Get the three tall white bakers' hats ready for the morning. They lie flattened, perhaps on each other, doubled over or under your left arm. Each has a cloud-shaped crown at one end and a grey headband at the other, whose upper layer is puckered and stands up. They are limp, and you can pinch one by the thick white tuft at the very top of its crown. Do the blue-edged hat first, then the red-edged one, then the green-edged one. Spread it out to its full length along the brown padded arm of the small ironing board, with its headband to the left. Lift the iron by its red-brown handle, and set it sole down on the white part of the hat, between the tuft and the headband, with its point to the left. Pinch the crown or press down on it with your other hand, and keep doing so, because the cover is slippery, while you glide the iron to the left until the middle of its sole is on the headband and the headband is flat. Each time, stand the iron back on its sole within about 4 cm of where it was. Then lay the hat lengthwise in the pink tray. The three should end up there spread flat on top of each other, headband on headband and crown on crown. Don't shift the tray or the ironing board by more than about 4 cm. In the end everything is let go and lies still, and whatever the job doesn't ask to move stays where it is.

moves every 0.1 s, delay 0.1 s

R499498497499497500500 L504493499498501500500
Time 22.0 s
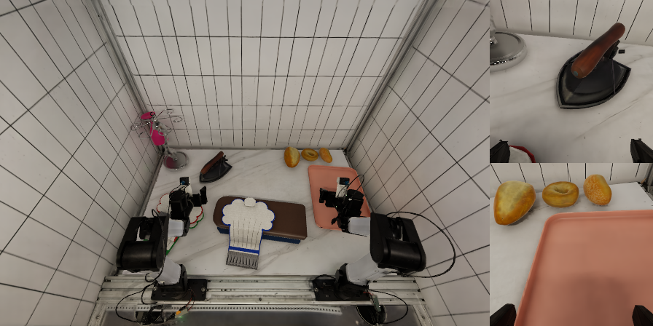C549 R602702386498542591599510498094 L437700383506537593599487499093

R499496493498495499500 L509486499496501501500
R497492485496488498500 L517473498492502501500
R496486478494482497500 L524461499491503502500
R494490482495484498500 L517473498492501502500
R489492480493480497493 L517487492487500502495
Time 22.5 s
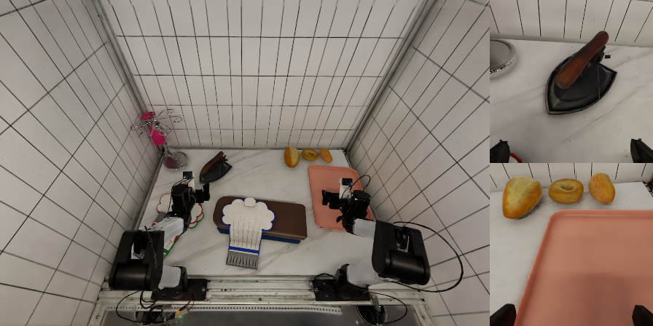C549 R603698381490544589599508507094 L444687384510540591599488494093

R487493477491477497493 L520499486482500502495
R489489471490475496493 L529494485481501503494
R488484468491472495500 L534484485484501503500
R484487465490470495494 L534490483484500503495
R482491461488470495500 L532499481483499504500
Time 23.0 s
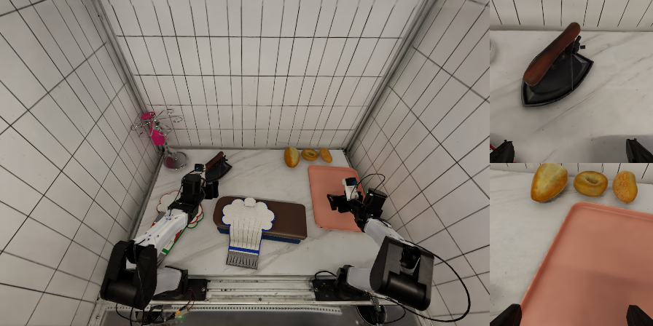C549 R603693374475552582596503527084 L456684381513555582599490491085

R480491459488469495494 L531506480483498504500
R480490457489469495500 L530508481484498504500
R481488457490470496494 L531510482484497505500
R481489456490471496500 L531509482485497505500
R481493462491475498495 L531506483486497504493
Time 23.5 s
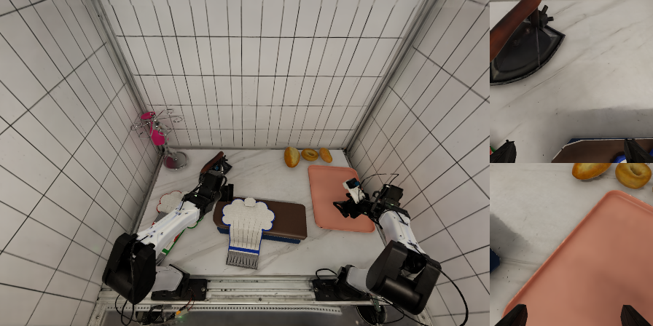C549 R602687363458565563581496558074 L475685374514571569599492488083

R482496467492480500500 L530505483487497504493
R484498476494486503500 L530505484487497505494
R487498483496491504500 L531505484487497505500
R490497490498495505500 L529505484487497505500
R492496493499497505500 L524505485488497505500
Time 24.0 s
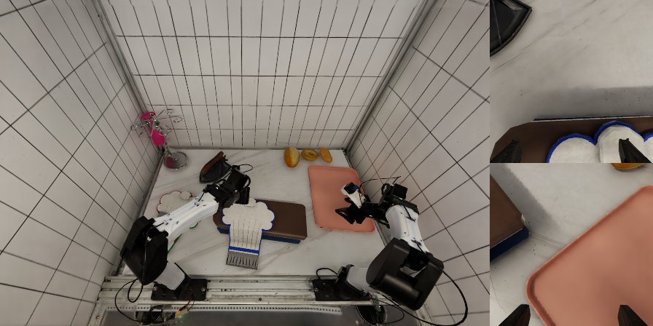C549 R599687356452570552571497570071 L492687368512582556599494487075

R493495495499498505500 L518504486490497505500
R493495495499498505500 L512504488491497504500
R494496497499499504500 L509503490493497504500
R496497498 L507502492494498504500
R498499499 L507502494495498503500
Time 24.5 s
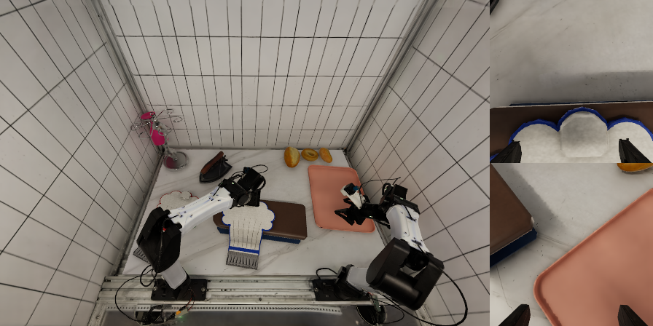C549 R597686355448569551570499571071 L500688365510587548599496488075

L506501494496499503500
L505501495496499503500
L505501495497499502500
L505500496497499502494
L504501496497499502494
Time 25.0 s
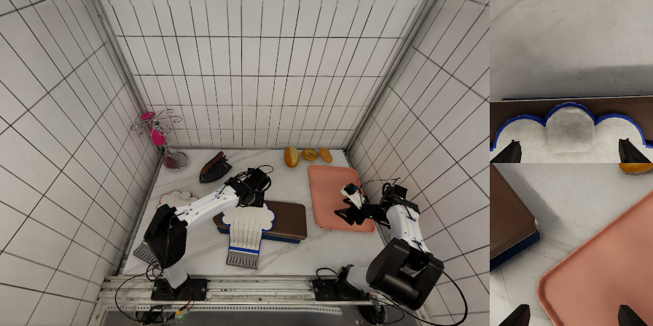C549 R597686355448568551570500572071 L503688363509589545599497488072

L503500497498499502500
L501500498
L499500498
hold
hold
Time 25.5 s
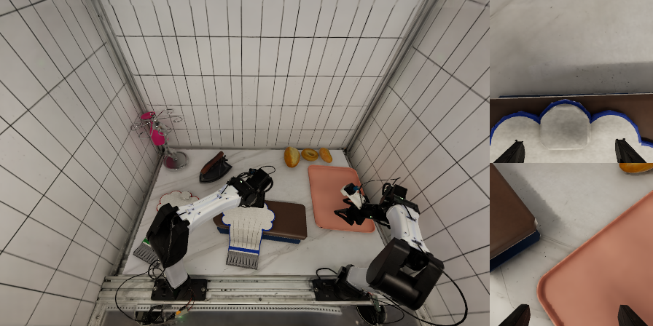C549 R597686355448568551570500572071 L503689363508589544599497488069

L498507499498499502500
L497516499498499502500
L497525500498499502500
L496533500498499502500
L497533502
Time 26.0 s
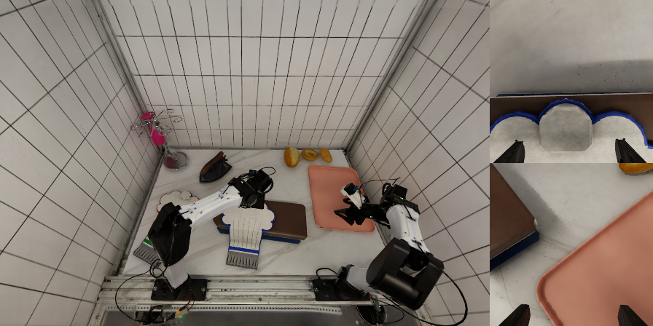C549 R597686355448568551570500572071 L503693362506591542599499488069

L499528504
L502516504501500499490
L501510503501500499490
L499510501500500500494
L498510500
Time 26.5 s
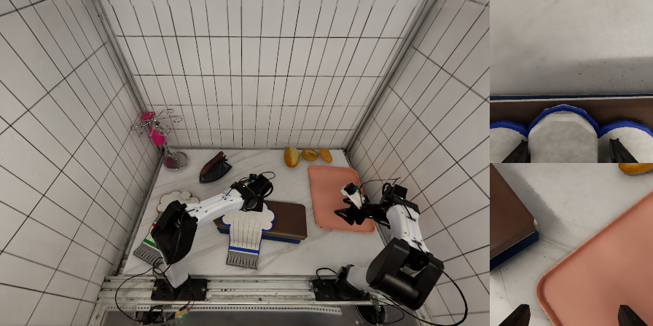C549 R597686355448568551570500572071 L504698363506590542599499489060

L498510500
L498510499
L497510499
L497510498
L497510497497500501460
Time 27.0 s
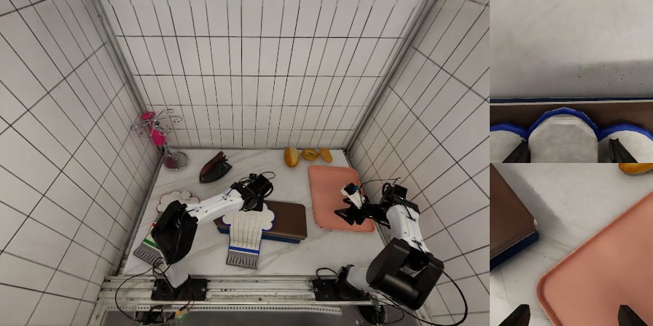C549 R597686355448568551570500572071 L504698364506589545599498489060

L496510496497500502460
L498510495496501501460
L498509495496501502460
L498509494496501502460
L497507495496501502490
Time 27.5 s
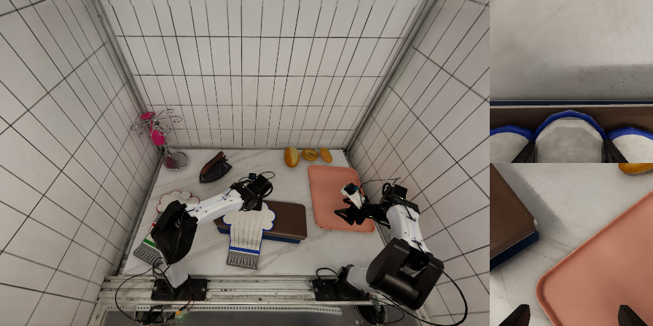C549 R597686355448568551570500572071 L503698364506589545599498490049

L497505495497502501490
L493488498501505501490
L490471500504508500490
L485448503509512500490
L482426507514514498490
L487431508514511497490
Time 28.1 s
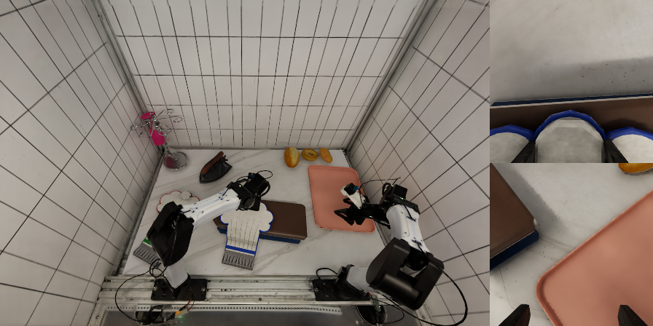C549 R597686355448569551570500572071 L501695364509589545599499483049

L488423511516511496490
L490418513518513495490
L492430512515510496490
L490419512518511494490
L490411512520513493490
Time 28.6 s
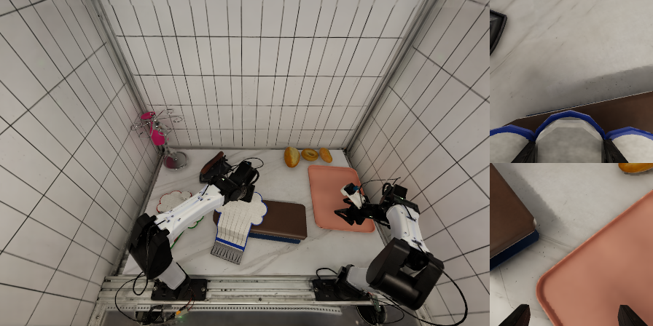C549 R597686355448569551570500572071 L496675367518583553595499469049

L492424510517511493490
L491419507518514492490
L492418502518518491490
L493423498517523491490
L494425494517527491490
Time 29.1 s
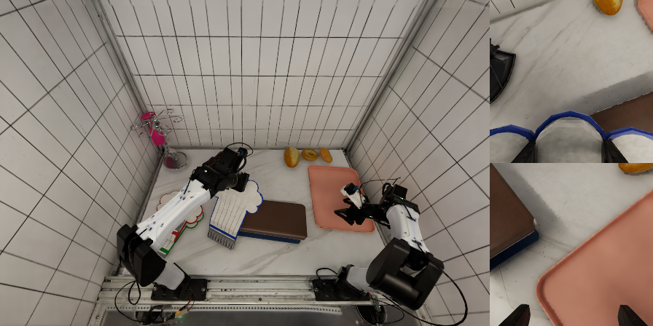C549 R597686355448569551570500571071 L491657371532575558589497455049

L499437487515530492490
L504449481513532493490
L508459477512532494490
L509464475511533494490
L511466475511533494490
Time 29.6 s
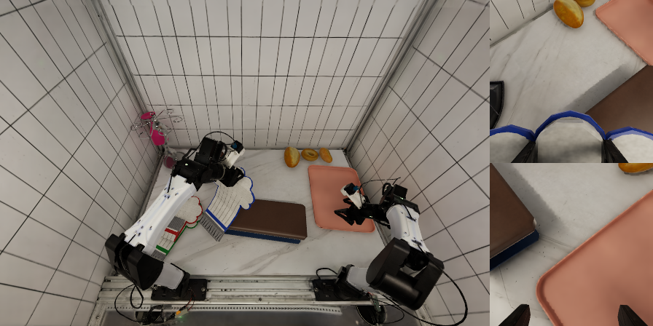C549 R597686355448569551570500571071 L490651369551571548572495431049

L512468476511533494490
L517475477510533494490
L520483478509532495490
L523492478507532497490
L525494479507532497490
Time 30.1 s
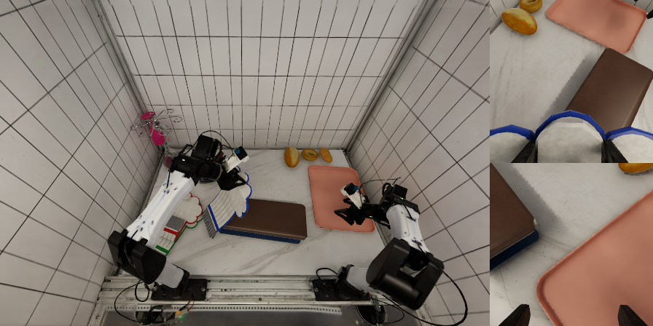C549 R597686355448569551570500571071 L495651362567569527543494410049

L528496479508532497490
L530499478508531497490
L533502477508529498490
L534503479507526498490
L534504483507521498490
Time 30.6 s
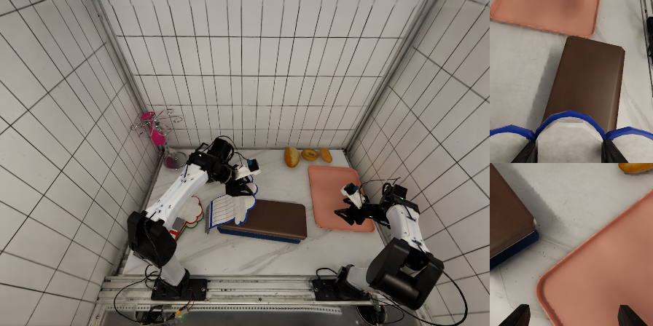C549 R597686355448569551570500571071 L505663356570572500507493401049

L534505486507518498490
L534506489508513498490
L534509493508509499490
L535512497508505500490
L535515500508502501490
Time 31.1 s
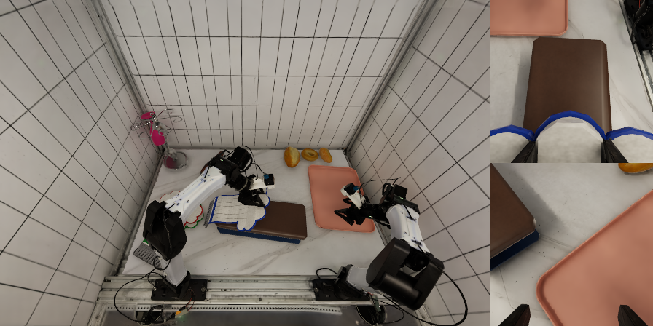C549 R597686355448569551570500571071 L516672351566574489491493401049

L536516502507500502490
L536515502507498502490
L538513503507498503490
L540512503507498503490
L541510503506497504490
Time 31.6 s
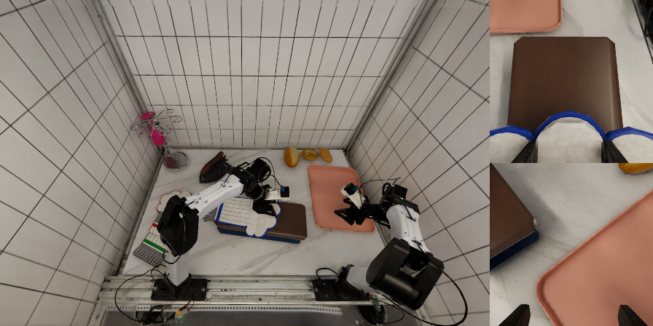C549 R597686355448569551570500571071 L529686348559580488487494401049

L542503505507497503490
L533491508508497500490
L529488508507497499490
L525487507506497500490
L526489506506498500490
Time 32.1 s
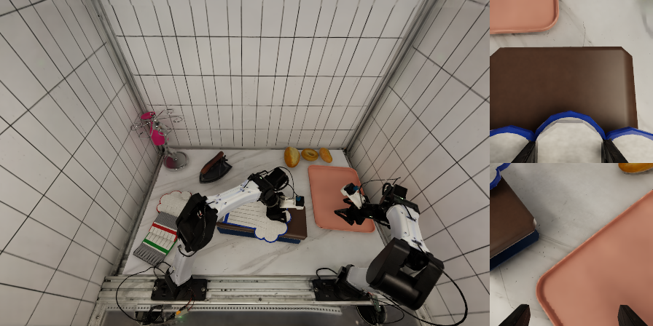C549 R597686355448569551570500571071 L541694347552585490488495401049

L523490503505498500490
L517488501504499500490
L514486501503498500490
L513485503503498499490
L513485502503499499490
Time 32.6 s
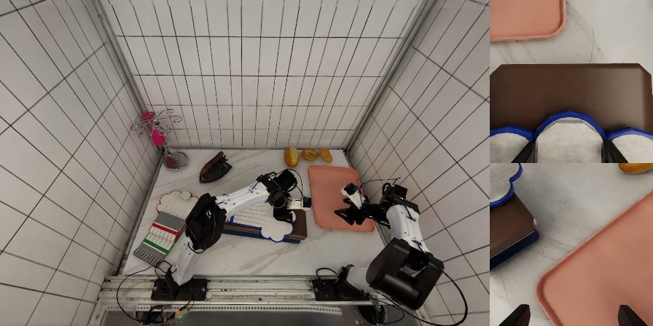C549 R597686355448569551570500571071 L546697348549587492489497401049

L514487500503499499490
L514487500503499500490
L513487499
L510487500
L506487500
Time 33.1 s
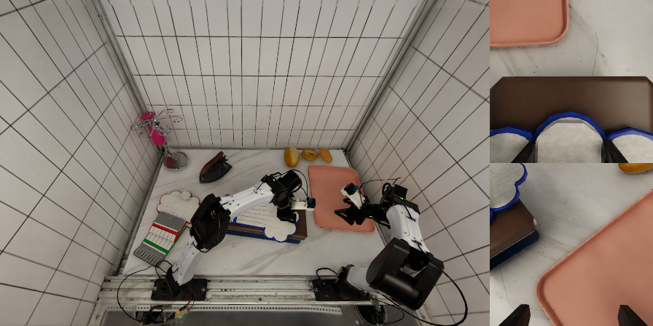C549 R597686355448569551570500571071 L549698348548587493490498401049

L505487500
L505487500
L505487500
L505487500
L504487500
L503489501
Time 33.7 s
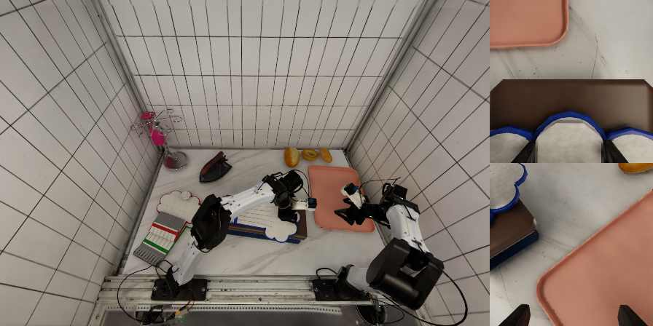C549 R597686355448569551570500571071 L550696347548588494490498401049

L502492502
L501494502
L501494502
L501495501
L501496501
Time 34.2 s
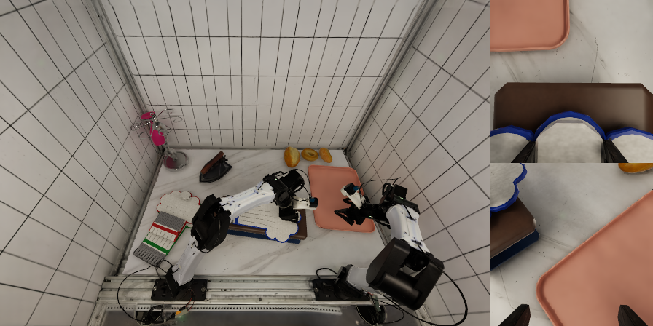C549 R597686355448569551570500571071 L551696348548588494491499400049

L501496501
L501496501
L501497501
L500497501
L500497500
L500497500
L500498500
L500498501
L500498500
L500498500
L500498500
L500498500
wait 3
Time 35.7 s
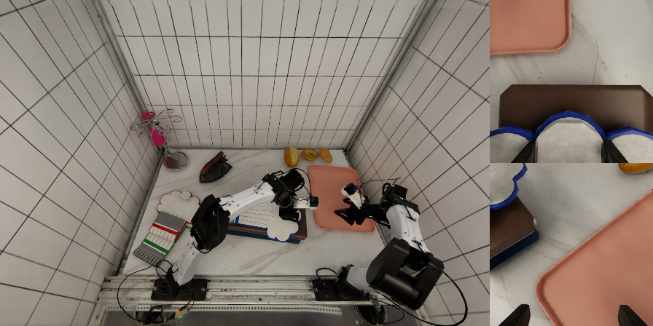C549 R597686355448569551570500571071 L551694348549587495491500400049

L499502500
L499502500
L499502499500500501521
L499502500500500500521
L499502500500500501519
hold
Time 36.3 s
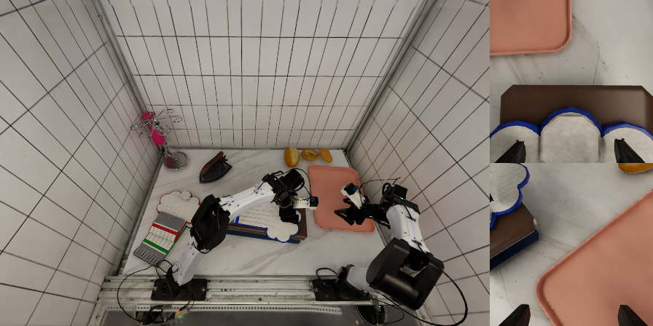C549 R597686355448569551570500571071 L551695348549587495491500400068

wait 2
L498492501500498500500
L495483502500496499500
L488472508501492498500
L482461513503488497500
L484467512502490497500
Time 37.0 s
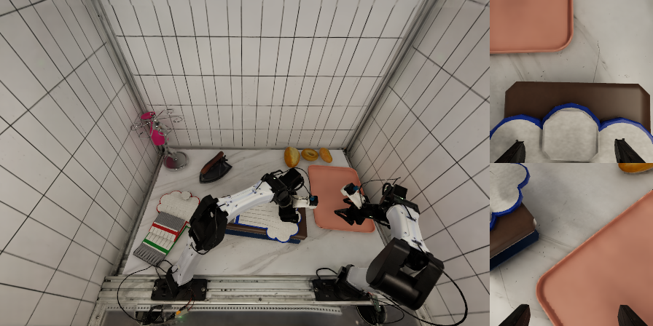C549 R597686355448569551570500571071 L550689348551586499494502400068

L476479519502488498500
L469495524500487500500
L462506528500486501500
L462507532502486499500
L465504533504486497500
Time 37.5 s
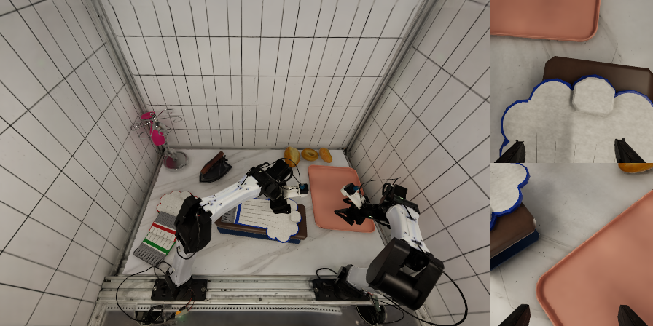C549 R597686355448569551570500571071 L537684356551586509509505401068

L468501534505487496500
L469499535505487495500
L469500536505487496500
L467501535505487496500
L467502534505488496500
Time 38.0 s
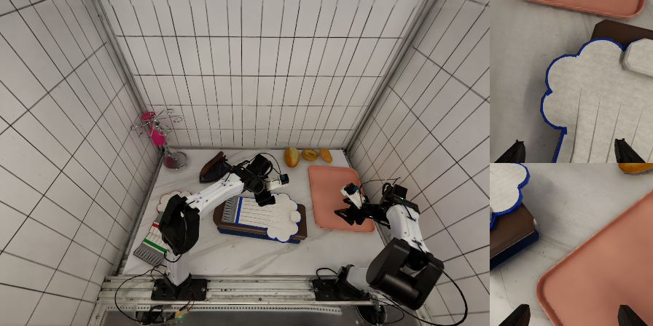C549 R597686355448569551570500571071 L524684366551584520524508403068

L467502533505488496500
R494500499500497500500 L467501534506488497500
R487500498500494500500 L467501534506488497500
R474502496500489500500 L467501534506489497500
R463503494500484500500 L466502534506489497500
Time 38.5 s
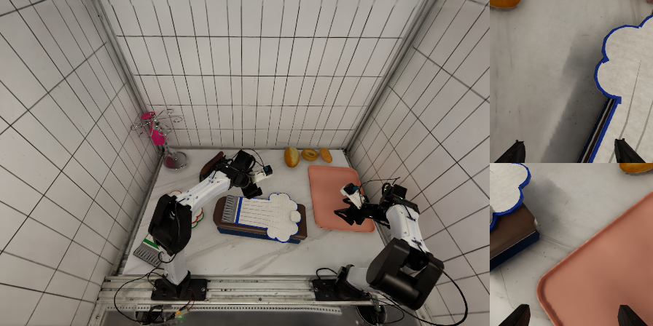C549 R595686355446569549568500574071 L508686379549581532540512409068

R456503491500481500500 L465502534506489498496
R454504489500480500500 L465501533506489498500
R455503488501480500500 L466501533506489498500
R455503488501480500500 L465501533507489499500
R456503489501481500500 L465503533506489499500
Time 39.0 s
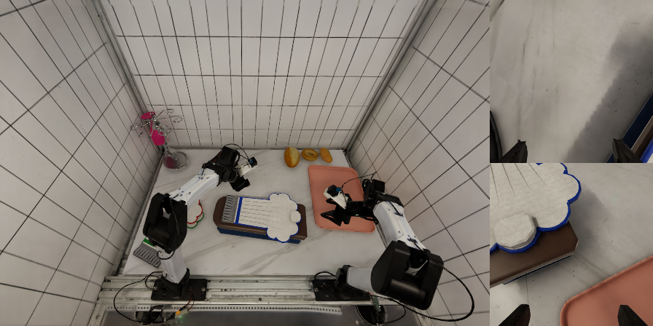C549 R577687352436569533547501588071 L494687391544578544553516417065

R456503489501481500500 L464504533506489499500
R457503490502481500500 L464506534506489499500
R458504492501482500500 L464509534505489500500
R463505493500484500500 L464513534504489501500
R468505495500487500500 L463516534503489501500
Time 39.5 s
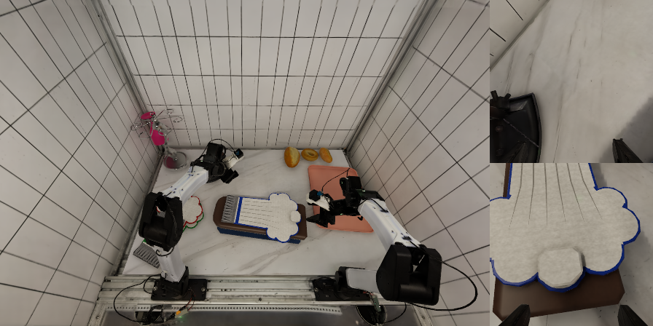C549 R559688348429569515521500598071 L479685401538574556565522427065

R473503497501489500500 L463517535503489501500
R482500500502493500500 L463513537504489501500
R491499502501496500500 L465508537506489500500
R497497504 L475504531505492500500
R498497504 L479504528505493500500
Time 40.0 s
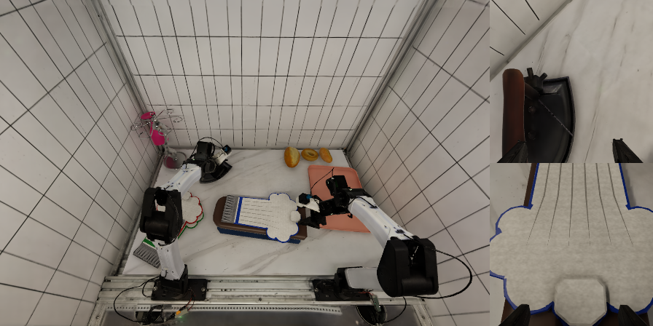C549 R553690346428569508512501599071 L466689410529573561573524436065

R498497503 L481504526504494500500
R498497502 L481506525504494500500
R498498502 L481508523503494500500
R498499501 L485507519502495500500
L488506518502495500500
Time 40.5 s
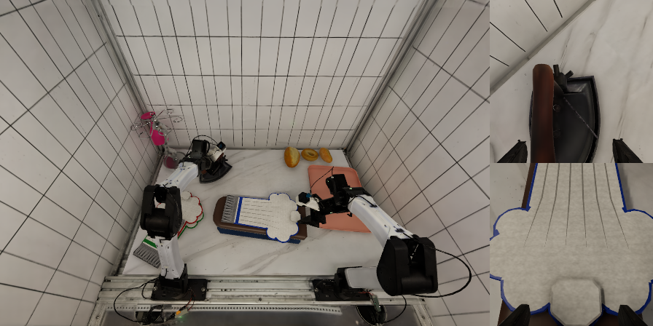C549 R553689347428569508511500599071 L459689416525571566576527442065

L489506517502496500500
L489507517502495499500
L488508517502495499500
L487508516501495499500
L489507516501496499500
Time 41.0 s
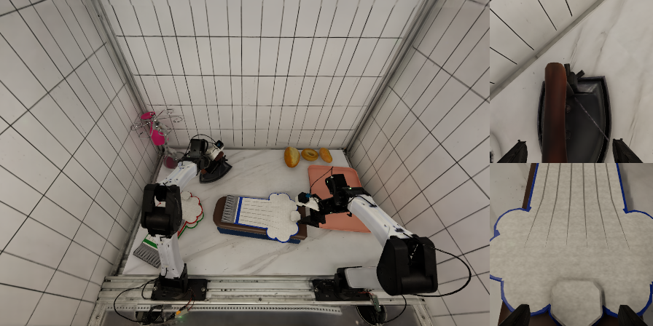C549 R552689347428569508511500599071 L456689418523570567578528444065

L491506514501497499500
L493507512501497499500
L495508510
L495508510
L496508510
L495508510
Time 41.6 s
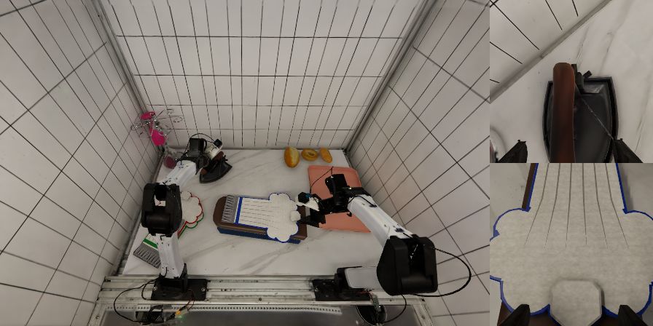C549 R552689347428569508511500599071 L455689420522570568579529445065

L496507508
L497504505
L499499503
L500497502
L500498501
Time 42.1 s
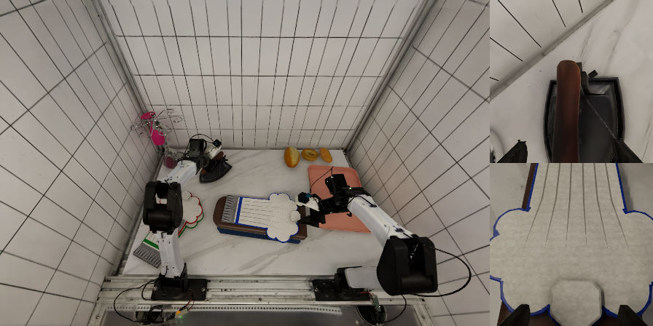C549 R552689347428569508511500599071 L454691422521570569580528447065

hold
hold
hold
R498507501 L498508500
R497515503500501500500 L495514501
R496520502 L494521503
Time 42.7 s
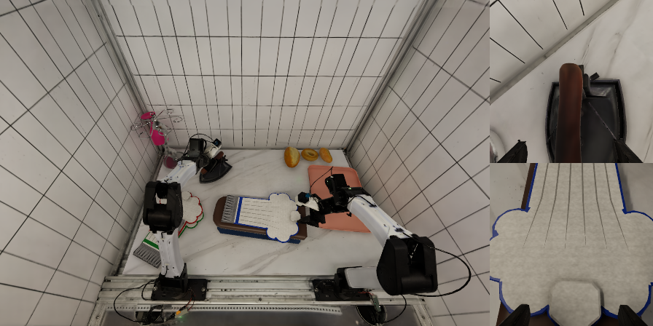C549 R552689348428569508511499599071 L454690422521569570580529448065

R496523500 L494526503499502501500
R497520499 L497528501498502501500
R498516500 L500526499498503501500
R499513499 L501521497498503500500
R499511498 L502518497498503500500
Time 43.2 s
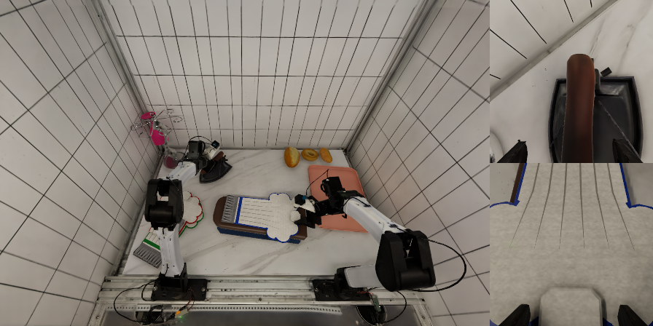C549 R551695349428569509512499599071 L451696425519569570581529449065

R499510497 L501518497498503500500
R499510496 L502519497498503500500
R500510496 L502520497498503500500
R500510495 L503518496498503500500
R501508495498500500490 L503515495498503500480
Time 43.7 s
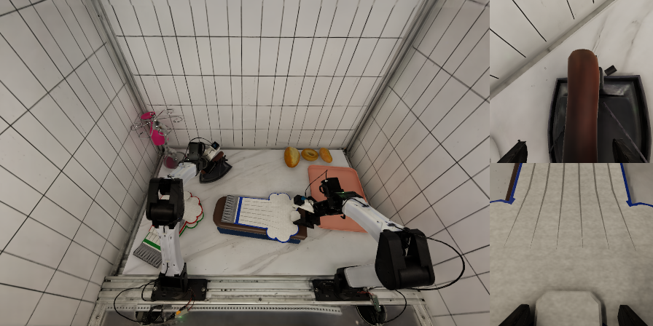C549 R550696349428568509512499599071 L450699426519568571581530449065

R501508494498500500490 L503513494498503500480
R501507494498500500494 L503512493498503500489
R501507494 L502512494498503500500
R501506495 L502510494497502500500
R501506495 L502506497
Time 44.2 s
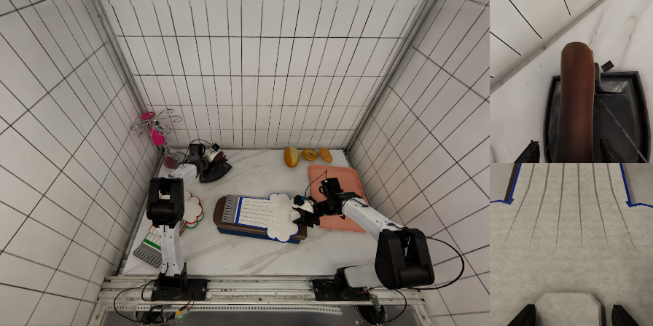C549 R550697350427568510512498599061 L451701426520569570580529448046

R502506495498500498460 L502503498499501500460
R503506496498500498460 L502502498499501500460
R504505498499501497460 L500501499500500500473
R504506498499501497460 L499501499500499501473
R504505498499501497460 L499501499500499501473
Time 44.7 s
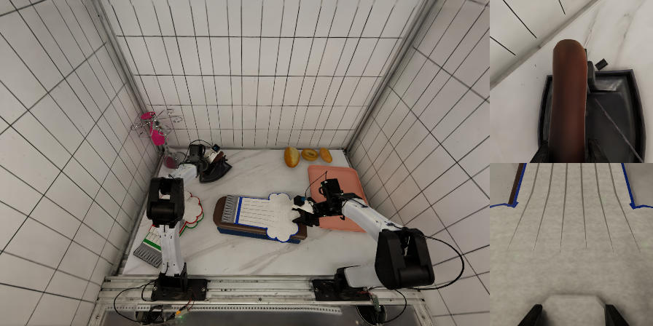C549 R549697349426566509512500599049 L451702425522569569579528446028

R503505498
R503505498
R503505498
R503505498
R503505498
R503505498
R503505499
R503505499
R503505498
R503505498
R503505499
R503505499
R503505499
R503505498 L499492499
R503505499 L500483499
R503505498 L500461498500500500490
R503505499 L501438497501501500490
R503505499 L506418491502504500490
R503505498 L508419495505504498490
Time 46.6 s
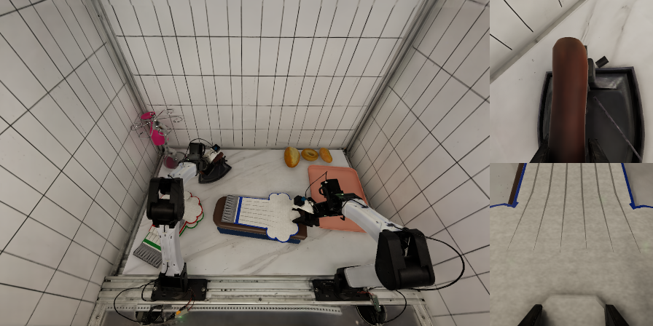C549 R549697349426566509512500599049 L451702423521574564578527444028

R503505498 L509420501510503496490
R503505499 L510421507515503495490
R503505499 L510420510517502494490
R503505498 L510420512518502494490
R503505498 L510420512518501494490
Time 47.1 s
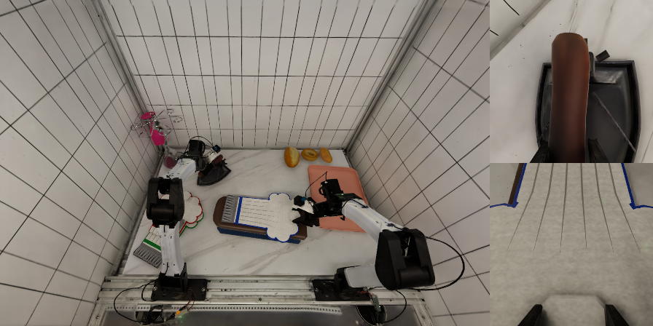C549 R549697349426566509512500599049 L450702419519580556576524440028

R503505498 L510421513518501494490
R503505499 L509422515519501494490
R503505499 L508424519521502495490
R503505499 L506427522523502496490
R503505498 L505429526525502497490
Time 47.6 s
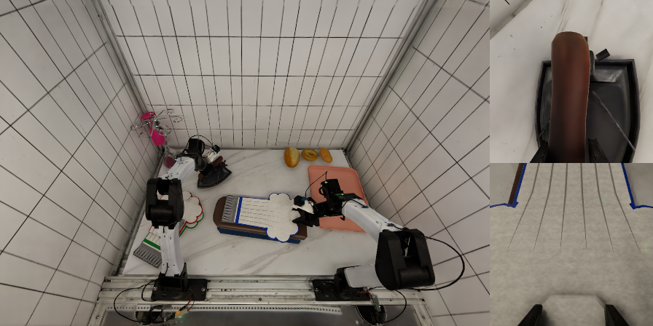C549 R549697349426566509512500599049 L451700415522584550578516439028

R503505498 L504432529526502498490
R503505498 L508418523525505499490
R503505499 L507431521521505499490
R503505498 L512440510517509499490
R503505498 L518455498513513500490
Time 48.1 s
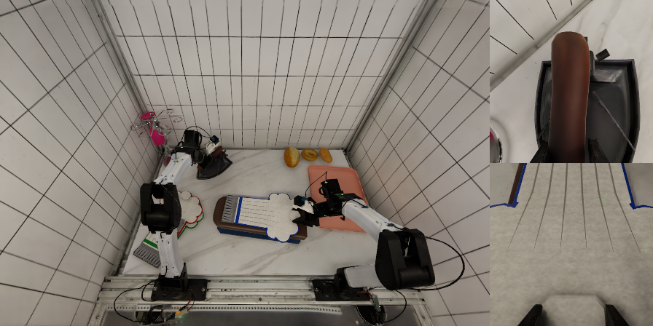C549 R549697349426566509512500599049 L453678418525574562577524440028

R503505499 L524471486508518501490
R503505499 L529480478504521501490
R503505499 L532484476504523501490
R503505498 L534482477505524500490
R503505499 L535479477507524499490
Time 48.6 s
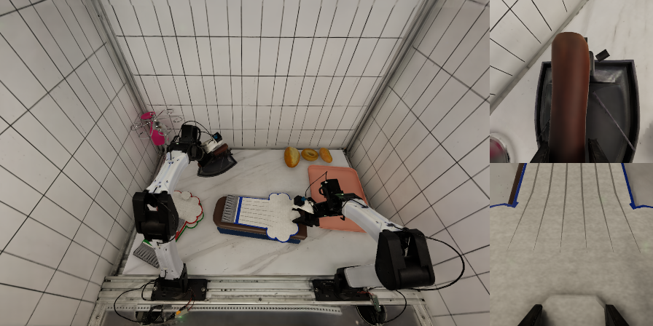C549 R549697349426566509512500599049 L460670406536575555563523426028

R503505499 L536477477509524498490
R503505499 L536479477509524497490
R503505499 L538485475508524497490
R503505498 L539494473506523497490
R503505499 L540504472503523497490
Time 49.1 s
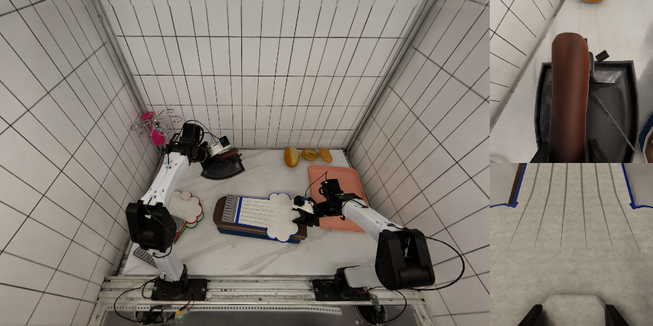C549 R549697349426566509512500599049 L471658394547573550544529415027

R503505499 L540514470501522496490
R503505498 L540523468498521496490
R503505498 L539530468497520497490
R503505499 L539531469496520497490
R503505498 L540529470497519497490
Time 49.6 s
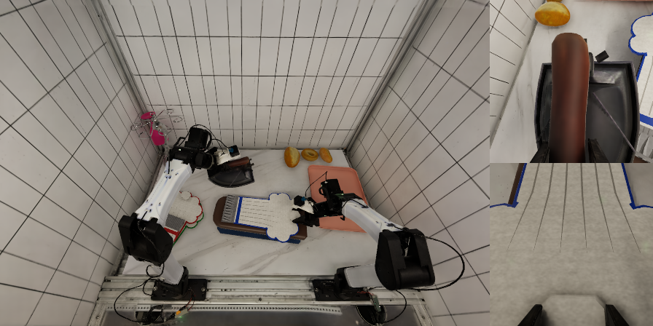C549 R549697349426566509512500599049 L483657379556572540526531409027

R503505498 L539526470498519496490
R503505498 L540524469498519495490
R503505499 L541524469498520495490
R503505499 L541524469497520495490
R503505499 L542529470497519495490
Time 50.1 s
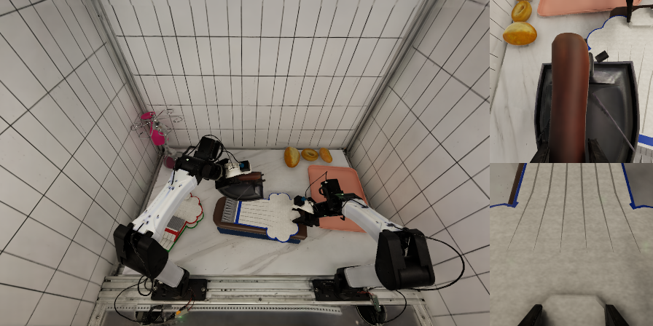C549 R549697349426566509512500599049 L494657365562572531510531406027

R503505499 L542533469496519496490
R503505499 L541536471496518496490
R503505499 L538546481496515496490
R503505499 L534555490497512495490
R503505498 L530557498497510495490
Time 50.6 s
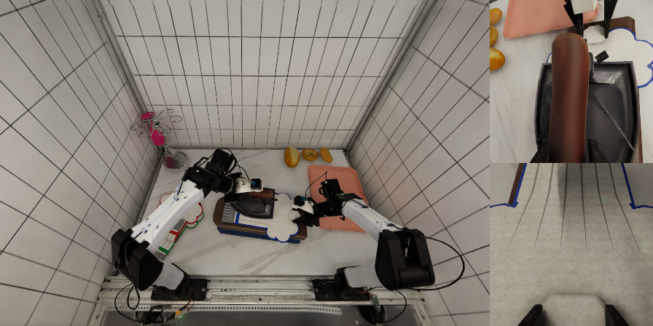C549 R549697349426566509512500599049 L504664351565573518493529405027

R503505498 L526560505498507495490
R503505499 L524561509498505495490
R503505499 L523553511499504495490
R503505498 L521542511499504495490
R503505499 L519534509498504496490
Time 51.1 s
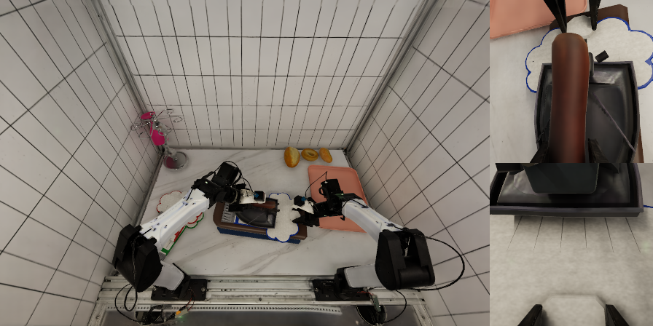C549 R549697349426566509512500599049 L506675350566573516492529405027

R503505499 L503535509498504497490
R503505499 L487541508497504497490
R503505499 L486543504495505498490
R503505498 L475540502495505499490
R503505498 L468535501495504500490
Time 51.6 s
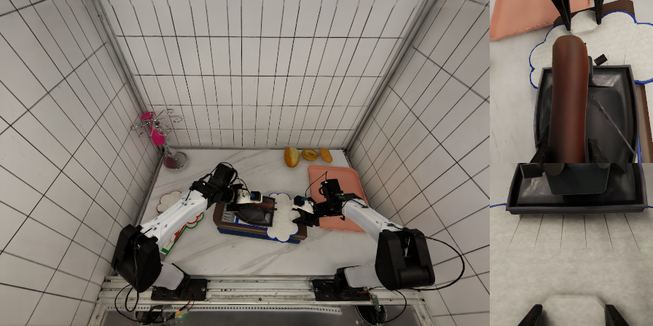C549 R549697349426566509512500599049 L502678353568571519494532405028

R503505499 L474534496494506500490
R503505499 L471535493492507500490
R503504499 L470536489491509499490
R503505498 L478536486490510498490
R503505499 L480536486489509498490
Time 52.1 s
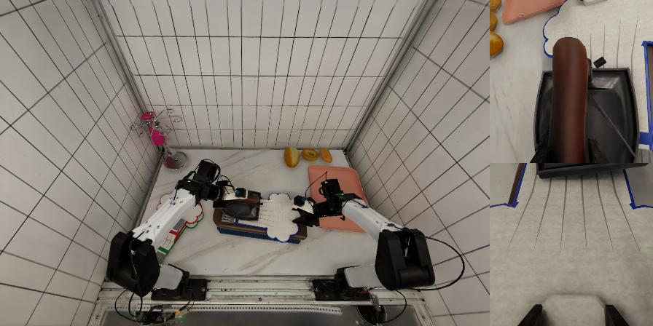C549 R549697349426566509512500599049 L487677357566571525496536407027

R503505499 L484536485488509498490
R503505499 L488536485487510497490
R503505498 L490536486486509497490
R503505499 L492535487486509498490
R503505498 L493534489486508498490
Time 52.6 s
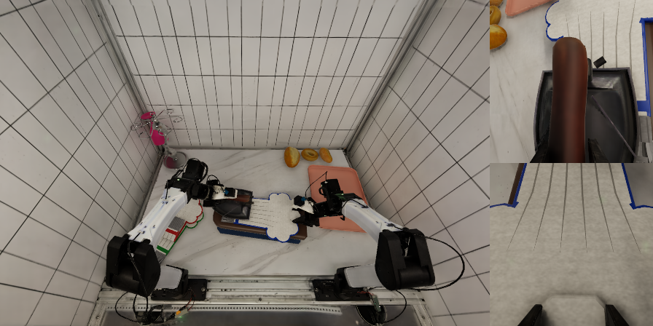C549 R549697349426566509512500599049 L481677358567570525495538408027

R503505499 L496534489486508498490
R503505498 L500534489486507497490
R503505499 L505516489485507497490
R503505499 L507497489485507496490
R503505499 L508476491485506496490
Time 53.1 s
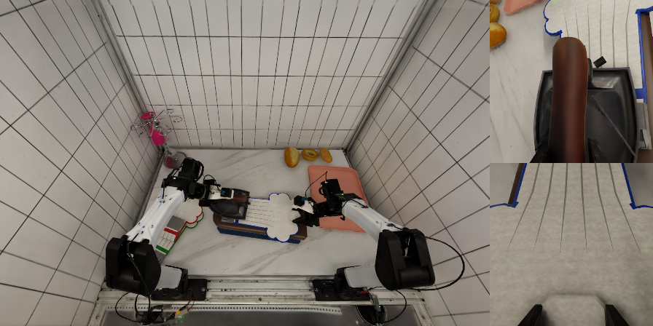C549 R549697349426566509512500599049 L477674357565572524492538408027

R503505498 L511462495486506495490
R503505499 L507475509486502494490
R503505499 L502497522484497494490
R503505499 L499522529480495494490
R503505499 L494541537476492495490
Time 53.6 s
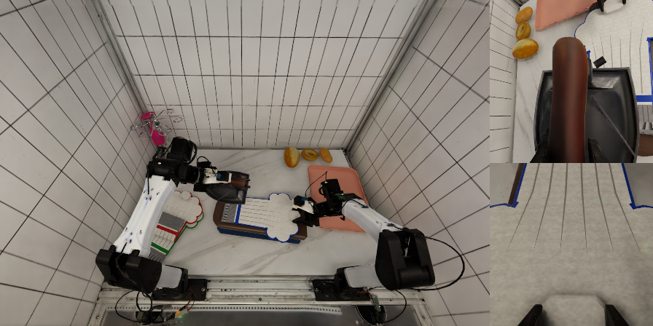C549 R549697349426566509512500599049 L477649360565568533496547412027

R503505498 L492546543478491495490
R503504499 L493542548482490494490
R503505499 L492536552487489494490
R503505498 L492532557490489494490
R503505498 L492530560493489493490
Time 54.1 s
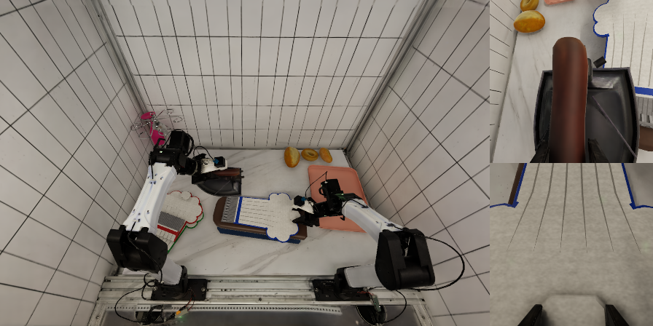C549 R549697349426566509512500599049 L470653373560572535513534407027

R503505499 L491532563494488493490
R503505499 L490536564494486494490
R503505499 L490538563493486494490
R503505498 L489540564494484495490
R503505499 L489541565495483495490
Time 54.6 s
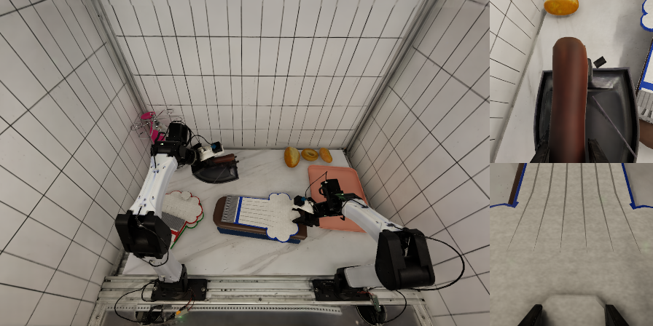C549 R549697349426566509512500599049 L464655389554571545532532411027

R503505499 L488541566497481495490
R503505499 L486541568499480496490
R503505499 L485541570500478496490
R503505498 L484541572502477497490
R503504498 L483540573503476498490
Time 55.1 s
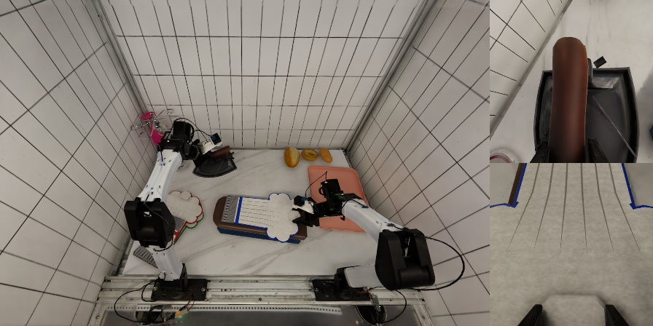C549 R549697349426566509512500599049 L459662403543573553555526420027

R503505499 L483538574505475498490
R503505499 L483539572506476499490
R503505499 L483541571507476500490
R503505499 L487548561508482501490
R503505498 L491554552509487501490
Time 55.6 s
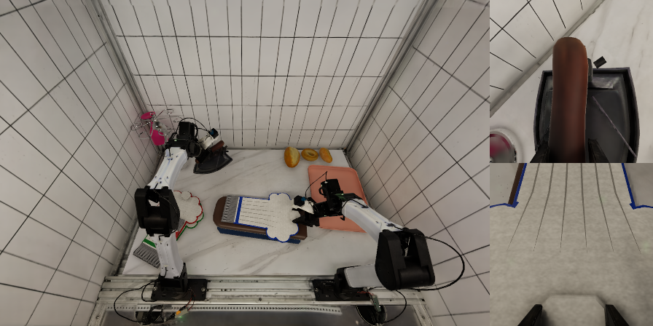C549 R549697349426566509512500599049 L453672416530574560573523436027

R503505498 L494557544509491501490
R503505498 L495563534508494502490
R503505499 L496567528506495502490
R503505499 L495567524505496503490
R503505498 L495559522505496503490
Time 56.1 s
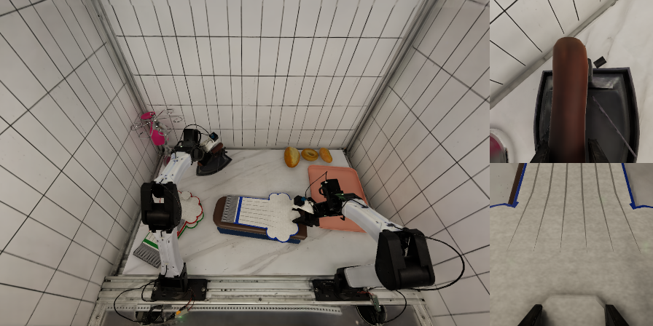C549 R549697349426566509512500599049 L452685421526573563578522442027

R503505498 L494551522507497504490
R503505499 L494543523508497504490
R503505498 L494538523509497503490
R503505499 L495537523509497503490
R503505498 L494538522508497503490
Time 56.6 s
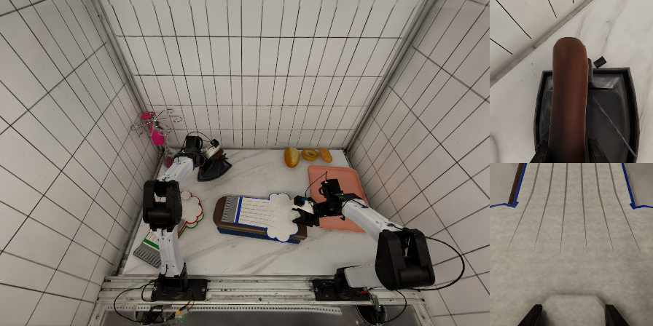C549 R549697349426566509512500599049 L452692420526574562578521442027

R503505498 L494540519507497504490
R503505498 L494542517506497504490
R503505499 L494544517505497504490
R503505499 L493542516505497504490
R503505499 L493539517505497504535
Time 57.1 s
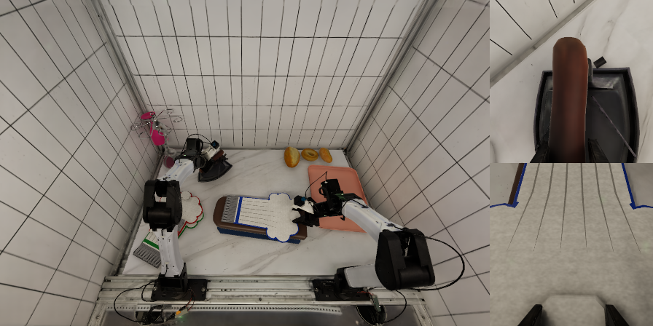C549 R549697349426566509512500599049 L452695421526574563578522442027

R503505498 L494536518506497504535
R503505498 L493536516505497504528
R503505498 L489581491485496506500
R503505499 L487635477467494507500
R503505499 L487661474458494507500
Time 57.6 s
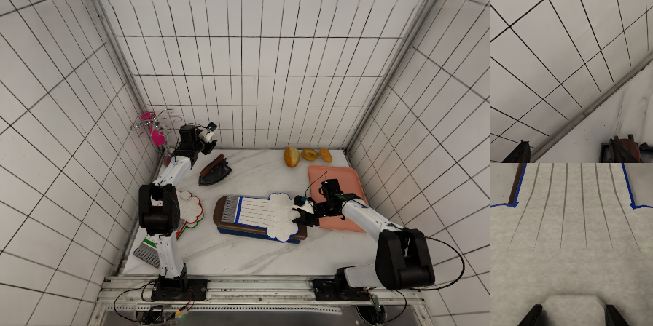C549 R549697349426566509512500599049 L454663433529540587578543454061

R503505498 L488656474459494507500
R503505499 L489638474463495506500
R503505499 L492611475469497505500
R503505499 L495582479477498503500
R503505499 L497556485484499502500
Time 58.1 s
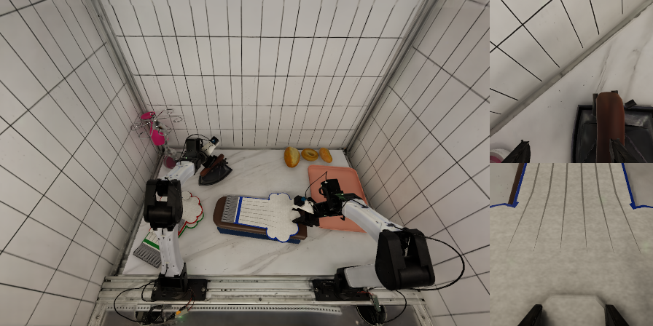C549 R549697349426566509512500599049 L451691429523561576579534449061

R503504499 L499535490489500501500
R503505499 L499534490489500501500
R503505499 L499533490490500501500
R503505499 L499533490490500501500
R503505498 L499533490490500501500
R503505498 L499533490490500501500
R503505499 L499533490490500501500
R503505499 L499532490490500501500
R503505499 L499533490490500501500
R503504499 L499533490490500501500
R503505499 L499533490490500501500
R503505499 L499532490490500501500
R503504499 L500500500500500500500
R503505498
R503505499
R503505499
R503505499 L503500494498501500500
R503504499 L506497488496502500500
R503505499 L509496479493503501500
R503505499 L513495470490504501500
R503504499 L507502472491503501500
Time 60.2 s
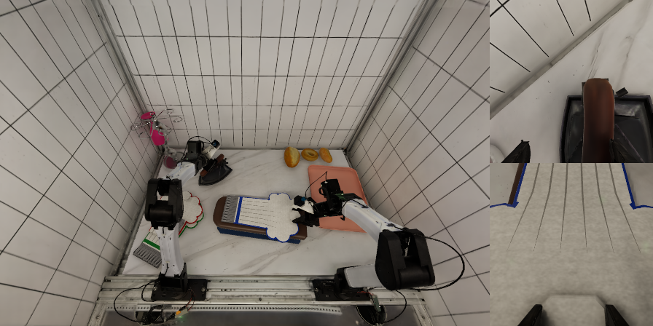C549 R549697349426566509512500599049 L452696426524566571578531446061

R503505499 L501497481497502500500
R503505499 L497487493504502499500
R503505499 L497480502508502498500
R503505499 L498475509510501498500
R503504499 L498474511510501498500
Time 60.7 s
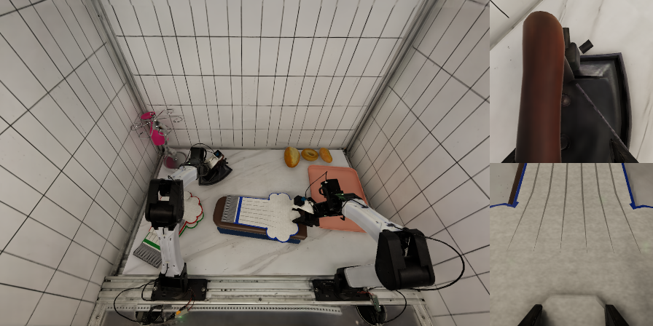C549 R549697349426566509512500599049 L453707417523577560576524440061

R503505499 L499474512511501497500
R503504499 L499477513511501497500
R503505499 L498480513510501497500
R503505499 L499477513510501497500
R503505498 L500478513510502497500
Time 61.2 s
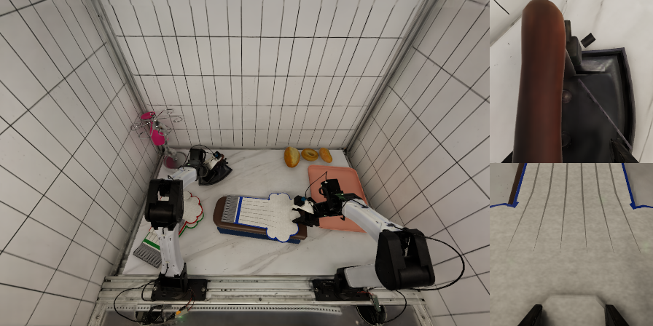C549 R549697349426566509512500599049 L452708417523576561576525441061

R503505499 L500481513509502497500
R503505499 L501481512509502497492
R503505499 L501481512508501497492
R503504499 L502481511508502497500
R503504499 L502481511508502497500
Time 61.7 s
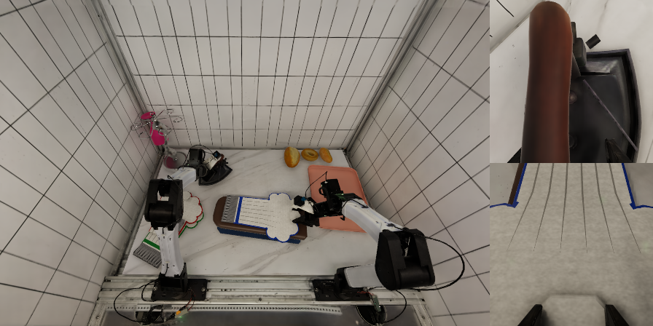C549 R549697349426566509512500599049 L451708418522575562576526441053

R503505498 L502481511508502497500
R503504499 L502481511508501496500
R503504499 L502483509507501497460
R503505499 L502486507505501498460
R503505499 L502489503503501498465
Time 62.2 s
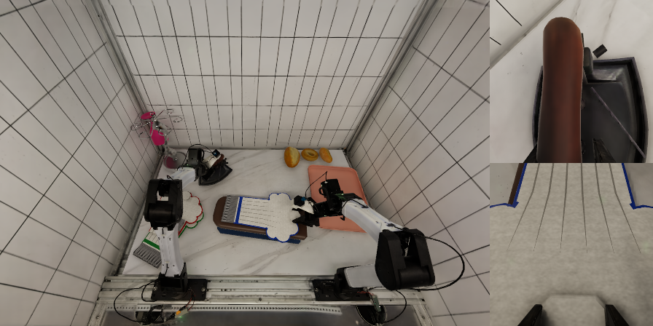C549 R549697349426566509512500599049 L450706420523572566576529442027

R503505498 L505491501502501498473
R503505499 L505491501502501498473
R503505499 L505491501502501498473
R503504499 L505491501
R503505499 L504492502
R503505499 L503492502
R503505499 L502492502
R503505499 L502492502
R503505499 L503492502
R503505499 L503493501
R503505499 L502493501
R503505499 L502493502
R503504499 L502493501
R503504499 L502493501
R503505499 L502493501
R503505499 L502493501
R503505499 L502494501
R503505499 L502494501
R503504499 L502494501
R503505499 L501494501
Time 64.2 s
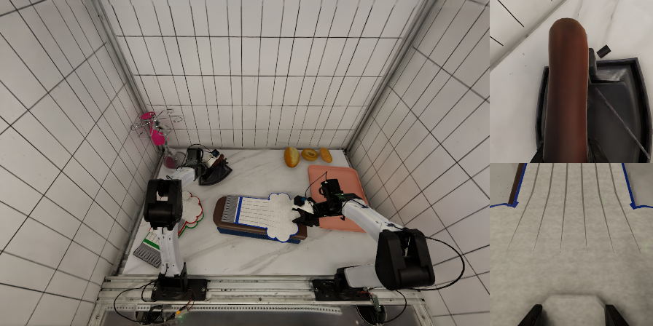C549 R549697349426566509512500599049 L450706420524571566576528442027

R503505499 L501494502
R503505499 L501494502
R503505499 L501495502
R503505498 L500495502
R503505499 L500495502
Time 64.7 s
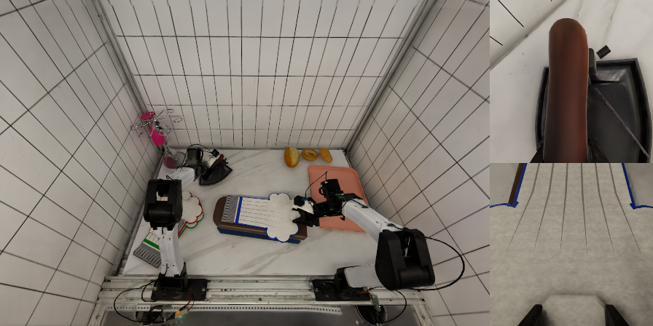C549 R549697349426566509512500599049 L451705420525571566577527442027

R503505499 L500495502
R503504499 L500495502
R503504499 L500495502
R503505499 L500495502
R503505499 L500495502
R503504499 L500496502
R503505499 L500496502
R503504499 L500496502
R503505499 L500487502
R503504499 L500479502
R503505499 L501457501
R503505499 L501436504504501501490
R503505499 L505416503507504501490
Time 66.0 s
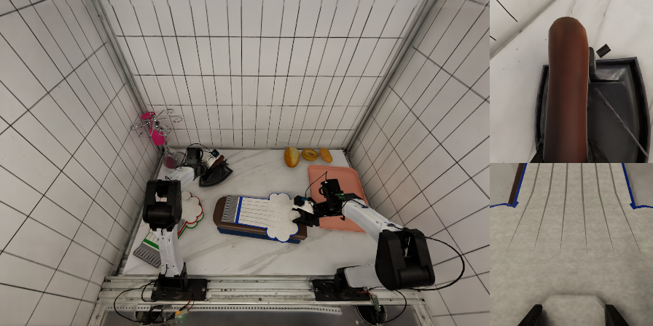C549 R549697349426566509512500599049 L451704415526576559577521440027

R503504499 L505420510511504502490
R503505499 L504425518517504501490
R503505499 L503430527522503501490
R503504499 L501432534525503501490
R503504499 L500432537526502502490
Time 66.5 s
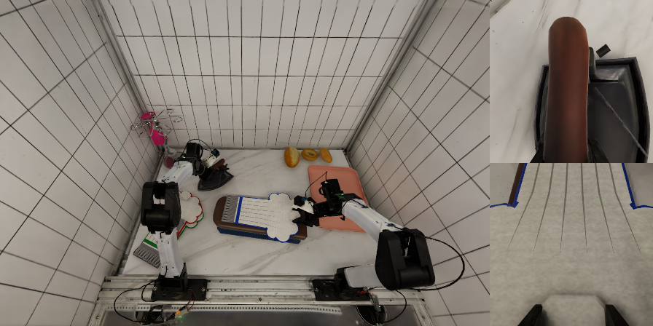C549 R549697349426566509512500599049 L452701409527583549576512436027

R503504499 L499432537526502502490
R503505498 L499434536526502502490
R503505499 L504418528524504501490
R503504499 L504431524520504500490
R503505499 L510439511516507500490
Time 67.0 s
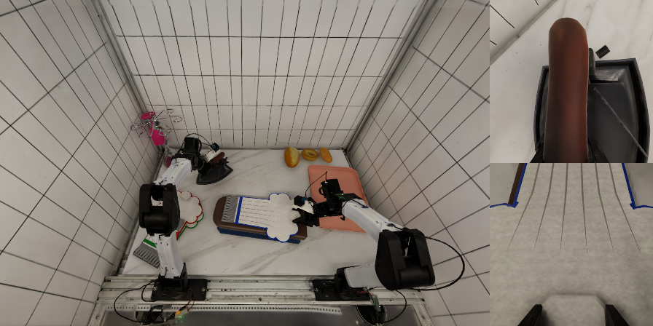C549 R549697349426566509512500599049 L453685413527577558574522436027

R503505499 L516453498511511499490
R503504499 L523468485505515500490
R503504499 L529478479502519500490
R503504499 L532481477502521500490
R503505499 L533479477503522499490
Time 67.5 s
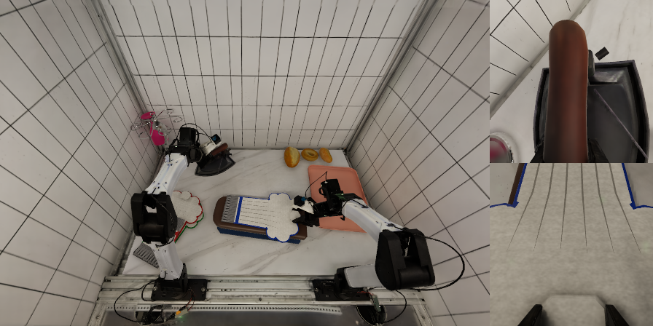C549 R549697349426566509512500599049 L458671408535574558564526428027

R503505499 L533477477505521498490
R503505499 L533474478506521497490
R503504498 L534477477507520497490
R503504499 L536483475505521496490
R503504499 L537491473504520496490
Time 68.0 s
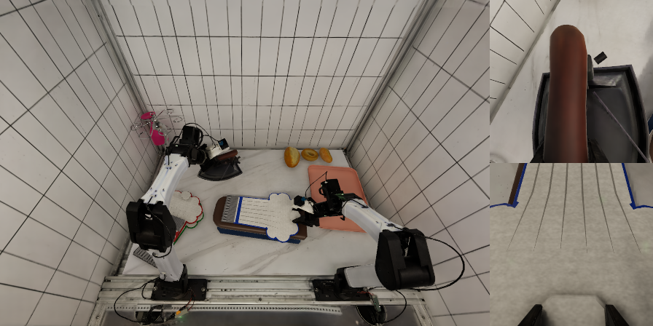C549 R549697349426566509512500599049 L469662395547573549544528415027

R503504499 L538500471501520496490
R503505499 L538510469499519496490
R503504499 L538519468497518496490
R503505499 L537526467495517497490
R503505499 L537529468494517498490
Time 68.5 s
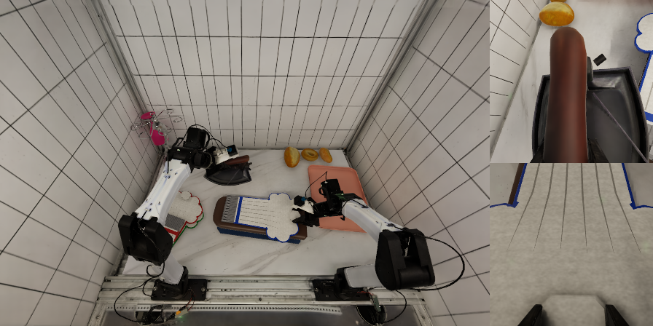C549 R549697349426566509512500599049 L480656383556570544529533410027

R503504499 L536528470495517498490
R503505499 L536526470495517497490
R503505499 L537524470496516496490
R503505499 L537523469496517496490
R503504499 L538523469495517496490
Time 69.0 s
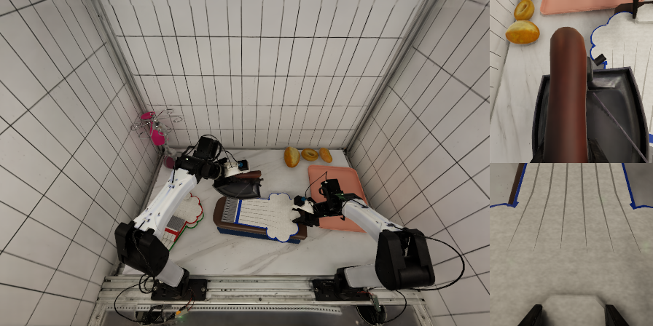C549 R549697349426566509512500599049 L491659368561572532512532406027

R503504499 L539523470495517496490
R503505499 L539528472495516496490
R503504499 L538535472494515497490
R503505499 L535545480494513497490
R503504499 L532553488494510497490
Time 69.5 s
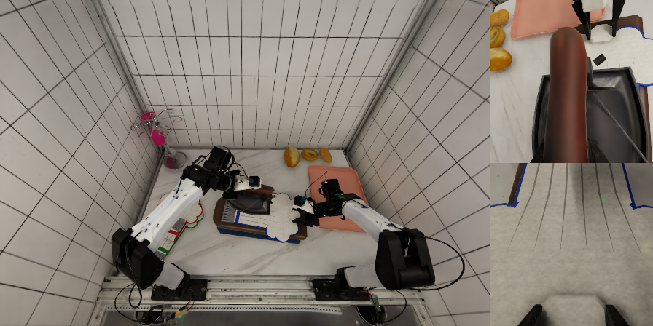C549 R549697349426566509512500599049 L502661354566572521495531405027

R503504499 L526556499495506497490
R503504499 L522556505496504497490
R503505499 L519552510497502496490
R503505499 L519550511498502496490
R503505498 L518542512497501496490
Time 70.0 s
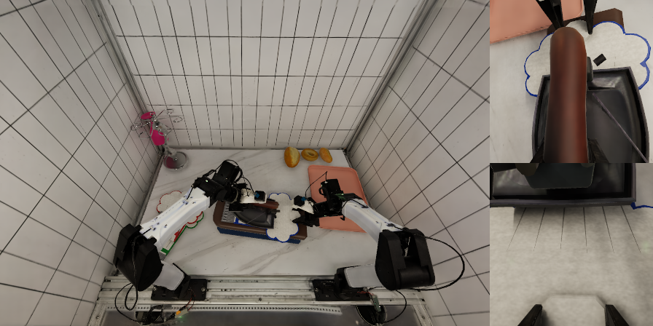C549 R549697349426566509512500599049 L507674350566573515489529405027

R503505499 L515535510496501497490
R503504499 L504534509496501498490
R503504499 L494537507495502498490
R503505499 L484540505494502499490
R503504499 L476538503494502500490
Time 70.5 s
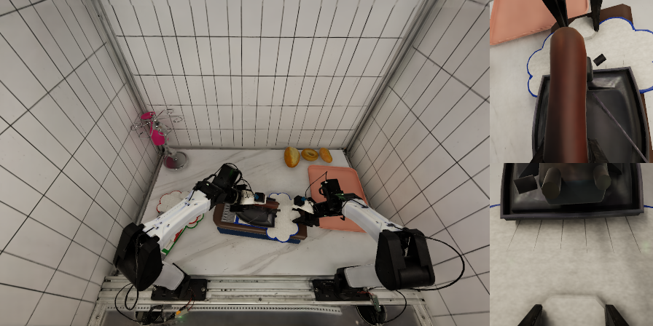C549 R549697349426566509512500599049 L507678351568571517491531405027

R503505499 L473530502495503499490
R503505499 L471529500496504500490
R503505499 L470530498493505501490
R503504499 L471531493491506500490
R503504499 L472532489489507500490
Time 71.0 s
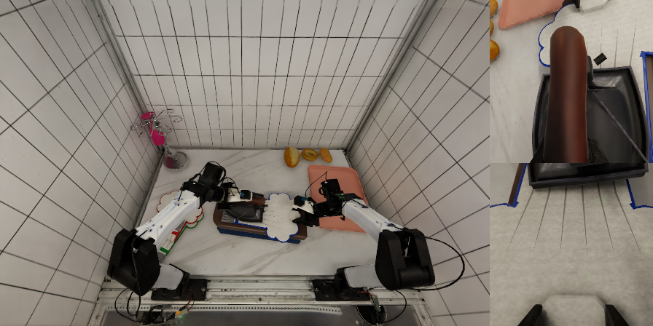C549 R549697349426566509512500599049 L493678357567570524494536407027

R503505499 L475533486488507500490
R503505499 L483533485487507499490
R503504499 L487533485486507499490
R503505499 L490532485486507498490
R503505499 L492532485485507498490
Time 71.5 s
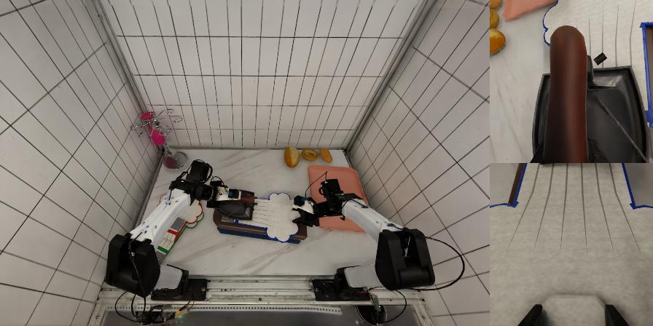C549 R549697349426566509512500599049 L484678357567570525493539408027

R503505499 L493531486485506499490
R503505499 L494530487484506499490
R503504499 L494529488484505499490
R503504499 L493529489484505499490
R503504499 L494529490484504498490
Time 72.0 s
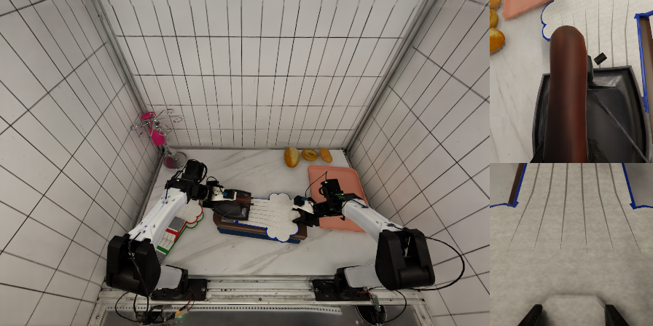C549 R549697349426566509512500599049 L480678357567570524492539409027

R503505499 L494528491484505498490
R503504499 L498528490483505497490
R503505498 L501529490483505497490
R503505499 L504529490482504496490
R503505499 L506530490482504496490
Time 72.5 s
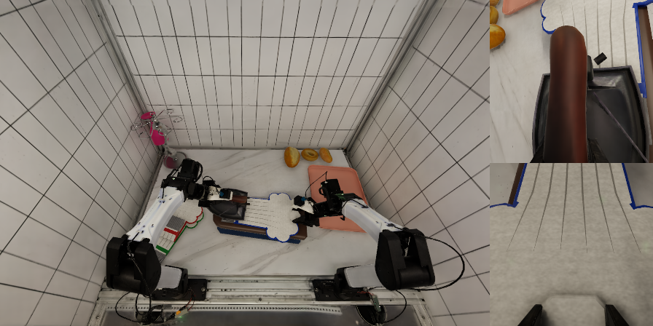C549 R549697349426566509512500599049 L477677358566571525490541409027

R503505499 L506530490482503496490
R503505499 L506530490482503496490
R503505499 L506530490482503496490
R503504499 L506528489483503496490
R503504499 L505526489485503498490
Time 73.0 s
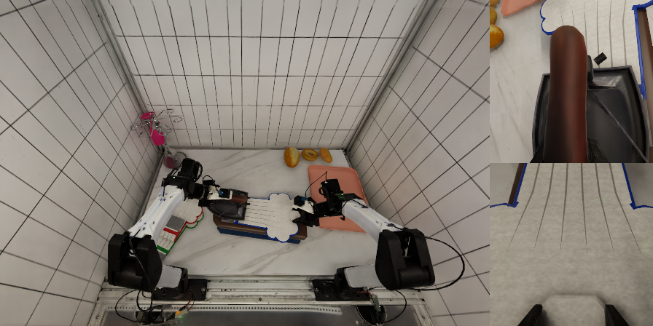C549 R549697349426566509512500599049 L477678358568570522491538408027

R503504499 L503523489488502500490
R503505499 L501521489490502502490
R503505499 L499518490492501503490
R503504499 L497516490493500504490
R503505499 L496515491494500505490
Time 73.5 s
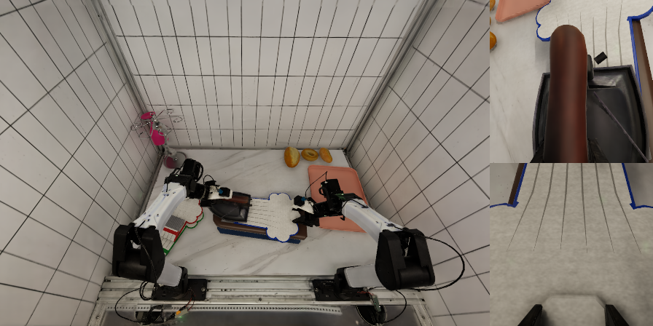C549 R549697349426566509512500599049 L479681358572568516491532406027

R503505499 L496514491495500505490
R503505499 L496513491495500505490
R503505498 L496511493496500504490
R503505499 L495510495497499504490
R503505499 L495509497498499504490
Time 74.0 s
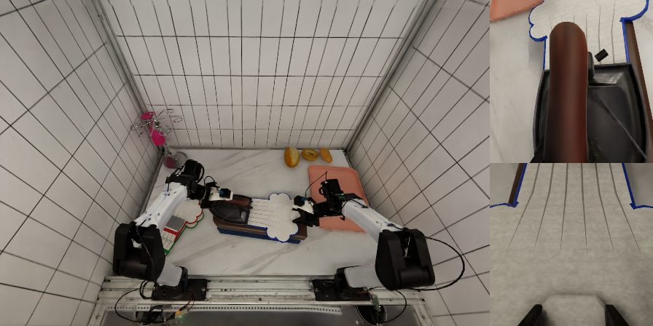C549 R549697349426566509512500599049 L479682356572569513489529405027

R503504499 L495507499499499504490
R503505498 L495507499499499503490
R503505499 L495507499499499503490
R503505499 L496507499499499503490
R503505499 L496507499499499503490
R503505499 L496507499499499503490
R503505499 L496507499499499503490
R503505499 L496507499499499503490
R503505499 L496506499499499503490
R503505499 L496506499499499503490
R503505499 L496506499499499503490
R503505499 L496506499499499503490
R503505499 L496506499498499503490
R503505499 L496506499498499503490
R503505499 L496506499498499503490
R503505499 L494507499498499503490
R503505499 L492508500
R503505499 L491507500
R503505499 L492505499
R503505499 L495488500
R503505499 L498471500499500502490
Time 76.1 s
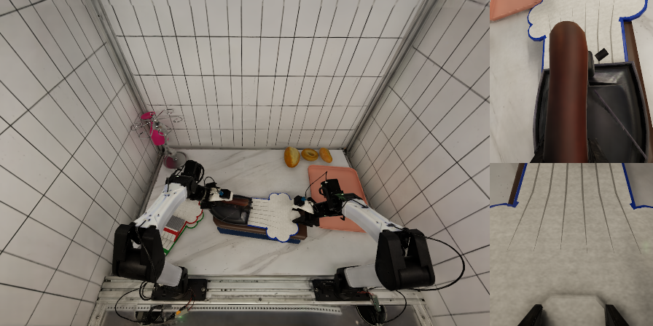C549 R549697349426566509512500599049 L479682356571569513490529405027

R503505499 L501449501
R503505499 L508427505
R503504499 L512428508503499493490
R503504499 L514426518506495486490
R503504499 L519433518508495481490
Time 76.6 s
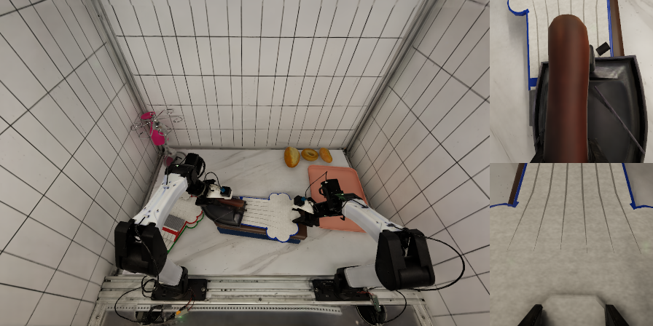C549 R549697349426566509512500599049 L473678354554584507484518403027

R503504499 L520426530509492478490
R502504498 L523427529511494476490
R502504498 L525428527513495476490
R503504499 L525432522514496475490
R503504499 L520436531513493476490
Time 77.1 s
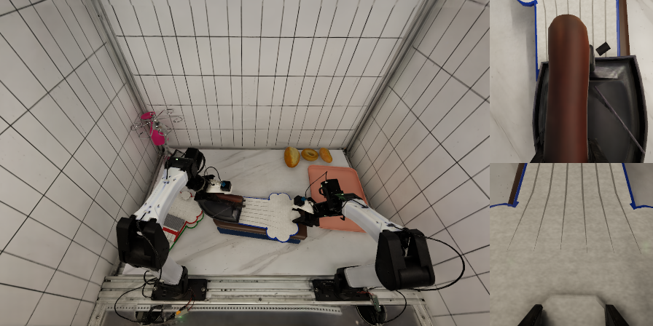C549 R549697349426566509512500599049 L472676357552585507487516402027

R503504499 L520436530513493476490
R503504499 L520436529513494476490
R503504499 L522434526515496476490
R503504499 L524432523516497475490
R502504498 L526432522516498475490
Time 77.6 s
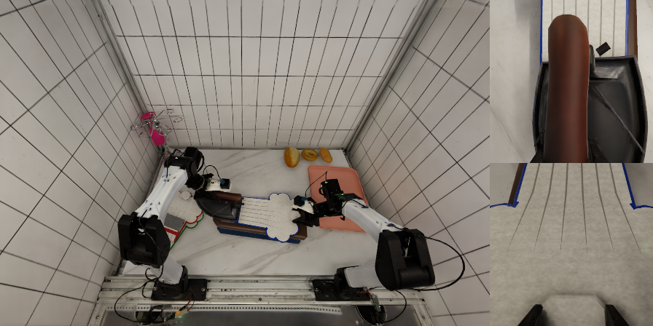C549 R549697349426566509512500599049 L470677359551586507491513401027

R502504498 L526432522516498475490
R503504499 L526433521516499475490
R503505499 L521438531515496476490
R503504499 L516447538514494477490
R502504499 L512456544511493479490
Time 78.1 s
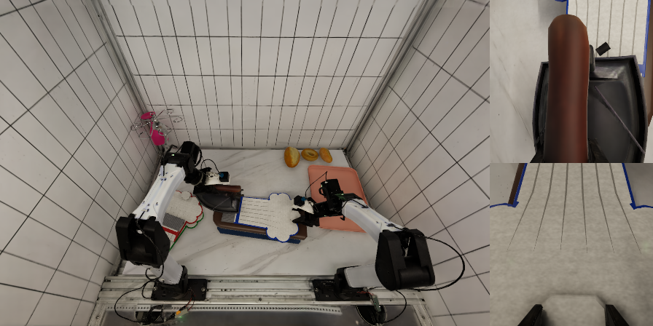C549 R549697349426566509512500599049 L469669366552583519502521402027

R503504499 L510467548509492480490
R503504499 L509474552508492482490
R503504499 L508477555509492483490
R503504498 L507475557511491484490
R503504499 L505472560513490486490
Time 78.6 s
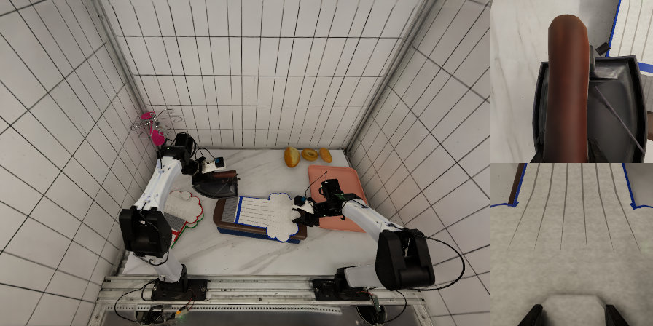C549 R549697349426566509512500599049 L464669378551581527519519404027

R503504499 L504471562516489487490
R502504499 L502472564516487489490
R502504498 L500474566517486490490
R503504499 L499476567517484491490
R503505499 L498476569519482491490
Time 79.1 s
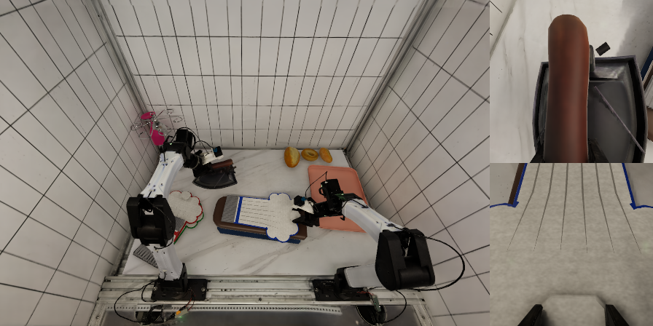C549 R549697349426566509512500599049 L459674394545582536542516411027

R503504499 L497474571521481492490
R502504499 L496472573522480493490
R503504499 L501464564524486493490
R503504499 L500462566525486494490
R503504499 L505454557526492494490
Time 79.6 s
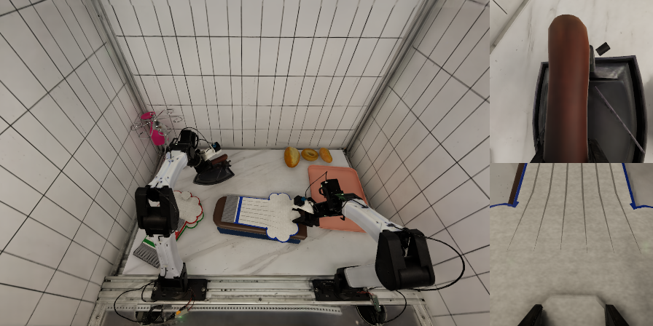C549 R549697349426566509512500599049 L454683404534584542561514422027

R503505499 L508448551527496494490
R503504499 L511444546528500495490
R503504499 L512442542528502495490
R502504498 L508448554528496496490
R502504499 L507448554528496496490
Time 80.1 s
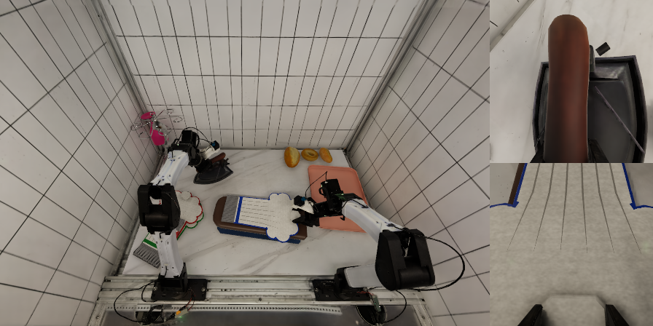C549 R549697349426566509512500599049 L453685407531584544568513428027

R503504499 L506449552528496497490
R503504499 L502461556527493498490
R503504499 L499472561525489499490
R502504499 L499486561524489499490
R503504499 L499495559525490499490
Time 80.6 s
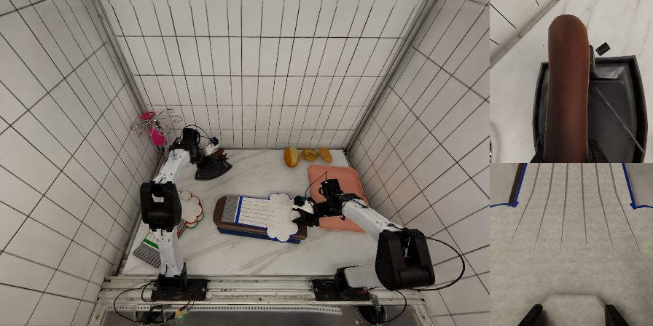C549 R549697349426566509512500599049 L451687414526583549575515435027

R503504499 L500497551526494499490
R503504499 L502498543526497499490
R503504499 L504487540525499499490
R503504499 L504486537525499500490
R502504499 L503484537525500500490
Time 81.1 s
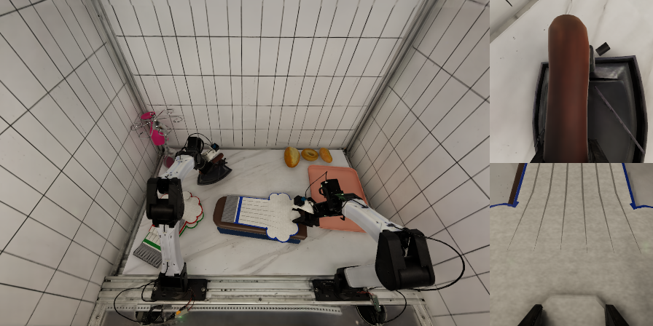C549 R549697349426566509512500599049 L450701417522584550579515440027

R502504498 L503479537526500500490
R503504499 L503482532523500500490
R503504499 L502485529521500500490
R503504499 L502487527520500500490
R503504499 L502488524518500500490
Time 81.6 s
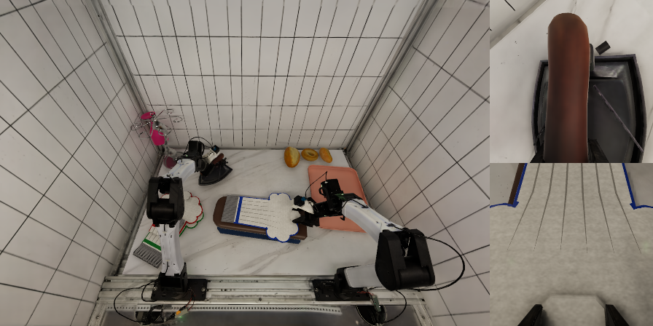C549 R549697349426566509512500599049 L450704420522580556579519441027

R503504499 L503489522517500500490
R503504499 L503489521516500500490
R502504498 L502491520515500500490
R502504499 L502493519514500500490
R503504499 L502495518513500500490
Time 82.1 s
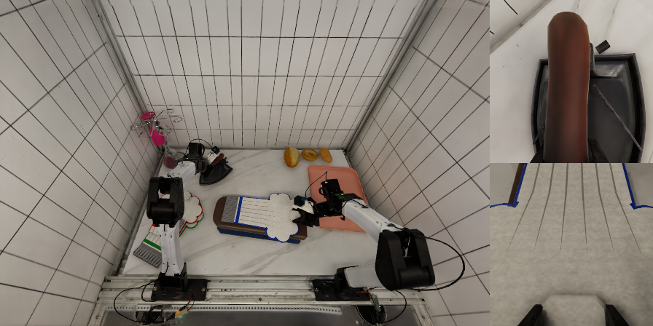C549 R549697349426566509512500599049 L451705420523578558579521442027

R503504499 L503494517513500500490
R503504499 L503494517513500500490
R502504498 L503494516512500500490
R503504499 L502494516512500500490
R503505499 L502494515511500500490
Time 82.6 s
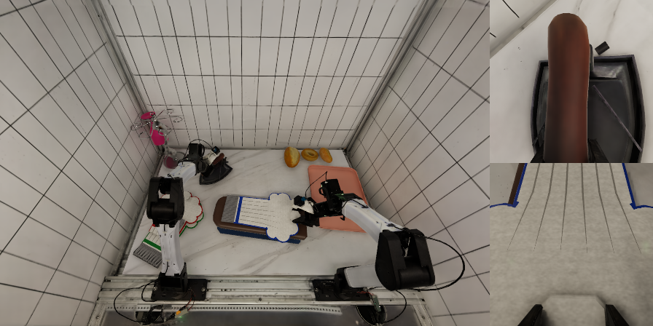C549 R549697349426566509512500599049 L451705421523577560578522442027

R503504499 L503494515511500500490
R502504499 L502493515511500501490
R502504498 L500493514510499501490
R503504499 L498493513509499502490
R503504499 L497493512508499503490
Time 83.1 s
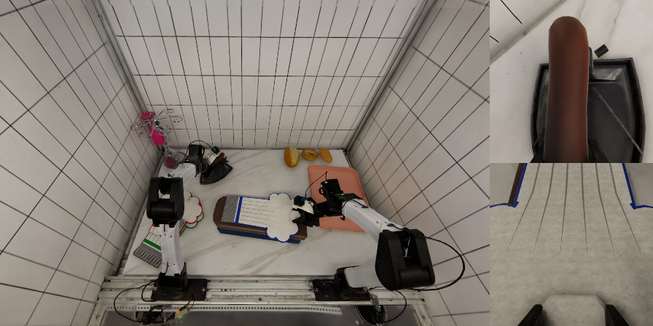C549 R549697349426566509512500599049 L451706422525574563579522443027

R503504499 L497493511506499503490
R503504499 L497493510506499503490
R503504499 L497493510506499503490
R503504498 L497493509505499503490
R502504499 L497493509505500503490
R502504499 L498493509505500503490
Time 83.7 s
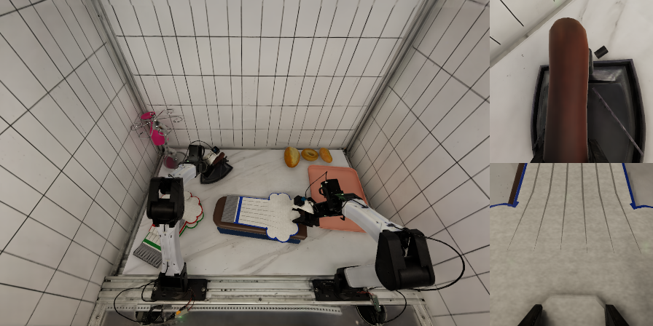C549 R549697349426566509512500599049 L452705423525573564579523443027

R503504499 L498493509505500502490
R503504499 L498493509505500502490
R503504499 L497493508505500501490
R502504498 L498494508505500501490
R503504499 L498494508505500501490
R503504499 L498494508505499501490
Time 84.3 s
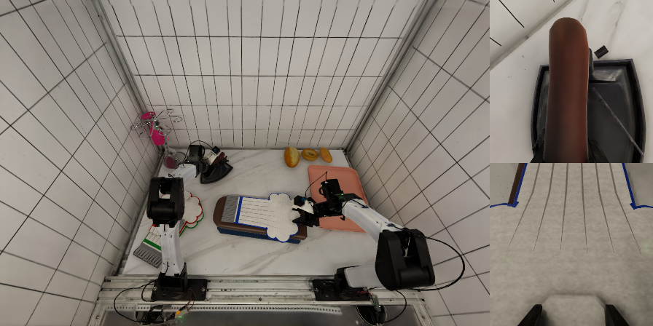C549 R549697349426566509512500599049 L452705423524573564579524443027

R503504499 L498494508504499501490
R502504499 L498494508504499501490
R502504498 L498494508504499501490
R503504499 L498494508504499501490
R503504499 L498494508504499501490
R503504499 L498494508504499501490
R503504499 L498494507504499500490
R503504499 L499494507504500500490
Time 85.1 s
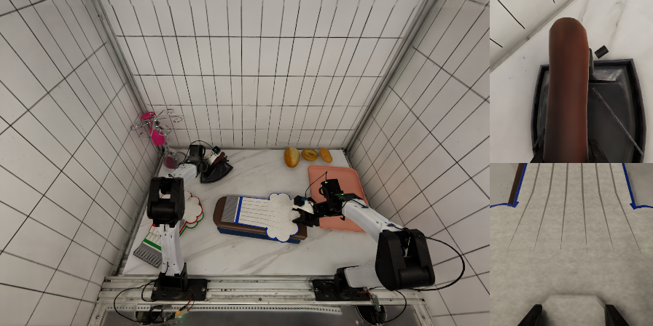C549 R549697349426566509512500599049 L452705423523573564578526443027

R502504499 L501494506504500499490
R502504498 L501495506504500499490
R503504499 L501495506504500499490
R503504499 L501494506504500499490
R503504499 L501494506504500499490
R503504499 L501494506504500499490
R502504499 L501494506504500499490
R502504498 L501494506504500499490
R503504499 L501494506504500499490
R504496500500502498490 L501494506504500499535
R505487500500504499490 L501494506504500499535
R506473502500508500490 L502496504502500498529
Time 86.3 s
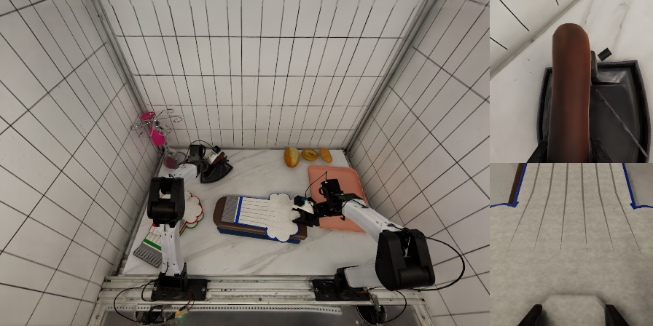C549 R549697349426567509513500599049 L451702426522569569578530445046

R505459504500511502490 L503515488493501497500
R503446507501513505490 L498513480491500497500
R500433512503514509490 L497507474490500497500
R498428513504514511490 L493497465490499497500
R497428512504514512490 L489488455490499497500
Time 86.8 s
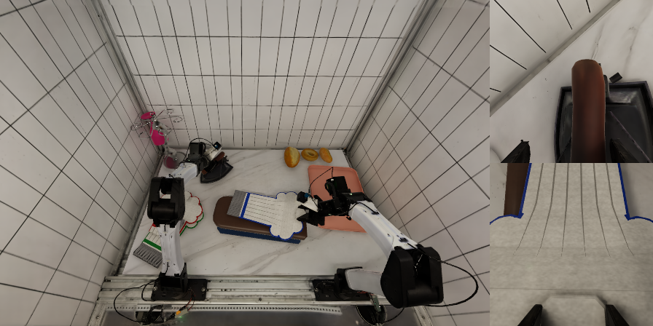C549 R554686349433572519528500596049 L452696428522564574577535447061

R497429510504514513490 L483494446486496497500
R497428510505514513490 L482513439479495497500
R500427511506514513490 L482544434471494496505
R497440509506510512490 L490562441468496495505
R495455507505505511490 L496567449468498495500
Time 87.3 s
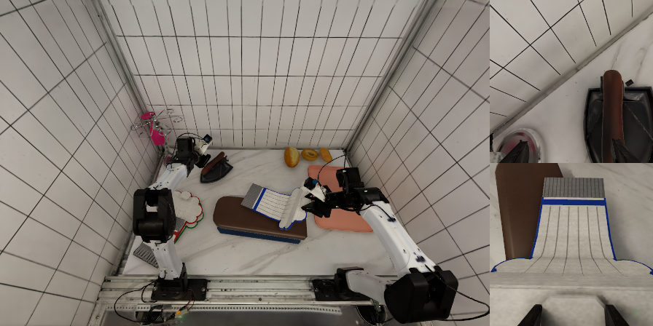C549 R557670352436570532545500589049 L443679420517558580581538455065

R492467503505501510490 L503561458472499496500
R495455506507503511490 L497560450470497495500
R494454507508503511490 L497558451471497495500
R493455508509501510490 L499557452472498495500
R497449510510504511490 L494557446471496494500
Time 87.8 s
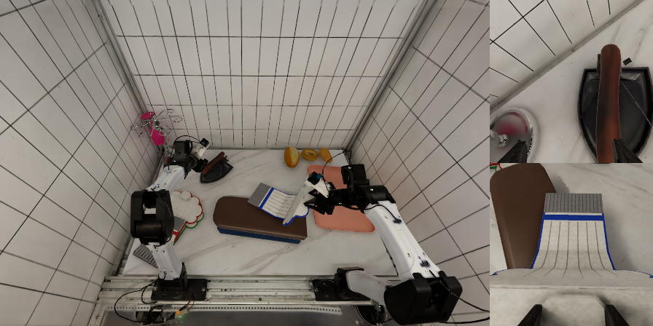C549 R558667352437570534550503586049 L440683417515563576583534456065

R496453508509503510490 L497555449472497494500
R500442513511506511490 L490558440469495493500
R497449510510504510490 L495554447471496494500
R496455508510502510490 L500552449473498494500
R500453510510504510490 L497554444471496493500
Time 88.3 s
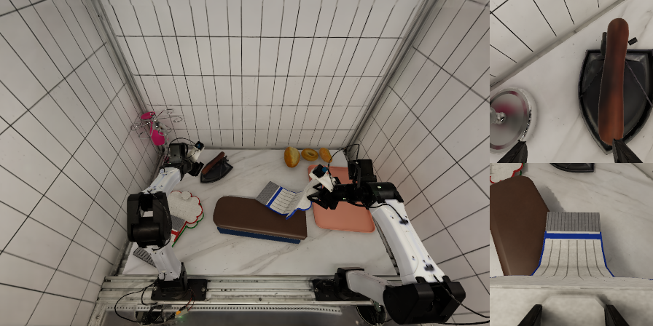C549 R561659355440568541558502581049 L435686411512568572586530458065

R499457509509502510490 L500553446472497493500
R496457509510501510490 L501552449473498493500
R499452512511503510490 L497553443471496493500
R497456510510502510490 L501552445472497493500
R496457509511501509490 L502551447472498493500
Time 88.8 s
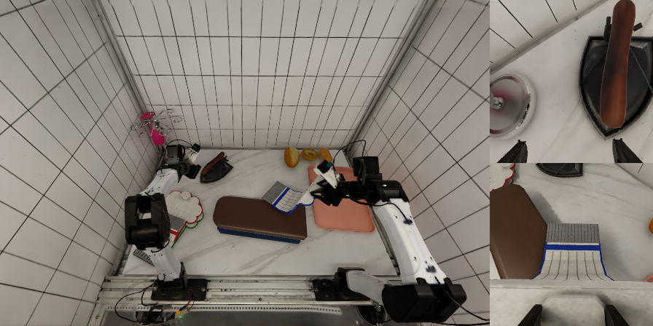C549 R564656357442567545563503577049 L432688407510571569588527460065

R502454513511503509490 L498552442471496492500
R500457511511501509490 L501551445472497492500
R507449518512505510490 L495554436469495490500
R501455513512502509490 L500550441471496491500
R497458510511500509490 L506548445472498491500
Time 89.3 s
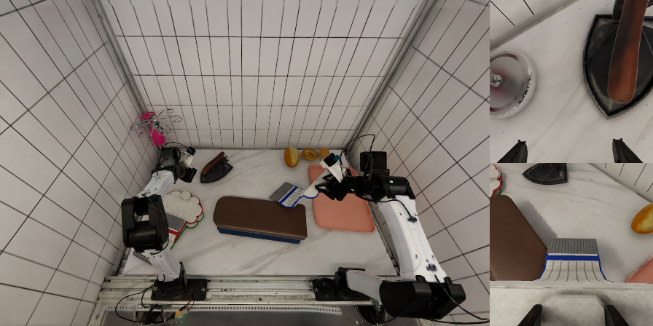C549 R569650361446566552571503571049 L425691402507576564591522465065

R503457513512502509490 L504550439471497490500
R501459512512501508490 L506548442472498490500
R498460510512499508490 L508546444473498490500
R500457513513500508490 L506547441472497489500
R498458511513499508490 L510545443473499489500
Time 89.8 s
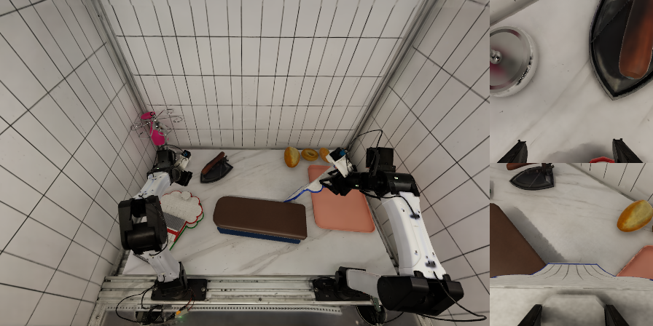C549 R572648363448565555575503567049 L422694398505579561592519467065

R499458511513499508490 L510545443473499489500
R501459513513500508490 L511544444473499488500
R504457516514501508490 L512544443473499488500
R506457517514501508490 L512544442473499488500
R504457516514500508490 L513543443474499488500
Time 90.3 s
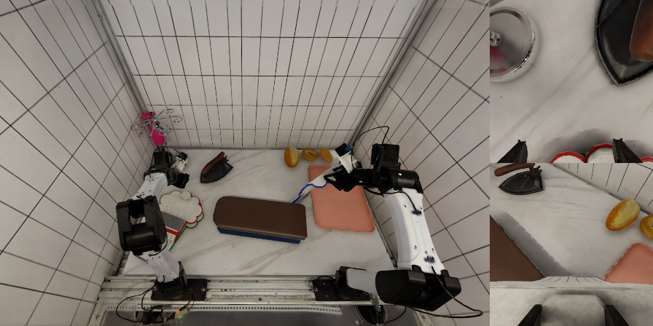C549 R578646367452565559580504561049 L418696394504582557594516470065

R499457514515499507490 L516542445475500488500
R497457513515498507490 L519539448476501488500
R496457512515497507490 L521537450477501488500
R498457513516498507490 L521537451477501488500
R498458513516498507490 L521536452477501489500
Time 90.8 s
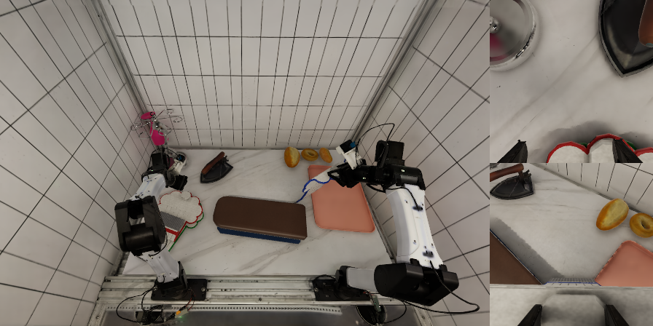C549 R582645370454564561582504557049 L416697392504583555594515471065

R497458512516497506490 L521537452477501489500
R496458512516497506490 L519533455479501490500
R494459510515496506490 L515526462482501492500
R492459509515495506490 L511517471485500494500
R491459508515495506490 L507511478489500496500
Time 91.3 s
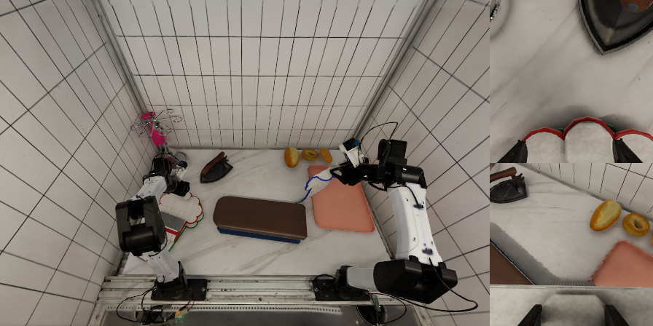C549 R584645372456564563584504554049 L421704385511589545595504468065

R490460507515495506490 L505508482491500497500
R490461506515495506490 L503506486493500498500
R490461506515495506490 L502505490495500499500
R489463505514494506490 L501503494497500500500
R489471502511494505490 L500501498
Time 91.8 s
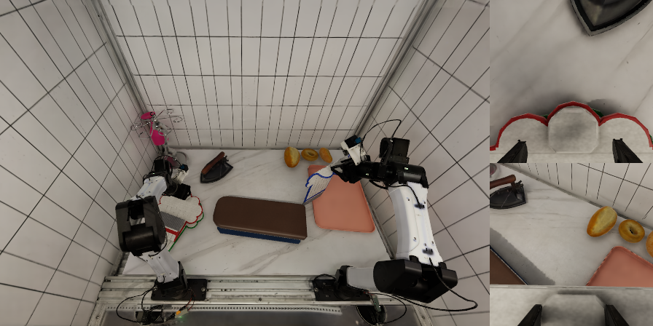C549 R584640374455559567584502555049 L422706380513591538595499468065

R490481499507495504490
R492490497504496503490
R495495497502497502490
R497498498
hold
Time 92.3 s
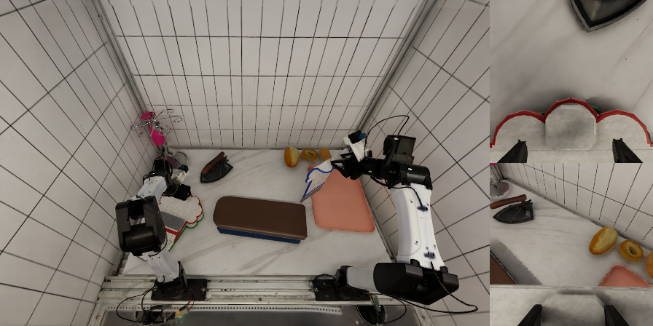C549 R581634374449552569581501559050 L422706380514592537595499468065

R501503500
R501503500
R501503500
R501503500
R501503500
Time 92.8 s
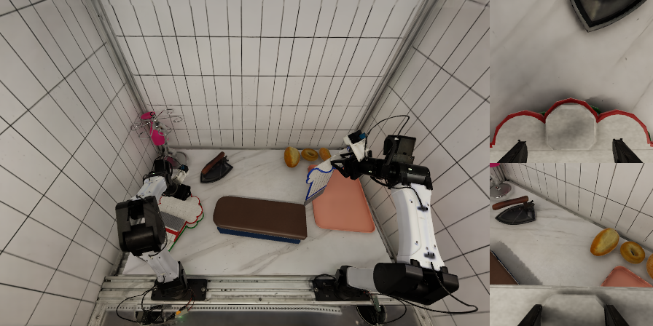C549 R581634374449552569581501559049 L422706380514592537595499468065

R501503500
R501503500
R501503500
R501503500
R501503500
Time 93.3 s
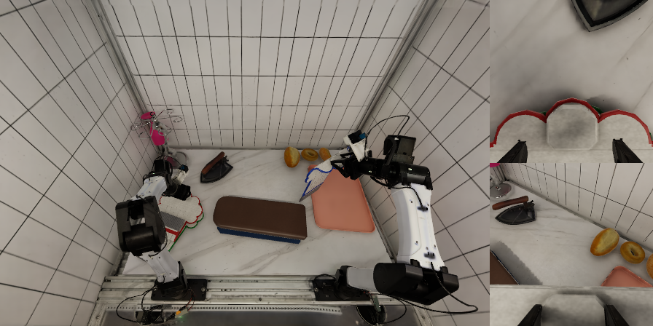C549 R581634374449552569581501559049 L422706380513592538595499469065

R501503500
R501503500
R501503500
R501502500
R501502500
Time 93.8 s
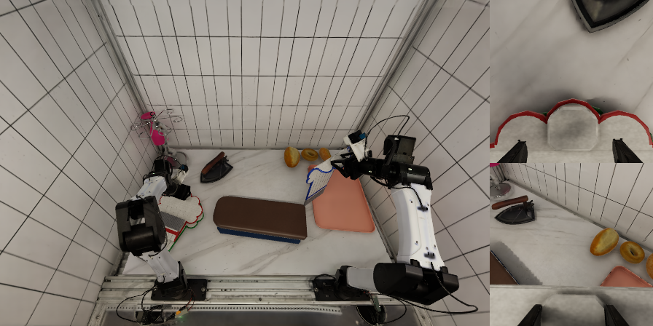C549 R581634374449552569581501559049 L422706380513592538595500469065

hold
hold
hold
hold
hold
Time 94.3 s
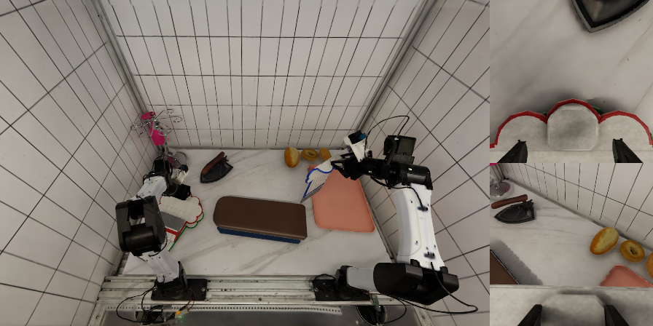C549 R581634374450552569581501559049 L422706380513592538595500469065

hold
hold
hold
hold
hold
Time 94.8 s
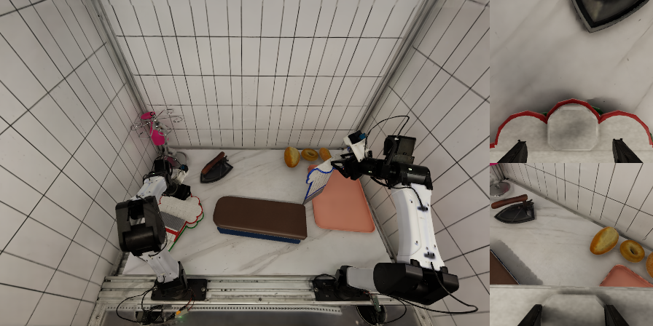C549 R581634374450552569581501559049 L422706380513592538595500469065

hold
hold
hold
hold
hold
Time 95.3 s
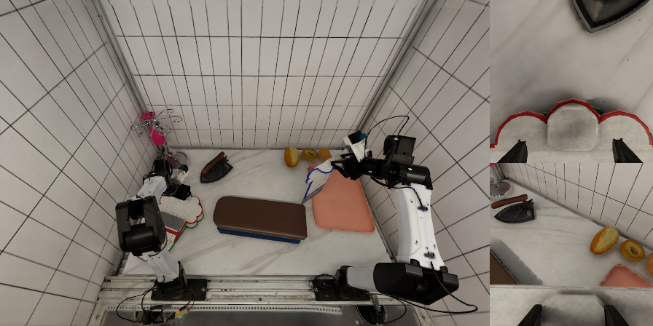C549 R581635374450553569581501559049 L422706380513592538595500469065

hold
hold
hold
hold
hold
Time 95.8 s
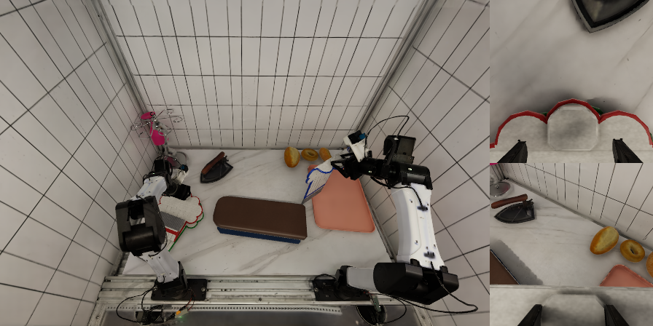C549 R581635374450553569581501559049 L422706380513592538595500469065

hold
hold
hold
hold
hold
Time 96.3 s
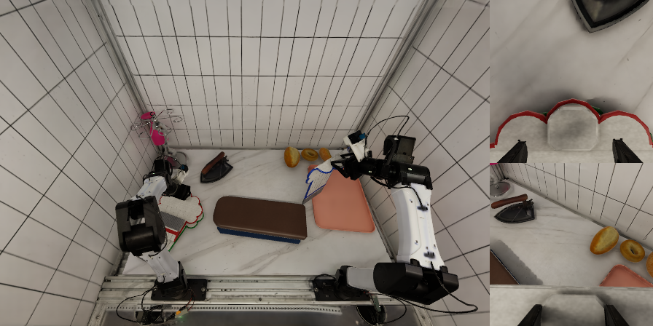C549 R581635374450553569581501559050 L422706380513592538595500469065

hold
hold
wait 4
R501499501 L500508498
R501499503500501500490 L501515497500499499500
R504498507500503500490 L502525497
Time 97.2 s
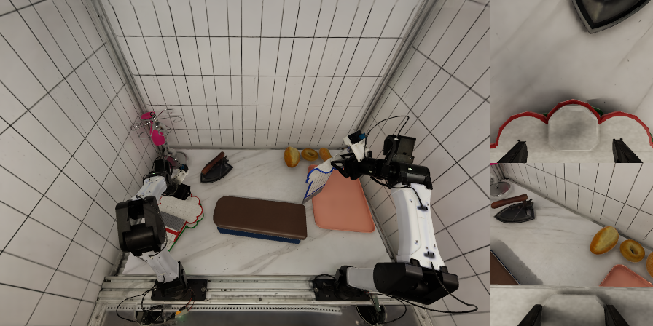C549 R582635374450553568581502558050 L422706381513591539595500469065

R506496510501504500490 L504534495
R510493516502506501490 L504535496
R514488520504508501490 L503533498
R518484526505510501490 L502525498499499499494
R521482530505512501490 L501517497499499499494
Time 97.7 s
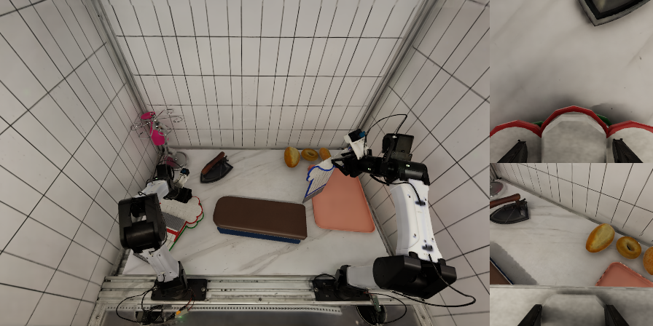C549 R585636379453553570584503554050 L422714381513591540595500469064

R524481535506513501490 L501513496
R527481538506515501490 L501512495497499499500
R529481540506516501490 L502513493497499498460
R530480541506517501490 L502513493497499498460
R531481542507517501490 L502513493497500498460
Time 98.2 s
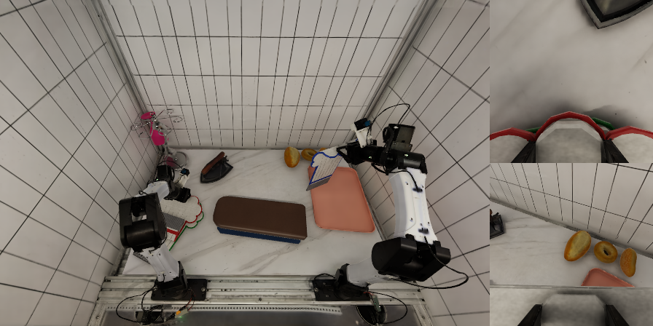C549 R594633393464551578591502541050 L422714382512590542595501470049

R531483542507518500490 L503512493496500499460
R531485541507518500490 L503512492496500499460
R532486541507518500490 L502503490497501498490
R532487541508518500490 L500494488499502498490
R529488537508516500490 L500480485501503497490
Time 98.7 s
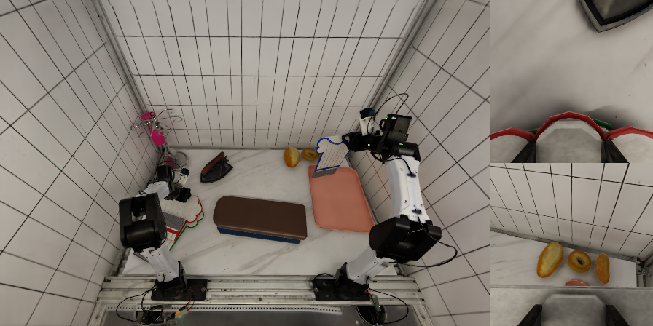C549 R603633406478550584597502525050 L422714382513589543595501470049

R526490533508515500490 L501466482504505496490
R523489529508513500490 L500452482507506496490
R517486521508510500490 L500456489507505497490
R516485519508509499490 L501454491508506496490
R516486519508510499490 L502453491509507495490
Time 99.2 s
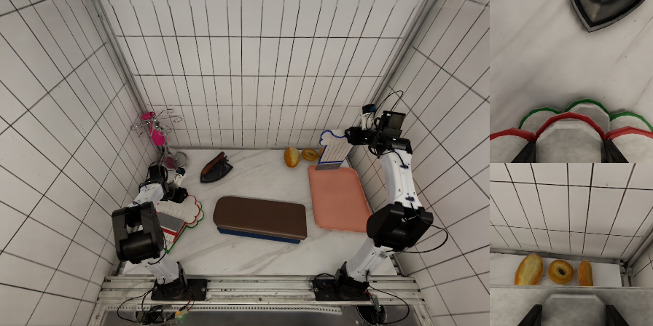C549 R611636417489548587599502511050 L421705377516587546595499467049

R517487522508510499490 L501444491511507495490
R514488518507509499490 L501446495511506496490
R513491515506508499490 L503442497513507497490
R512491513506508499490 L503442495512508496490
R512491513506508499490 L502438492513508495490
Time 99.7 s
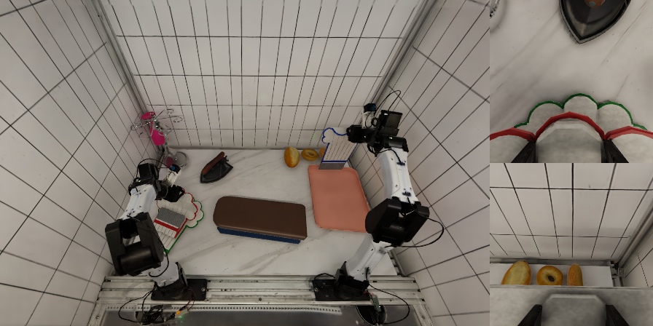C549 R616638422497547588600501503050 L420692374523583551593497463049

R510491512506507500490 L502444494512507496490
R509493509505506500490 L504443493513508496490
R508494506504506500490 L505442491512508496490
R509497504504506499490 L504437489513508495490
R508498504503506499490 L504444491512507497490
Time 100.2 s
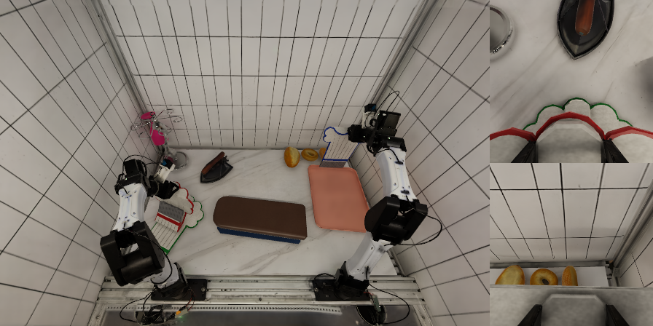C549 R618640423502547588600500498050 L418677372530576558591496459049

R506503499502505500490 L506443490513508496490
R506503495502505500490 L507442488513509495490
R505505491501505500490 L506436486514509495490
R504494491503504500490 L507444488512508496490
R504488485504504499490 L512445487512509495490
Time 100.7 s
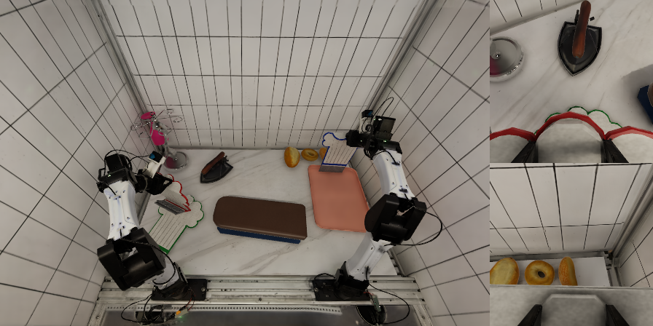C549 R619648423503551586600501496050 L416663370535569564589497454049

R503492481502504499490 L516445484512510494490
R503498477501504499490 L516440483513511493490
R502503473499504499490 L525442482513514493490
R501508469499503499490 L536449482511517492490
R500511466499503499490 L547465483508520492490
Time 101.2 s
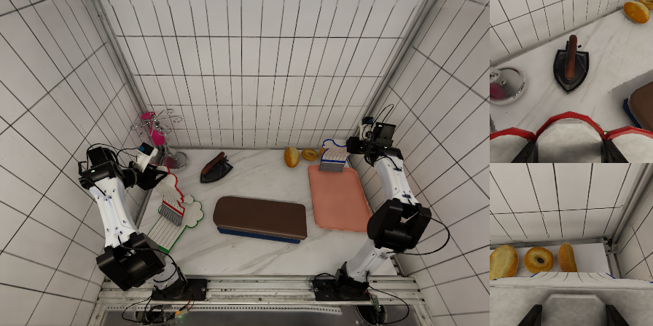C549 R619655414504557582600502494050 L420645367545559567583499445049

R500511466499502499490 L553474484507521493490
R500511469500502498490 L557483485506521494490
R501511471500501498490 L556486486506520495490
R500515472501501497490 L555488485506519496490
R500516473501501497490 L554490485506518496490
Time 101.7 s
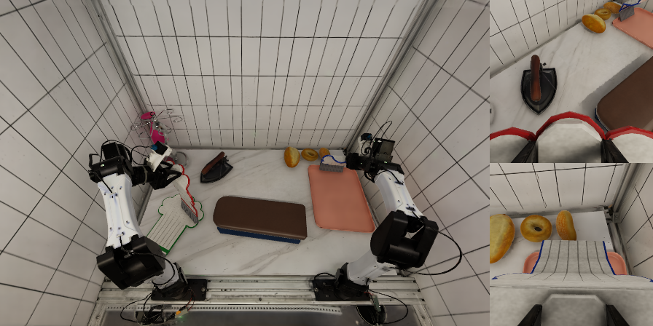C549 R618665401505564577600503492050 L436643365561555556569496428049

R499517474501500497490 L553490485506517497490
R500516475501500498490 L551490487506517497490
R500516475502500498490 L549490487506516497490
R499517475502500498490 L547492488505516497490
R498518476502499498490 L545496487504516498490
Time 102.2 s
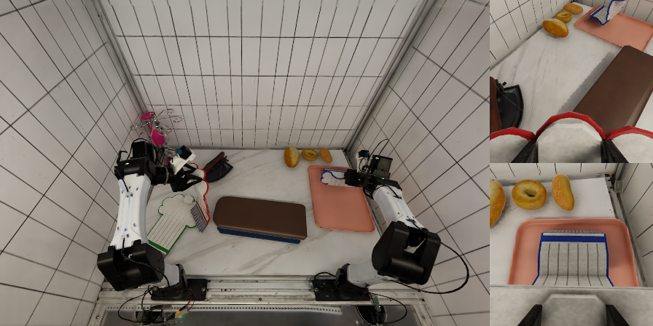C549 R618680386505569572600502490050 L458647362574554539549495413049

R498517477502499498490 L544497488504517499490
R498519477501499498490 L542501488504517501490
R498523475500500498490 L541506490503517502490
R498524475500499498490 L539512491502516504490
R499523476500499498490 L537515492502516505490
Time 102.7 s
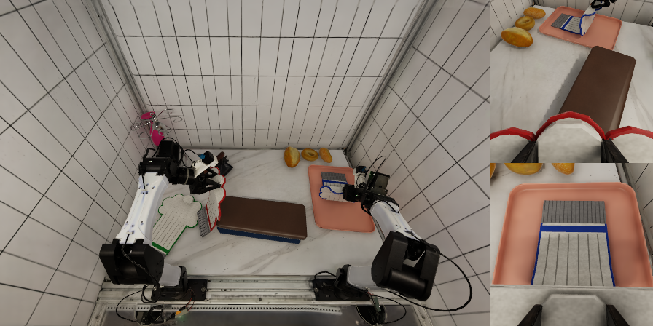C549 R616693375505573569600502491050 L476651358581556520527495404049

R499523476500499499490 L536516492502516506490
R499529474498500499490 L535516492503517506490
R498529473498500499490 L536516492504517506490
R498527474498500499490 L535513493505516506490
R498526475499499499490 L536510495507514505490
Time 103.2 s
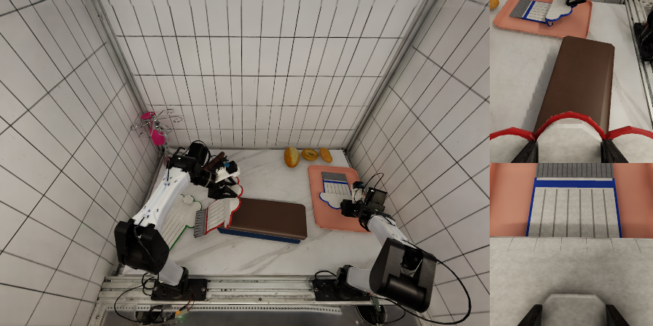C549 R616704364505576565600502491050 L490661355578562501508492401049

R498526476499499499490 L536508497507512504490
R498522479 L536507498508510504490
R499517483500499498490 L537507500507508504490
R500507493502499498490 L538507501507505504490
R501499500503499498490 L538507502507503503490
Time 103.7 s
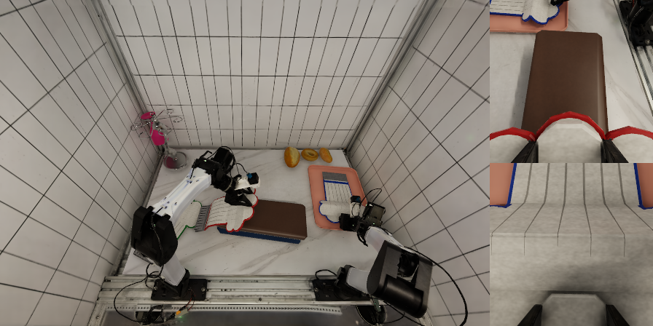C549 R615716353504580560600502490050 L507672351571570489490494401049

R501496503503499498522 L538508503506501503490
R500496502503499499522 L539509503506499503490
R499497501502499499519 L540510503505498503490
R499498500 L541509503505498503490
R498493500502495500500 L541509504505498504490
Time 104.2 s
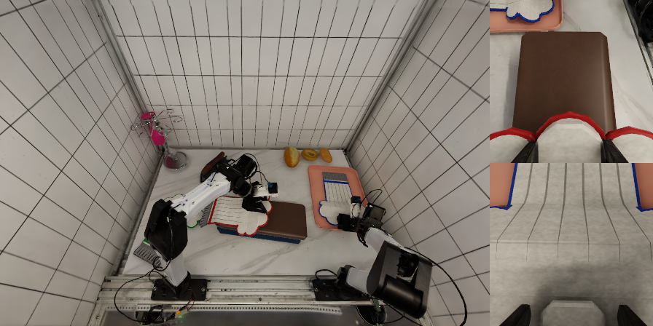C549 R615715354505578562600501491070 L520680349564576488488495401049

R498489499502491500500 L542508505506498504490
R497484499501488500500 L542506506506497504490
R494476500502482500500 L542505505506497504490
R492469502502477501500 L542505504506497504490
R487468500503474501500 L542506504505497505490
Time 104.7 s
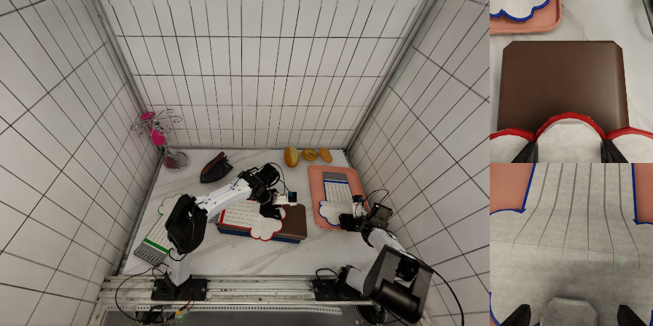C549 R616710355499576565600500502070 L536690347556582489488496401049

R481470498502471502500 L541507503505498506490
R473474495501470503500 L535505503504498505490
R470474494501470504500 L527504501503498506490
R467476493500470504500 L513499500502498504490
R465479491500471505500 L505494501501498502490
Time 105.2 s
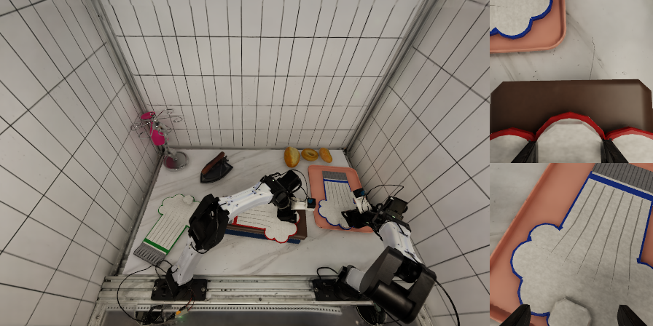C549 R612697356480572566594496533070 L551697347550586493488499401049

R472488491498479505500 L499491501
R472489491498481506500 L499491501
R474490492498482506500 L499491501
R475488494499483505500 L499491501
R478489495499485505500 L499492501
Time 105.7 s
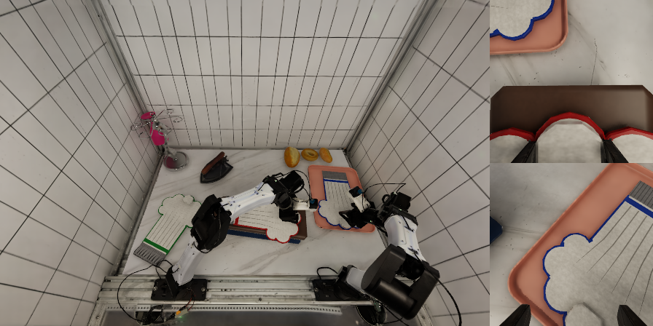C549 R606691355464571561584496554070 L551696347549587494489499401049

R479491495498487505500 L499494500
R482492495498489505500 L499496500
R482492495498490505500 L500497500
R483492495498490505500 L500497500
R483492496498490505500 L501497500
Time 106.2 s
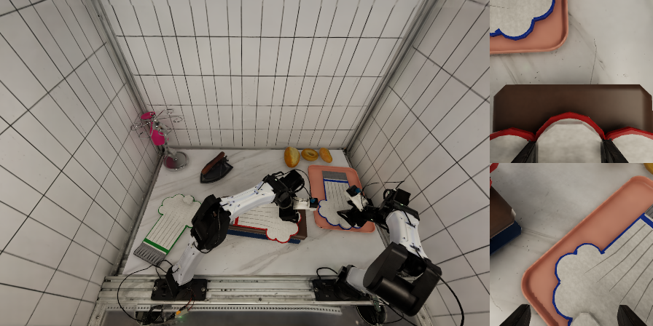C549 R601688355456570556575495566070 L551695347548587494490499401049

R485494496497492505500 L501498500
R487495496497494505500 L501498500
R488496496497495505500
R490496496497497505500 L500498501
R490497497497497505500 L500498501
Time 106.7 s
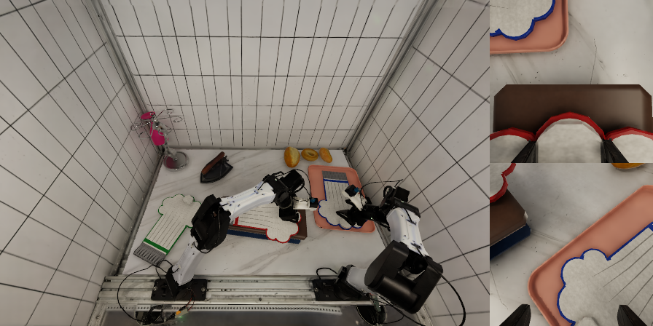C549 R599687354452569554571495570070 L551695347548587494490499401049

R491497497497498505500
R491497498497498505500
R492497498497498505500
R493497498498498504500
R496499498498499503500
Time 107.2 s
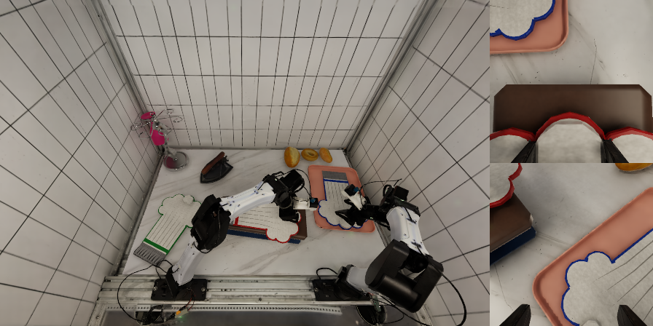C549 R598686354450569552571498571070 L551695347548587494490499401049

R497500498
hold
hold
hold
hold
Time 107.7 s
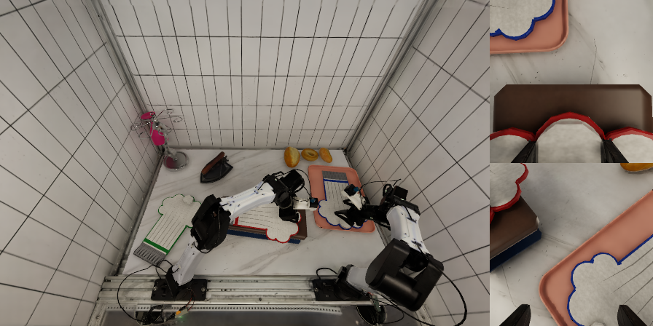C549 R597686354448568551570501571070 L551695347548587494490499401049

hold
L501499500501500500521
L501499500500500500521
L501499500500500500519
hold
hold
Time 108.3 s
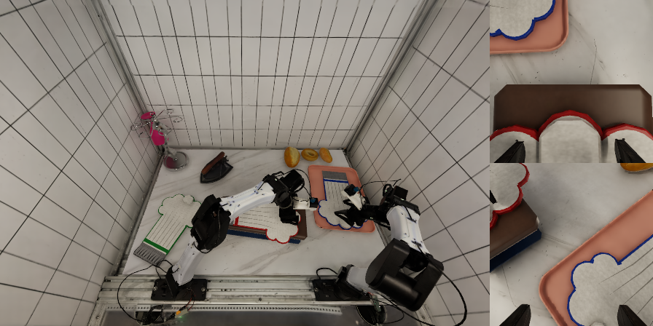C549 R597686354448568551570501571070 L551695347548587494490499401069

hold
L498491502501498500500
L495484503501496499500
L487473508502491498500
L480464512503488498500
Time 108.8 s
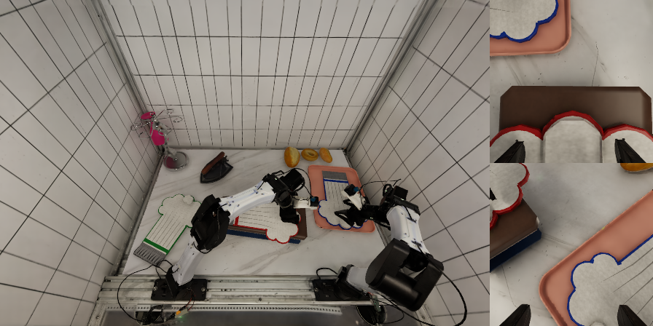C549 R597686354448568551570501571070 L551693348549587496491500400069

L482471510503490498500
L473485517502489500500
L466500521500487501500
L460511526500486502500
L460510531502486500500
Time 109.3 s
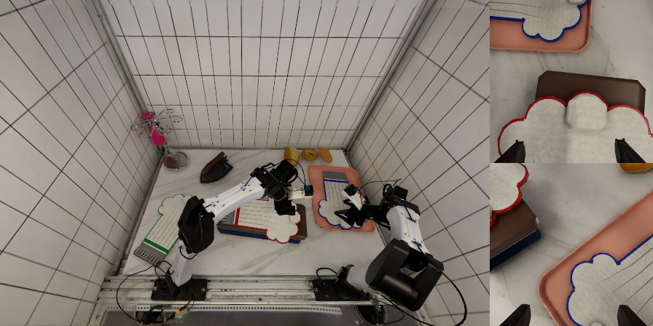C549 R597686354448568551570500571070 L541682353552585506506503400069

L463505532504487498500
L465503532505488497500
L466504532506489497500
L466505532506489497500
L465506532506489498500
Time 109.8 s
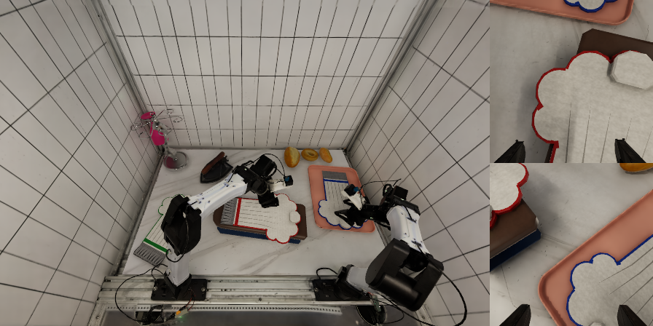C549 R597686354448568551570500571070 L527683364552584517521507402069

L465506531506489498500
L465505531506489498500
L465505531506489498500
R493500499500497500500 L464505531506490498500
R486501498500494500500 L464505531506490499500
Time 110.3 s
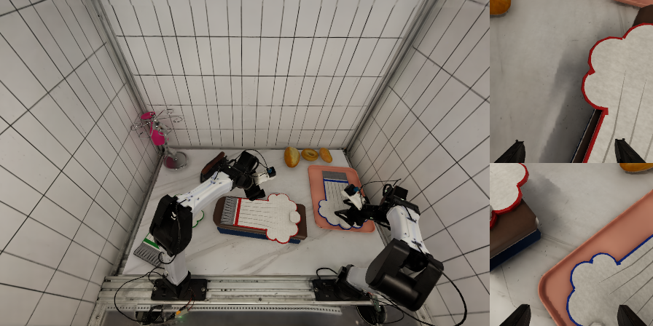C549 R597686354448568551570500572070 L513685375550581529536510407069

R473502496500488500500 L463506530506490499496
R463503493500484500500 L464505530506490499500
R456504490500482500500 L463506529506490500500
R454505488499481500500 L463505530507490500500
R454506486498482501500 L463506530507490500500
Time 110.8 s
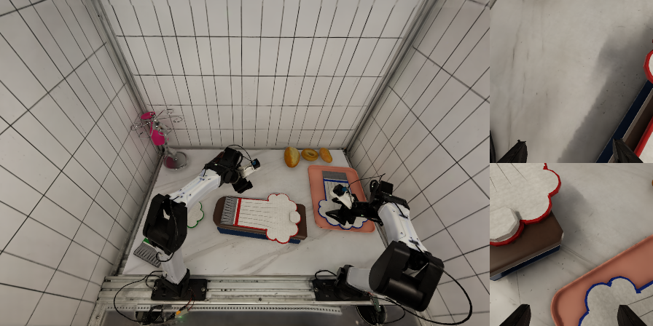C549 R584686354439568541555498584070 L498686386547579540549514414066

R455506487498482501500 L463506529506490500500
R456507487498482500500 L462506530506490500500
R457508488498482500500 L463507530506491501500
R458509489498483500500 L462511530505491501500
R459510490497483500500 L463515530505490502500
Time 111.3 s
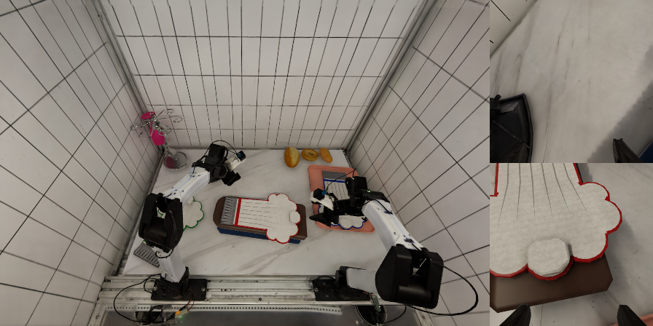C549 R563687349430568520525498597070 L482684398541575553562519424066

R467508492498487500500 L462518530504490502500
R475506495498490500500 L462521531503490502500
R488502499499496500500 L462521531503490502500
R495500501 L464518531503490502500
L474513525503493502500
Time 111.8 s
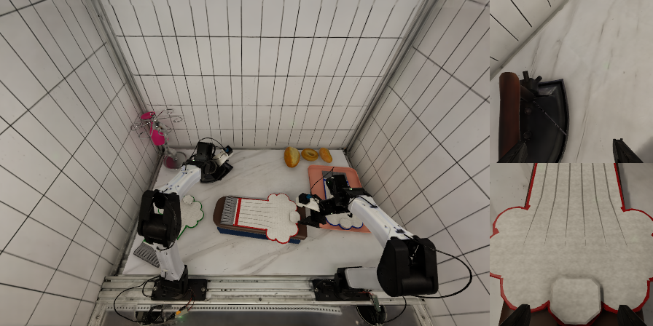C549 R553689347427568508510499600070 L468687407533573560571522433066

L478509524504494502500
L480507522504495502500
L480509521503495502500
L480511519502495502500
L484511516502496502500
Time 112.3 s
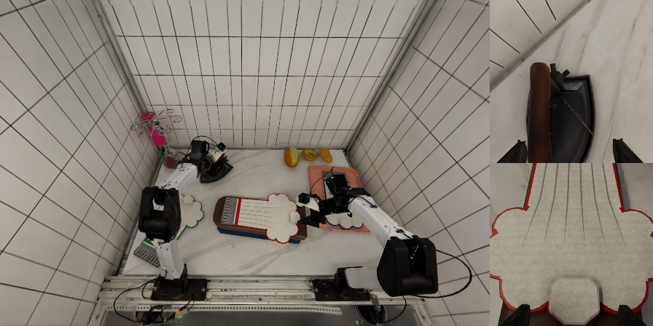C549 R553689347427568508510499599070 L461688413528571565575525439066

L487511514502496502500
L489510513502497501500
L488510513501497501500
L487510514501497501500
L487511514501496501500
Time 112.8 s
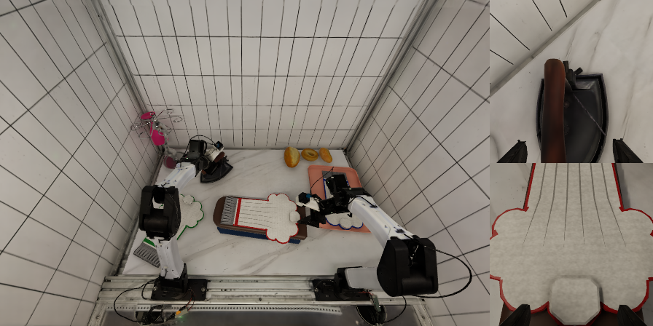C549 R553689347427568508511500599070 L457688416525570567577527443066

L489512512501497501500
L492512509
L493511508
L494510508
L494511507
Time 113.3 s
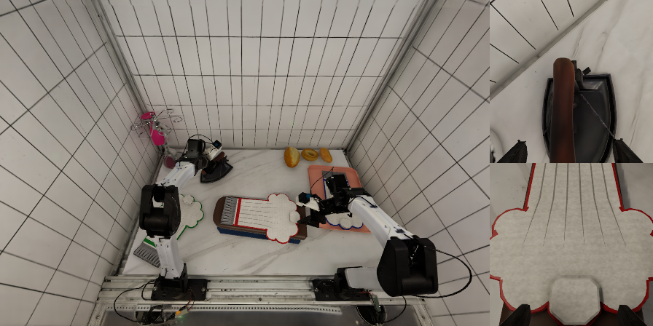C549 R553689347427568508511500599070 L455688417524570567578527444066

L494511507
L495510506
L497506504
L499501502
hold
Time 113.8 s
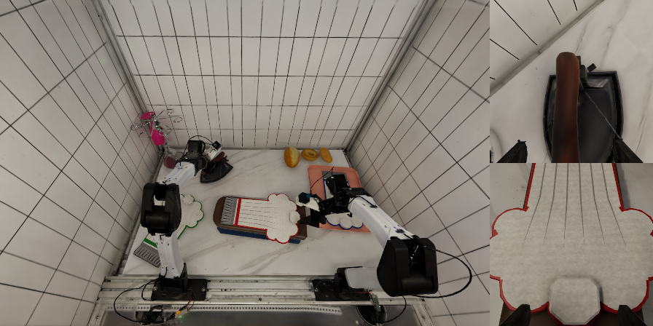C549 R553689347427568508511500599070 L454691419523570568579528445066

hold
hold
hold
R497508501 L500506503
R494516502 L499512507
R493521501 L499519510
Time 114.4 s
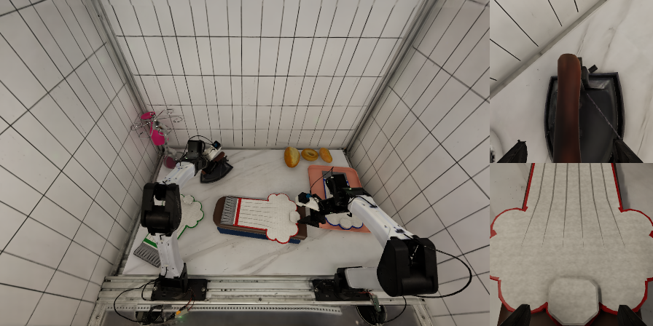C549 R552689348427568509510498599070 L454692420523569568579528445066

R495525499 L498522510
R497522500 L499519509
R497518500498501500500 L499513508
R498515499 L500508507
R499513498 L500506506
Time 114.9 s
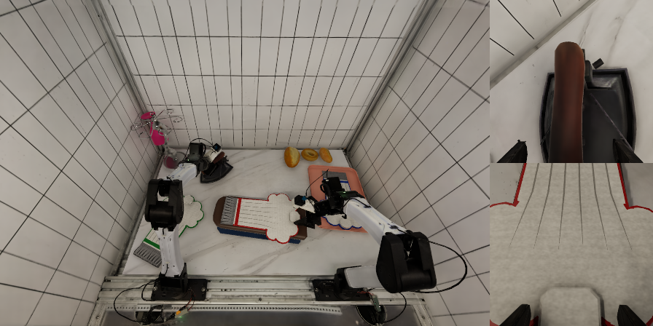C549 R550695348427568509510498599070 L453699423522570567579527445066

R500512497 L500508504
R500511496497500500500 L500509504
R500512495497500500500 L500511503
R500511494496500500500 L501510502
R500510494497500500490 L501507501500501500480
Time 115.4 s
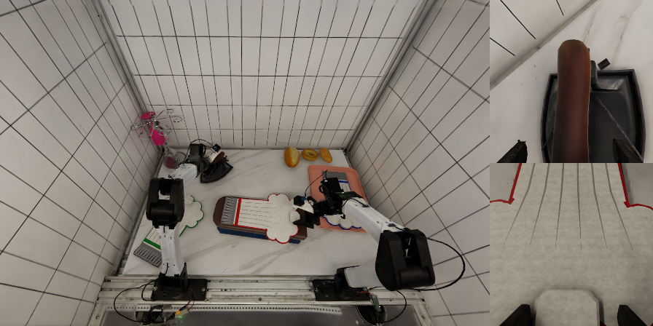C549 R549696349427568509510497599070 L452702425522570568579528446066

R500509494497500500490 L502505500500502500480
R500508494497500500495 L502504500500502500489
R500508494496500500500 L502504499
R500508494496501500500 L502505499
R500507495497500500500 L502504498
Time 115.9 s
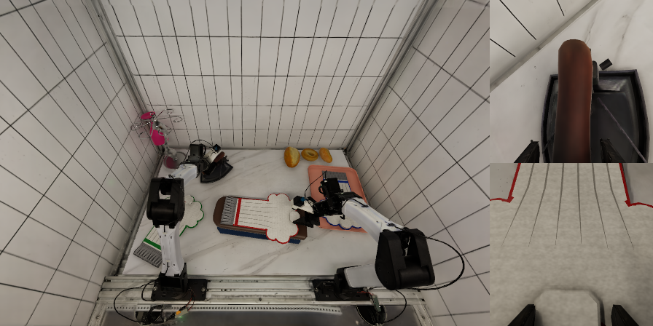C549 R549697349427568509510497599061 L452702425522569569579529446046

R500506495497500500460 L502504498499501500460
R501506495498500499460 L502502498499501500460
R502506497499501498460 L501501499499500500473
R502506498499500498460 L500501500500499500473
R502506498499500498460 L500501500500500500473
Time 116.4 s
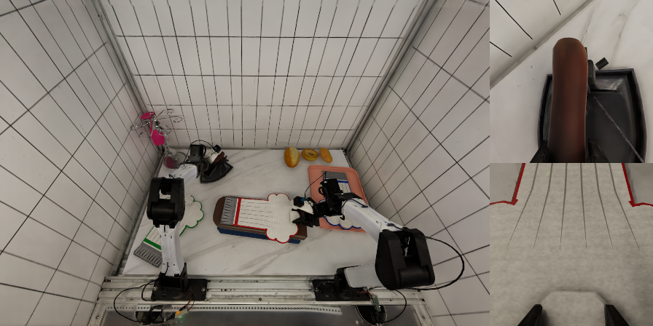C549 R549697348426567508510499599049 L453703425523570568578528445028

R502506498
R502506498
R502506498
R502506498
R502506498
R502506498
R502506498
R502506498
R502506498
R502506498
R502506498
R502506498
R502506498
R502506498 L500492499
R502506498 L500483499
R502506498 L501460498
R502506498 L502438497501501500490
R502506498 L507417491502504500490
R502506498 L508419495505504498490
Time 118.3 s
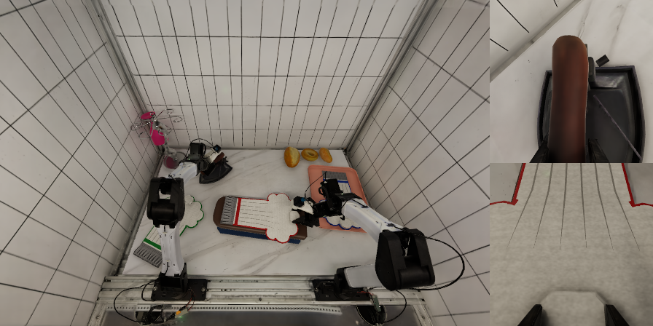C549 R549697348426567508510499599049 L452702423521575563577527442028

R502506498 L510420501510504496490
R502506498 L510421508515503495490
R502506498 L511421511518503494490
R502506498 L511420512518502494490
R502506498 L511420512518502494490
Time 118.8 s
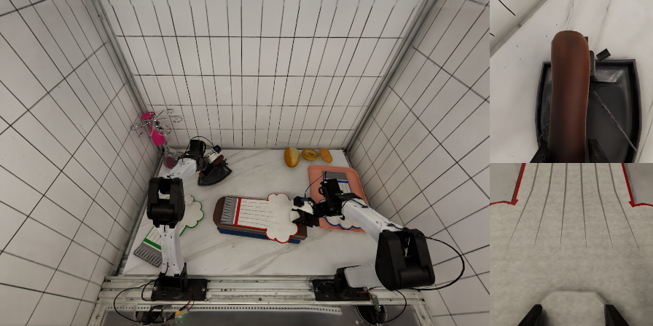C549 R549697348426567508510499599049 L451702419520581555576523439028

R502506498 L511421513518502494490
R502506498 L509423514520502494490
R502506498 L508425516521502495490
R502506498 L506426519522502496490
R502506498 L505429522523502497490
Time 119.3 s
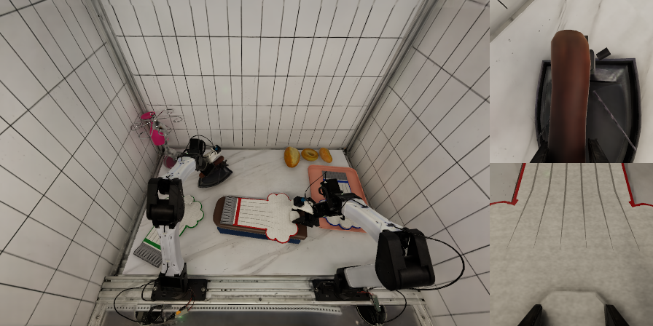C549 R549697348426567508510499599049 L452701416522583551577517438028

R502506498 L504432525524502498490
R502506498 L507418519523505498490
R502506498 L507430517520504499490
R502506498 L512439506516509499490
R502506498 L517452495512513499490
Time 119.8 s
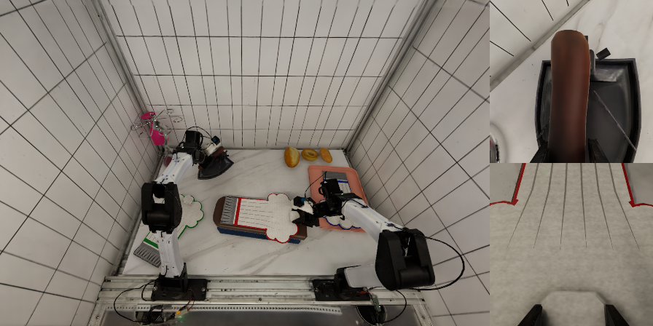C549 R549697348426567508510499599049 L453682418525576560576523439028

R502506498 L523468483507517500490
R502506498 L528478476504520501490
R502506498 L532482473503522501490
R502506498 L533481473504523500490
R502506498 L534480474506524499490
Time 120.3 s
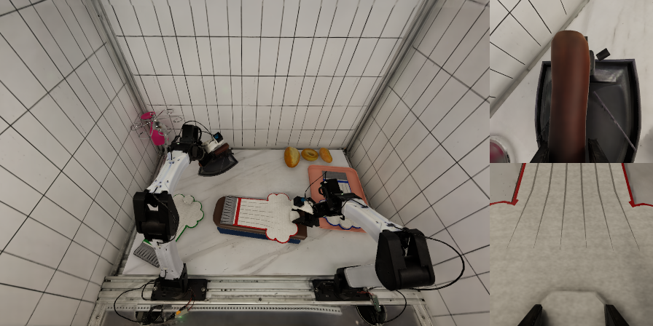C549 R549697348426567508510499599049 L461669407537575555562524426028

R502506498 L533480474507524499490
R502506498 L534482473507523498490
R502506498 L535487471506522498490
R502506498 L537496469504522497490
R502506498 L538505467502522497490
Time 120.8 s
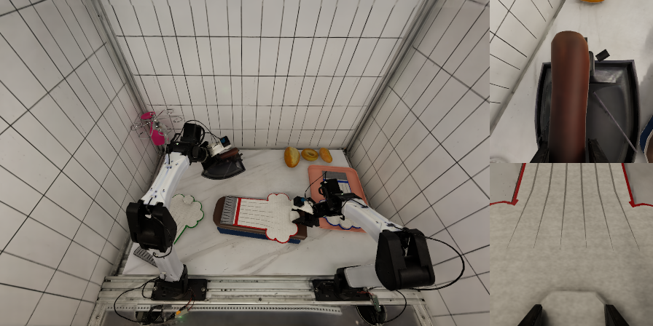C549 R549697348426567508510499599049 L470659396547573550546529416028

R502506498 L539516465499521497490
R502506498 L538525465497520497490
R502506498 L537530465495519497490
R502506498 L536530466496519497490
R502506498 L536527467496518497490
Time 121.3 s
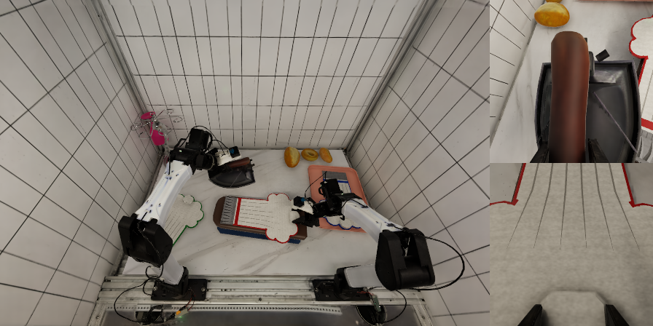C549 R549697348426567508510499599049 L482657381556572542528531409028

R502506498 L537524467497518497490
R502506498 L538522467498518496490
R502506498 L539523466497519496490
R502506498 L539525466496519496490
R502506498 L539526467496519496490
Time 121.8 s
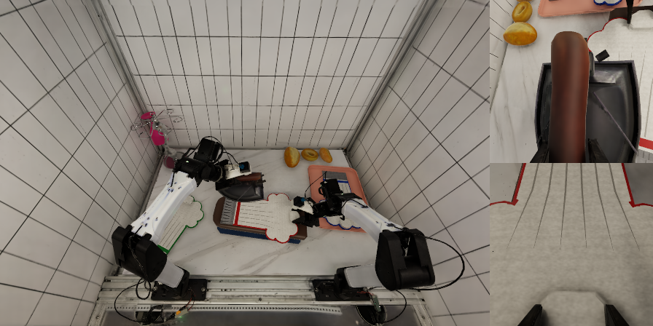C549 R549697348426567508510499599049 L494657364562572531511532406028

R502506498499500497490 L538532468495518497490
R502506498499500497490 L538536469495517497490
R502506498499500497490 L535545477495515497490
R502506498 L533553486496512496490
R502506498 L528557497497509496490
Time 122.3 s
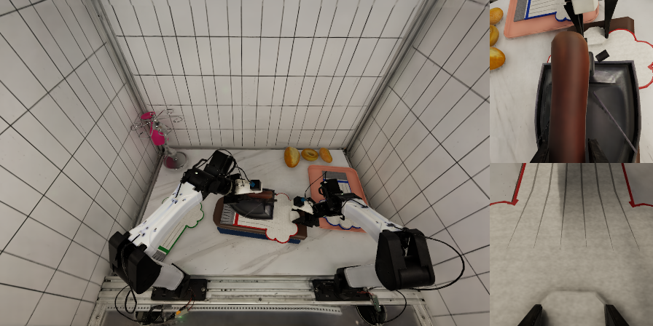C549 R549697348426567508510499599049 L504664350565573518494529404027

R502506498 L524558504497506496490
R502506498 L521554509498504496490
R502506498 L521552510499503495490
R502506498 L520543511499503496490
R502506498 L517536509498503496490
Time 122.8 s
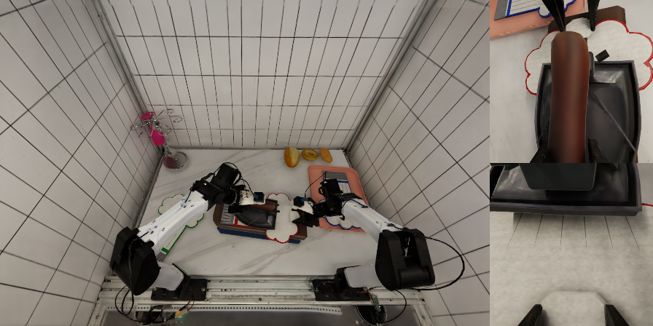C549 R549697348426567508510499599049 L506676349566573517493529405027

R502506498499500497490 L506534507497503498490
R502506498 L495537506497503498490
R502506498 L484540504496504499490
R502506498 L476538502495504499490
R502506498 L470534501495504500490
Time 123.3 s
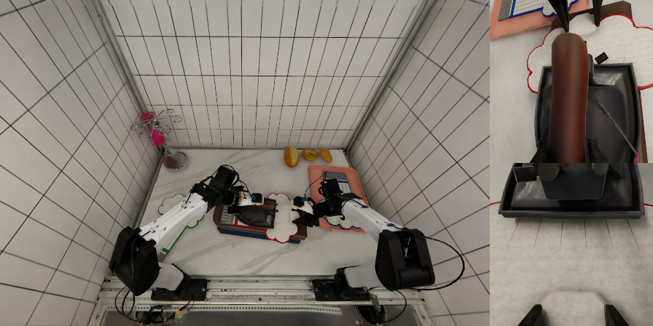C549 R549697348426566508510499599049 L503678351568571520494532405028

R503506498499500497490 L469534498494505501490
R502505498 L470534493492506500490
R502505498 L472535488490508500490
R502505498 L474534485489509499490
R502505498 L476535483488510499490
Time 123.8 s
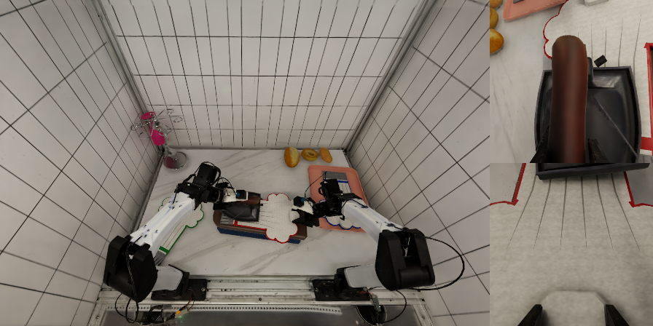C549 R549697348426566508510499599049 L488677356566571526498536407028

R502505498 L486535482488510498490
R502505498 L489534483487509498490
R502505498 L491534483487509498490
R502505498 L494534483486508498490
R502505498 L494533485486508498490
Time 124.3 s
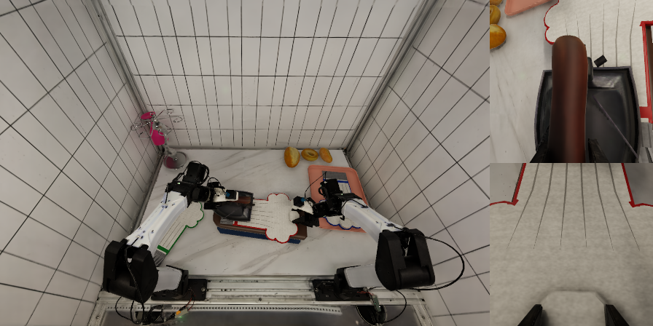C549 R549697348426566508510499599049 L481677356566570526496538408028

R502505498 L494532485485507498490
R502505498 L495532486485507498490
R502505498 L495531487485507499490
R502505498 L495530487485507498490
R502505498 L495530488485507498490
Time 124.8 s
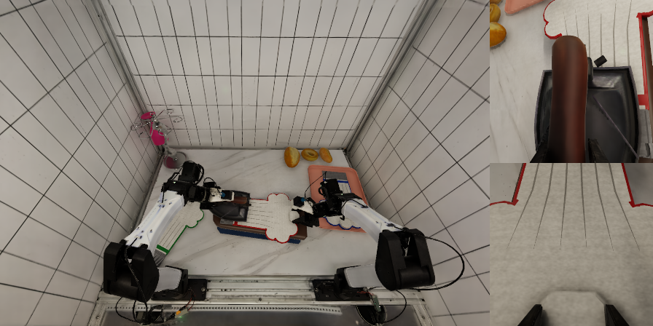C549 R549697348426566508510499599049 L478677356566571526494539408028

R502505498 L498531488484506497490
R502505498 L499530489484506497490
R502505498 L501530489484506496490
R502505498 L502531489484506496490
R502505498 L504531489483506496490
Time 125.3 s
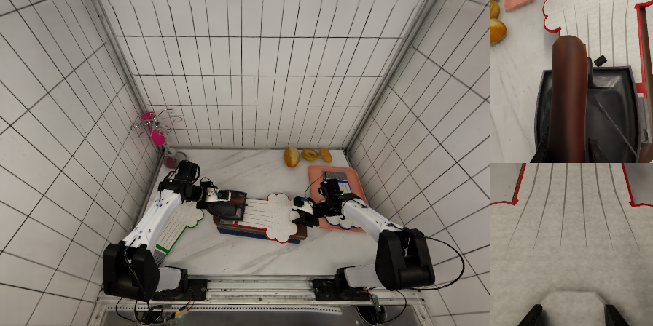C549 R549697348426566508510499599049 L475676356565572527494540408028

R502505498 L506531489483506495490
R502505498 L506531489483506495490
R502505498 L506532489483505495490
R502505498 L506531489483505495490
R502505498 L507529488484505496490
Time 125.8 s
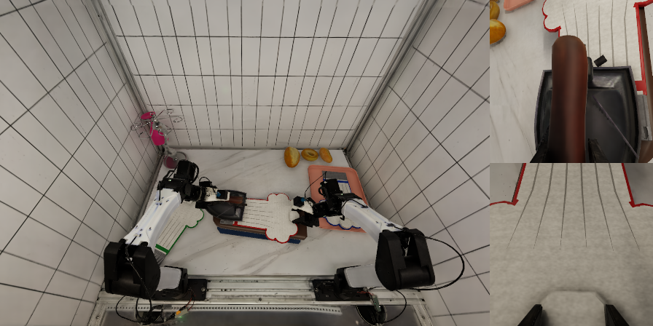C549 R549697348426566508510499599049 L474677356566571525493539408028

R502505498 L506527488486504498490
R502505498 L506526487487503499490
R502505498 L504526487488502500490
R502505498 L502525487488502501490
R502505498 L501524487489501503490
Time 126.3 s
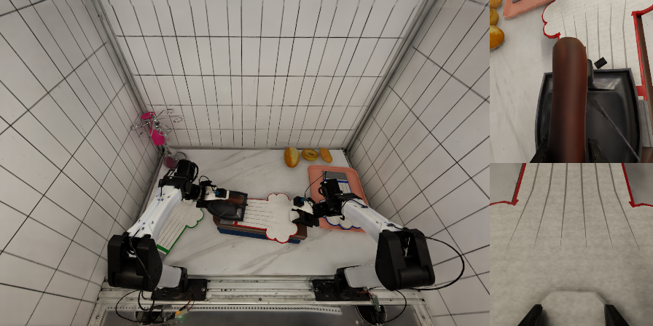C549 R549697348426566508510499599049 L475678357570568521493536407028

R502505498 L500524487489501503490
R502505498 L498523487490500504490
R502505498 L498523487490500505490
R502505498 L498523487490500505490
R502505498 L498523487490500505490
R502505498 L498523487490500505490
R502505498 L497523487490500505490
R502505498 L497523487490500505490
R502505498 L497523487490500505490
R502505498 L497523487490500505490
R502505498 L500500500500500500490
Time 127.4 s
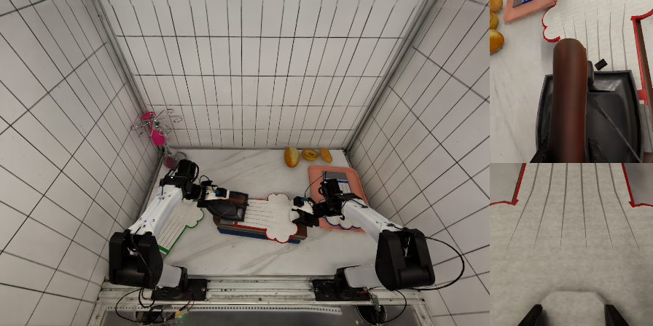C549 R549697348426566508510499599049 L476678357572566520493536407028

R502505498
R502505498
R502505498
R502505498 L501492498499500501490
R502505498 L502484497498500501490
R502505498 L504469495496500502490
R502505498 L505455493495499503490
R502505498 L503443494496497502490
R502505498 L498437510500492500490
R502505498 L494439524502488498490
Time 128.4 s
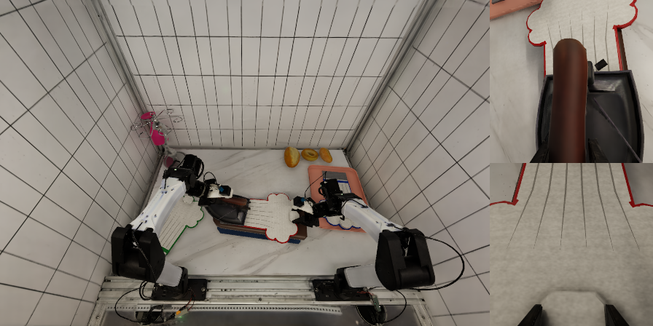C549 R549697348426566508510499599049 L479671354568573510487525404028

R502505498 L488454537503484497490
R502505498 L483469543503481497490
R502505498 L478478546502479498490
R502505498 L476478550504479498490
R502505498 L477472555508479498490
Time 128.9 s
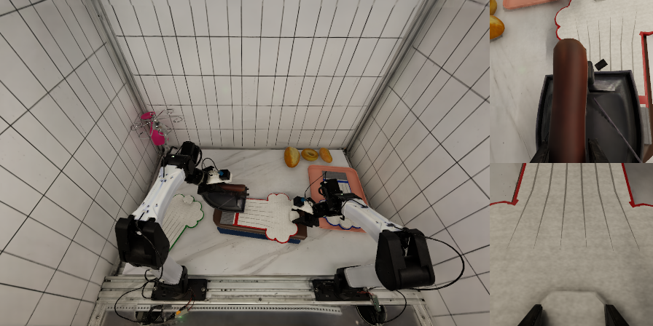C549 R549697348426566508510499599049 L476669364566574514499520402028

R502505498 L479465558511479497490
R502505498 L479461560513479496490
R502505498 L479459560514479496490
R502505498 L478461560514477496490
R502505498 L477462561514476497490
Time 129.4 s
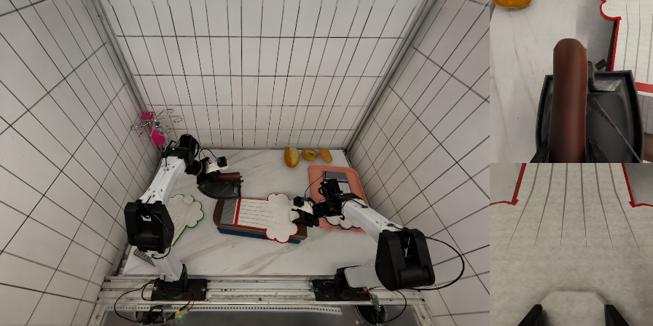C549 R549697348426566508510499599049 L470672381561576524516517403028

R502505498 L476463562514474498490
R502505498 L474462564515473498490
R502505498 L478456553517478498490
R502505498 L476453555519477498490
R502505498 L479447546520481499490
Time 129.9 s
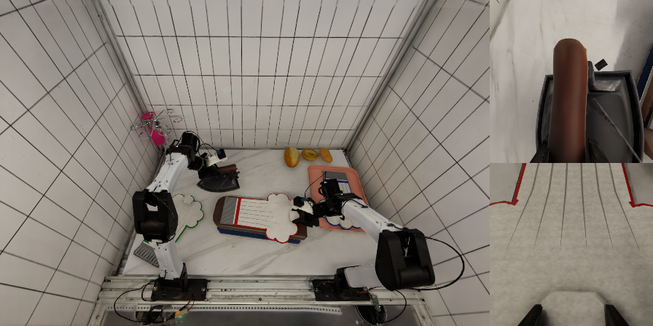C549 R549697348426566508510499599049 L465679393554578531535513407028

R502505498 L482442540521484498490
R502505498 L480444548522481499490
R502505498 L481442545522483499490
R502505498 L482442543522485499490
R502505498 L483439539523488500490
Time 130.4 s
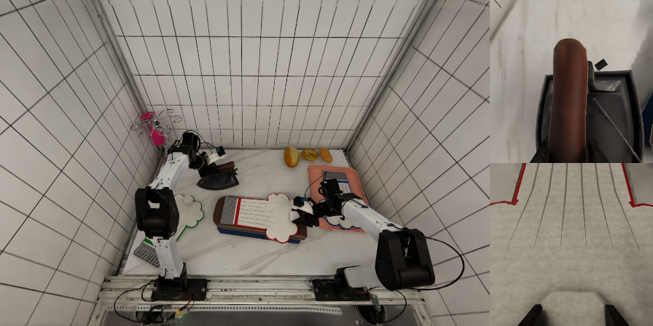C549 R549697348426566508510499599049 L463682399550580535545511411028

R502505498 L484437535523489500490
R502505498 L485434533524490499490
R502505498 L485434532524490499490
R502505498 L482442544524484500490
R502505498 L480452554522480501490
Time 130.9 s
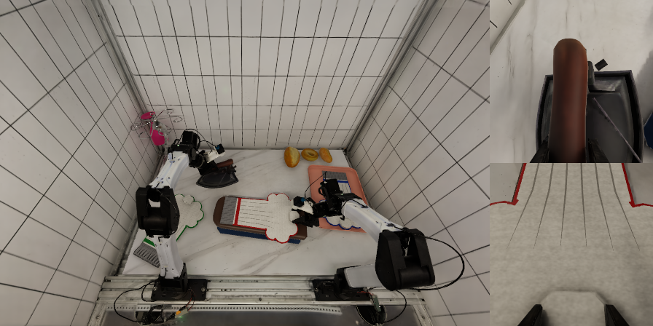C549 R549697348426566508510499599049 L461680402547579540551513415028

R502505498 L479464560521476502490
R502505498 L480476563518475502490
R502505498 L481492564516475501490
R502505498 L481505564514475502490
R502505498 L483513556514479503490
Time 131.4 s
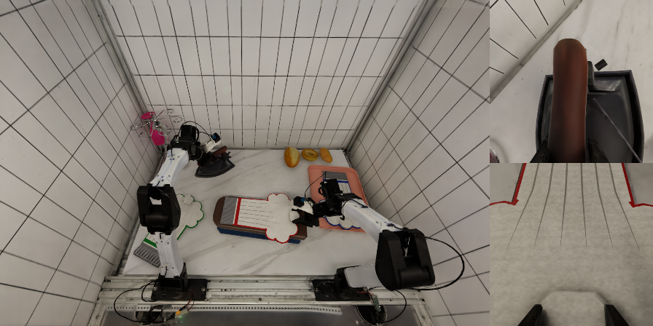C549 R549697348426566508510499599049 L455680416534577554570517431028

R502505498 L485514549515483504490
R502505498 L489510540518488504490
R502505498 L493510534520492504490
R502505498 L495510528519494504490
R502505498 L495511524518495504490
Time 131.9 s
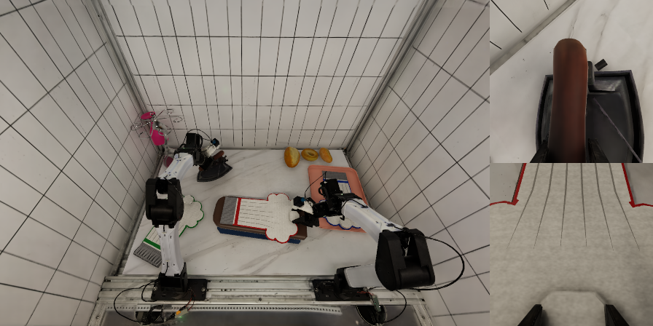C549 R549697348426566508510499599049 L452696420527579555577516439028

R502505498 L494511523518496504490
R502505498 L493512523518496504490
R502505498 L492512519515495505490
R502505498 L493512515512496505490
R503497499499502498490 L493509513509495505490
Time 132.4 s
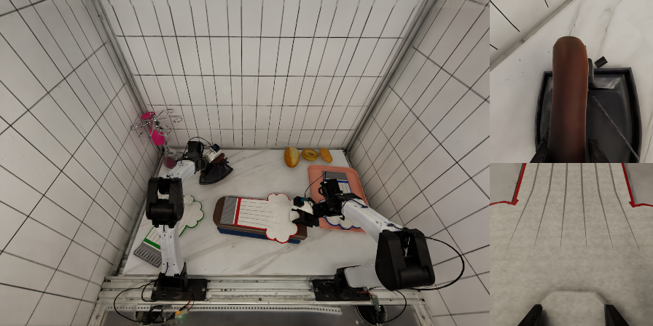C549 R549697348426566508510499599049 L453702422528574561577520440028

R504489500499505499490 L492507512508495505490
R506475501499508500490 L492506511507495505534
R507461503499512501490 L492506511507495505534
R507449505500514503490 L492507511507495505529
R505439509502515505490 L488534494494493507500
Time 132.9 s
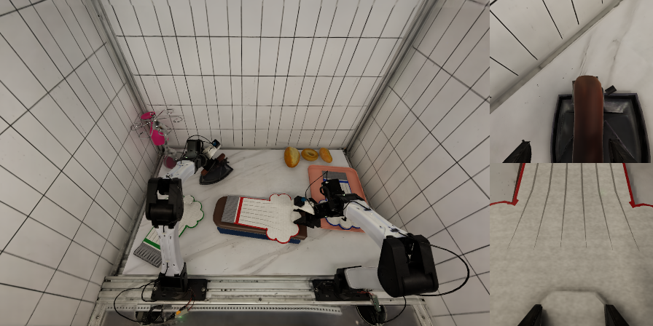C549 R550693347429569512517501599049 L454687430531557576577531444060

R505436511503515507490 L484557477483492508500
R504451509502512506490 L483567472479492508500
R504452508501512506490 L483556469480493507500
R504449507502512506490 L481534464483493507500
R506439509504514507490 L479519457484493507500
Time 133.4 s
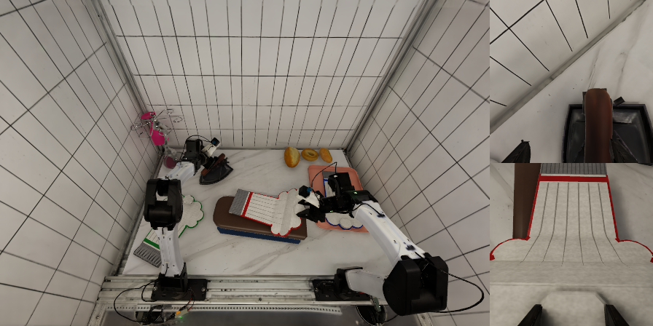C549 R552680349430568520531503595049 L454691428530559575577530444060

R508433511506515507490 L475514448483492506500
R510433511505516508490 L470514446482491506500
R512436512505516508490 L464533444477489505505
R514438512505517507490 L462551443472487504505
R510451508505512506490 L470558453473489504500
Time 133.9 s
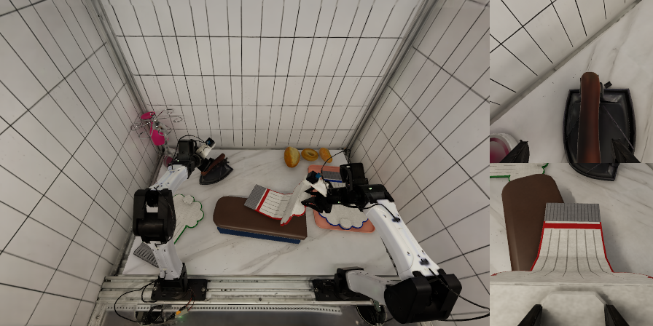C549 R555664353432565533546502589049 L449681417528560575579530447064

R513451510506512506490 L471561451472489504500
R516450512506513507490 L470558448473489504500
R514455511507510506490 L473551453476490504500
R516454514508511506490 L471549451476489503500
R519456516507512506490 L470549449475489503500
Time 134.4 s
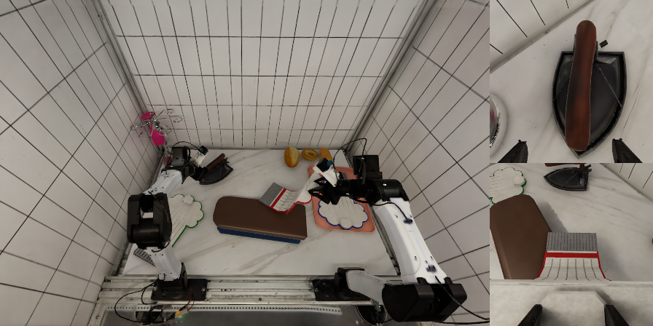C549 R561653357436563544559503581049 L442689407524570567583521449065

R515461514507510505490 L475548452476490503500
R518458517509510505490 L473549448474490503500
R522459518509511505490 L473550445474490502500
R519461516509509504490 L477547449475492502500
R519462517510508504490 L476547447475492502500
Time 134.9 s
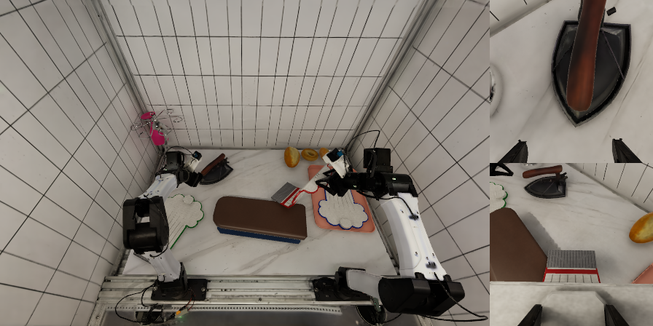C549 R569646363442562553570505571049 L435695398520576562588514454065

R518465516510507504490 L480545448475493501500
R520465517510508504490 L481545446475493501500
R518465516510506504490 L482544447476494501500
R513465514511505503490 L485541450477495501500
R511465512512504503490 L488539452478496501500
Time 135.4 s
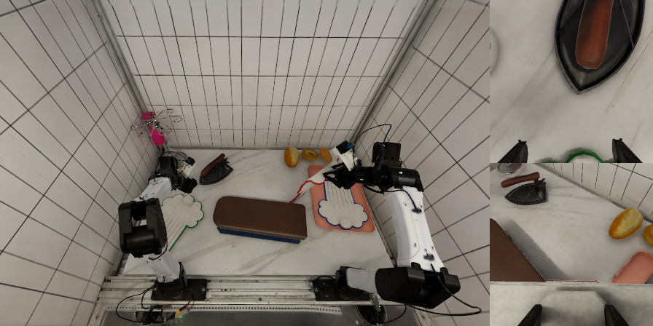C549 R576644369447561559577506563049 L429699391518581556591508459065

R509467510512503502490 L490537455479496501500
R509466510512502502490 L492536455479497501500
R508466510512502502490 L492535456479497501500
R508466510512502502490 L493534457480497501500
R506466508512502502490 L493534457480497502500
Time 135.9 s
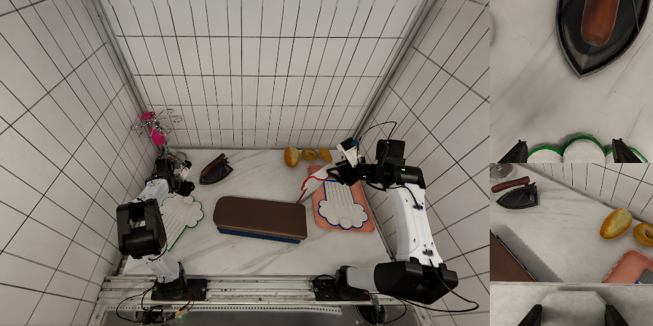C549 R580643371449560562580506560049 L426702387518583552592504461065

R506466508512501502490 L494534457480498502500
R504467507512501501490 L495533460481498502500
R503467506512500501490 L495532461481498502500
R502468505512500501490 L496531462482499502500
R502468504512500501490 L496531463482499502500
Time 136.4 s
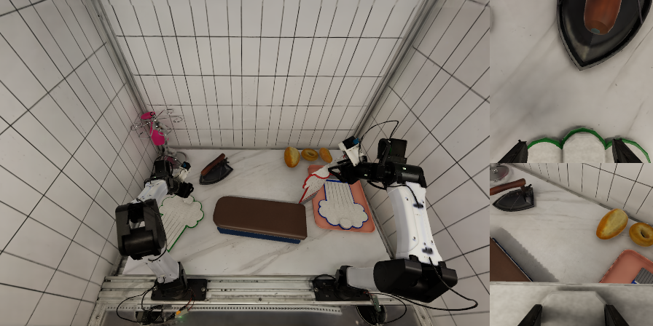C549 R581643372450560563581506558049 L425703386518584551592503462065

R502468504512500501490 L497530463482499502500
R501469504512500501490 L497530463482499502500
R500472503511499501490 L497527466483499502500
R498479501508498502490 L497520474486498502500
R497487498505498502490 L498514482490499501500
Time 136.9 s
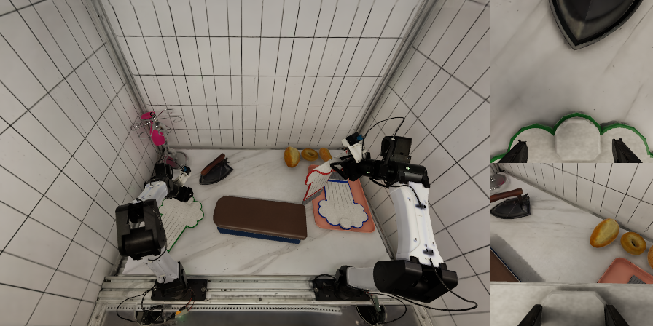C549 R582637374451555567582502558049 L425707380518588544592501462065

R497492497503499501490 L500510487493499500500
R498497497 L501508492495500500500
L501505495497500499500
R500503500 L501503499
R500504501 L501502501
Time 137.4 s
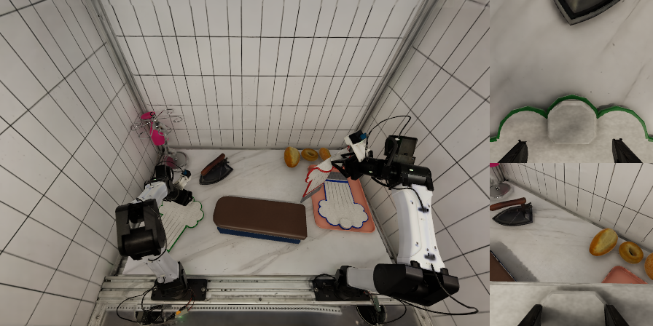C549 R581634373450551569581500559049 L425709376516591538593499462065

R500504501 L501502502
R500504501 L501501502
R500504501 L501500502
R500504501 L500499502
R501504501 L500498502
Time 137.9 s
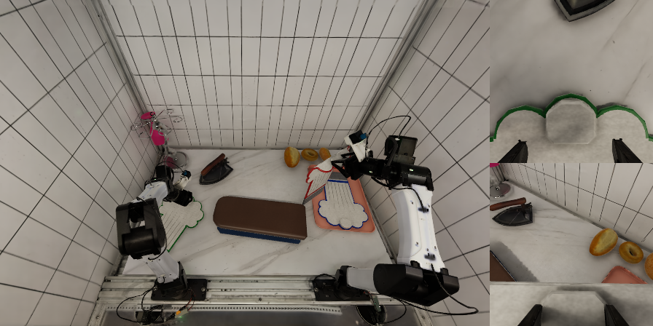C549 R581634373450551569581500559049 L425710376516592537593498462065

R501504501 L501498502
R501504501 L501498502
R501504501 L501499502
R501504501 L501498502
R501503501 L501499502
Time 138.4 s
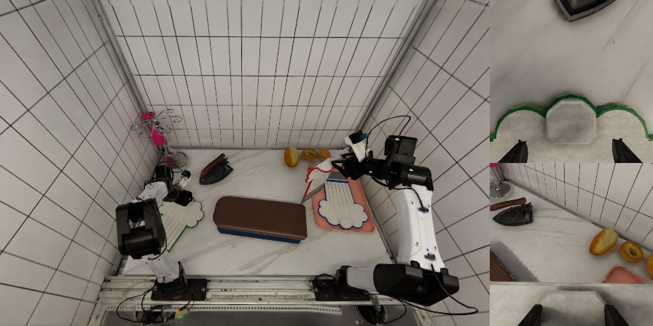C549 R581634373450552569581501559049 L425710376517591537593498463065

R501503501 L500499502
R501502500 L500499502
L500499502
hold
hold
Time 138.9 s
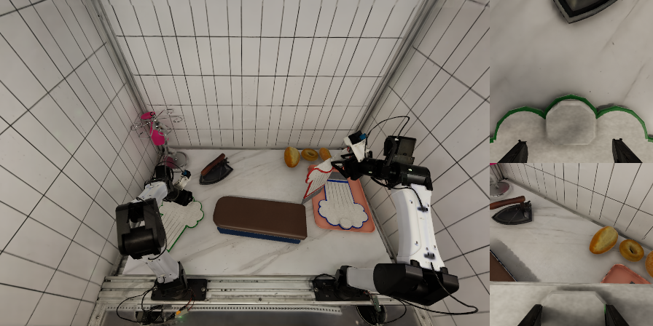C549 R582635374450552569581501558049 L425710376517591537593498462065

hold
hold
hold
hold
hold
hold
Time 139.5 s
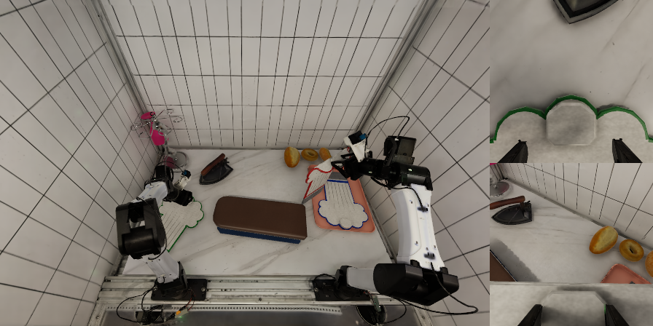C549 R582635374450552569581501558049 L425710376517591537593498462065

hold
R501499501 L501506502
R502498503 L502514503502499500500
R504497507500502500490 L503523503
R506496511501503500490 L504530501
R511492516501505501490 L503529500
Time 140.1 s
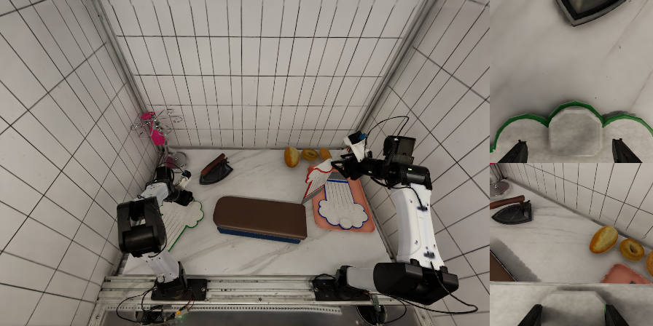C549 R582636374450553569582502558049 L424714377517590539593499463065

R514487521503507500490 L503525501
R519483527505509500490 L502514501501499501494
R522483530505511500490 L502508499501499501494
R526482535505513500490 L502508495
R529480539506515500490 L501508494
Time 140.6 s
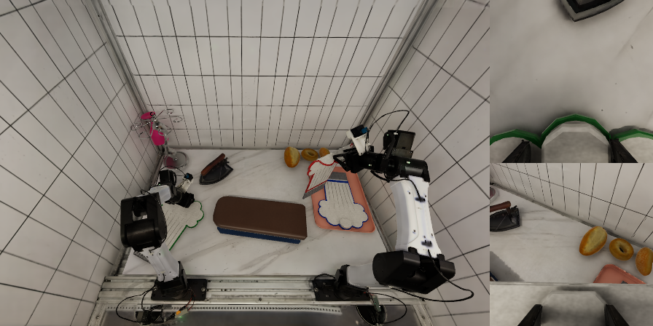C549 R587634383457553573587503550049 L425719379517590541593500463060

R531479541506516500490 L501509493498499500460
R532479541507516500490 L501508493498499500460
R533481542507517500490 L500509491497499501460
R534484542507517500490 L500508491496500501460
R534485542507517500490 L500508491496500501460
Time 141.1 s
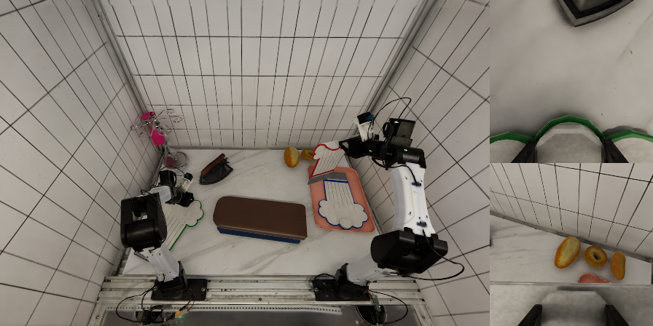C549 R596631397468550580594502535049 L425719380517589543593499463049

R534487543507517500490 L500500490498501500490
R534488542507517499490 L499492489500502500490
R532490538507516499490 L498477487503504498490
R530491534507515499490 L498463486505507497490
R527491530507514499490 L498450489509508496490
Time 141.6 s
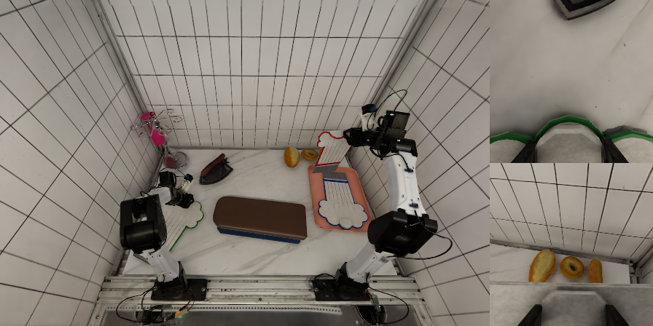C549 R607633413484549586599503516049 L425717376519589542592499461049

R524490527508512498490 L499440493512509494490
R523490525508511498490 L501438495513510493490
R522491524507511498490 L502437496513511493490
R517488519507508498490 L503447500512509494490
R516490516506508498490 L504445500513509494490
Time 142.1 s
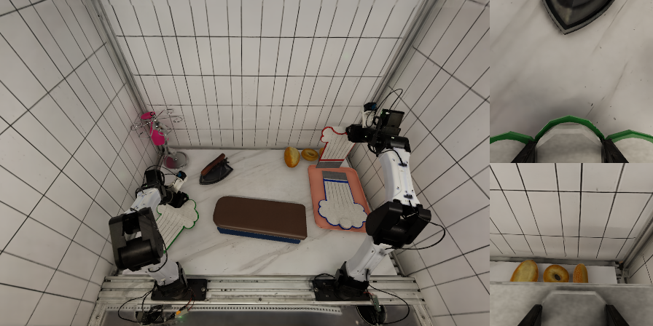C549 R613636420494547588600502506049 L423703373525584548590499456049

R514491513505507498490 L505443498513510493490
R515493514505508498490 L503435496514510492490
R513493512505506498490 L503442499513509494490
R513496509504506498490 L511442496513512493490
R512498506504506498490 L518443492513515492490
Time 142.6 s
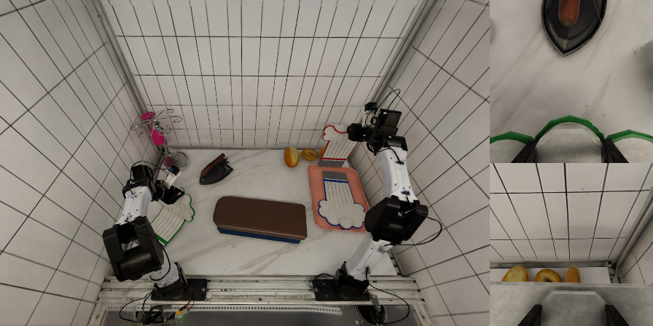C549 R617638423500547588600502499050 L423688372534577554585498448049

R511501504503506498490 L518443490512515492490
R511509497500506499490 L525443488513518492490
R509511490499505499490 L533445487512521492490
R507511480499504499490 L543453484511524493490
R506506472499504498490 L549459483509525493490
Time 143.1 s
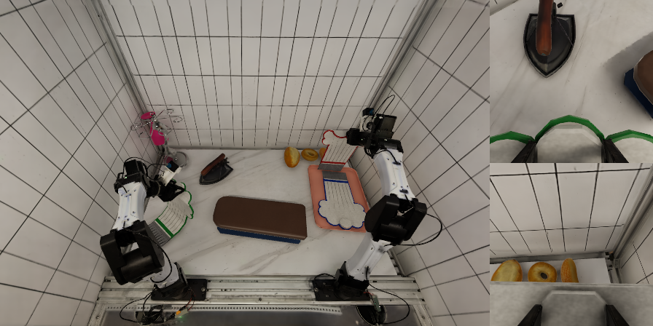C549 R618647422503552586600502495050 L428677369547571552576497435049

R505504466499503498490 L554467482508526494490
R505508466498503498490 L553469482507526494490
R504513467498502498490 L551471484507525494490
R503514468498502497490 L550472485506524494490
R503514469499501497490 L549476485505523494490
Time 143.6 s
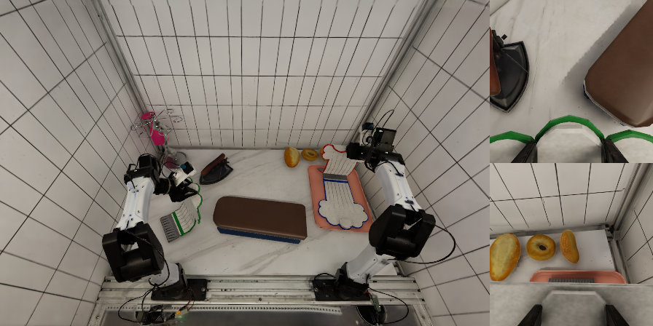C549 R618658407504561579600504492049 L448672364564568535550498413049

R503513470500500496490 L548480486504522494490
R503513472501500496490 L548482486503520494490
R503514473501500496490 L547482488503519495490
R502515474501500496490 L547483489503517495490
R502516475501499496490 L546484490503516496490
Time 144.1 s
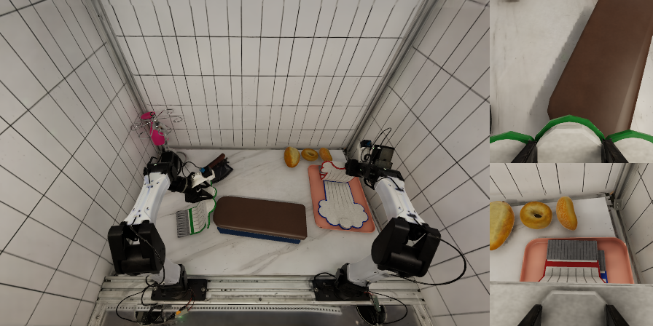C549 R617670394504566575600504491049 L465672360571568518527497404049

R502518475501499496490 L545487491502514497490
R503519475500499497490 L544488494503513498490
R502520475500499497490 L543489496503511498490
R501519475500499497490 L542491498503510499490
R500520475500499497490 L542491499503509500490
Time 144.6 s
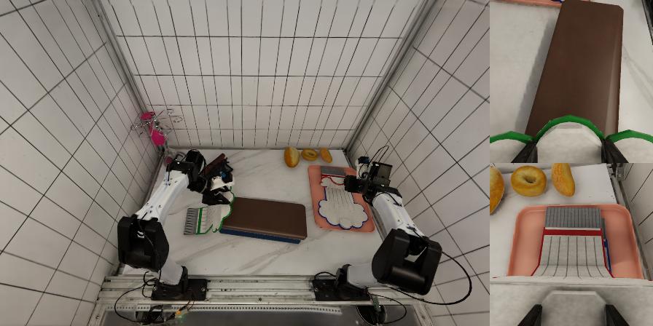C549 R617682382505570571599503490050 L483673355572569501505496400049

R501521475500498497490 L543492500504508500490
R501523475500498498490 L543492500504507500490
R501523475499498498490 L543493501504505500490
R500523476499498498490 L543493502504504500490
R500523476499498498490 L543493503504502500490
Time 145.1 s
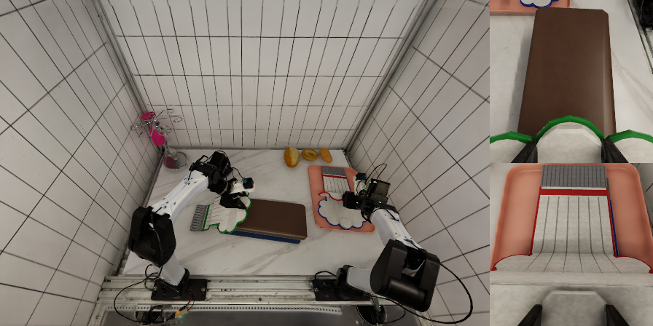C549 R616695369505574567599503490050 L500677352568573491492496400049

R500526475499498498490 L544493504504501499490
R500526474498498498490 L545493504504500499490
R500523477499498498490 L546495505504499500490
R500520480499498498490 L547496505504498500490
R500518482499498498490 L546495505505497500490
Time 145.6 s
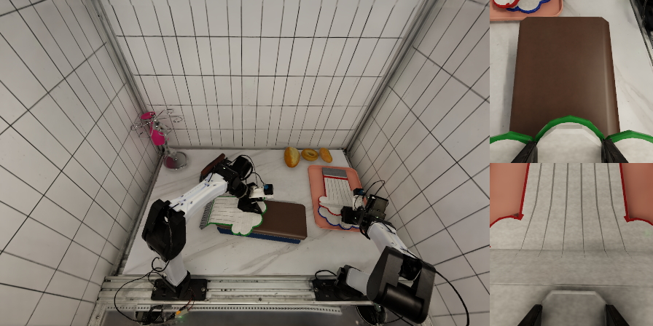C549 R615708357505578563599502490050 L518683349562578489488495401049

R500510489 L546495505505497500490
R500503496 L545495506505497500490
R500498501502498498522 L545498506504497501490
R500497501502498499522 L544500505504497502490
R500498501502498499520 L544501504504497503490
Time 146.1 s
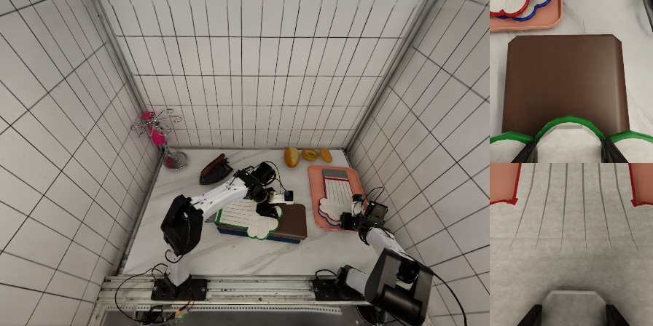C549 R615711354505578562599502490060 L532689348557582490488497401049

L543502504504497503490
R499492499501493499500 L543504503504497504490
R499484499501487499500 L541506502503497506490
R499485500501488500500 L528502501502497504490
R495478502502483500500 L513496502501497502490
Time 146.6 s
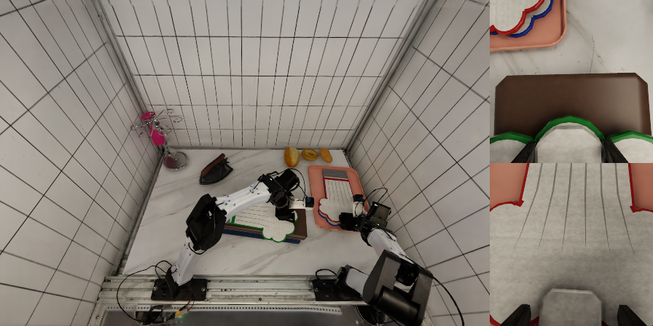C549 R616708354502577564600500497070 L551696347549587494487500401049

R491475501502478501500 L501490503500497500490
R487472499502474501500 L500487506
R484470500503472501500 L501486506
R476475497502470503500 L501486506
R472479495501470504500 L501488505
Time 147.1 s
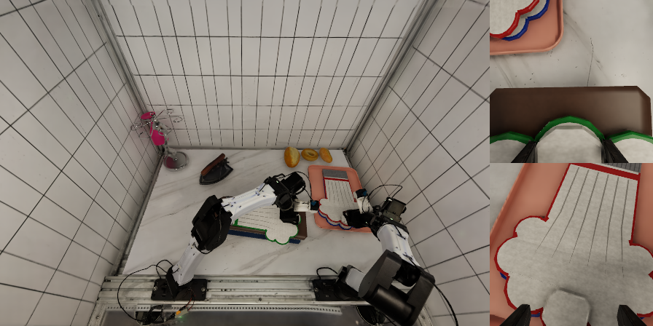C549 R615697356487573567597497523070 L552696346548588494489499401049

R468481493500470505500 L500491504
R466482493500471505500 L500495502
R473488493499479505500 L501496500
R473490493499481505500 L501496499
R474492493499482505500 L501496499
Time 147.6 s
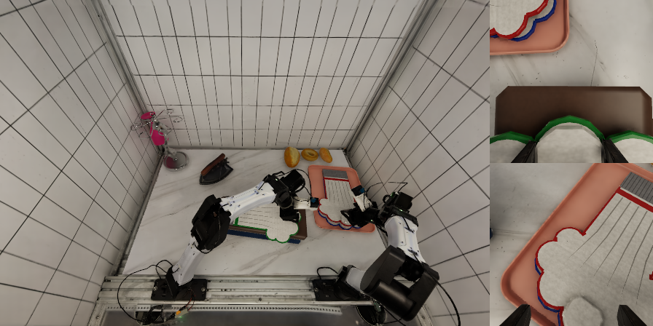C549 R608691355468571563588496548070 L551695347548587495490499400049

R475490495499483505500 L501496500
R478490496499485505500 L501496499
R480492495499487505500 L501496500
R482493495499489505500 L501497500
R482493496498490505500 L501497499
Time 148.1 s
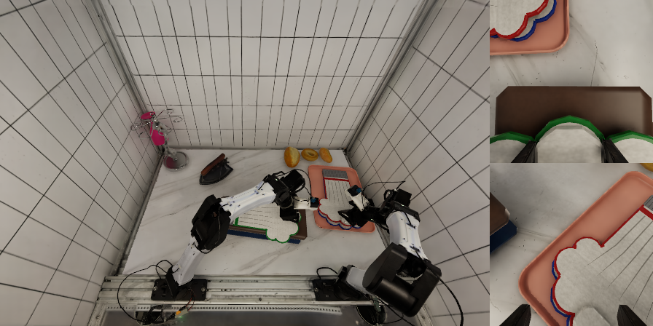C549 R603688355458570558578496562070 L551695347548587495490499400049

R483492497498490505500 L501497499
R484492497498490505500 L501497499
R486494496498492505500 L501498499
R487495496498494505500 L501498499
R489496496498496505500 L501498500
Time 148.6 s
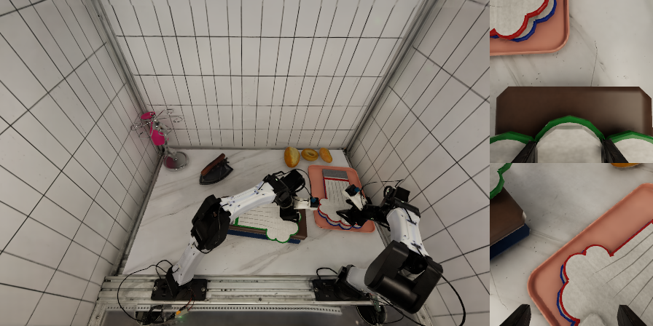C549 R599687354452569554572496569070 L552695347548587495490499400049

R491496497498497504500 L501498500
R492496498498497504500 L501498500
R492496498498498504500 L501498500
R492496498497498504500
R493497498498498504500
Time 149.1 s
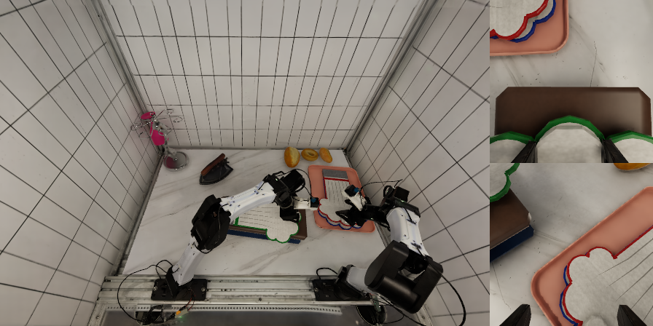C549 R598686354450569553570497571070 L552695347549587494490499400049

R496499498498499503500
R498500498
R499500499
hold
hold
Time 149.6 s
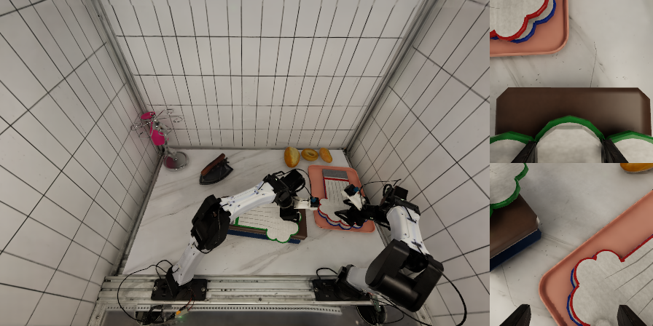C549 R597686353448569551570500572070 L552694347549587494490499401049

hold
L500499500501500500521
L500499500501500500521
L500500500501500500519
hold
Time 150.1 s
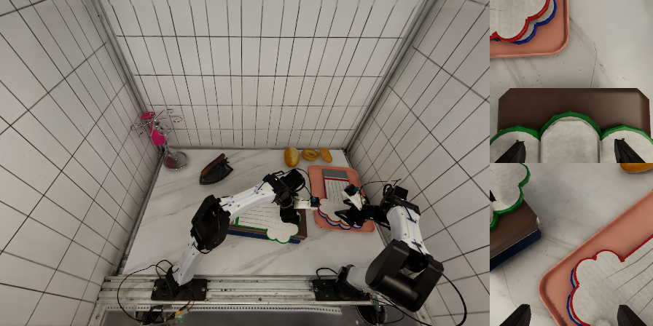C549 R597686353448569551570500572070 L552694347550587495490500401068

L499503500
L499504499
L497496501500498501500
L495488502500496501500
L487476508502492499500
L480466513503488498500
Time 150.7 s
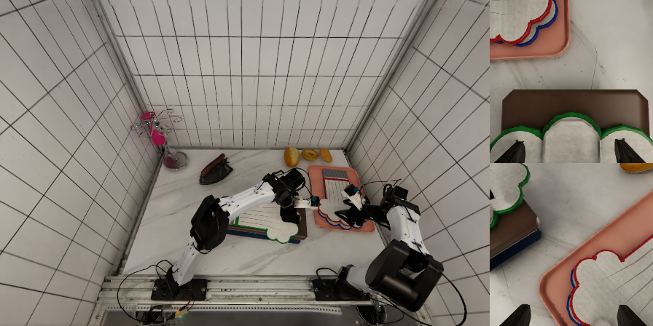C549 R597686353448568551570500572070 L552691348551586496491501400069

L480471513502489499500
L472485518501487501500
L466502521500486503500
L459514525499485504500
L458513530501485502500
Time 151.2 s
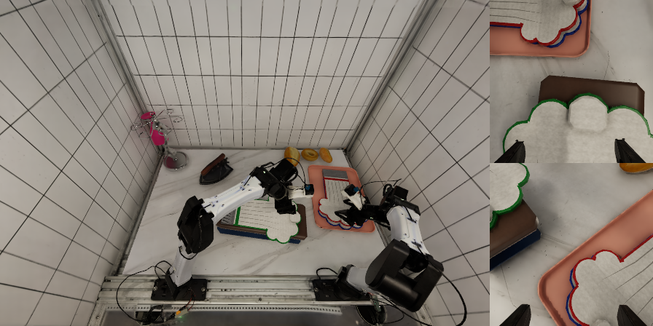C549 R597686354448568551570500572070 L542681353554584506504505400069

L461509533503486500500
L463507532504487499500
L465507531504487498500
L464508531504488498500
L464508531504488499500
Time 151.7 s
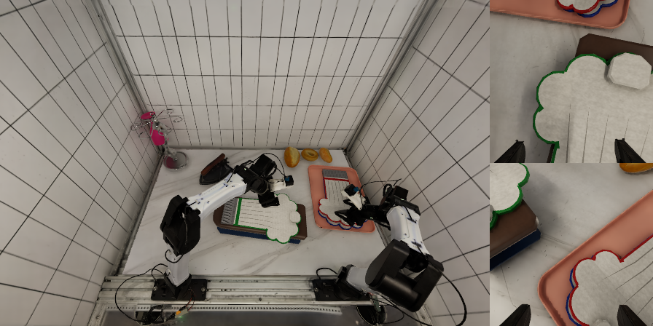C549 R597686354448568551570500572070 L528682363554583516518508402069

L464508532505488499500
L464508531505488499500
L463509530505488499500
R493501499500497500500 L463508530505489500500
R486502498500494500500 L463508530505489500500
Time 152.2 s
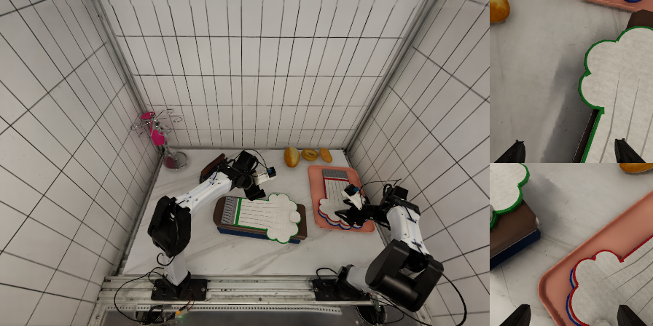C549 R597686354448568551569500572070 L512683375553580529534512407069

R473502496500488500500 L463508530505489500496
R464504493500484500500 L462509530505489500500
R457505490499482500500 L462509530505489501500
R455506488499481501500 L462509530505489501500
R454507486498481501500 L462509529505489501500
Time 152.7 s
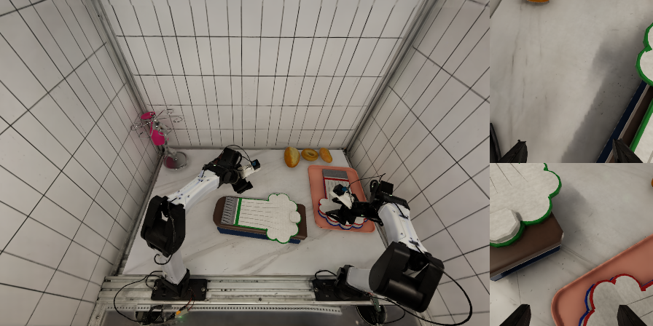C549 R584686354440568541555498583070 L499684385549577540546515412065

R455507486498481500500 L461510528504489501500
R456507487499481500500 L460510528504489501500
R457508488499482500500 L461510529504489501500
R459509489498482500500 L461513529504489501500
R459511490497482500500 L461516529503489502500
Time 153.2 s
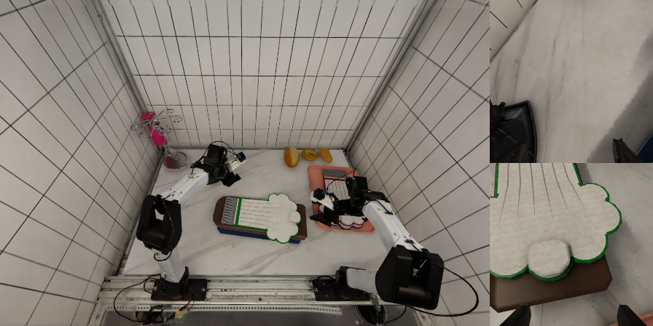C549 R563686349430568521525497597070 L482683397544573552559521422065

R467510492497486500500 L461519529502489502500
R475506496499490500500 L461523529501489502500
R488502500500496500500 L461524530501489502500
R496500502 L462522529501489502500
R500501503 L472518524501492502500
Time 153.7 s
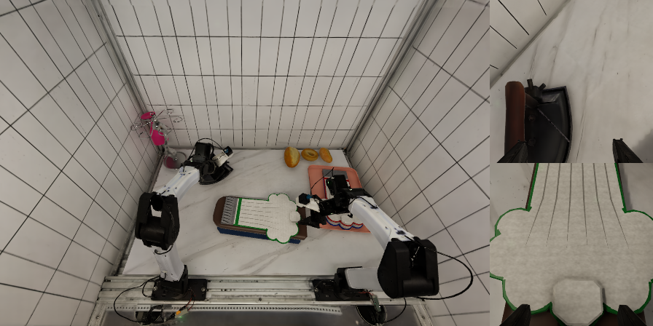C549 R552689346427568508510499599070 L469685405537571560567524430065

R501501502 L476515522501493502500
L479512521502494502500
L479512521502494502500
L480513520501494502500
L484514517500494502500
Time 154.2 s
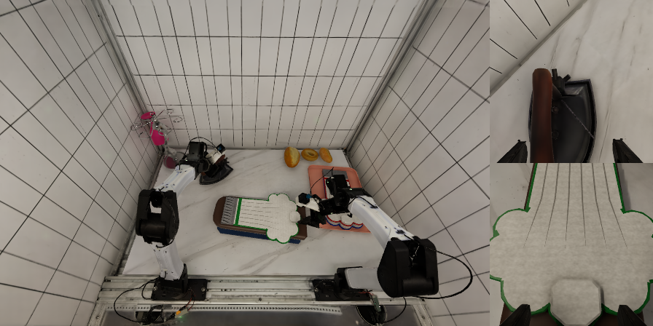C549 R552689347427568508511499599070 L461686411532569564572526436065

L486513515500495502500
L487514513500495502500
L486513513500495502500
L485514513500495501500
L485514513499495501500
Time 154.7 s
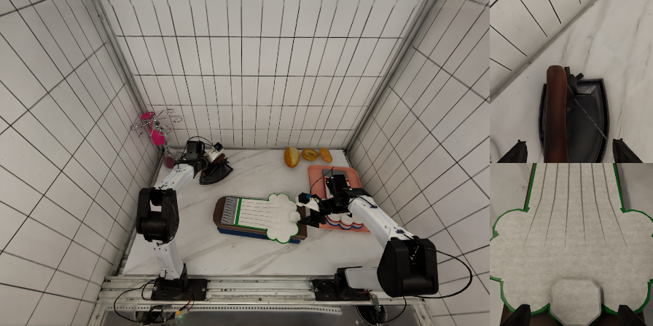C549 R552689347427568508511500599070 L458686413530568567574528438065

L487514513499496501500
L490514511499496501500
L493514508499497501500
L494514507498497501500
L494515507498497501500
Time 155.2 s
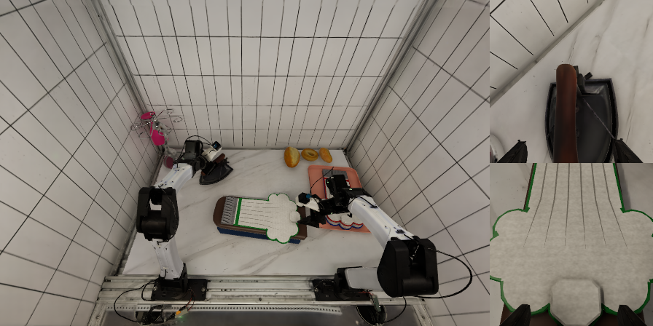C549 R552689347427568508511500599070 L456686415529568568575529440065

L494515506498497501500
L494513505498498501500
L495508503
L497502502
L499498502
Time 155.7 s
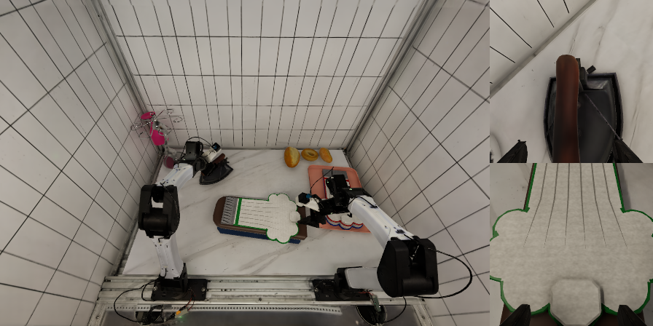C549 R552689347427568508511500599070 L454691416526570567576528441065

L501498501
hold
hold
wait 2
R497508501 L501509502
R495516503 L500517505
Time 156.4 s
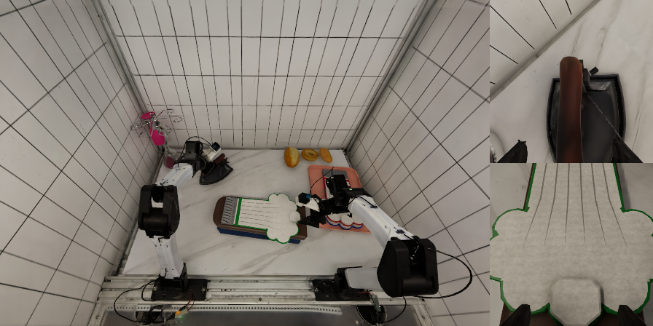C549 R552689347428568509511499599070 L454690417526569568576529441065

R495521502 L500524508
R495523499 L499527507
R495520498 L499524506499500500500
R496516499 L498519504
R496513498 L498516503
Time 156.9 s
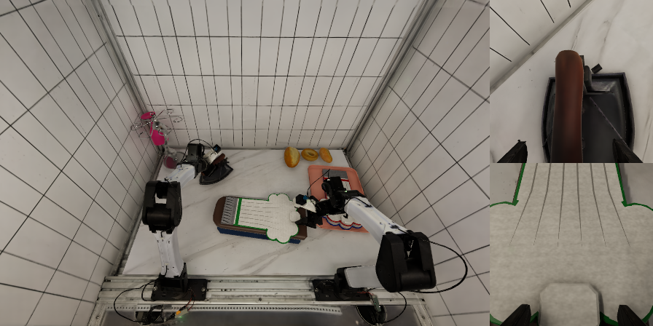C549 R551694349428568509511499599070 L454697420526569567576529441065

R497511497 L498514502
R498510496 L498515501
R498509495 L499515500
R498510494 L499515500
R498509494 L499515500
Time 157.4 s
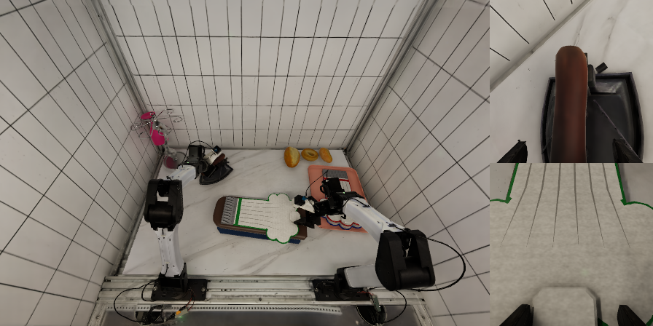C549 R550696349427568510511498599070 L453701422526569568576529442065

R499509493 L499514498
R499508494497499499490 L499511497498500501480
R499507493497499500490 L499508497498500501480
R499507493498499500494 L499507496498500500489
R499506494 L499507496
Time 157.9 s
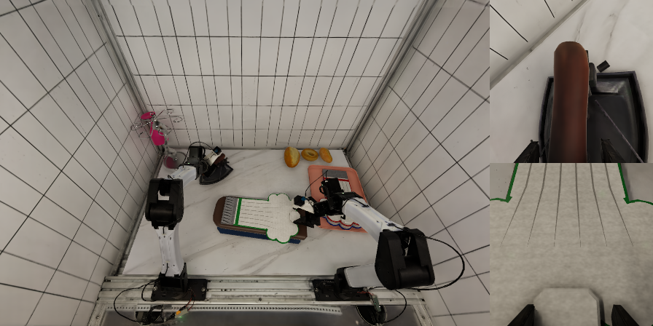C549 R550697349427568509511499599061 L453702423526569568576529442046

R499506494 L499507496
R500506495 L499507496
R501506495498500498460 L499507496498500500460
R501506495498500498460 L500507496498500500460
R503505498499500497460 L500505497499500500474
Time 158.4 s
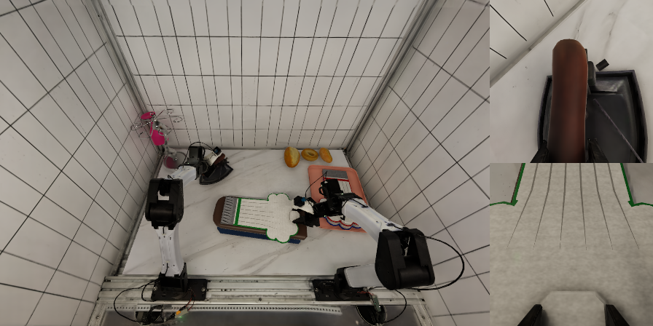C549 R549697348426566508511499599050 L453703422526569568576529442027

R503505498499500497460 L500505497499500501473
R503505498499500497460 L500505497499500501473
R503505498 L499505497
R503505498 L500505497
R503505498 L500505497
R503505498 L500505497
R503505498 L500505497
R503505498 L499505497
R503505498 L500505497
R503505498 L500505497
R503505498 L499505497
R503505498 L500505497
R503505498 L500505497
R503505498 L500505497
R503505498 L500505497
R503505498 L500496497
R503505498 L500488497
R503505498 L500465496
R503505498 L501443495499501501490
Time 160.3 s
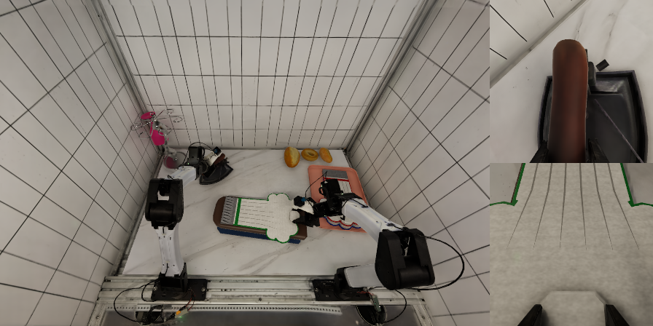C549 R549697348426566508511499599050 L453703422526569567576529441028

R503505498 L505421491500504501490
R503505498 L507423494504503499490
R503505498 L509424500509503497490
R503505498 L510425506514503495490
R503505498 L511424509516502494490
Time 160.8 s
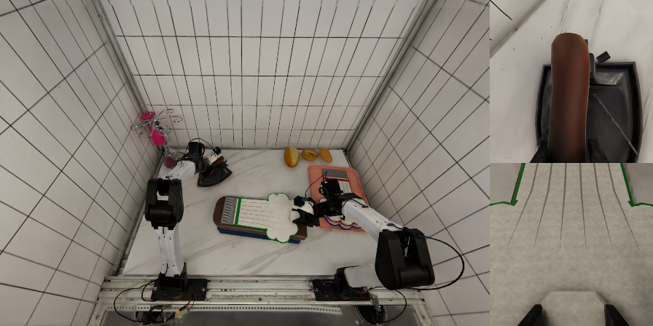C549 R549697348426566508511499599050 L451702417523580556573524437028

R503505498 L511424510516502494490
R503505498 L511424511516502494490
R503505498 L511425512517502494490
R503505498 L510427515519502494490
R503505498 L509428518521503495490
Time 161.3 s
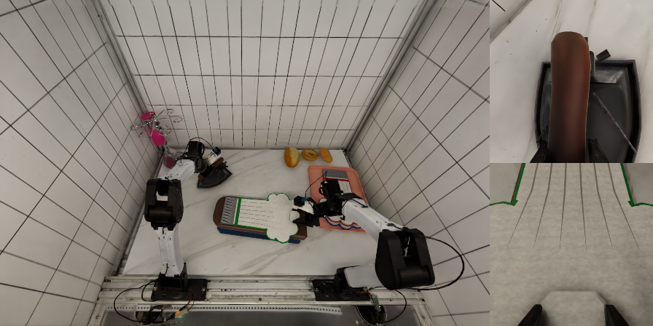C549 R549697348426566508511499599050 L451702415523582552575520436028

R503505498 L508430522522503496490
R503505498 L507432526524503497490
R503505498 L508412524525505498490
R503505498 L507418525524504498490
R503505498 L513421515522509498490
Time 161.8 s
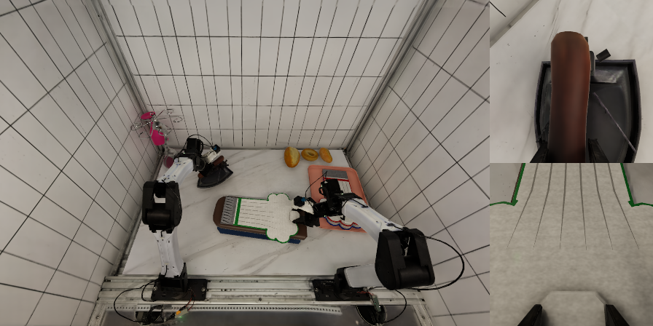C549 R549697348426566508511499599050 L453693413526581552575518436028

R503505498 L518432504519513499490
R503505498 L524450491513517500490
R503505498 L528464483509520500490
R503505498 L532472479507522500490
R503505498 L533473479507523500490
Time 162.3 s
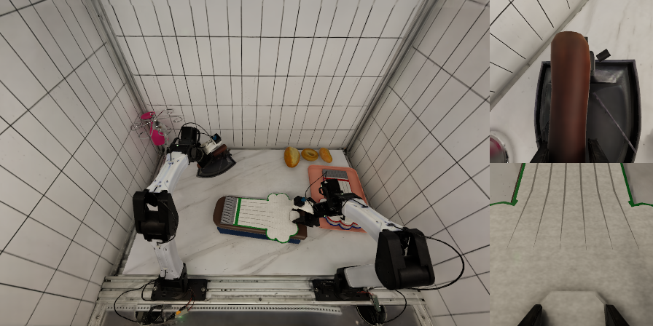C549 R549697348426566508511499599050 L458672408534575556566523429028

R503505498 L534471480509523499490
R503505498 L535468480511523498490
R503505498 L535468480513522497490
R503505498 L537471478512522496490
R503505498 L538479476511522495490
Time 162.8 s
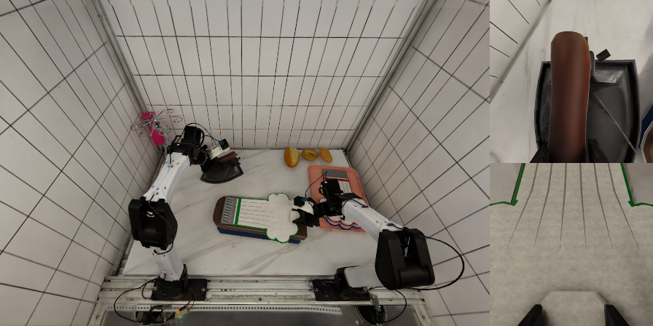C549 R549697348426566508511499599050 L469664394545576546547524415028

R503505498 L540490474508522495490
R503505498 L540502472505521495490
R503505498 L540513470502520496490
R503505498 L539520470500519496490
R503505498 L539521471500519496490
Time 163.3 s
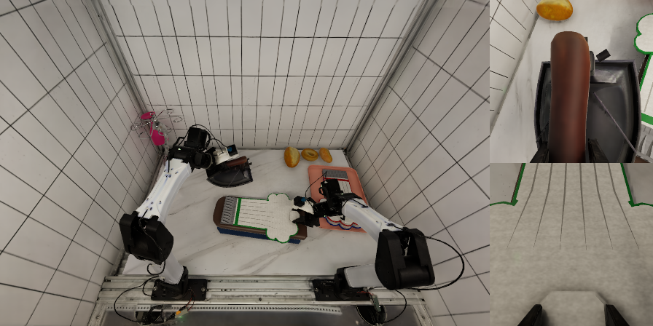C549 R549697348426566508510499599050 L481658380555573540529528409028

R503505498 L539519472501518496490
R503505498 L539515473502518495490
R503505498 L540512472503518494490
R503505498 L540512472503519494490
R503505498 L541514472502519494490
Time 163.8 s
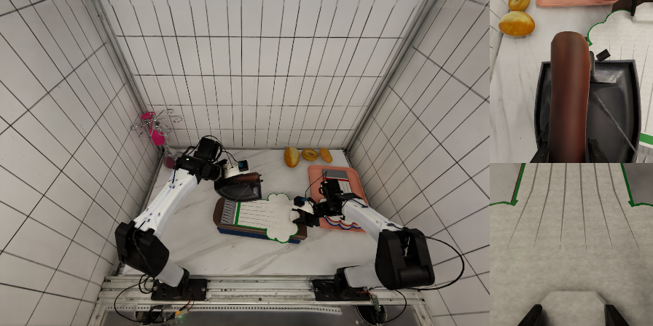C549 R549697348426566508510499599050 L491660365560575530514527405028

R503505498 L542515473501519494490
R503505498 L542521474500518494490
R503505498 L541526475500517494490
R503505498 L538537483500515494490
R503505498 L535544491500512494490
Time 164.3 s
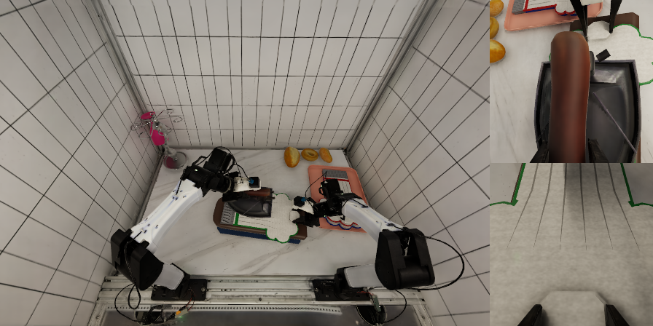C549 R549697348426566508510499599050 L501663352563575520498527404028

R503505498 L531547502501509494490
R503505498 L528547509502506493490
R503505498 L525545513502504493490
R503505498 L525544515503503492490
R503505498 L522534515503503493490
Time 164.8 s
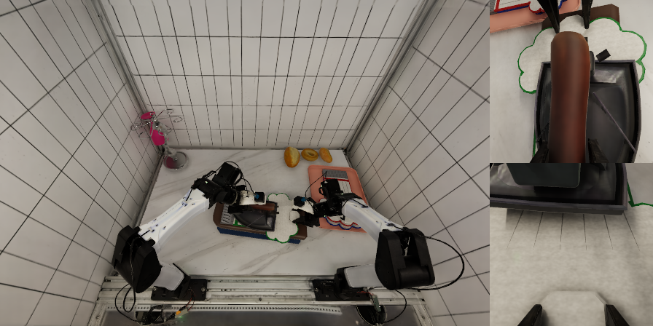C549 R549697348426566508510499599050 L506676348564576514492525403028

R503505498 L520527514502503494490
R503505498 L508526512501503495490
R503505498 L498529511501504495490
R503505498 L488531509500504496490
R503505498 L479530507499504497490
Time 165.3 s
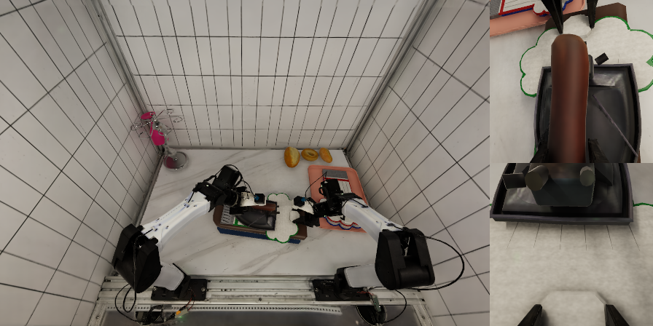C549 R549697348426566508510499599050 L507678349567573516493528404028

R503505498 L472529506499503499490
R503505498 L470529503498504500490
R503505498 L472529499496506500490
R503505498 L473530495495507500490
R503505498 L474531492494508499490
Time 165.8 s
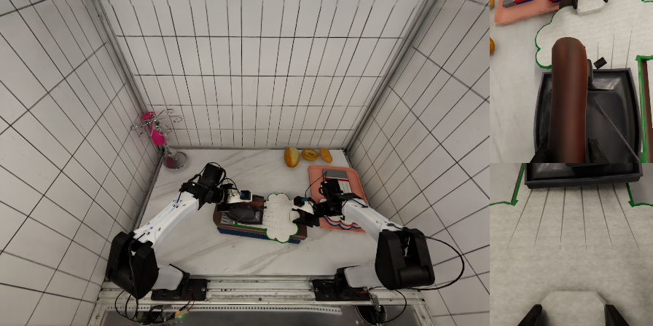C549 R549697348426566508510499599050 L494678354567571522497532405028

R503505498 L475531491494509499490
R503505498 L484531489493509499490
R503505498 L488530489492509498490
R503505498 L491529489492509498490
R503505498 L493530489491508498490
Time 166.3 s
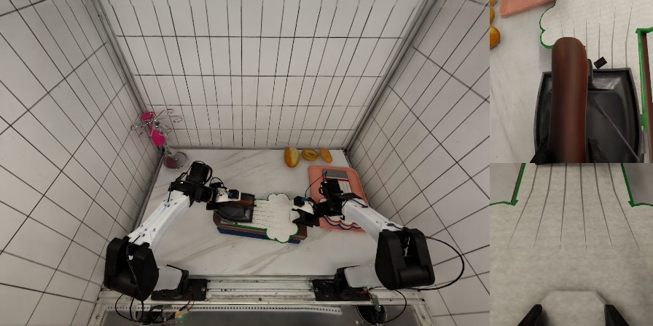C549 R549697348426566508510499599050 L483678355567571523496534406028

R503505498 L493529491491507498490
R503505498 L493528492491507499490
R503505498 L495527492491507499490
R503505498 L495527493490507499490
R503505498 L495526493491507499490
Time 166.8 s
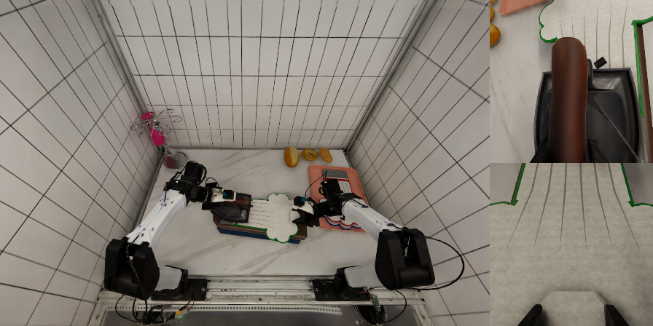C549 R549697348426566508510499599049 L480678355567571523495534406028

R503505498 L494526494490506499490
R503505498 L497526494490506498490
R503505498 L498526495490506498490
R503505498 L499525495490506497490
R503505498 L501526495490506497490
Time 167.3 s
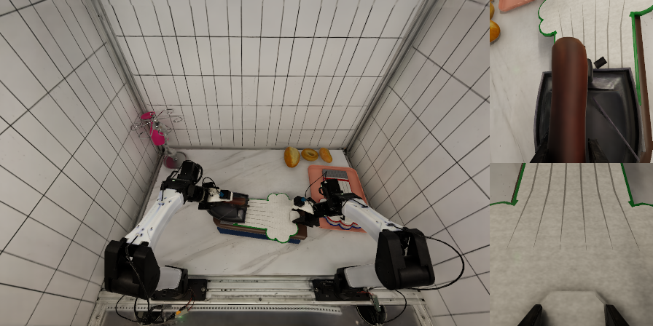C549 R549697348426566508510499599049 L477678355566572523494535407028

R503505498 L502526495489506497490
R503505498 L504526495489506497490
R503505498 L505526495489506497490
R503505498 L505527495489506496490
R503505498 L505527495488505496490
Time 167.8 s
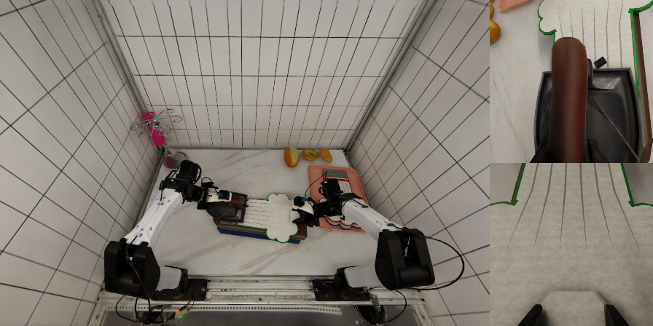C549 R549697348426566508510499599049 L476677355566572523493536407028

R503505498 L505526495488505496490
R503505498 L505525494489504498490
R503505498 L505523494490504499490
R503505498 L503522494492503500490
R503505498 L502522493492502501490
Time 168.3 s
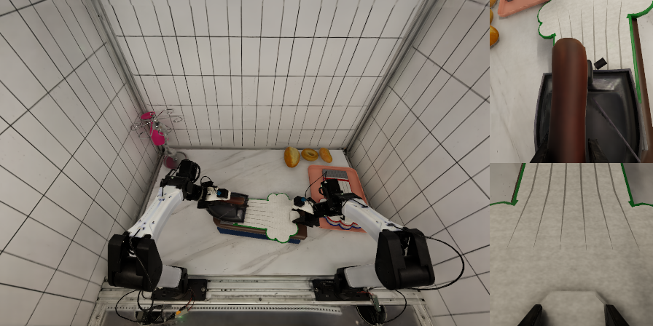C549 R549697348426566508510499599049 L477678356570569519493533406028

R503505498 L499520492493501503490
R503505498 L497520492494500505490
R503505498 L496519492494500505490
R503505498 L496519492495499506490
R503505498 L496518492495499506490
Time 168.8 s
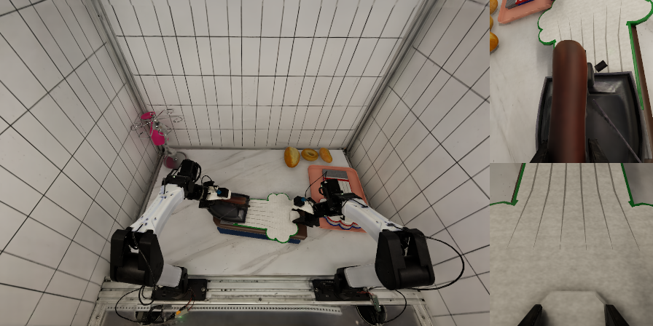C549 R549697348426566508510499599049 L478679356573567517492532406028

R503505498 L495518491495499506490
R503505498 L495518491494499506490
R503505498 L495518491494499506490
R503505498 L495517491494499507490
R503505498 L494517491494499507490
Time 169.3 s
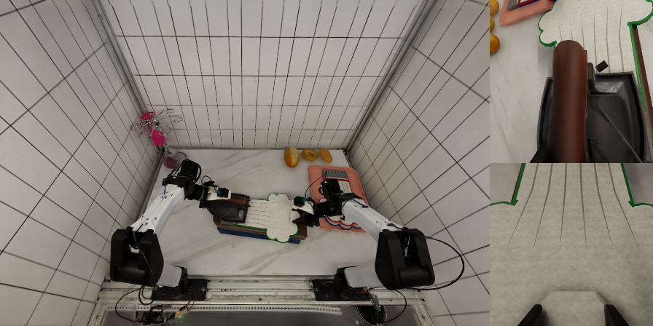C549 R549697348426566508510499599049 L478679356573566517492533406028

R503505498 L494517491494499507490
R503505498 L494517490494499507490
R503505498 L494516490494499506490
R503505498 L495508490494499506490
R503505498 L497499490494499507490
R503505498 L498484490494499507490
R503505498 L500469491494499506490
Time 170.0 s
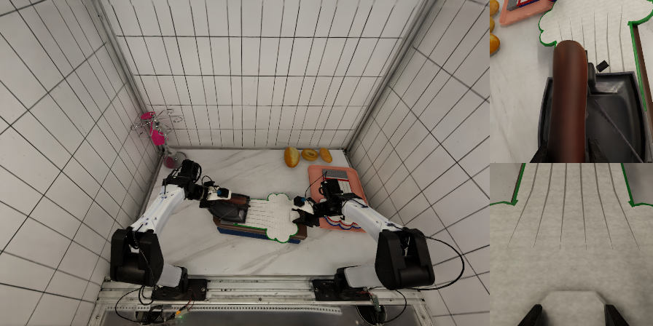C549 R549697348426566508510499599049 L479679356572567516491533406028

R503505498 L500455492495498504490
R503505498 L499453495498497501490
R503505498 L498442504500494497490
R503505498 L499431512502491494490
R503505498 L501430516504491492490
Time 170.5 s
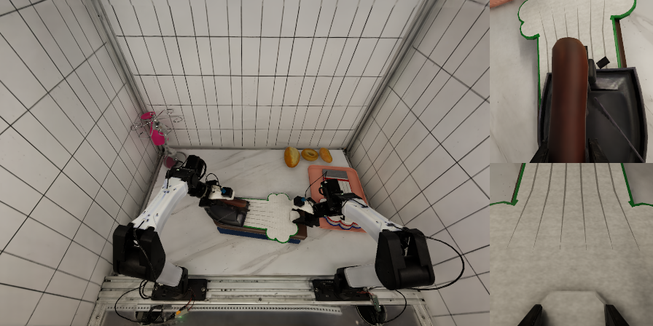C549 R549697348426566508510499599049 L478677354563577508485523404028

R503505498 L498433528507488489490
R503505498 L495439536508485488490
R503505498 L492447543507483488490
R503505498 L488450549507480488490
R503505498 L486449553510480488490
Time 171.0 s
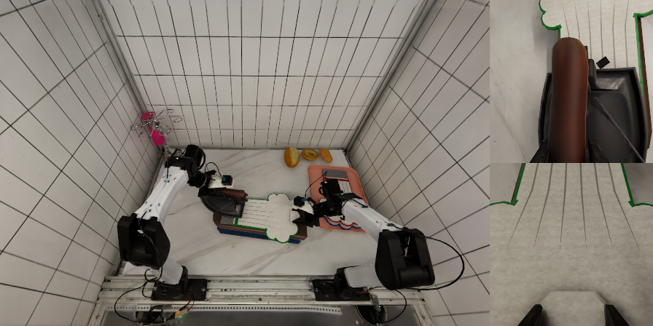C549 R549697348426566508510499599049 L475674364560579512495518402028

R503505499 L486445557512479488490
R503505498 L492441545514484488490
R503505498 L492438547516484488490
R503505498 L496436535516488488490
R503505498 L493436540515486488490
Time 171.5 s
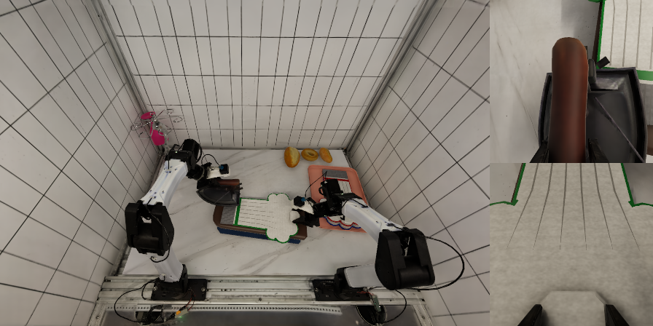C549 R549697348426566508510499599049 L470677376556580519508517402028

R503505498 L495436534515488488490
R503505499 L496435530516489488490
R503505498 L492435538517486489490
R503505498 L494433533517488489490
R503505498 L496433531518490489490
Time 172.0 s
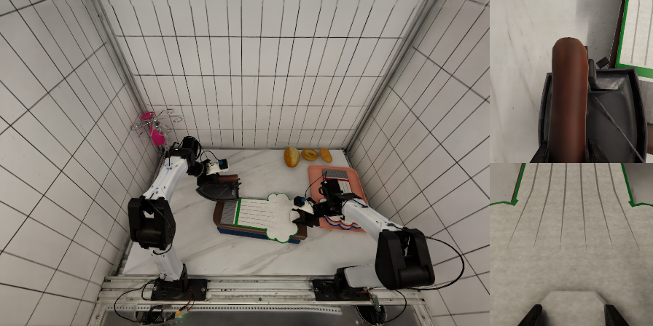C549 R549697348426566508510499599049 L468678382555581522517515403028

R503505499 L497432526519492489490
R503505498 L498430522519493489490
R503505498 L499430520518493489490
R503505498 L499430520518493489490
R503505498 L495433533519490490490
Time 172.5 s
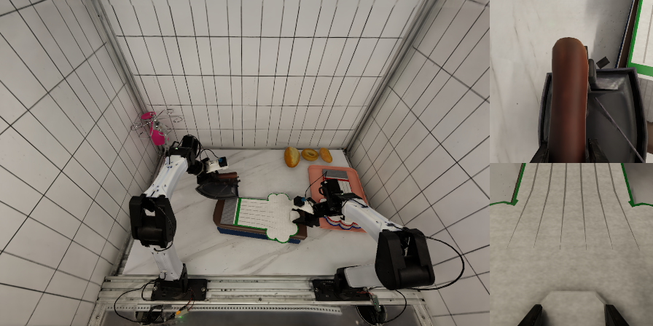C549 R549697348426566508510499599049 L466677384554580525521515404028

R503505499 L493441543518487491490
R503505499 L492452550517485492490
R503505498 L492468554514482494490
R503505498 L490482557511481496490
R503505498 L487491560509478498490
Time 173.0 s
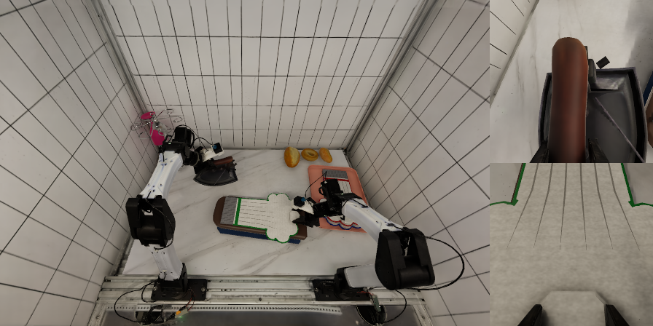C549 R549697348426566508510499599049 L462670397553575541540521411028

R503505498 L484491563511476499490
R503505498 L482485566514474500490
R503505499 L482476569517473501490
R503505499 L483470571520473501490
R503505498 L487461561522479501490
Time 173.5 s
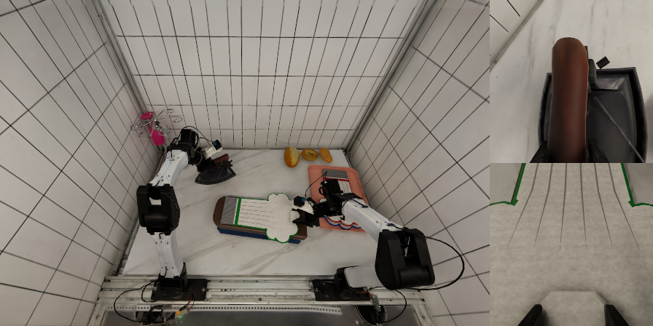C549 R549697348426566508510499599049 L456683410539580545562513423028

R503505498 L486460562523479502490
R503505498 L487466559523480502490
R503505499 L488473561522480503490
R503505498 L490483555523484503490
R503505498 L491490548523487504490
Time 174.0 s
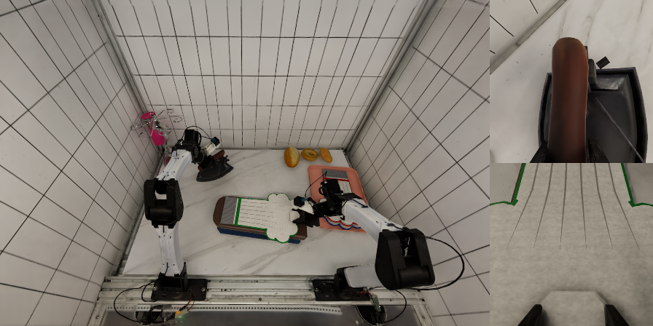C549 R549697348426566508510499599049 L453690418530581551574513434028

R503505499 L491492539523490504490
R503505498 L492493533523492504490
R503505498 L492497530521493504490
R503505498 L491503527520494504490
R503505498 L491502522517494504490
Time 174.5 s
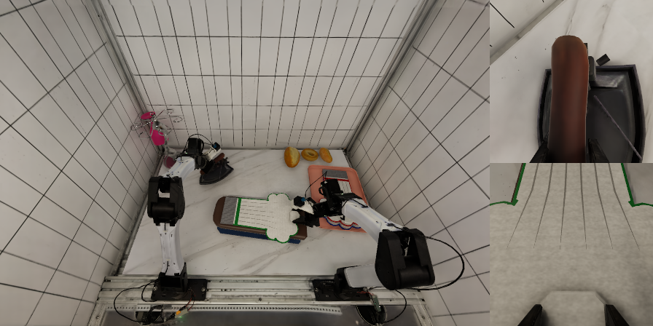C549 R549697348426566508510499599049 L453701422528577557577517438028

R503505499 L491503517513493505490
R503505498 L491505512509493505490
R504496499499503498490 L489504510507492505490
R505487500499505499490 L489503509505492505490
R506473502499509500490 L488502509504492505534
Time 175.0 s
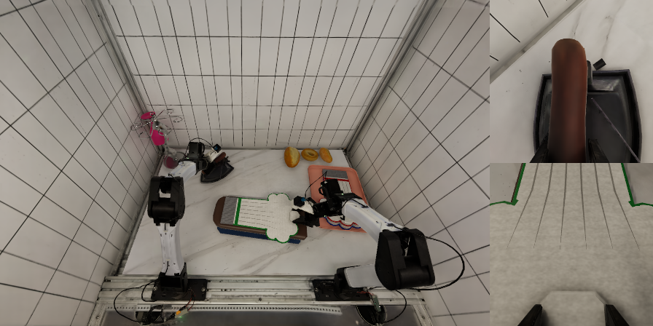C549 R549697348427567509511499599049 L454703425530571563575523438028

R506459504500512502490 L488502508504492505534
R505446507500514505490 L488503507503491505529
R502435512502515508490 L484523496494490507500
R501431513503515510490 L483536486487490508500
R502432512503516510490 L483536481486491509500
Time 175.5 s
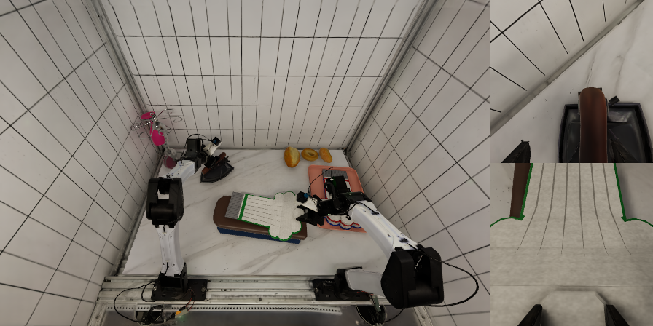C549 R552687348431571517523500597049 L455691431533559574576530443060

R503433511503516510490 L484518472486491508500
R504432511503516511490 L484500465487492508500
R506431512504516511490 L484486463489492508500
R507431513504516511490 L484480465490492508500
R510432514505516511490 L485500471489492508500
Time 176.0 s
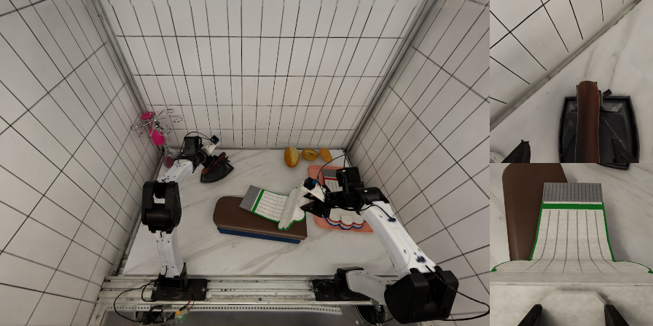C549 R555670351433568530541501591049 L454682425531560574577530444060

R512433515506516511490 L485522477486493508500
R516435517507516510490 L486536483485493507500
R517436518508516510490 L486539485485493507500
R520439521508515510490 L486536487487493507500
R523444523508515510490 L486535488487493507500
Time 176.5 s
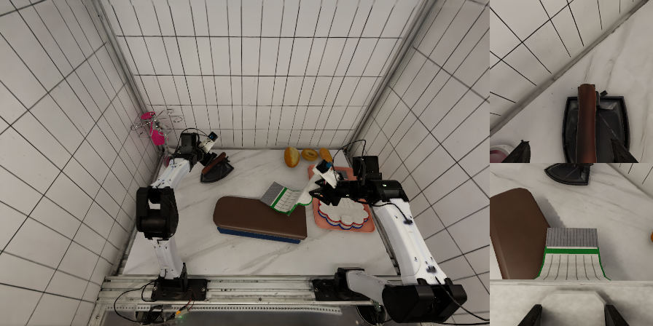C549 R563652357439564547562501579049 L454676421531560574577529444060

R526450526508514509490 L486534489488493508500
R525454525509513509490 L486534489488493508500
R517459519509509508490 L487532490489493507500
R514462517510506507490 L490527492491495506500
R512463517511505506490 L493520495493496504500
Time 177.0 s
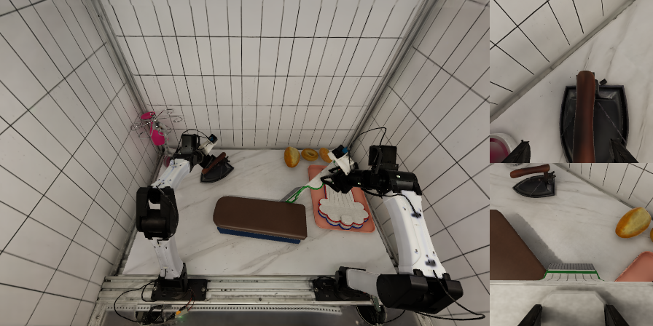C549 R573645365447563557575503566049 L452681418525567570579528445060

R513462517511505506490 L496513498496498503500
R511463516512504506490 L498508500
R508462514513502505490 L499504501
R506463512513501505490
R505463512513501505490 L501498502
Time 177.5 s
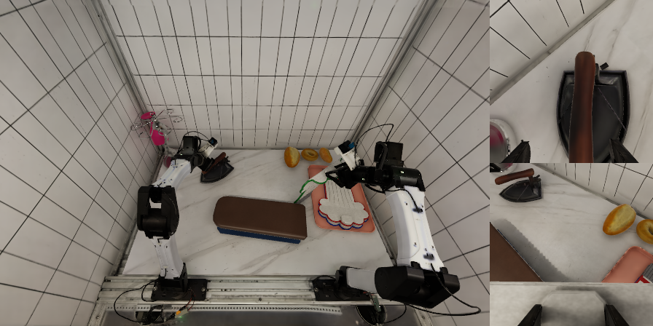C549 R579644369450562560580505560049 L450685418522570568579528446060

R504463512513501505490 L501498502
R504462513513500504490 L501498502
R505462513514500504490 L501497502
R505462512514500504490 L501497502
R502464509513500504490 L501497502
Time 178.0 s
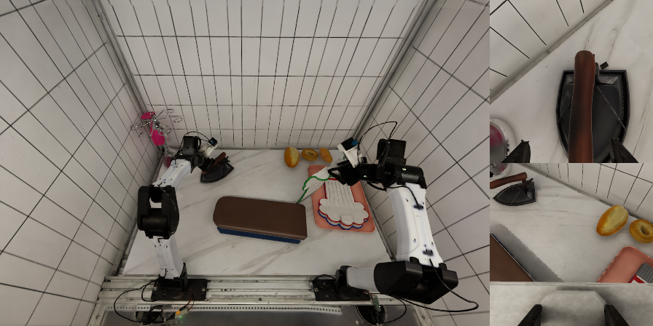C549 R581643371452562562581505558049 L450685418522571568579528446060

R499465508513499504490 L501497502
R498465508513498504490 L501497502
R498465507513498504490 L501497501
R498465507513498504490 L501497501
R498465507513498504490 L501497501
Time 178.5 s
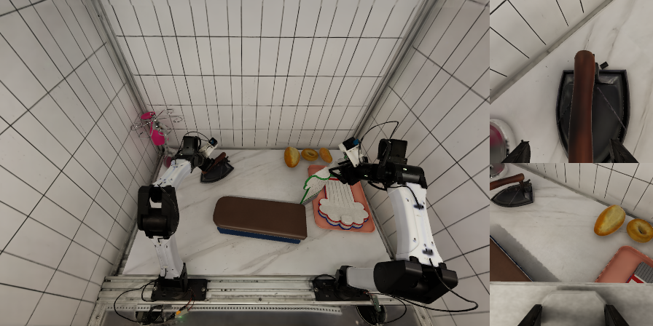C549 R582642372453561564582505557049 L450685418522571567579528445060

R497468506512497504490 L500497502
R495478503509497503490 L500497501
R495488500505497503490 L500497501
R496495499502498502490 L500498501
R497497498 L500498501
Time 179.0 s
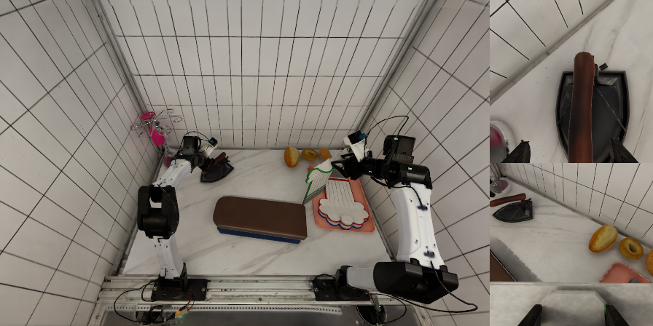C549 R582635374450553569581501558049 L451685418522570568579528445060

R499499498 L500498501
R500500498 L500498501
R500500498
hold
hold
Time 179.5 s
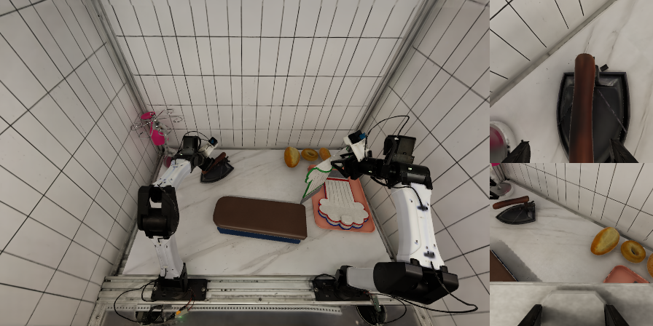C549 R581634374449552568581502559049 L451684418522570568579528445060

hold
R501502500
R501502500
R501502500
R501502500
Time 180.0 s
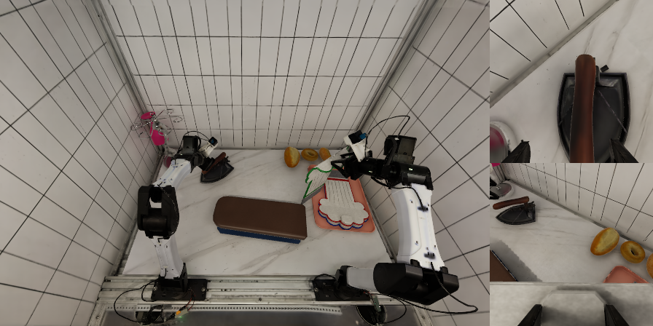C549 R581634374449552569581501559049 L451684418522570568579528445060

R501502500
R501502500
R501502500
hold
hold
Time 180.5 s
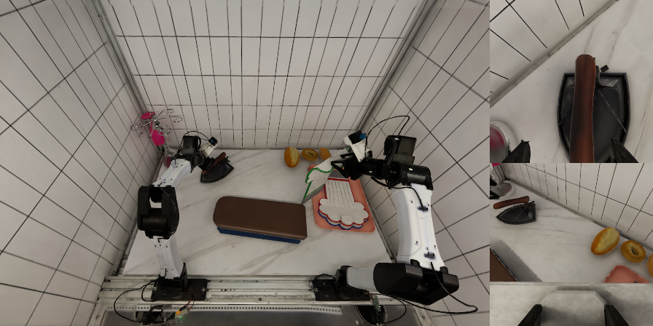C549 R581634373449552568581502559049 L451684418522570568579528445060

hold
hold
hold
hold
hold
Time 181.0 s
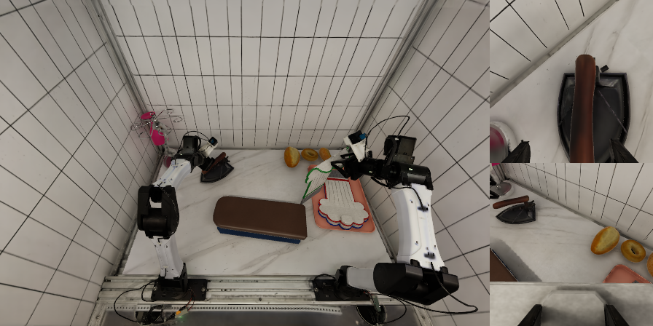C549 R581634373449552568581502559049 L451684418522570568579528445060

hold
hold
hold
hold
hold
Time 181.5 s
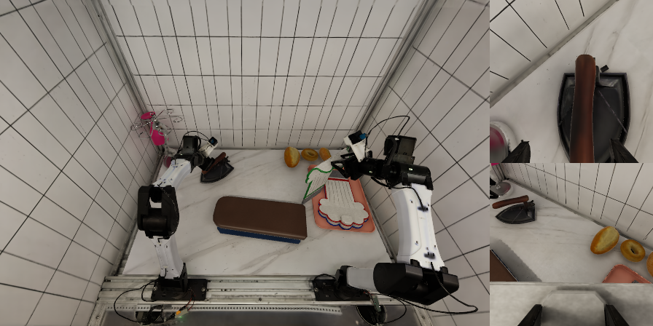C549 R581634373449552568581502559049 L451684418522570568579528445060

hold
hold
hold
hold
hold
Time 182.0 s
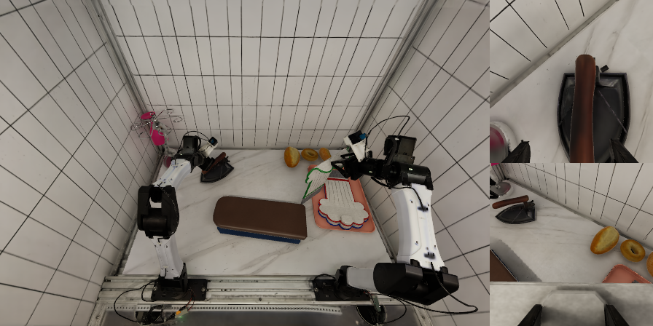C549 R581634374449552569581502559049 L451684418522570568579528445060

R501500501
R502499503
R504498507500502500490
R506496510501503500490
R509493515502505500490
R513490519503507501490
R517487526504510501490
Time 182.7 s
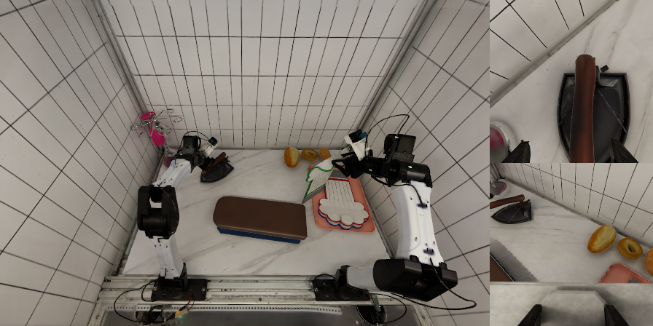C549 R584635377452553570583502556049 L451684418522570568579528445060

R520485530504511501490
R523483535504513501490
R526481538505514501490
R528482540505516501490
R528482540505516502490
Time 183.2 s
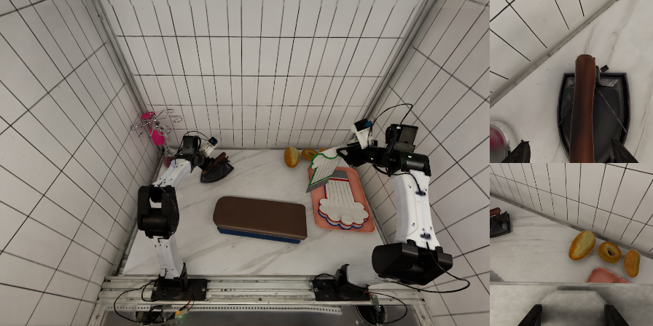C549 R592631389462551577590501544049 L451684418522570568579528445060

R529484541506517502490
R530485541506517501490
R531488541506517501490
R532489542507517501490
R532492542507518500490
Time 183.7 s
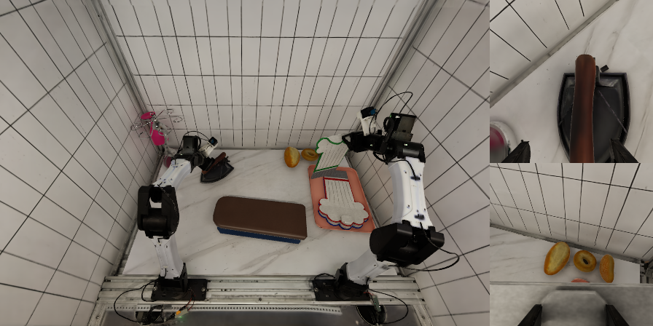C549 R602629404476549584596502527049 L451684418522570568579528445060

R532494542507518500490
R531495541507517500490
R530496540508517500490
R527498535507516499490
R524498530507515499490
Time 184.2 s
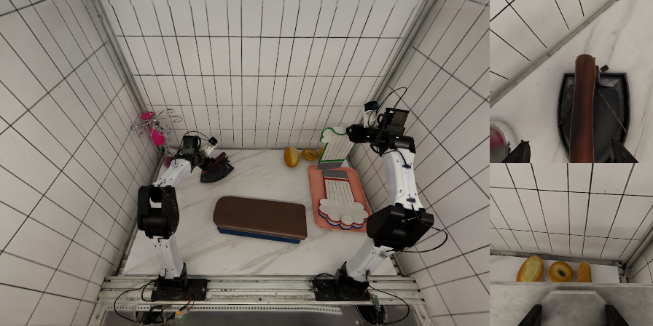C549 R611633417491548587600501510049 L451684418522570568579528445060

R521499522506513499490
R518500515505512499490
R514503507504510499490
R511510501502508500490
R508519490499506500490
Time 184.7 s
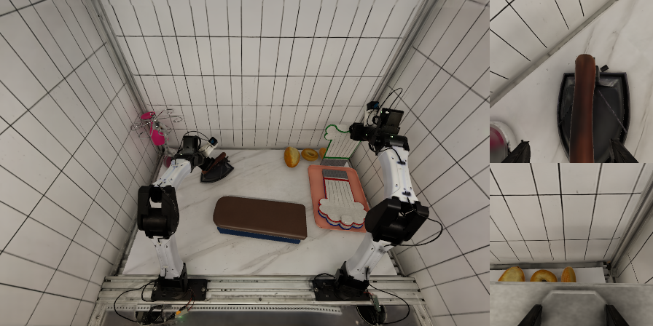C549 R618638422502547588600500497049 L451684418522570568579528445061

R504515481498505500490
R501506471500504499490
R500509465498503500490
R500513465498503500490
R500514467498502499490
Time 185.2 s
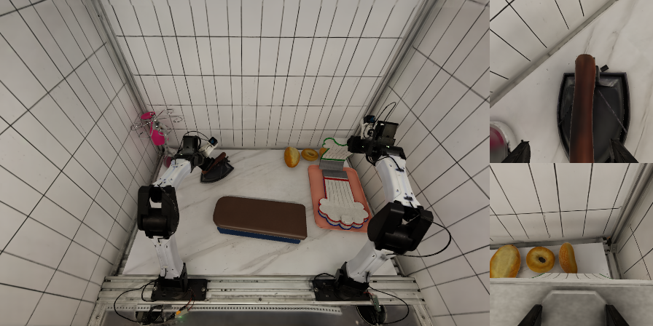C549 R618651411504557582600502493049 L451684418522570568579528445061

R499516468498501499490
R499517468499501498490
R499518469499501498490
R499519470500500498490
R500519472500500497490
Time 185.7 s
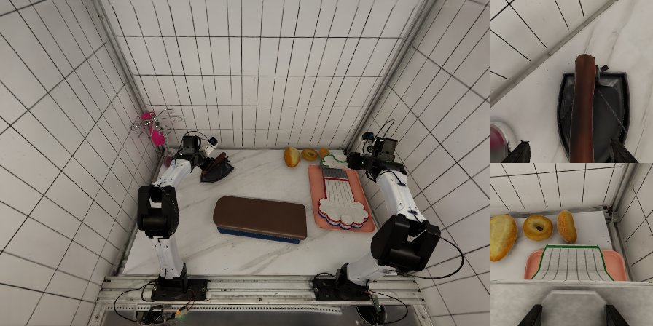C549 R617662398505564577600503491049 L451684418522570568579528445061

R499520472500500497490
R498520473500499498490
R498520473501499498490
R498520473501499498490
R498522473500499498490
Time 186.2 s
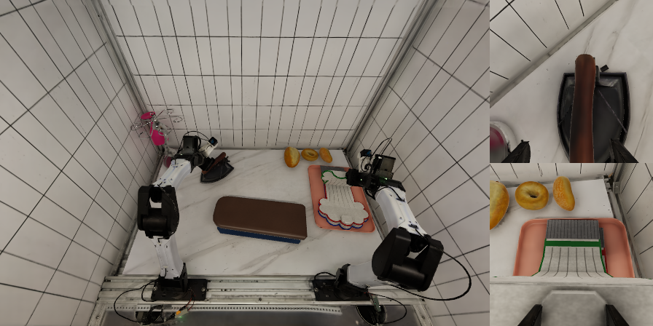C549 R617675385505569572600502490049 L451684418522570568579528445061

R497523474500499498490
R497524474499499498490
R497525473499499499490
R498525473499499499490
R498527473499498499490
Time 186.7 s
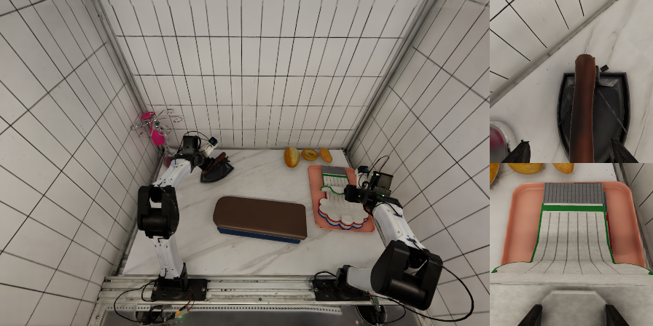C549 R616689371506573568599502490049 L451684418522570568579528445061

R497527473499498499490
R496528473498498499490
R496528473498498499490
R496529472498498499490
R496530471498498499490
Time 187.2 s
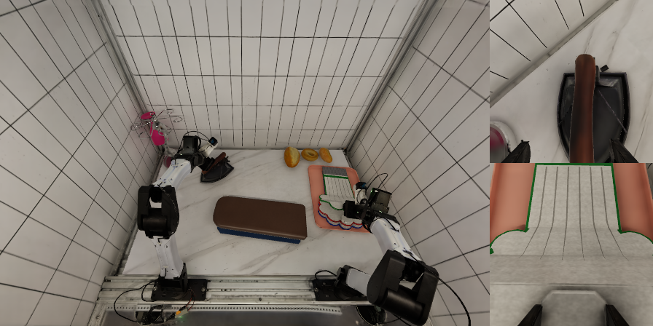C549 R616701359506577563599502489049 L451684418522570568579528445061

R496521480
R496510491
R497501500502498499490
R497499501502498500522
R497500500501498500522
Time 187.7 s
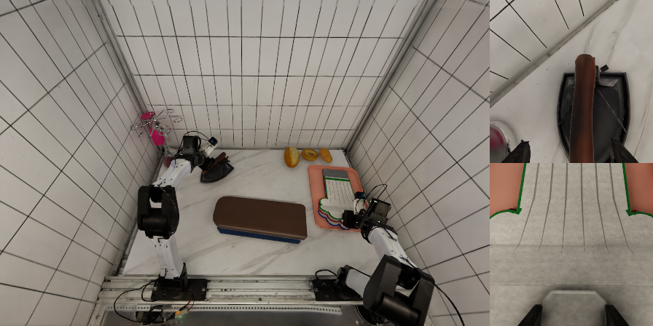C549 R615707354506578562599500490050 L451684418522570568579528445061

R497500500501498500520
R497501500
R497501499
R497502499
R498494499
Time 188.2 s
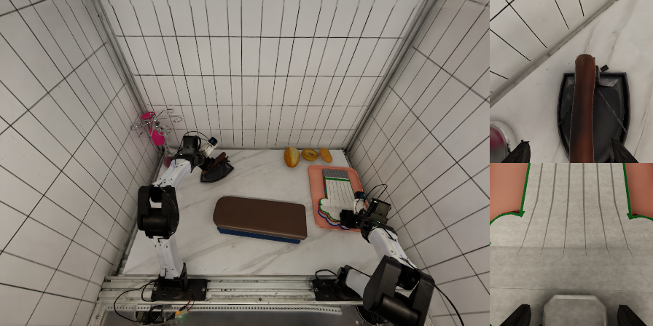C549 R615706354505578563600500491070 L451684418522570568579528445061

R499485499
R499464499
R500445501
R500447501
R497462496497500502500
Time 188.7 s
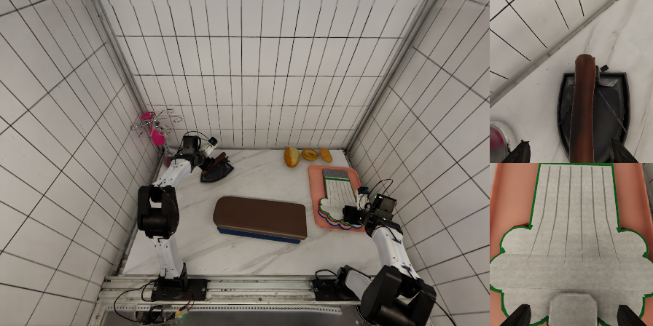C549 R616694356507575566600499491070 L451684418522570568579528445061

R494489491494500503500
R494501491493500504500
R497502494495500502500
R499499497
R500496499
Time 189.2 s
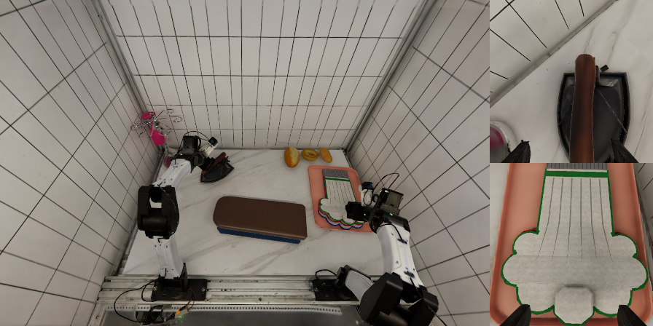C549 R615689354505577563600500491070 L451684418522570568579528445061

R500496500
R501496501
hold
hold
hold
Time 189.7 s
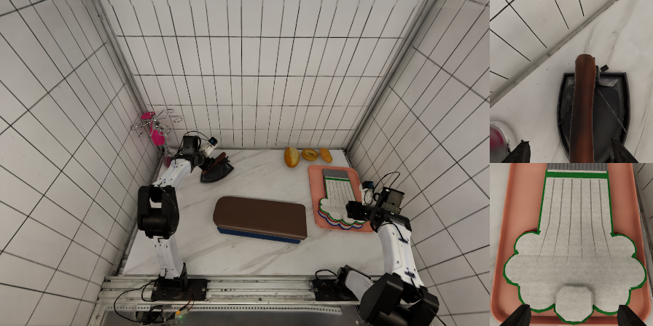C549 R615688354505578563600501491070 L451684418522570568579528445061

hold
hold
hold
hold
hold
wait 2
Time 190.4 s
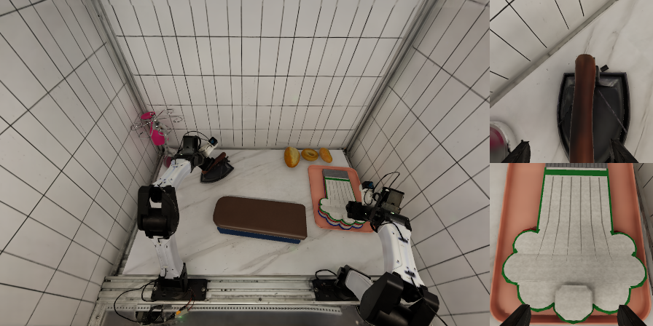C549 R615688354505578562600500491070 L451684418522570568579528445061

hold
hold
hold
hold
hold
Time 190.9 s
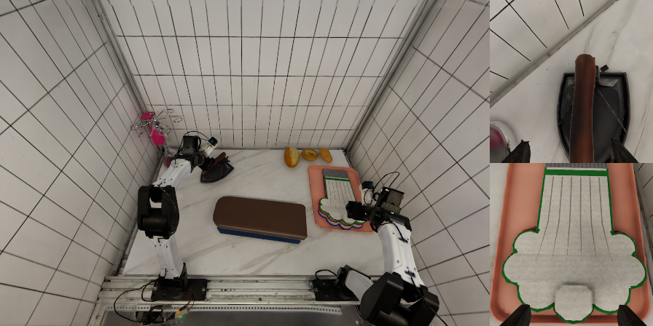C549 R615688354505578562600500491070 L451684418522570568579528445061

hold
hold
hold
hold
hold
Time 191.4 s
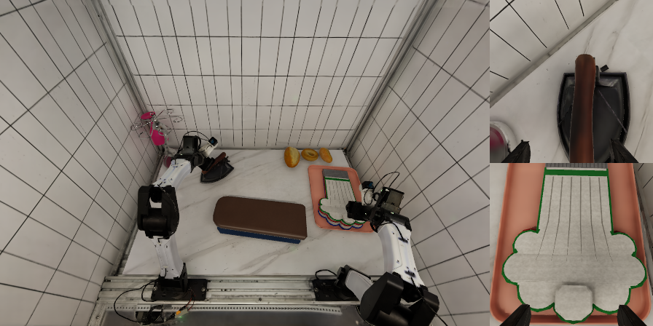C549 R615688354505578562600500491070 L451684418522570568579528445061

done
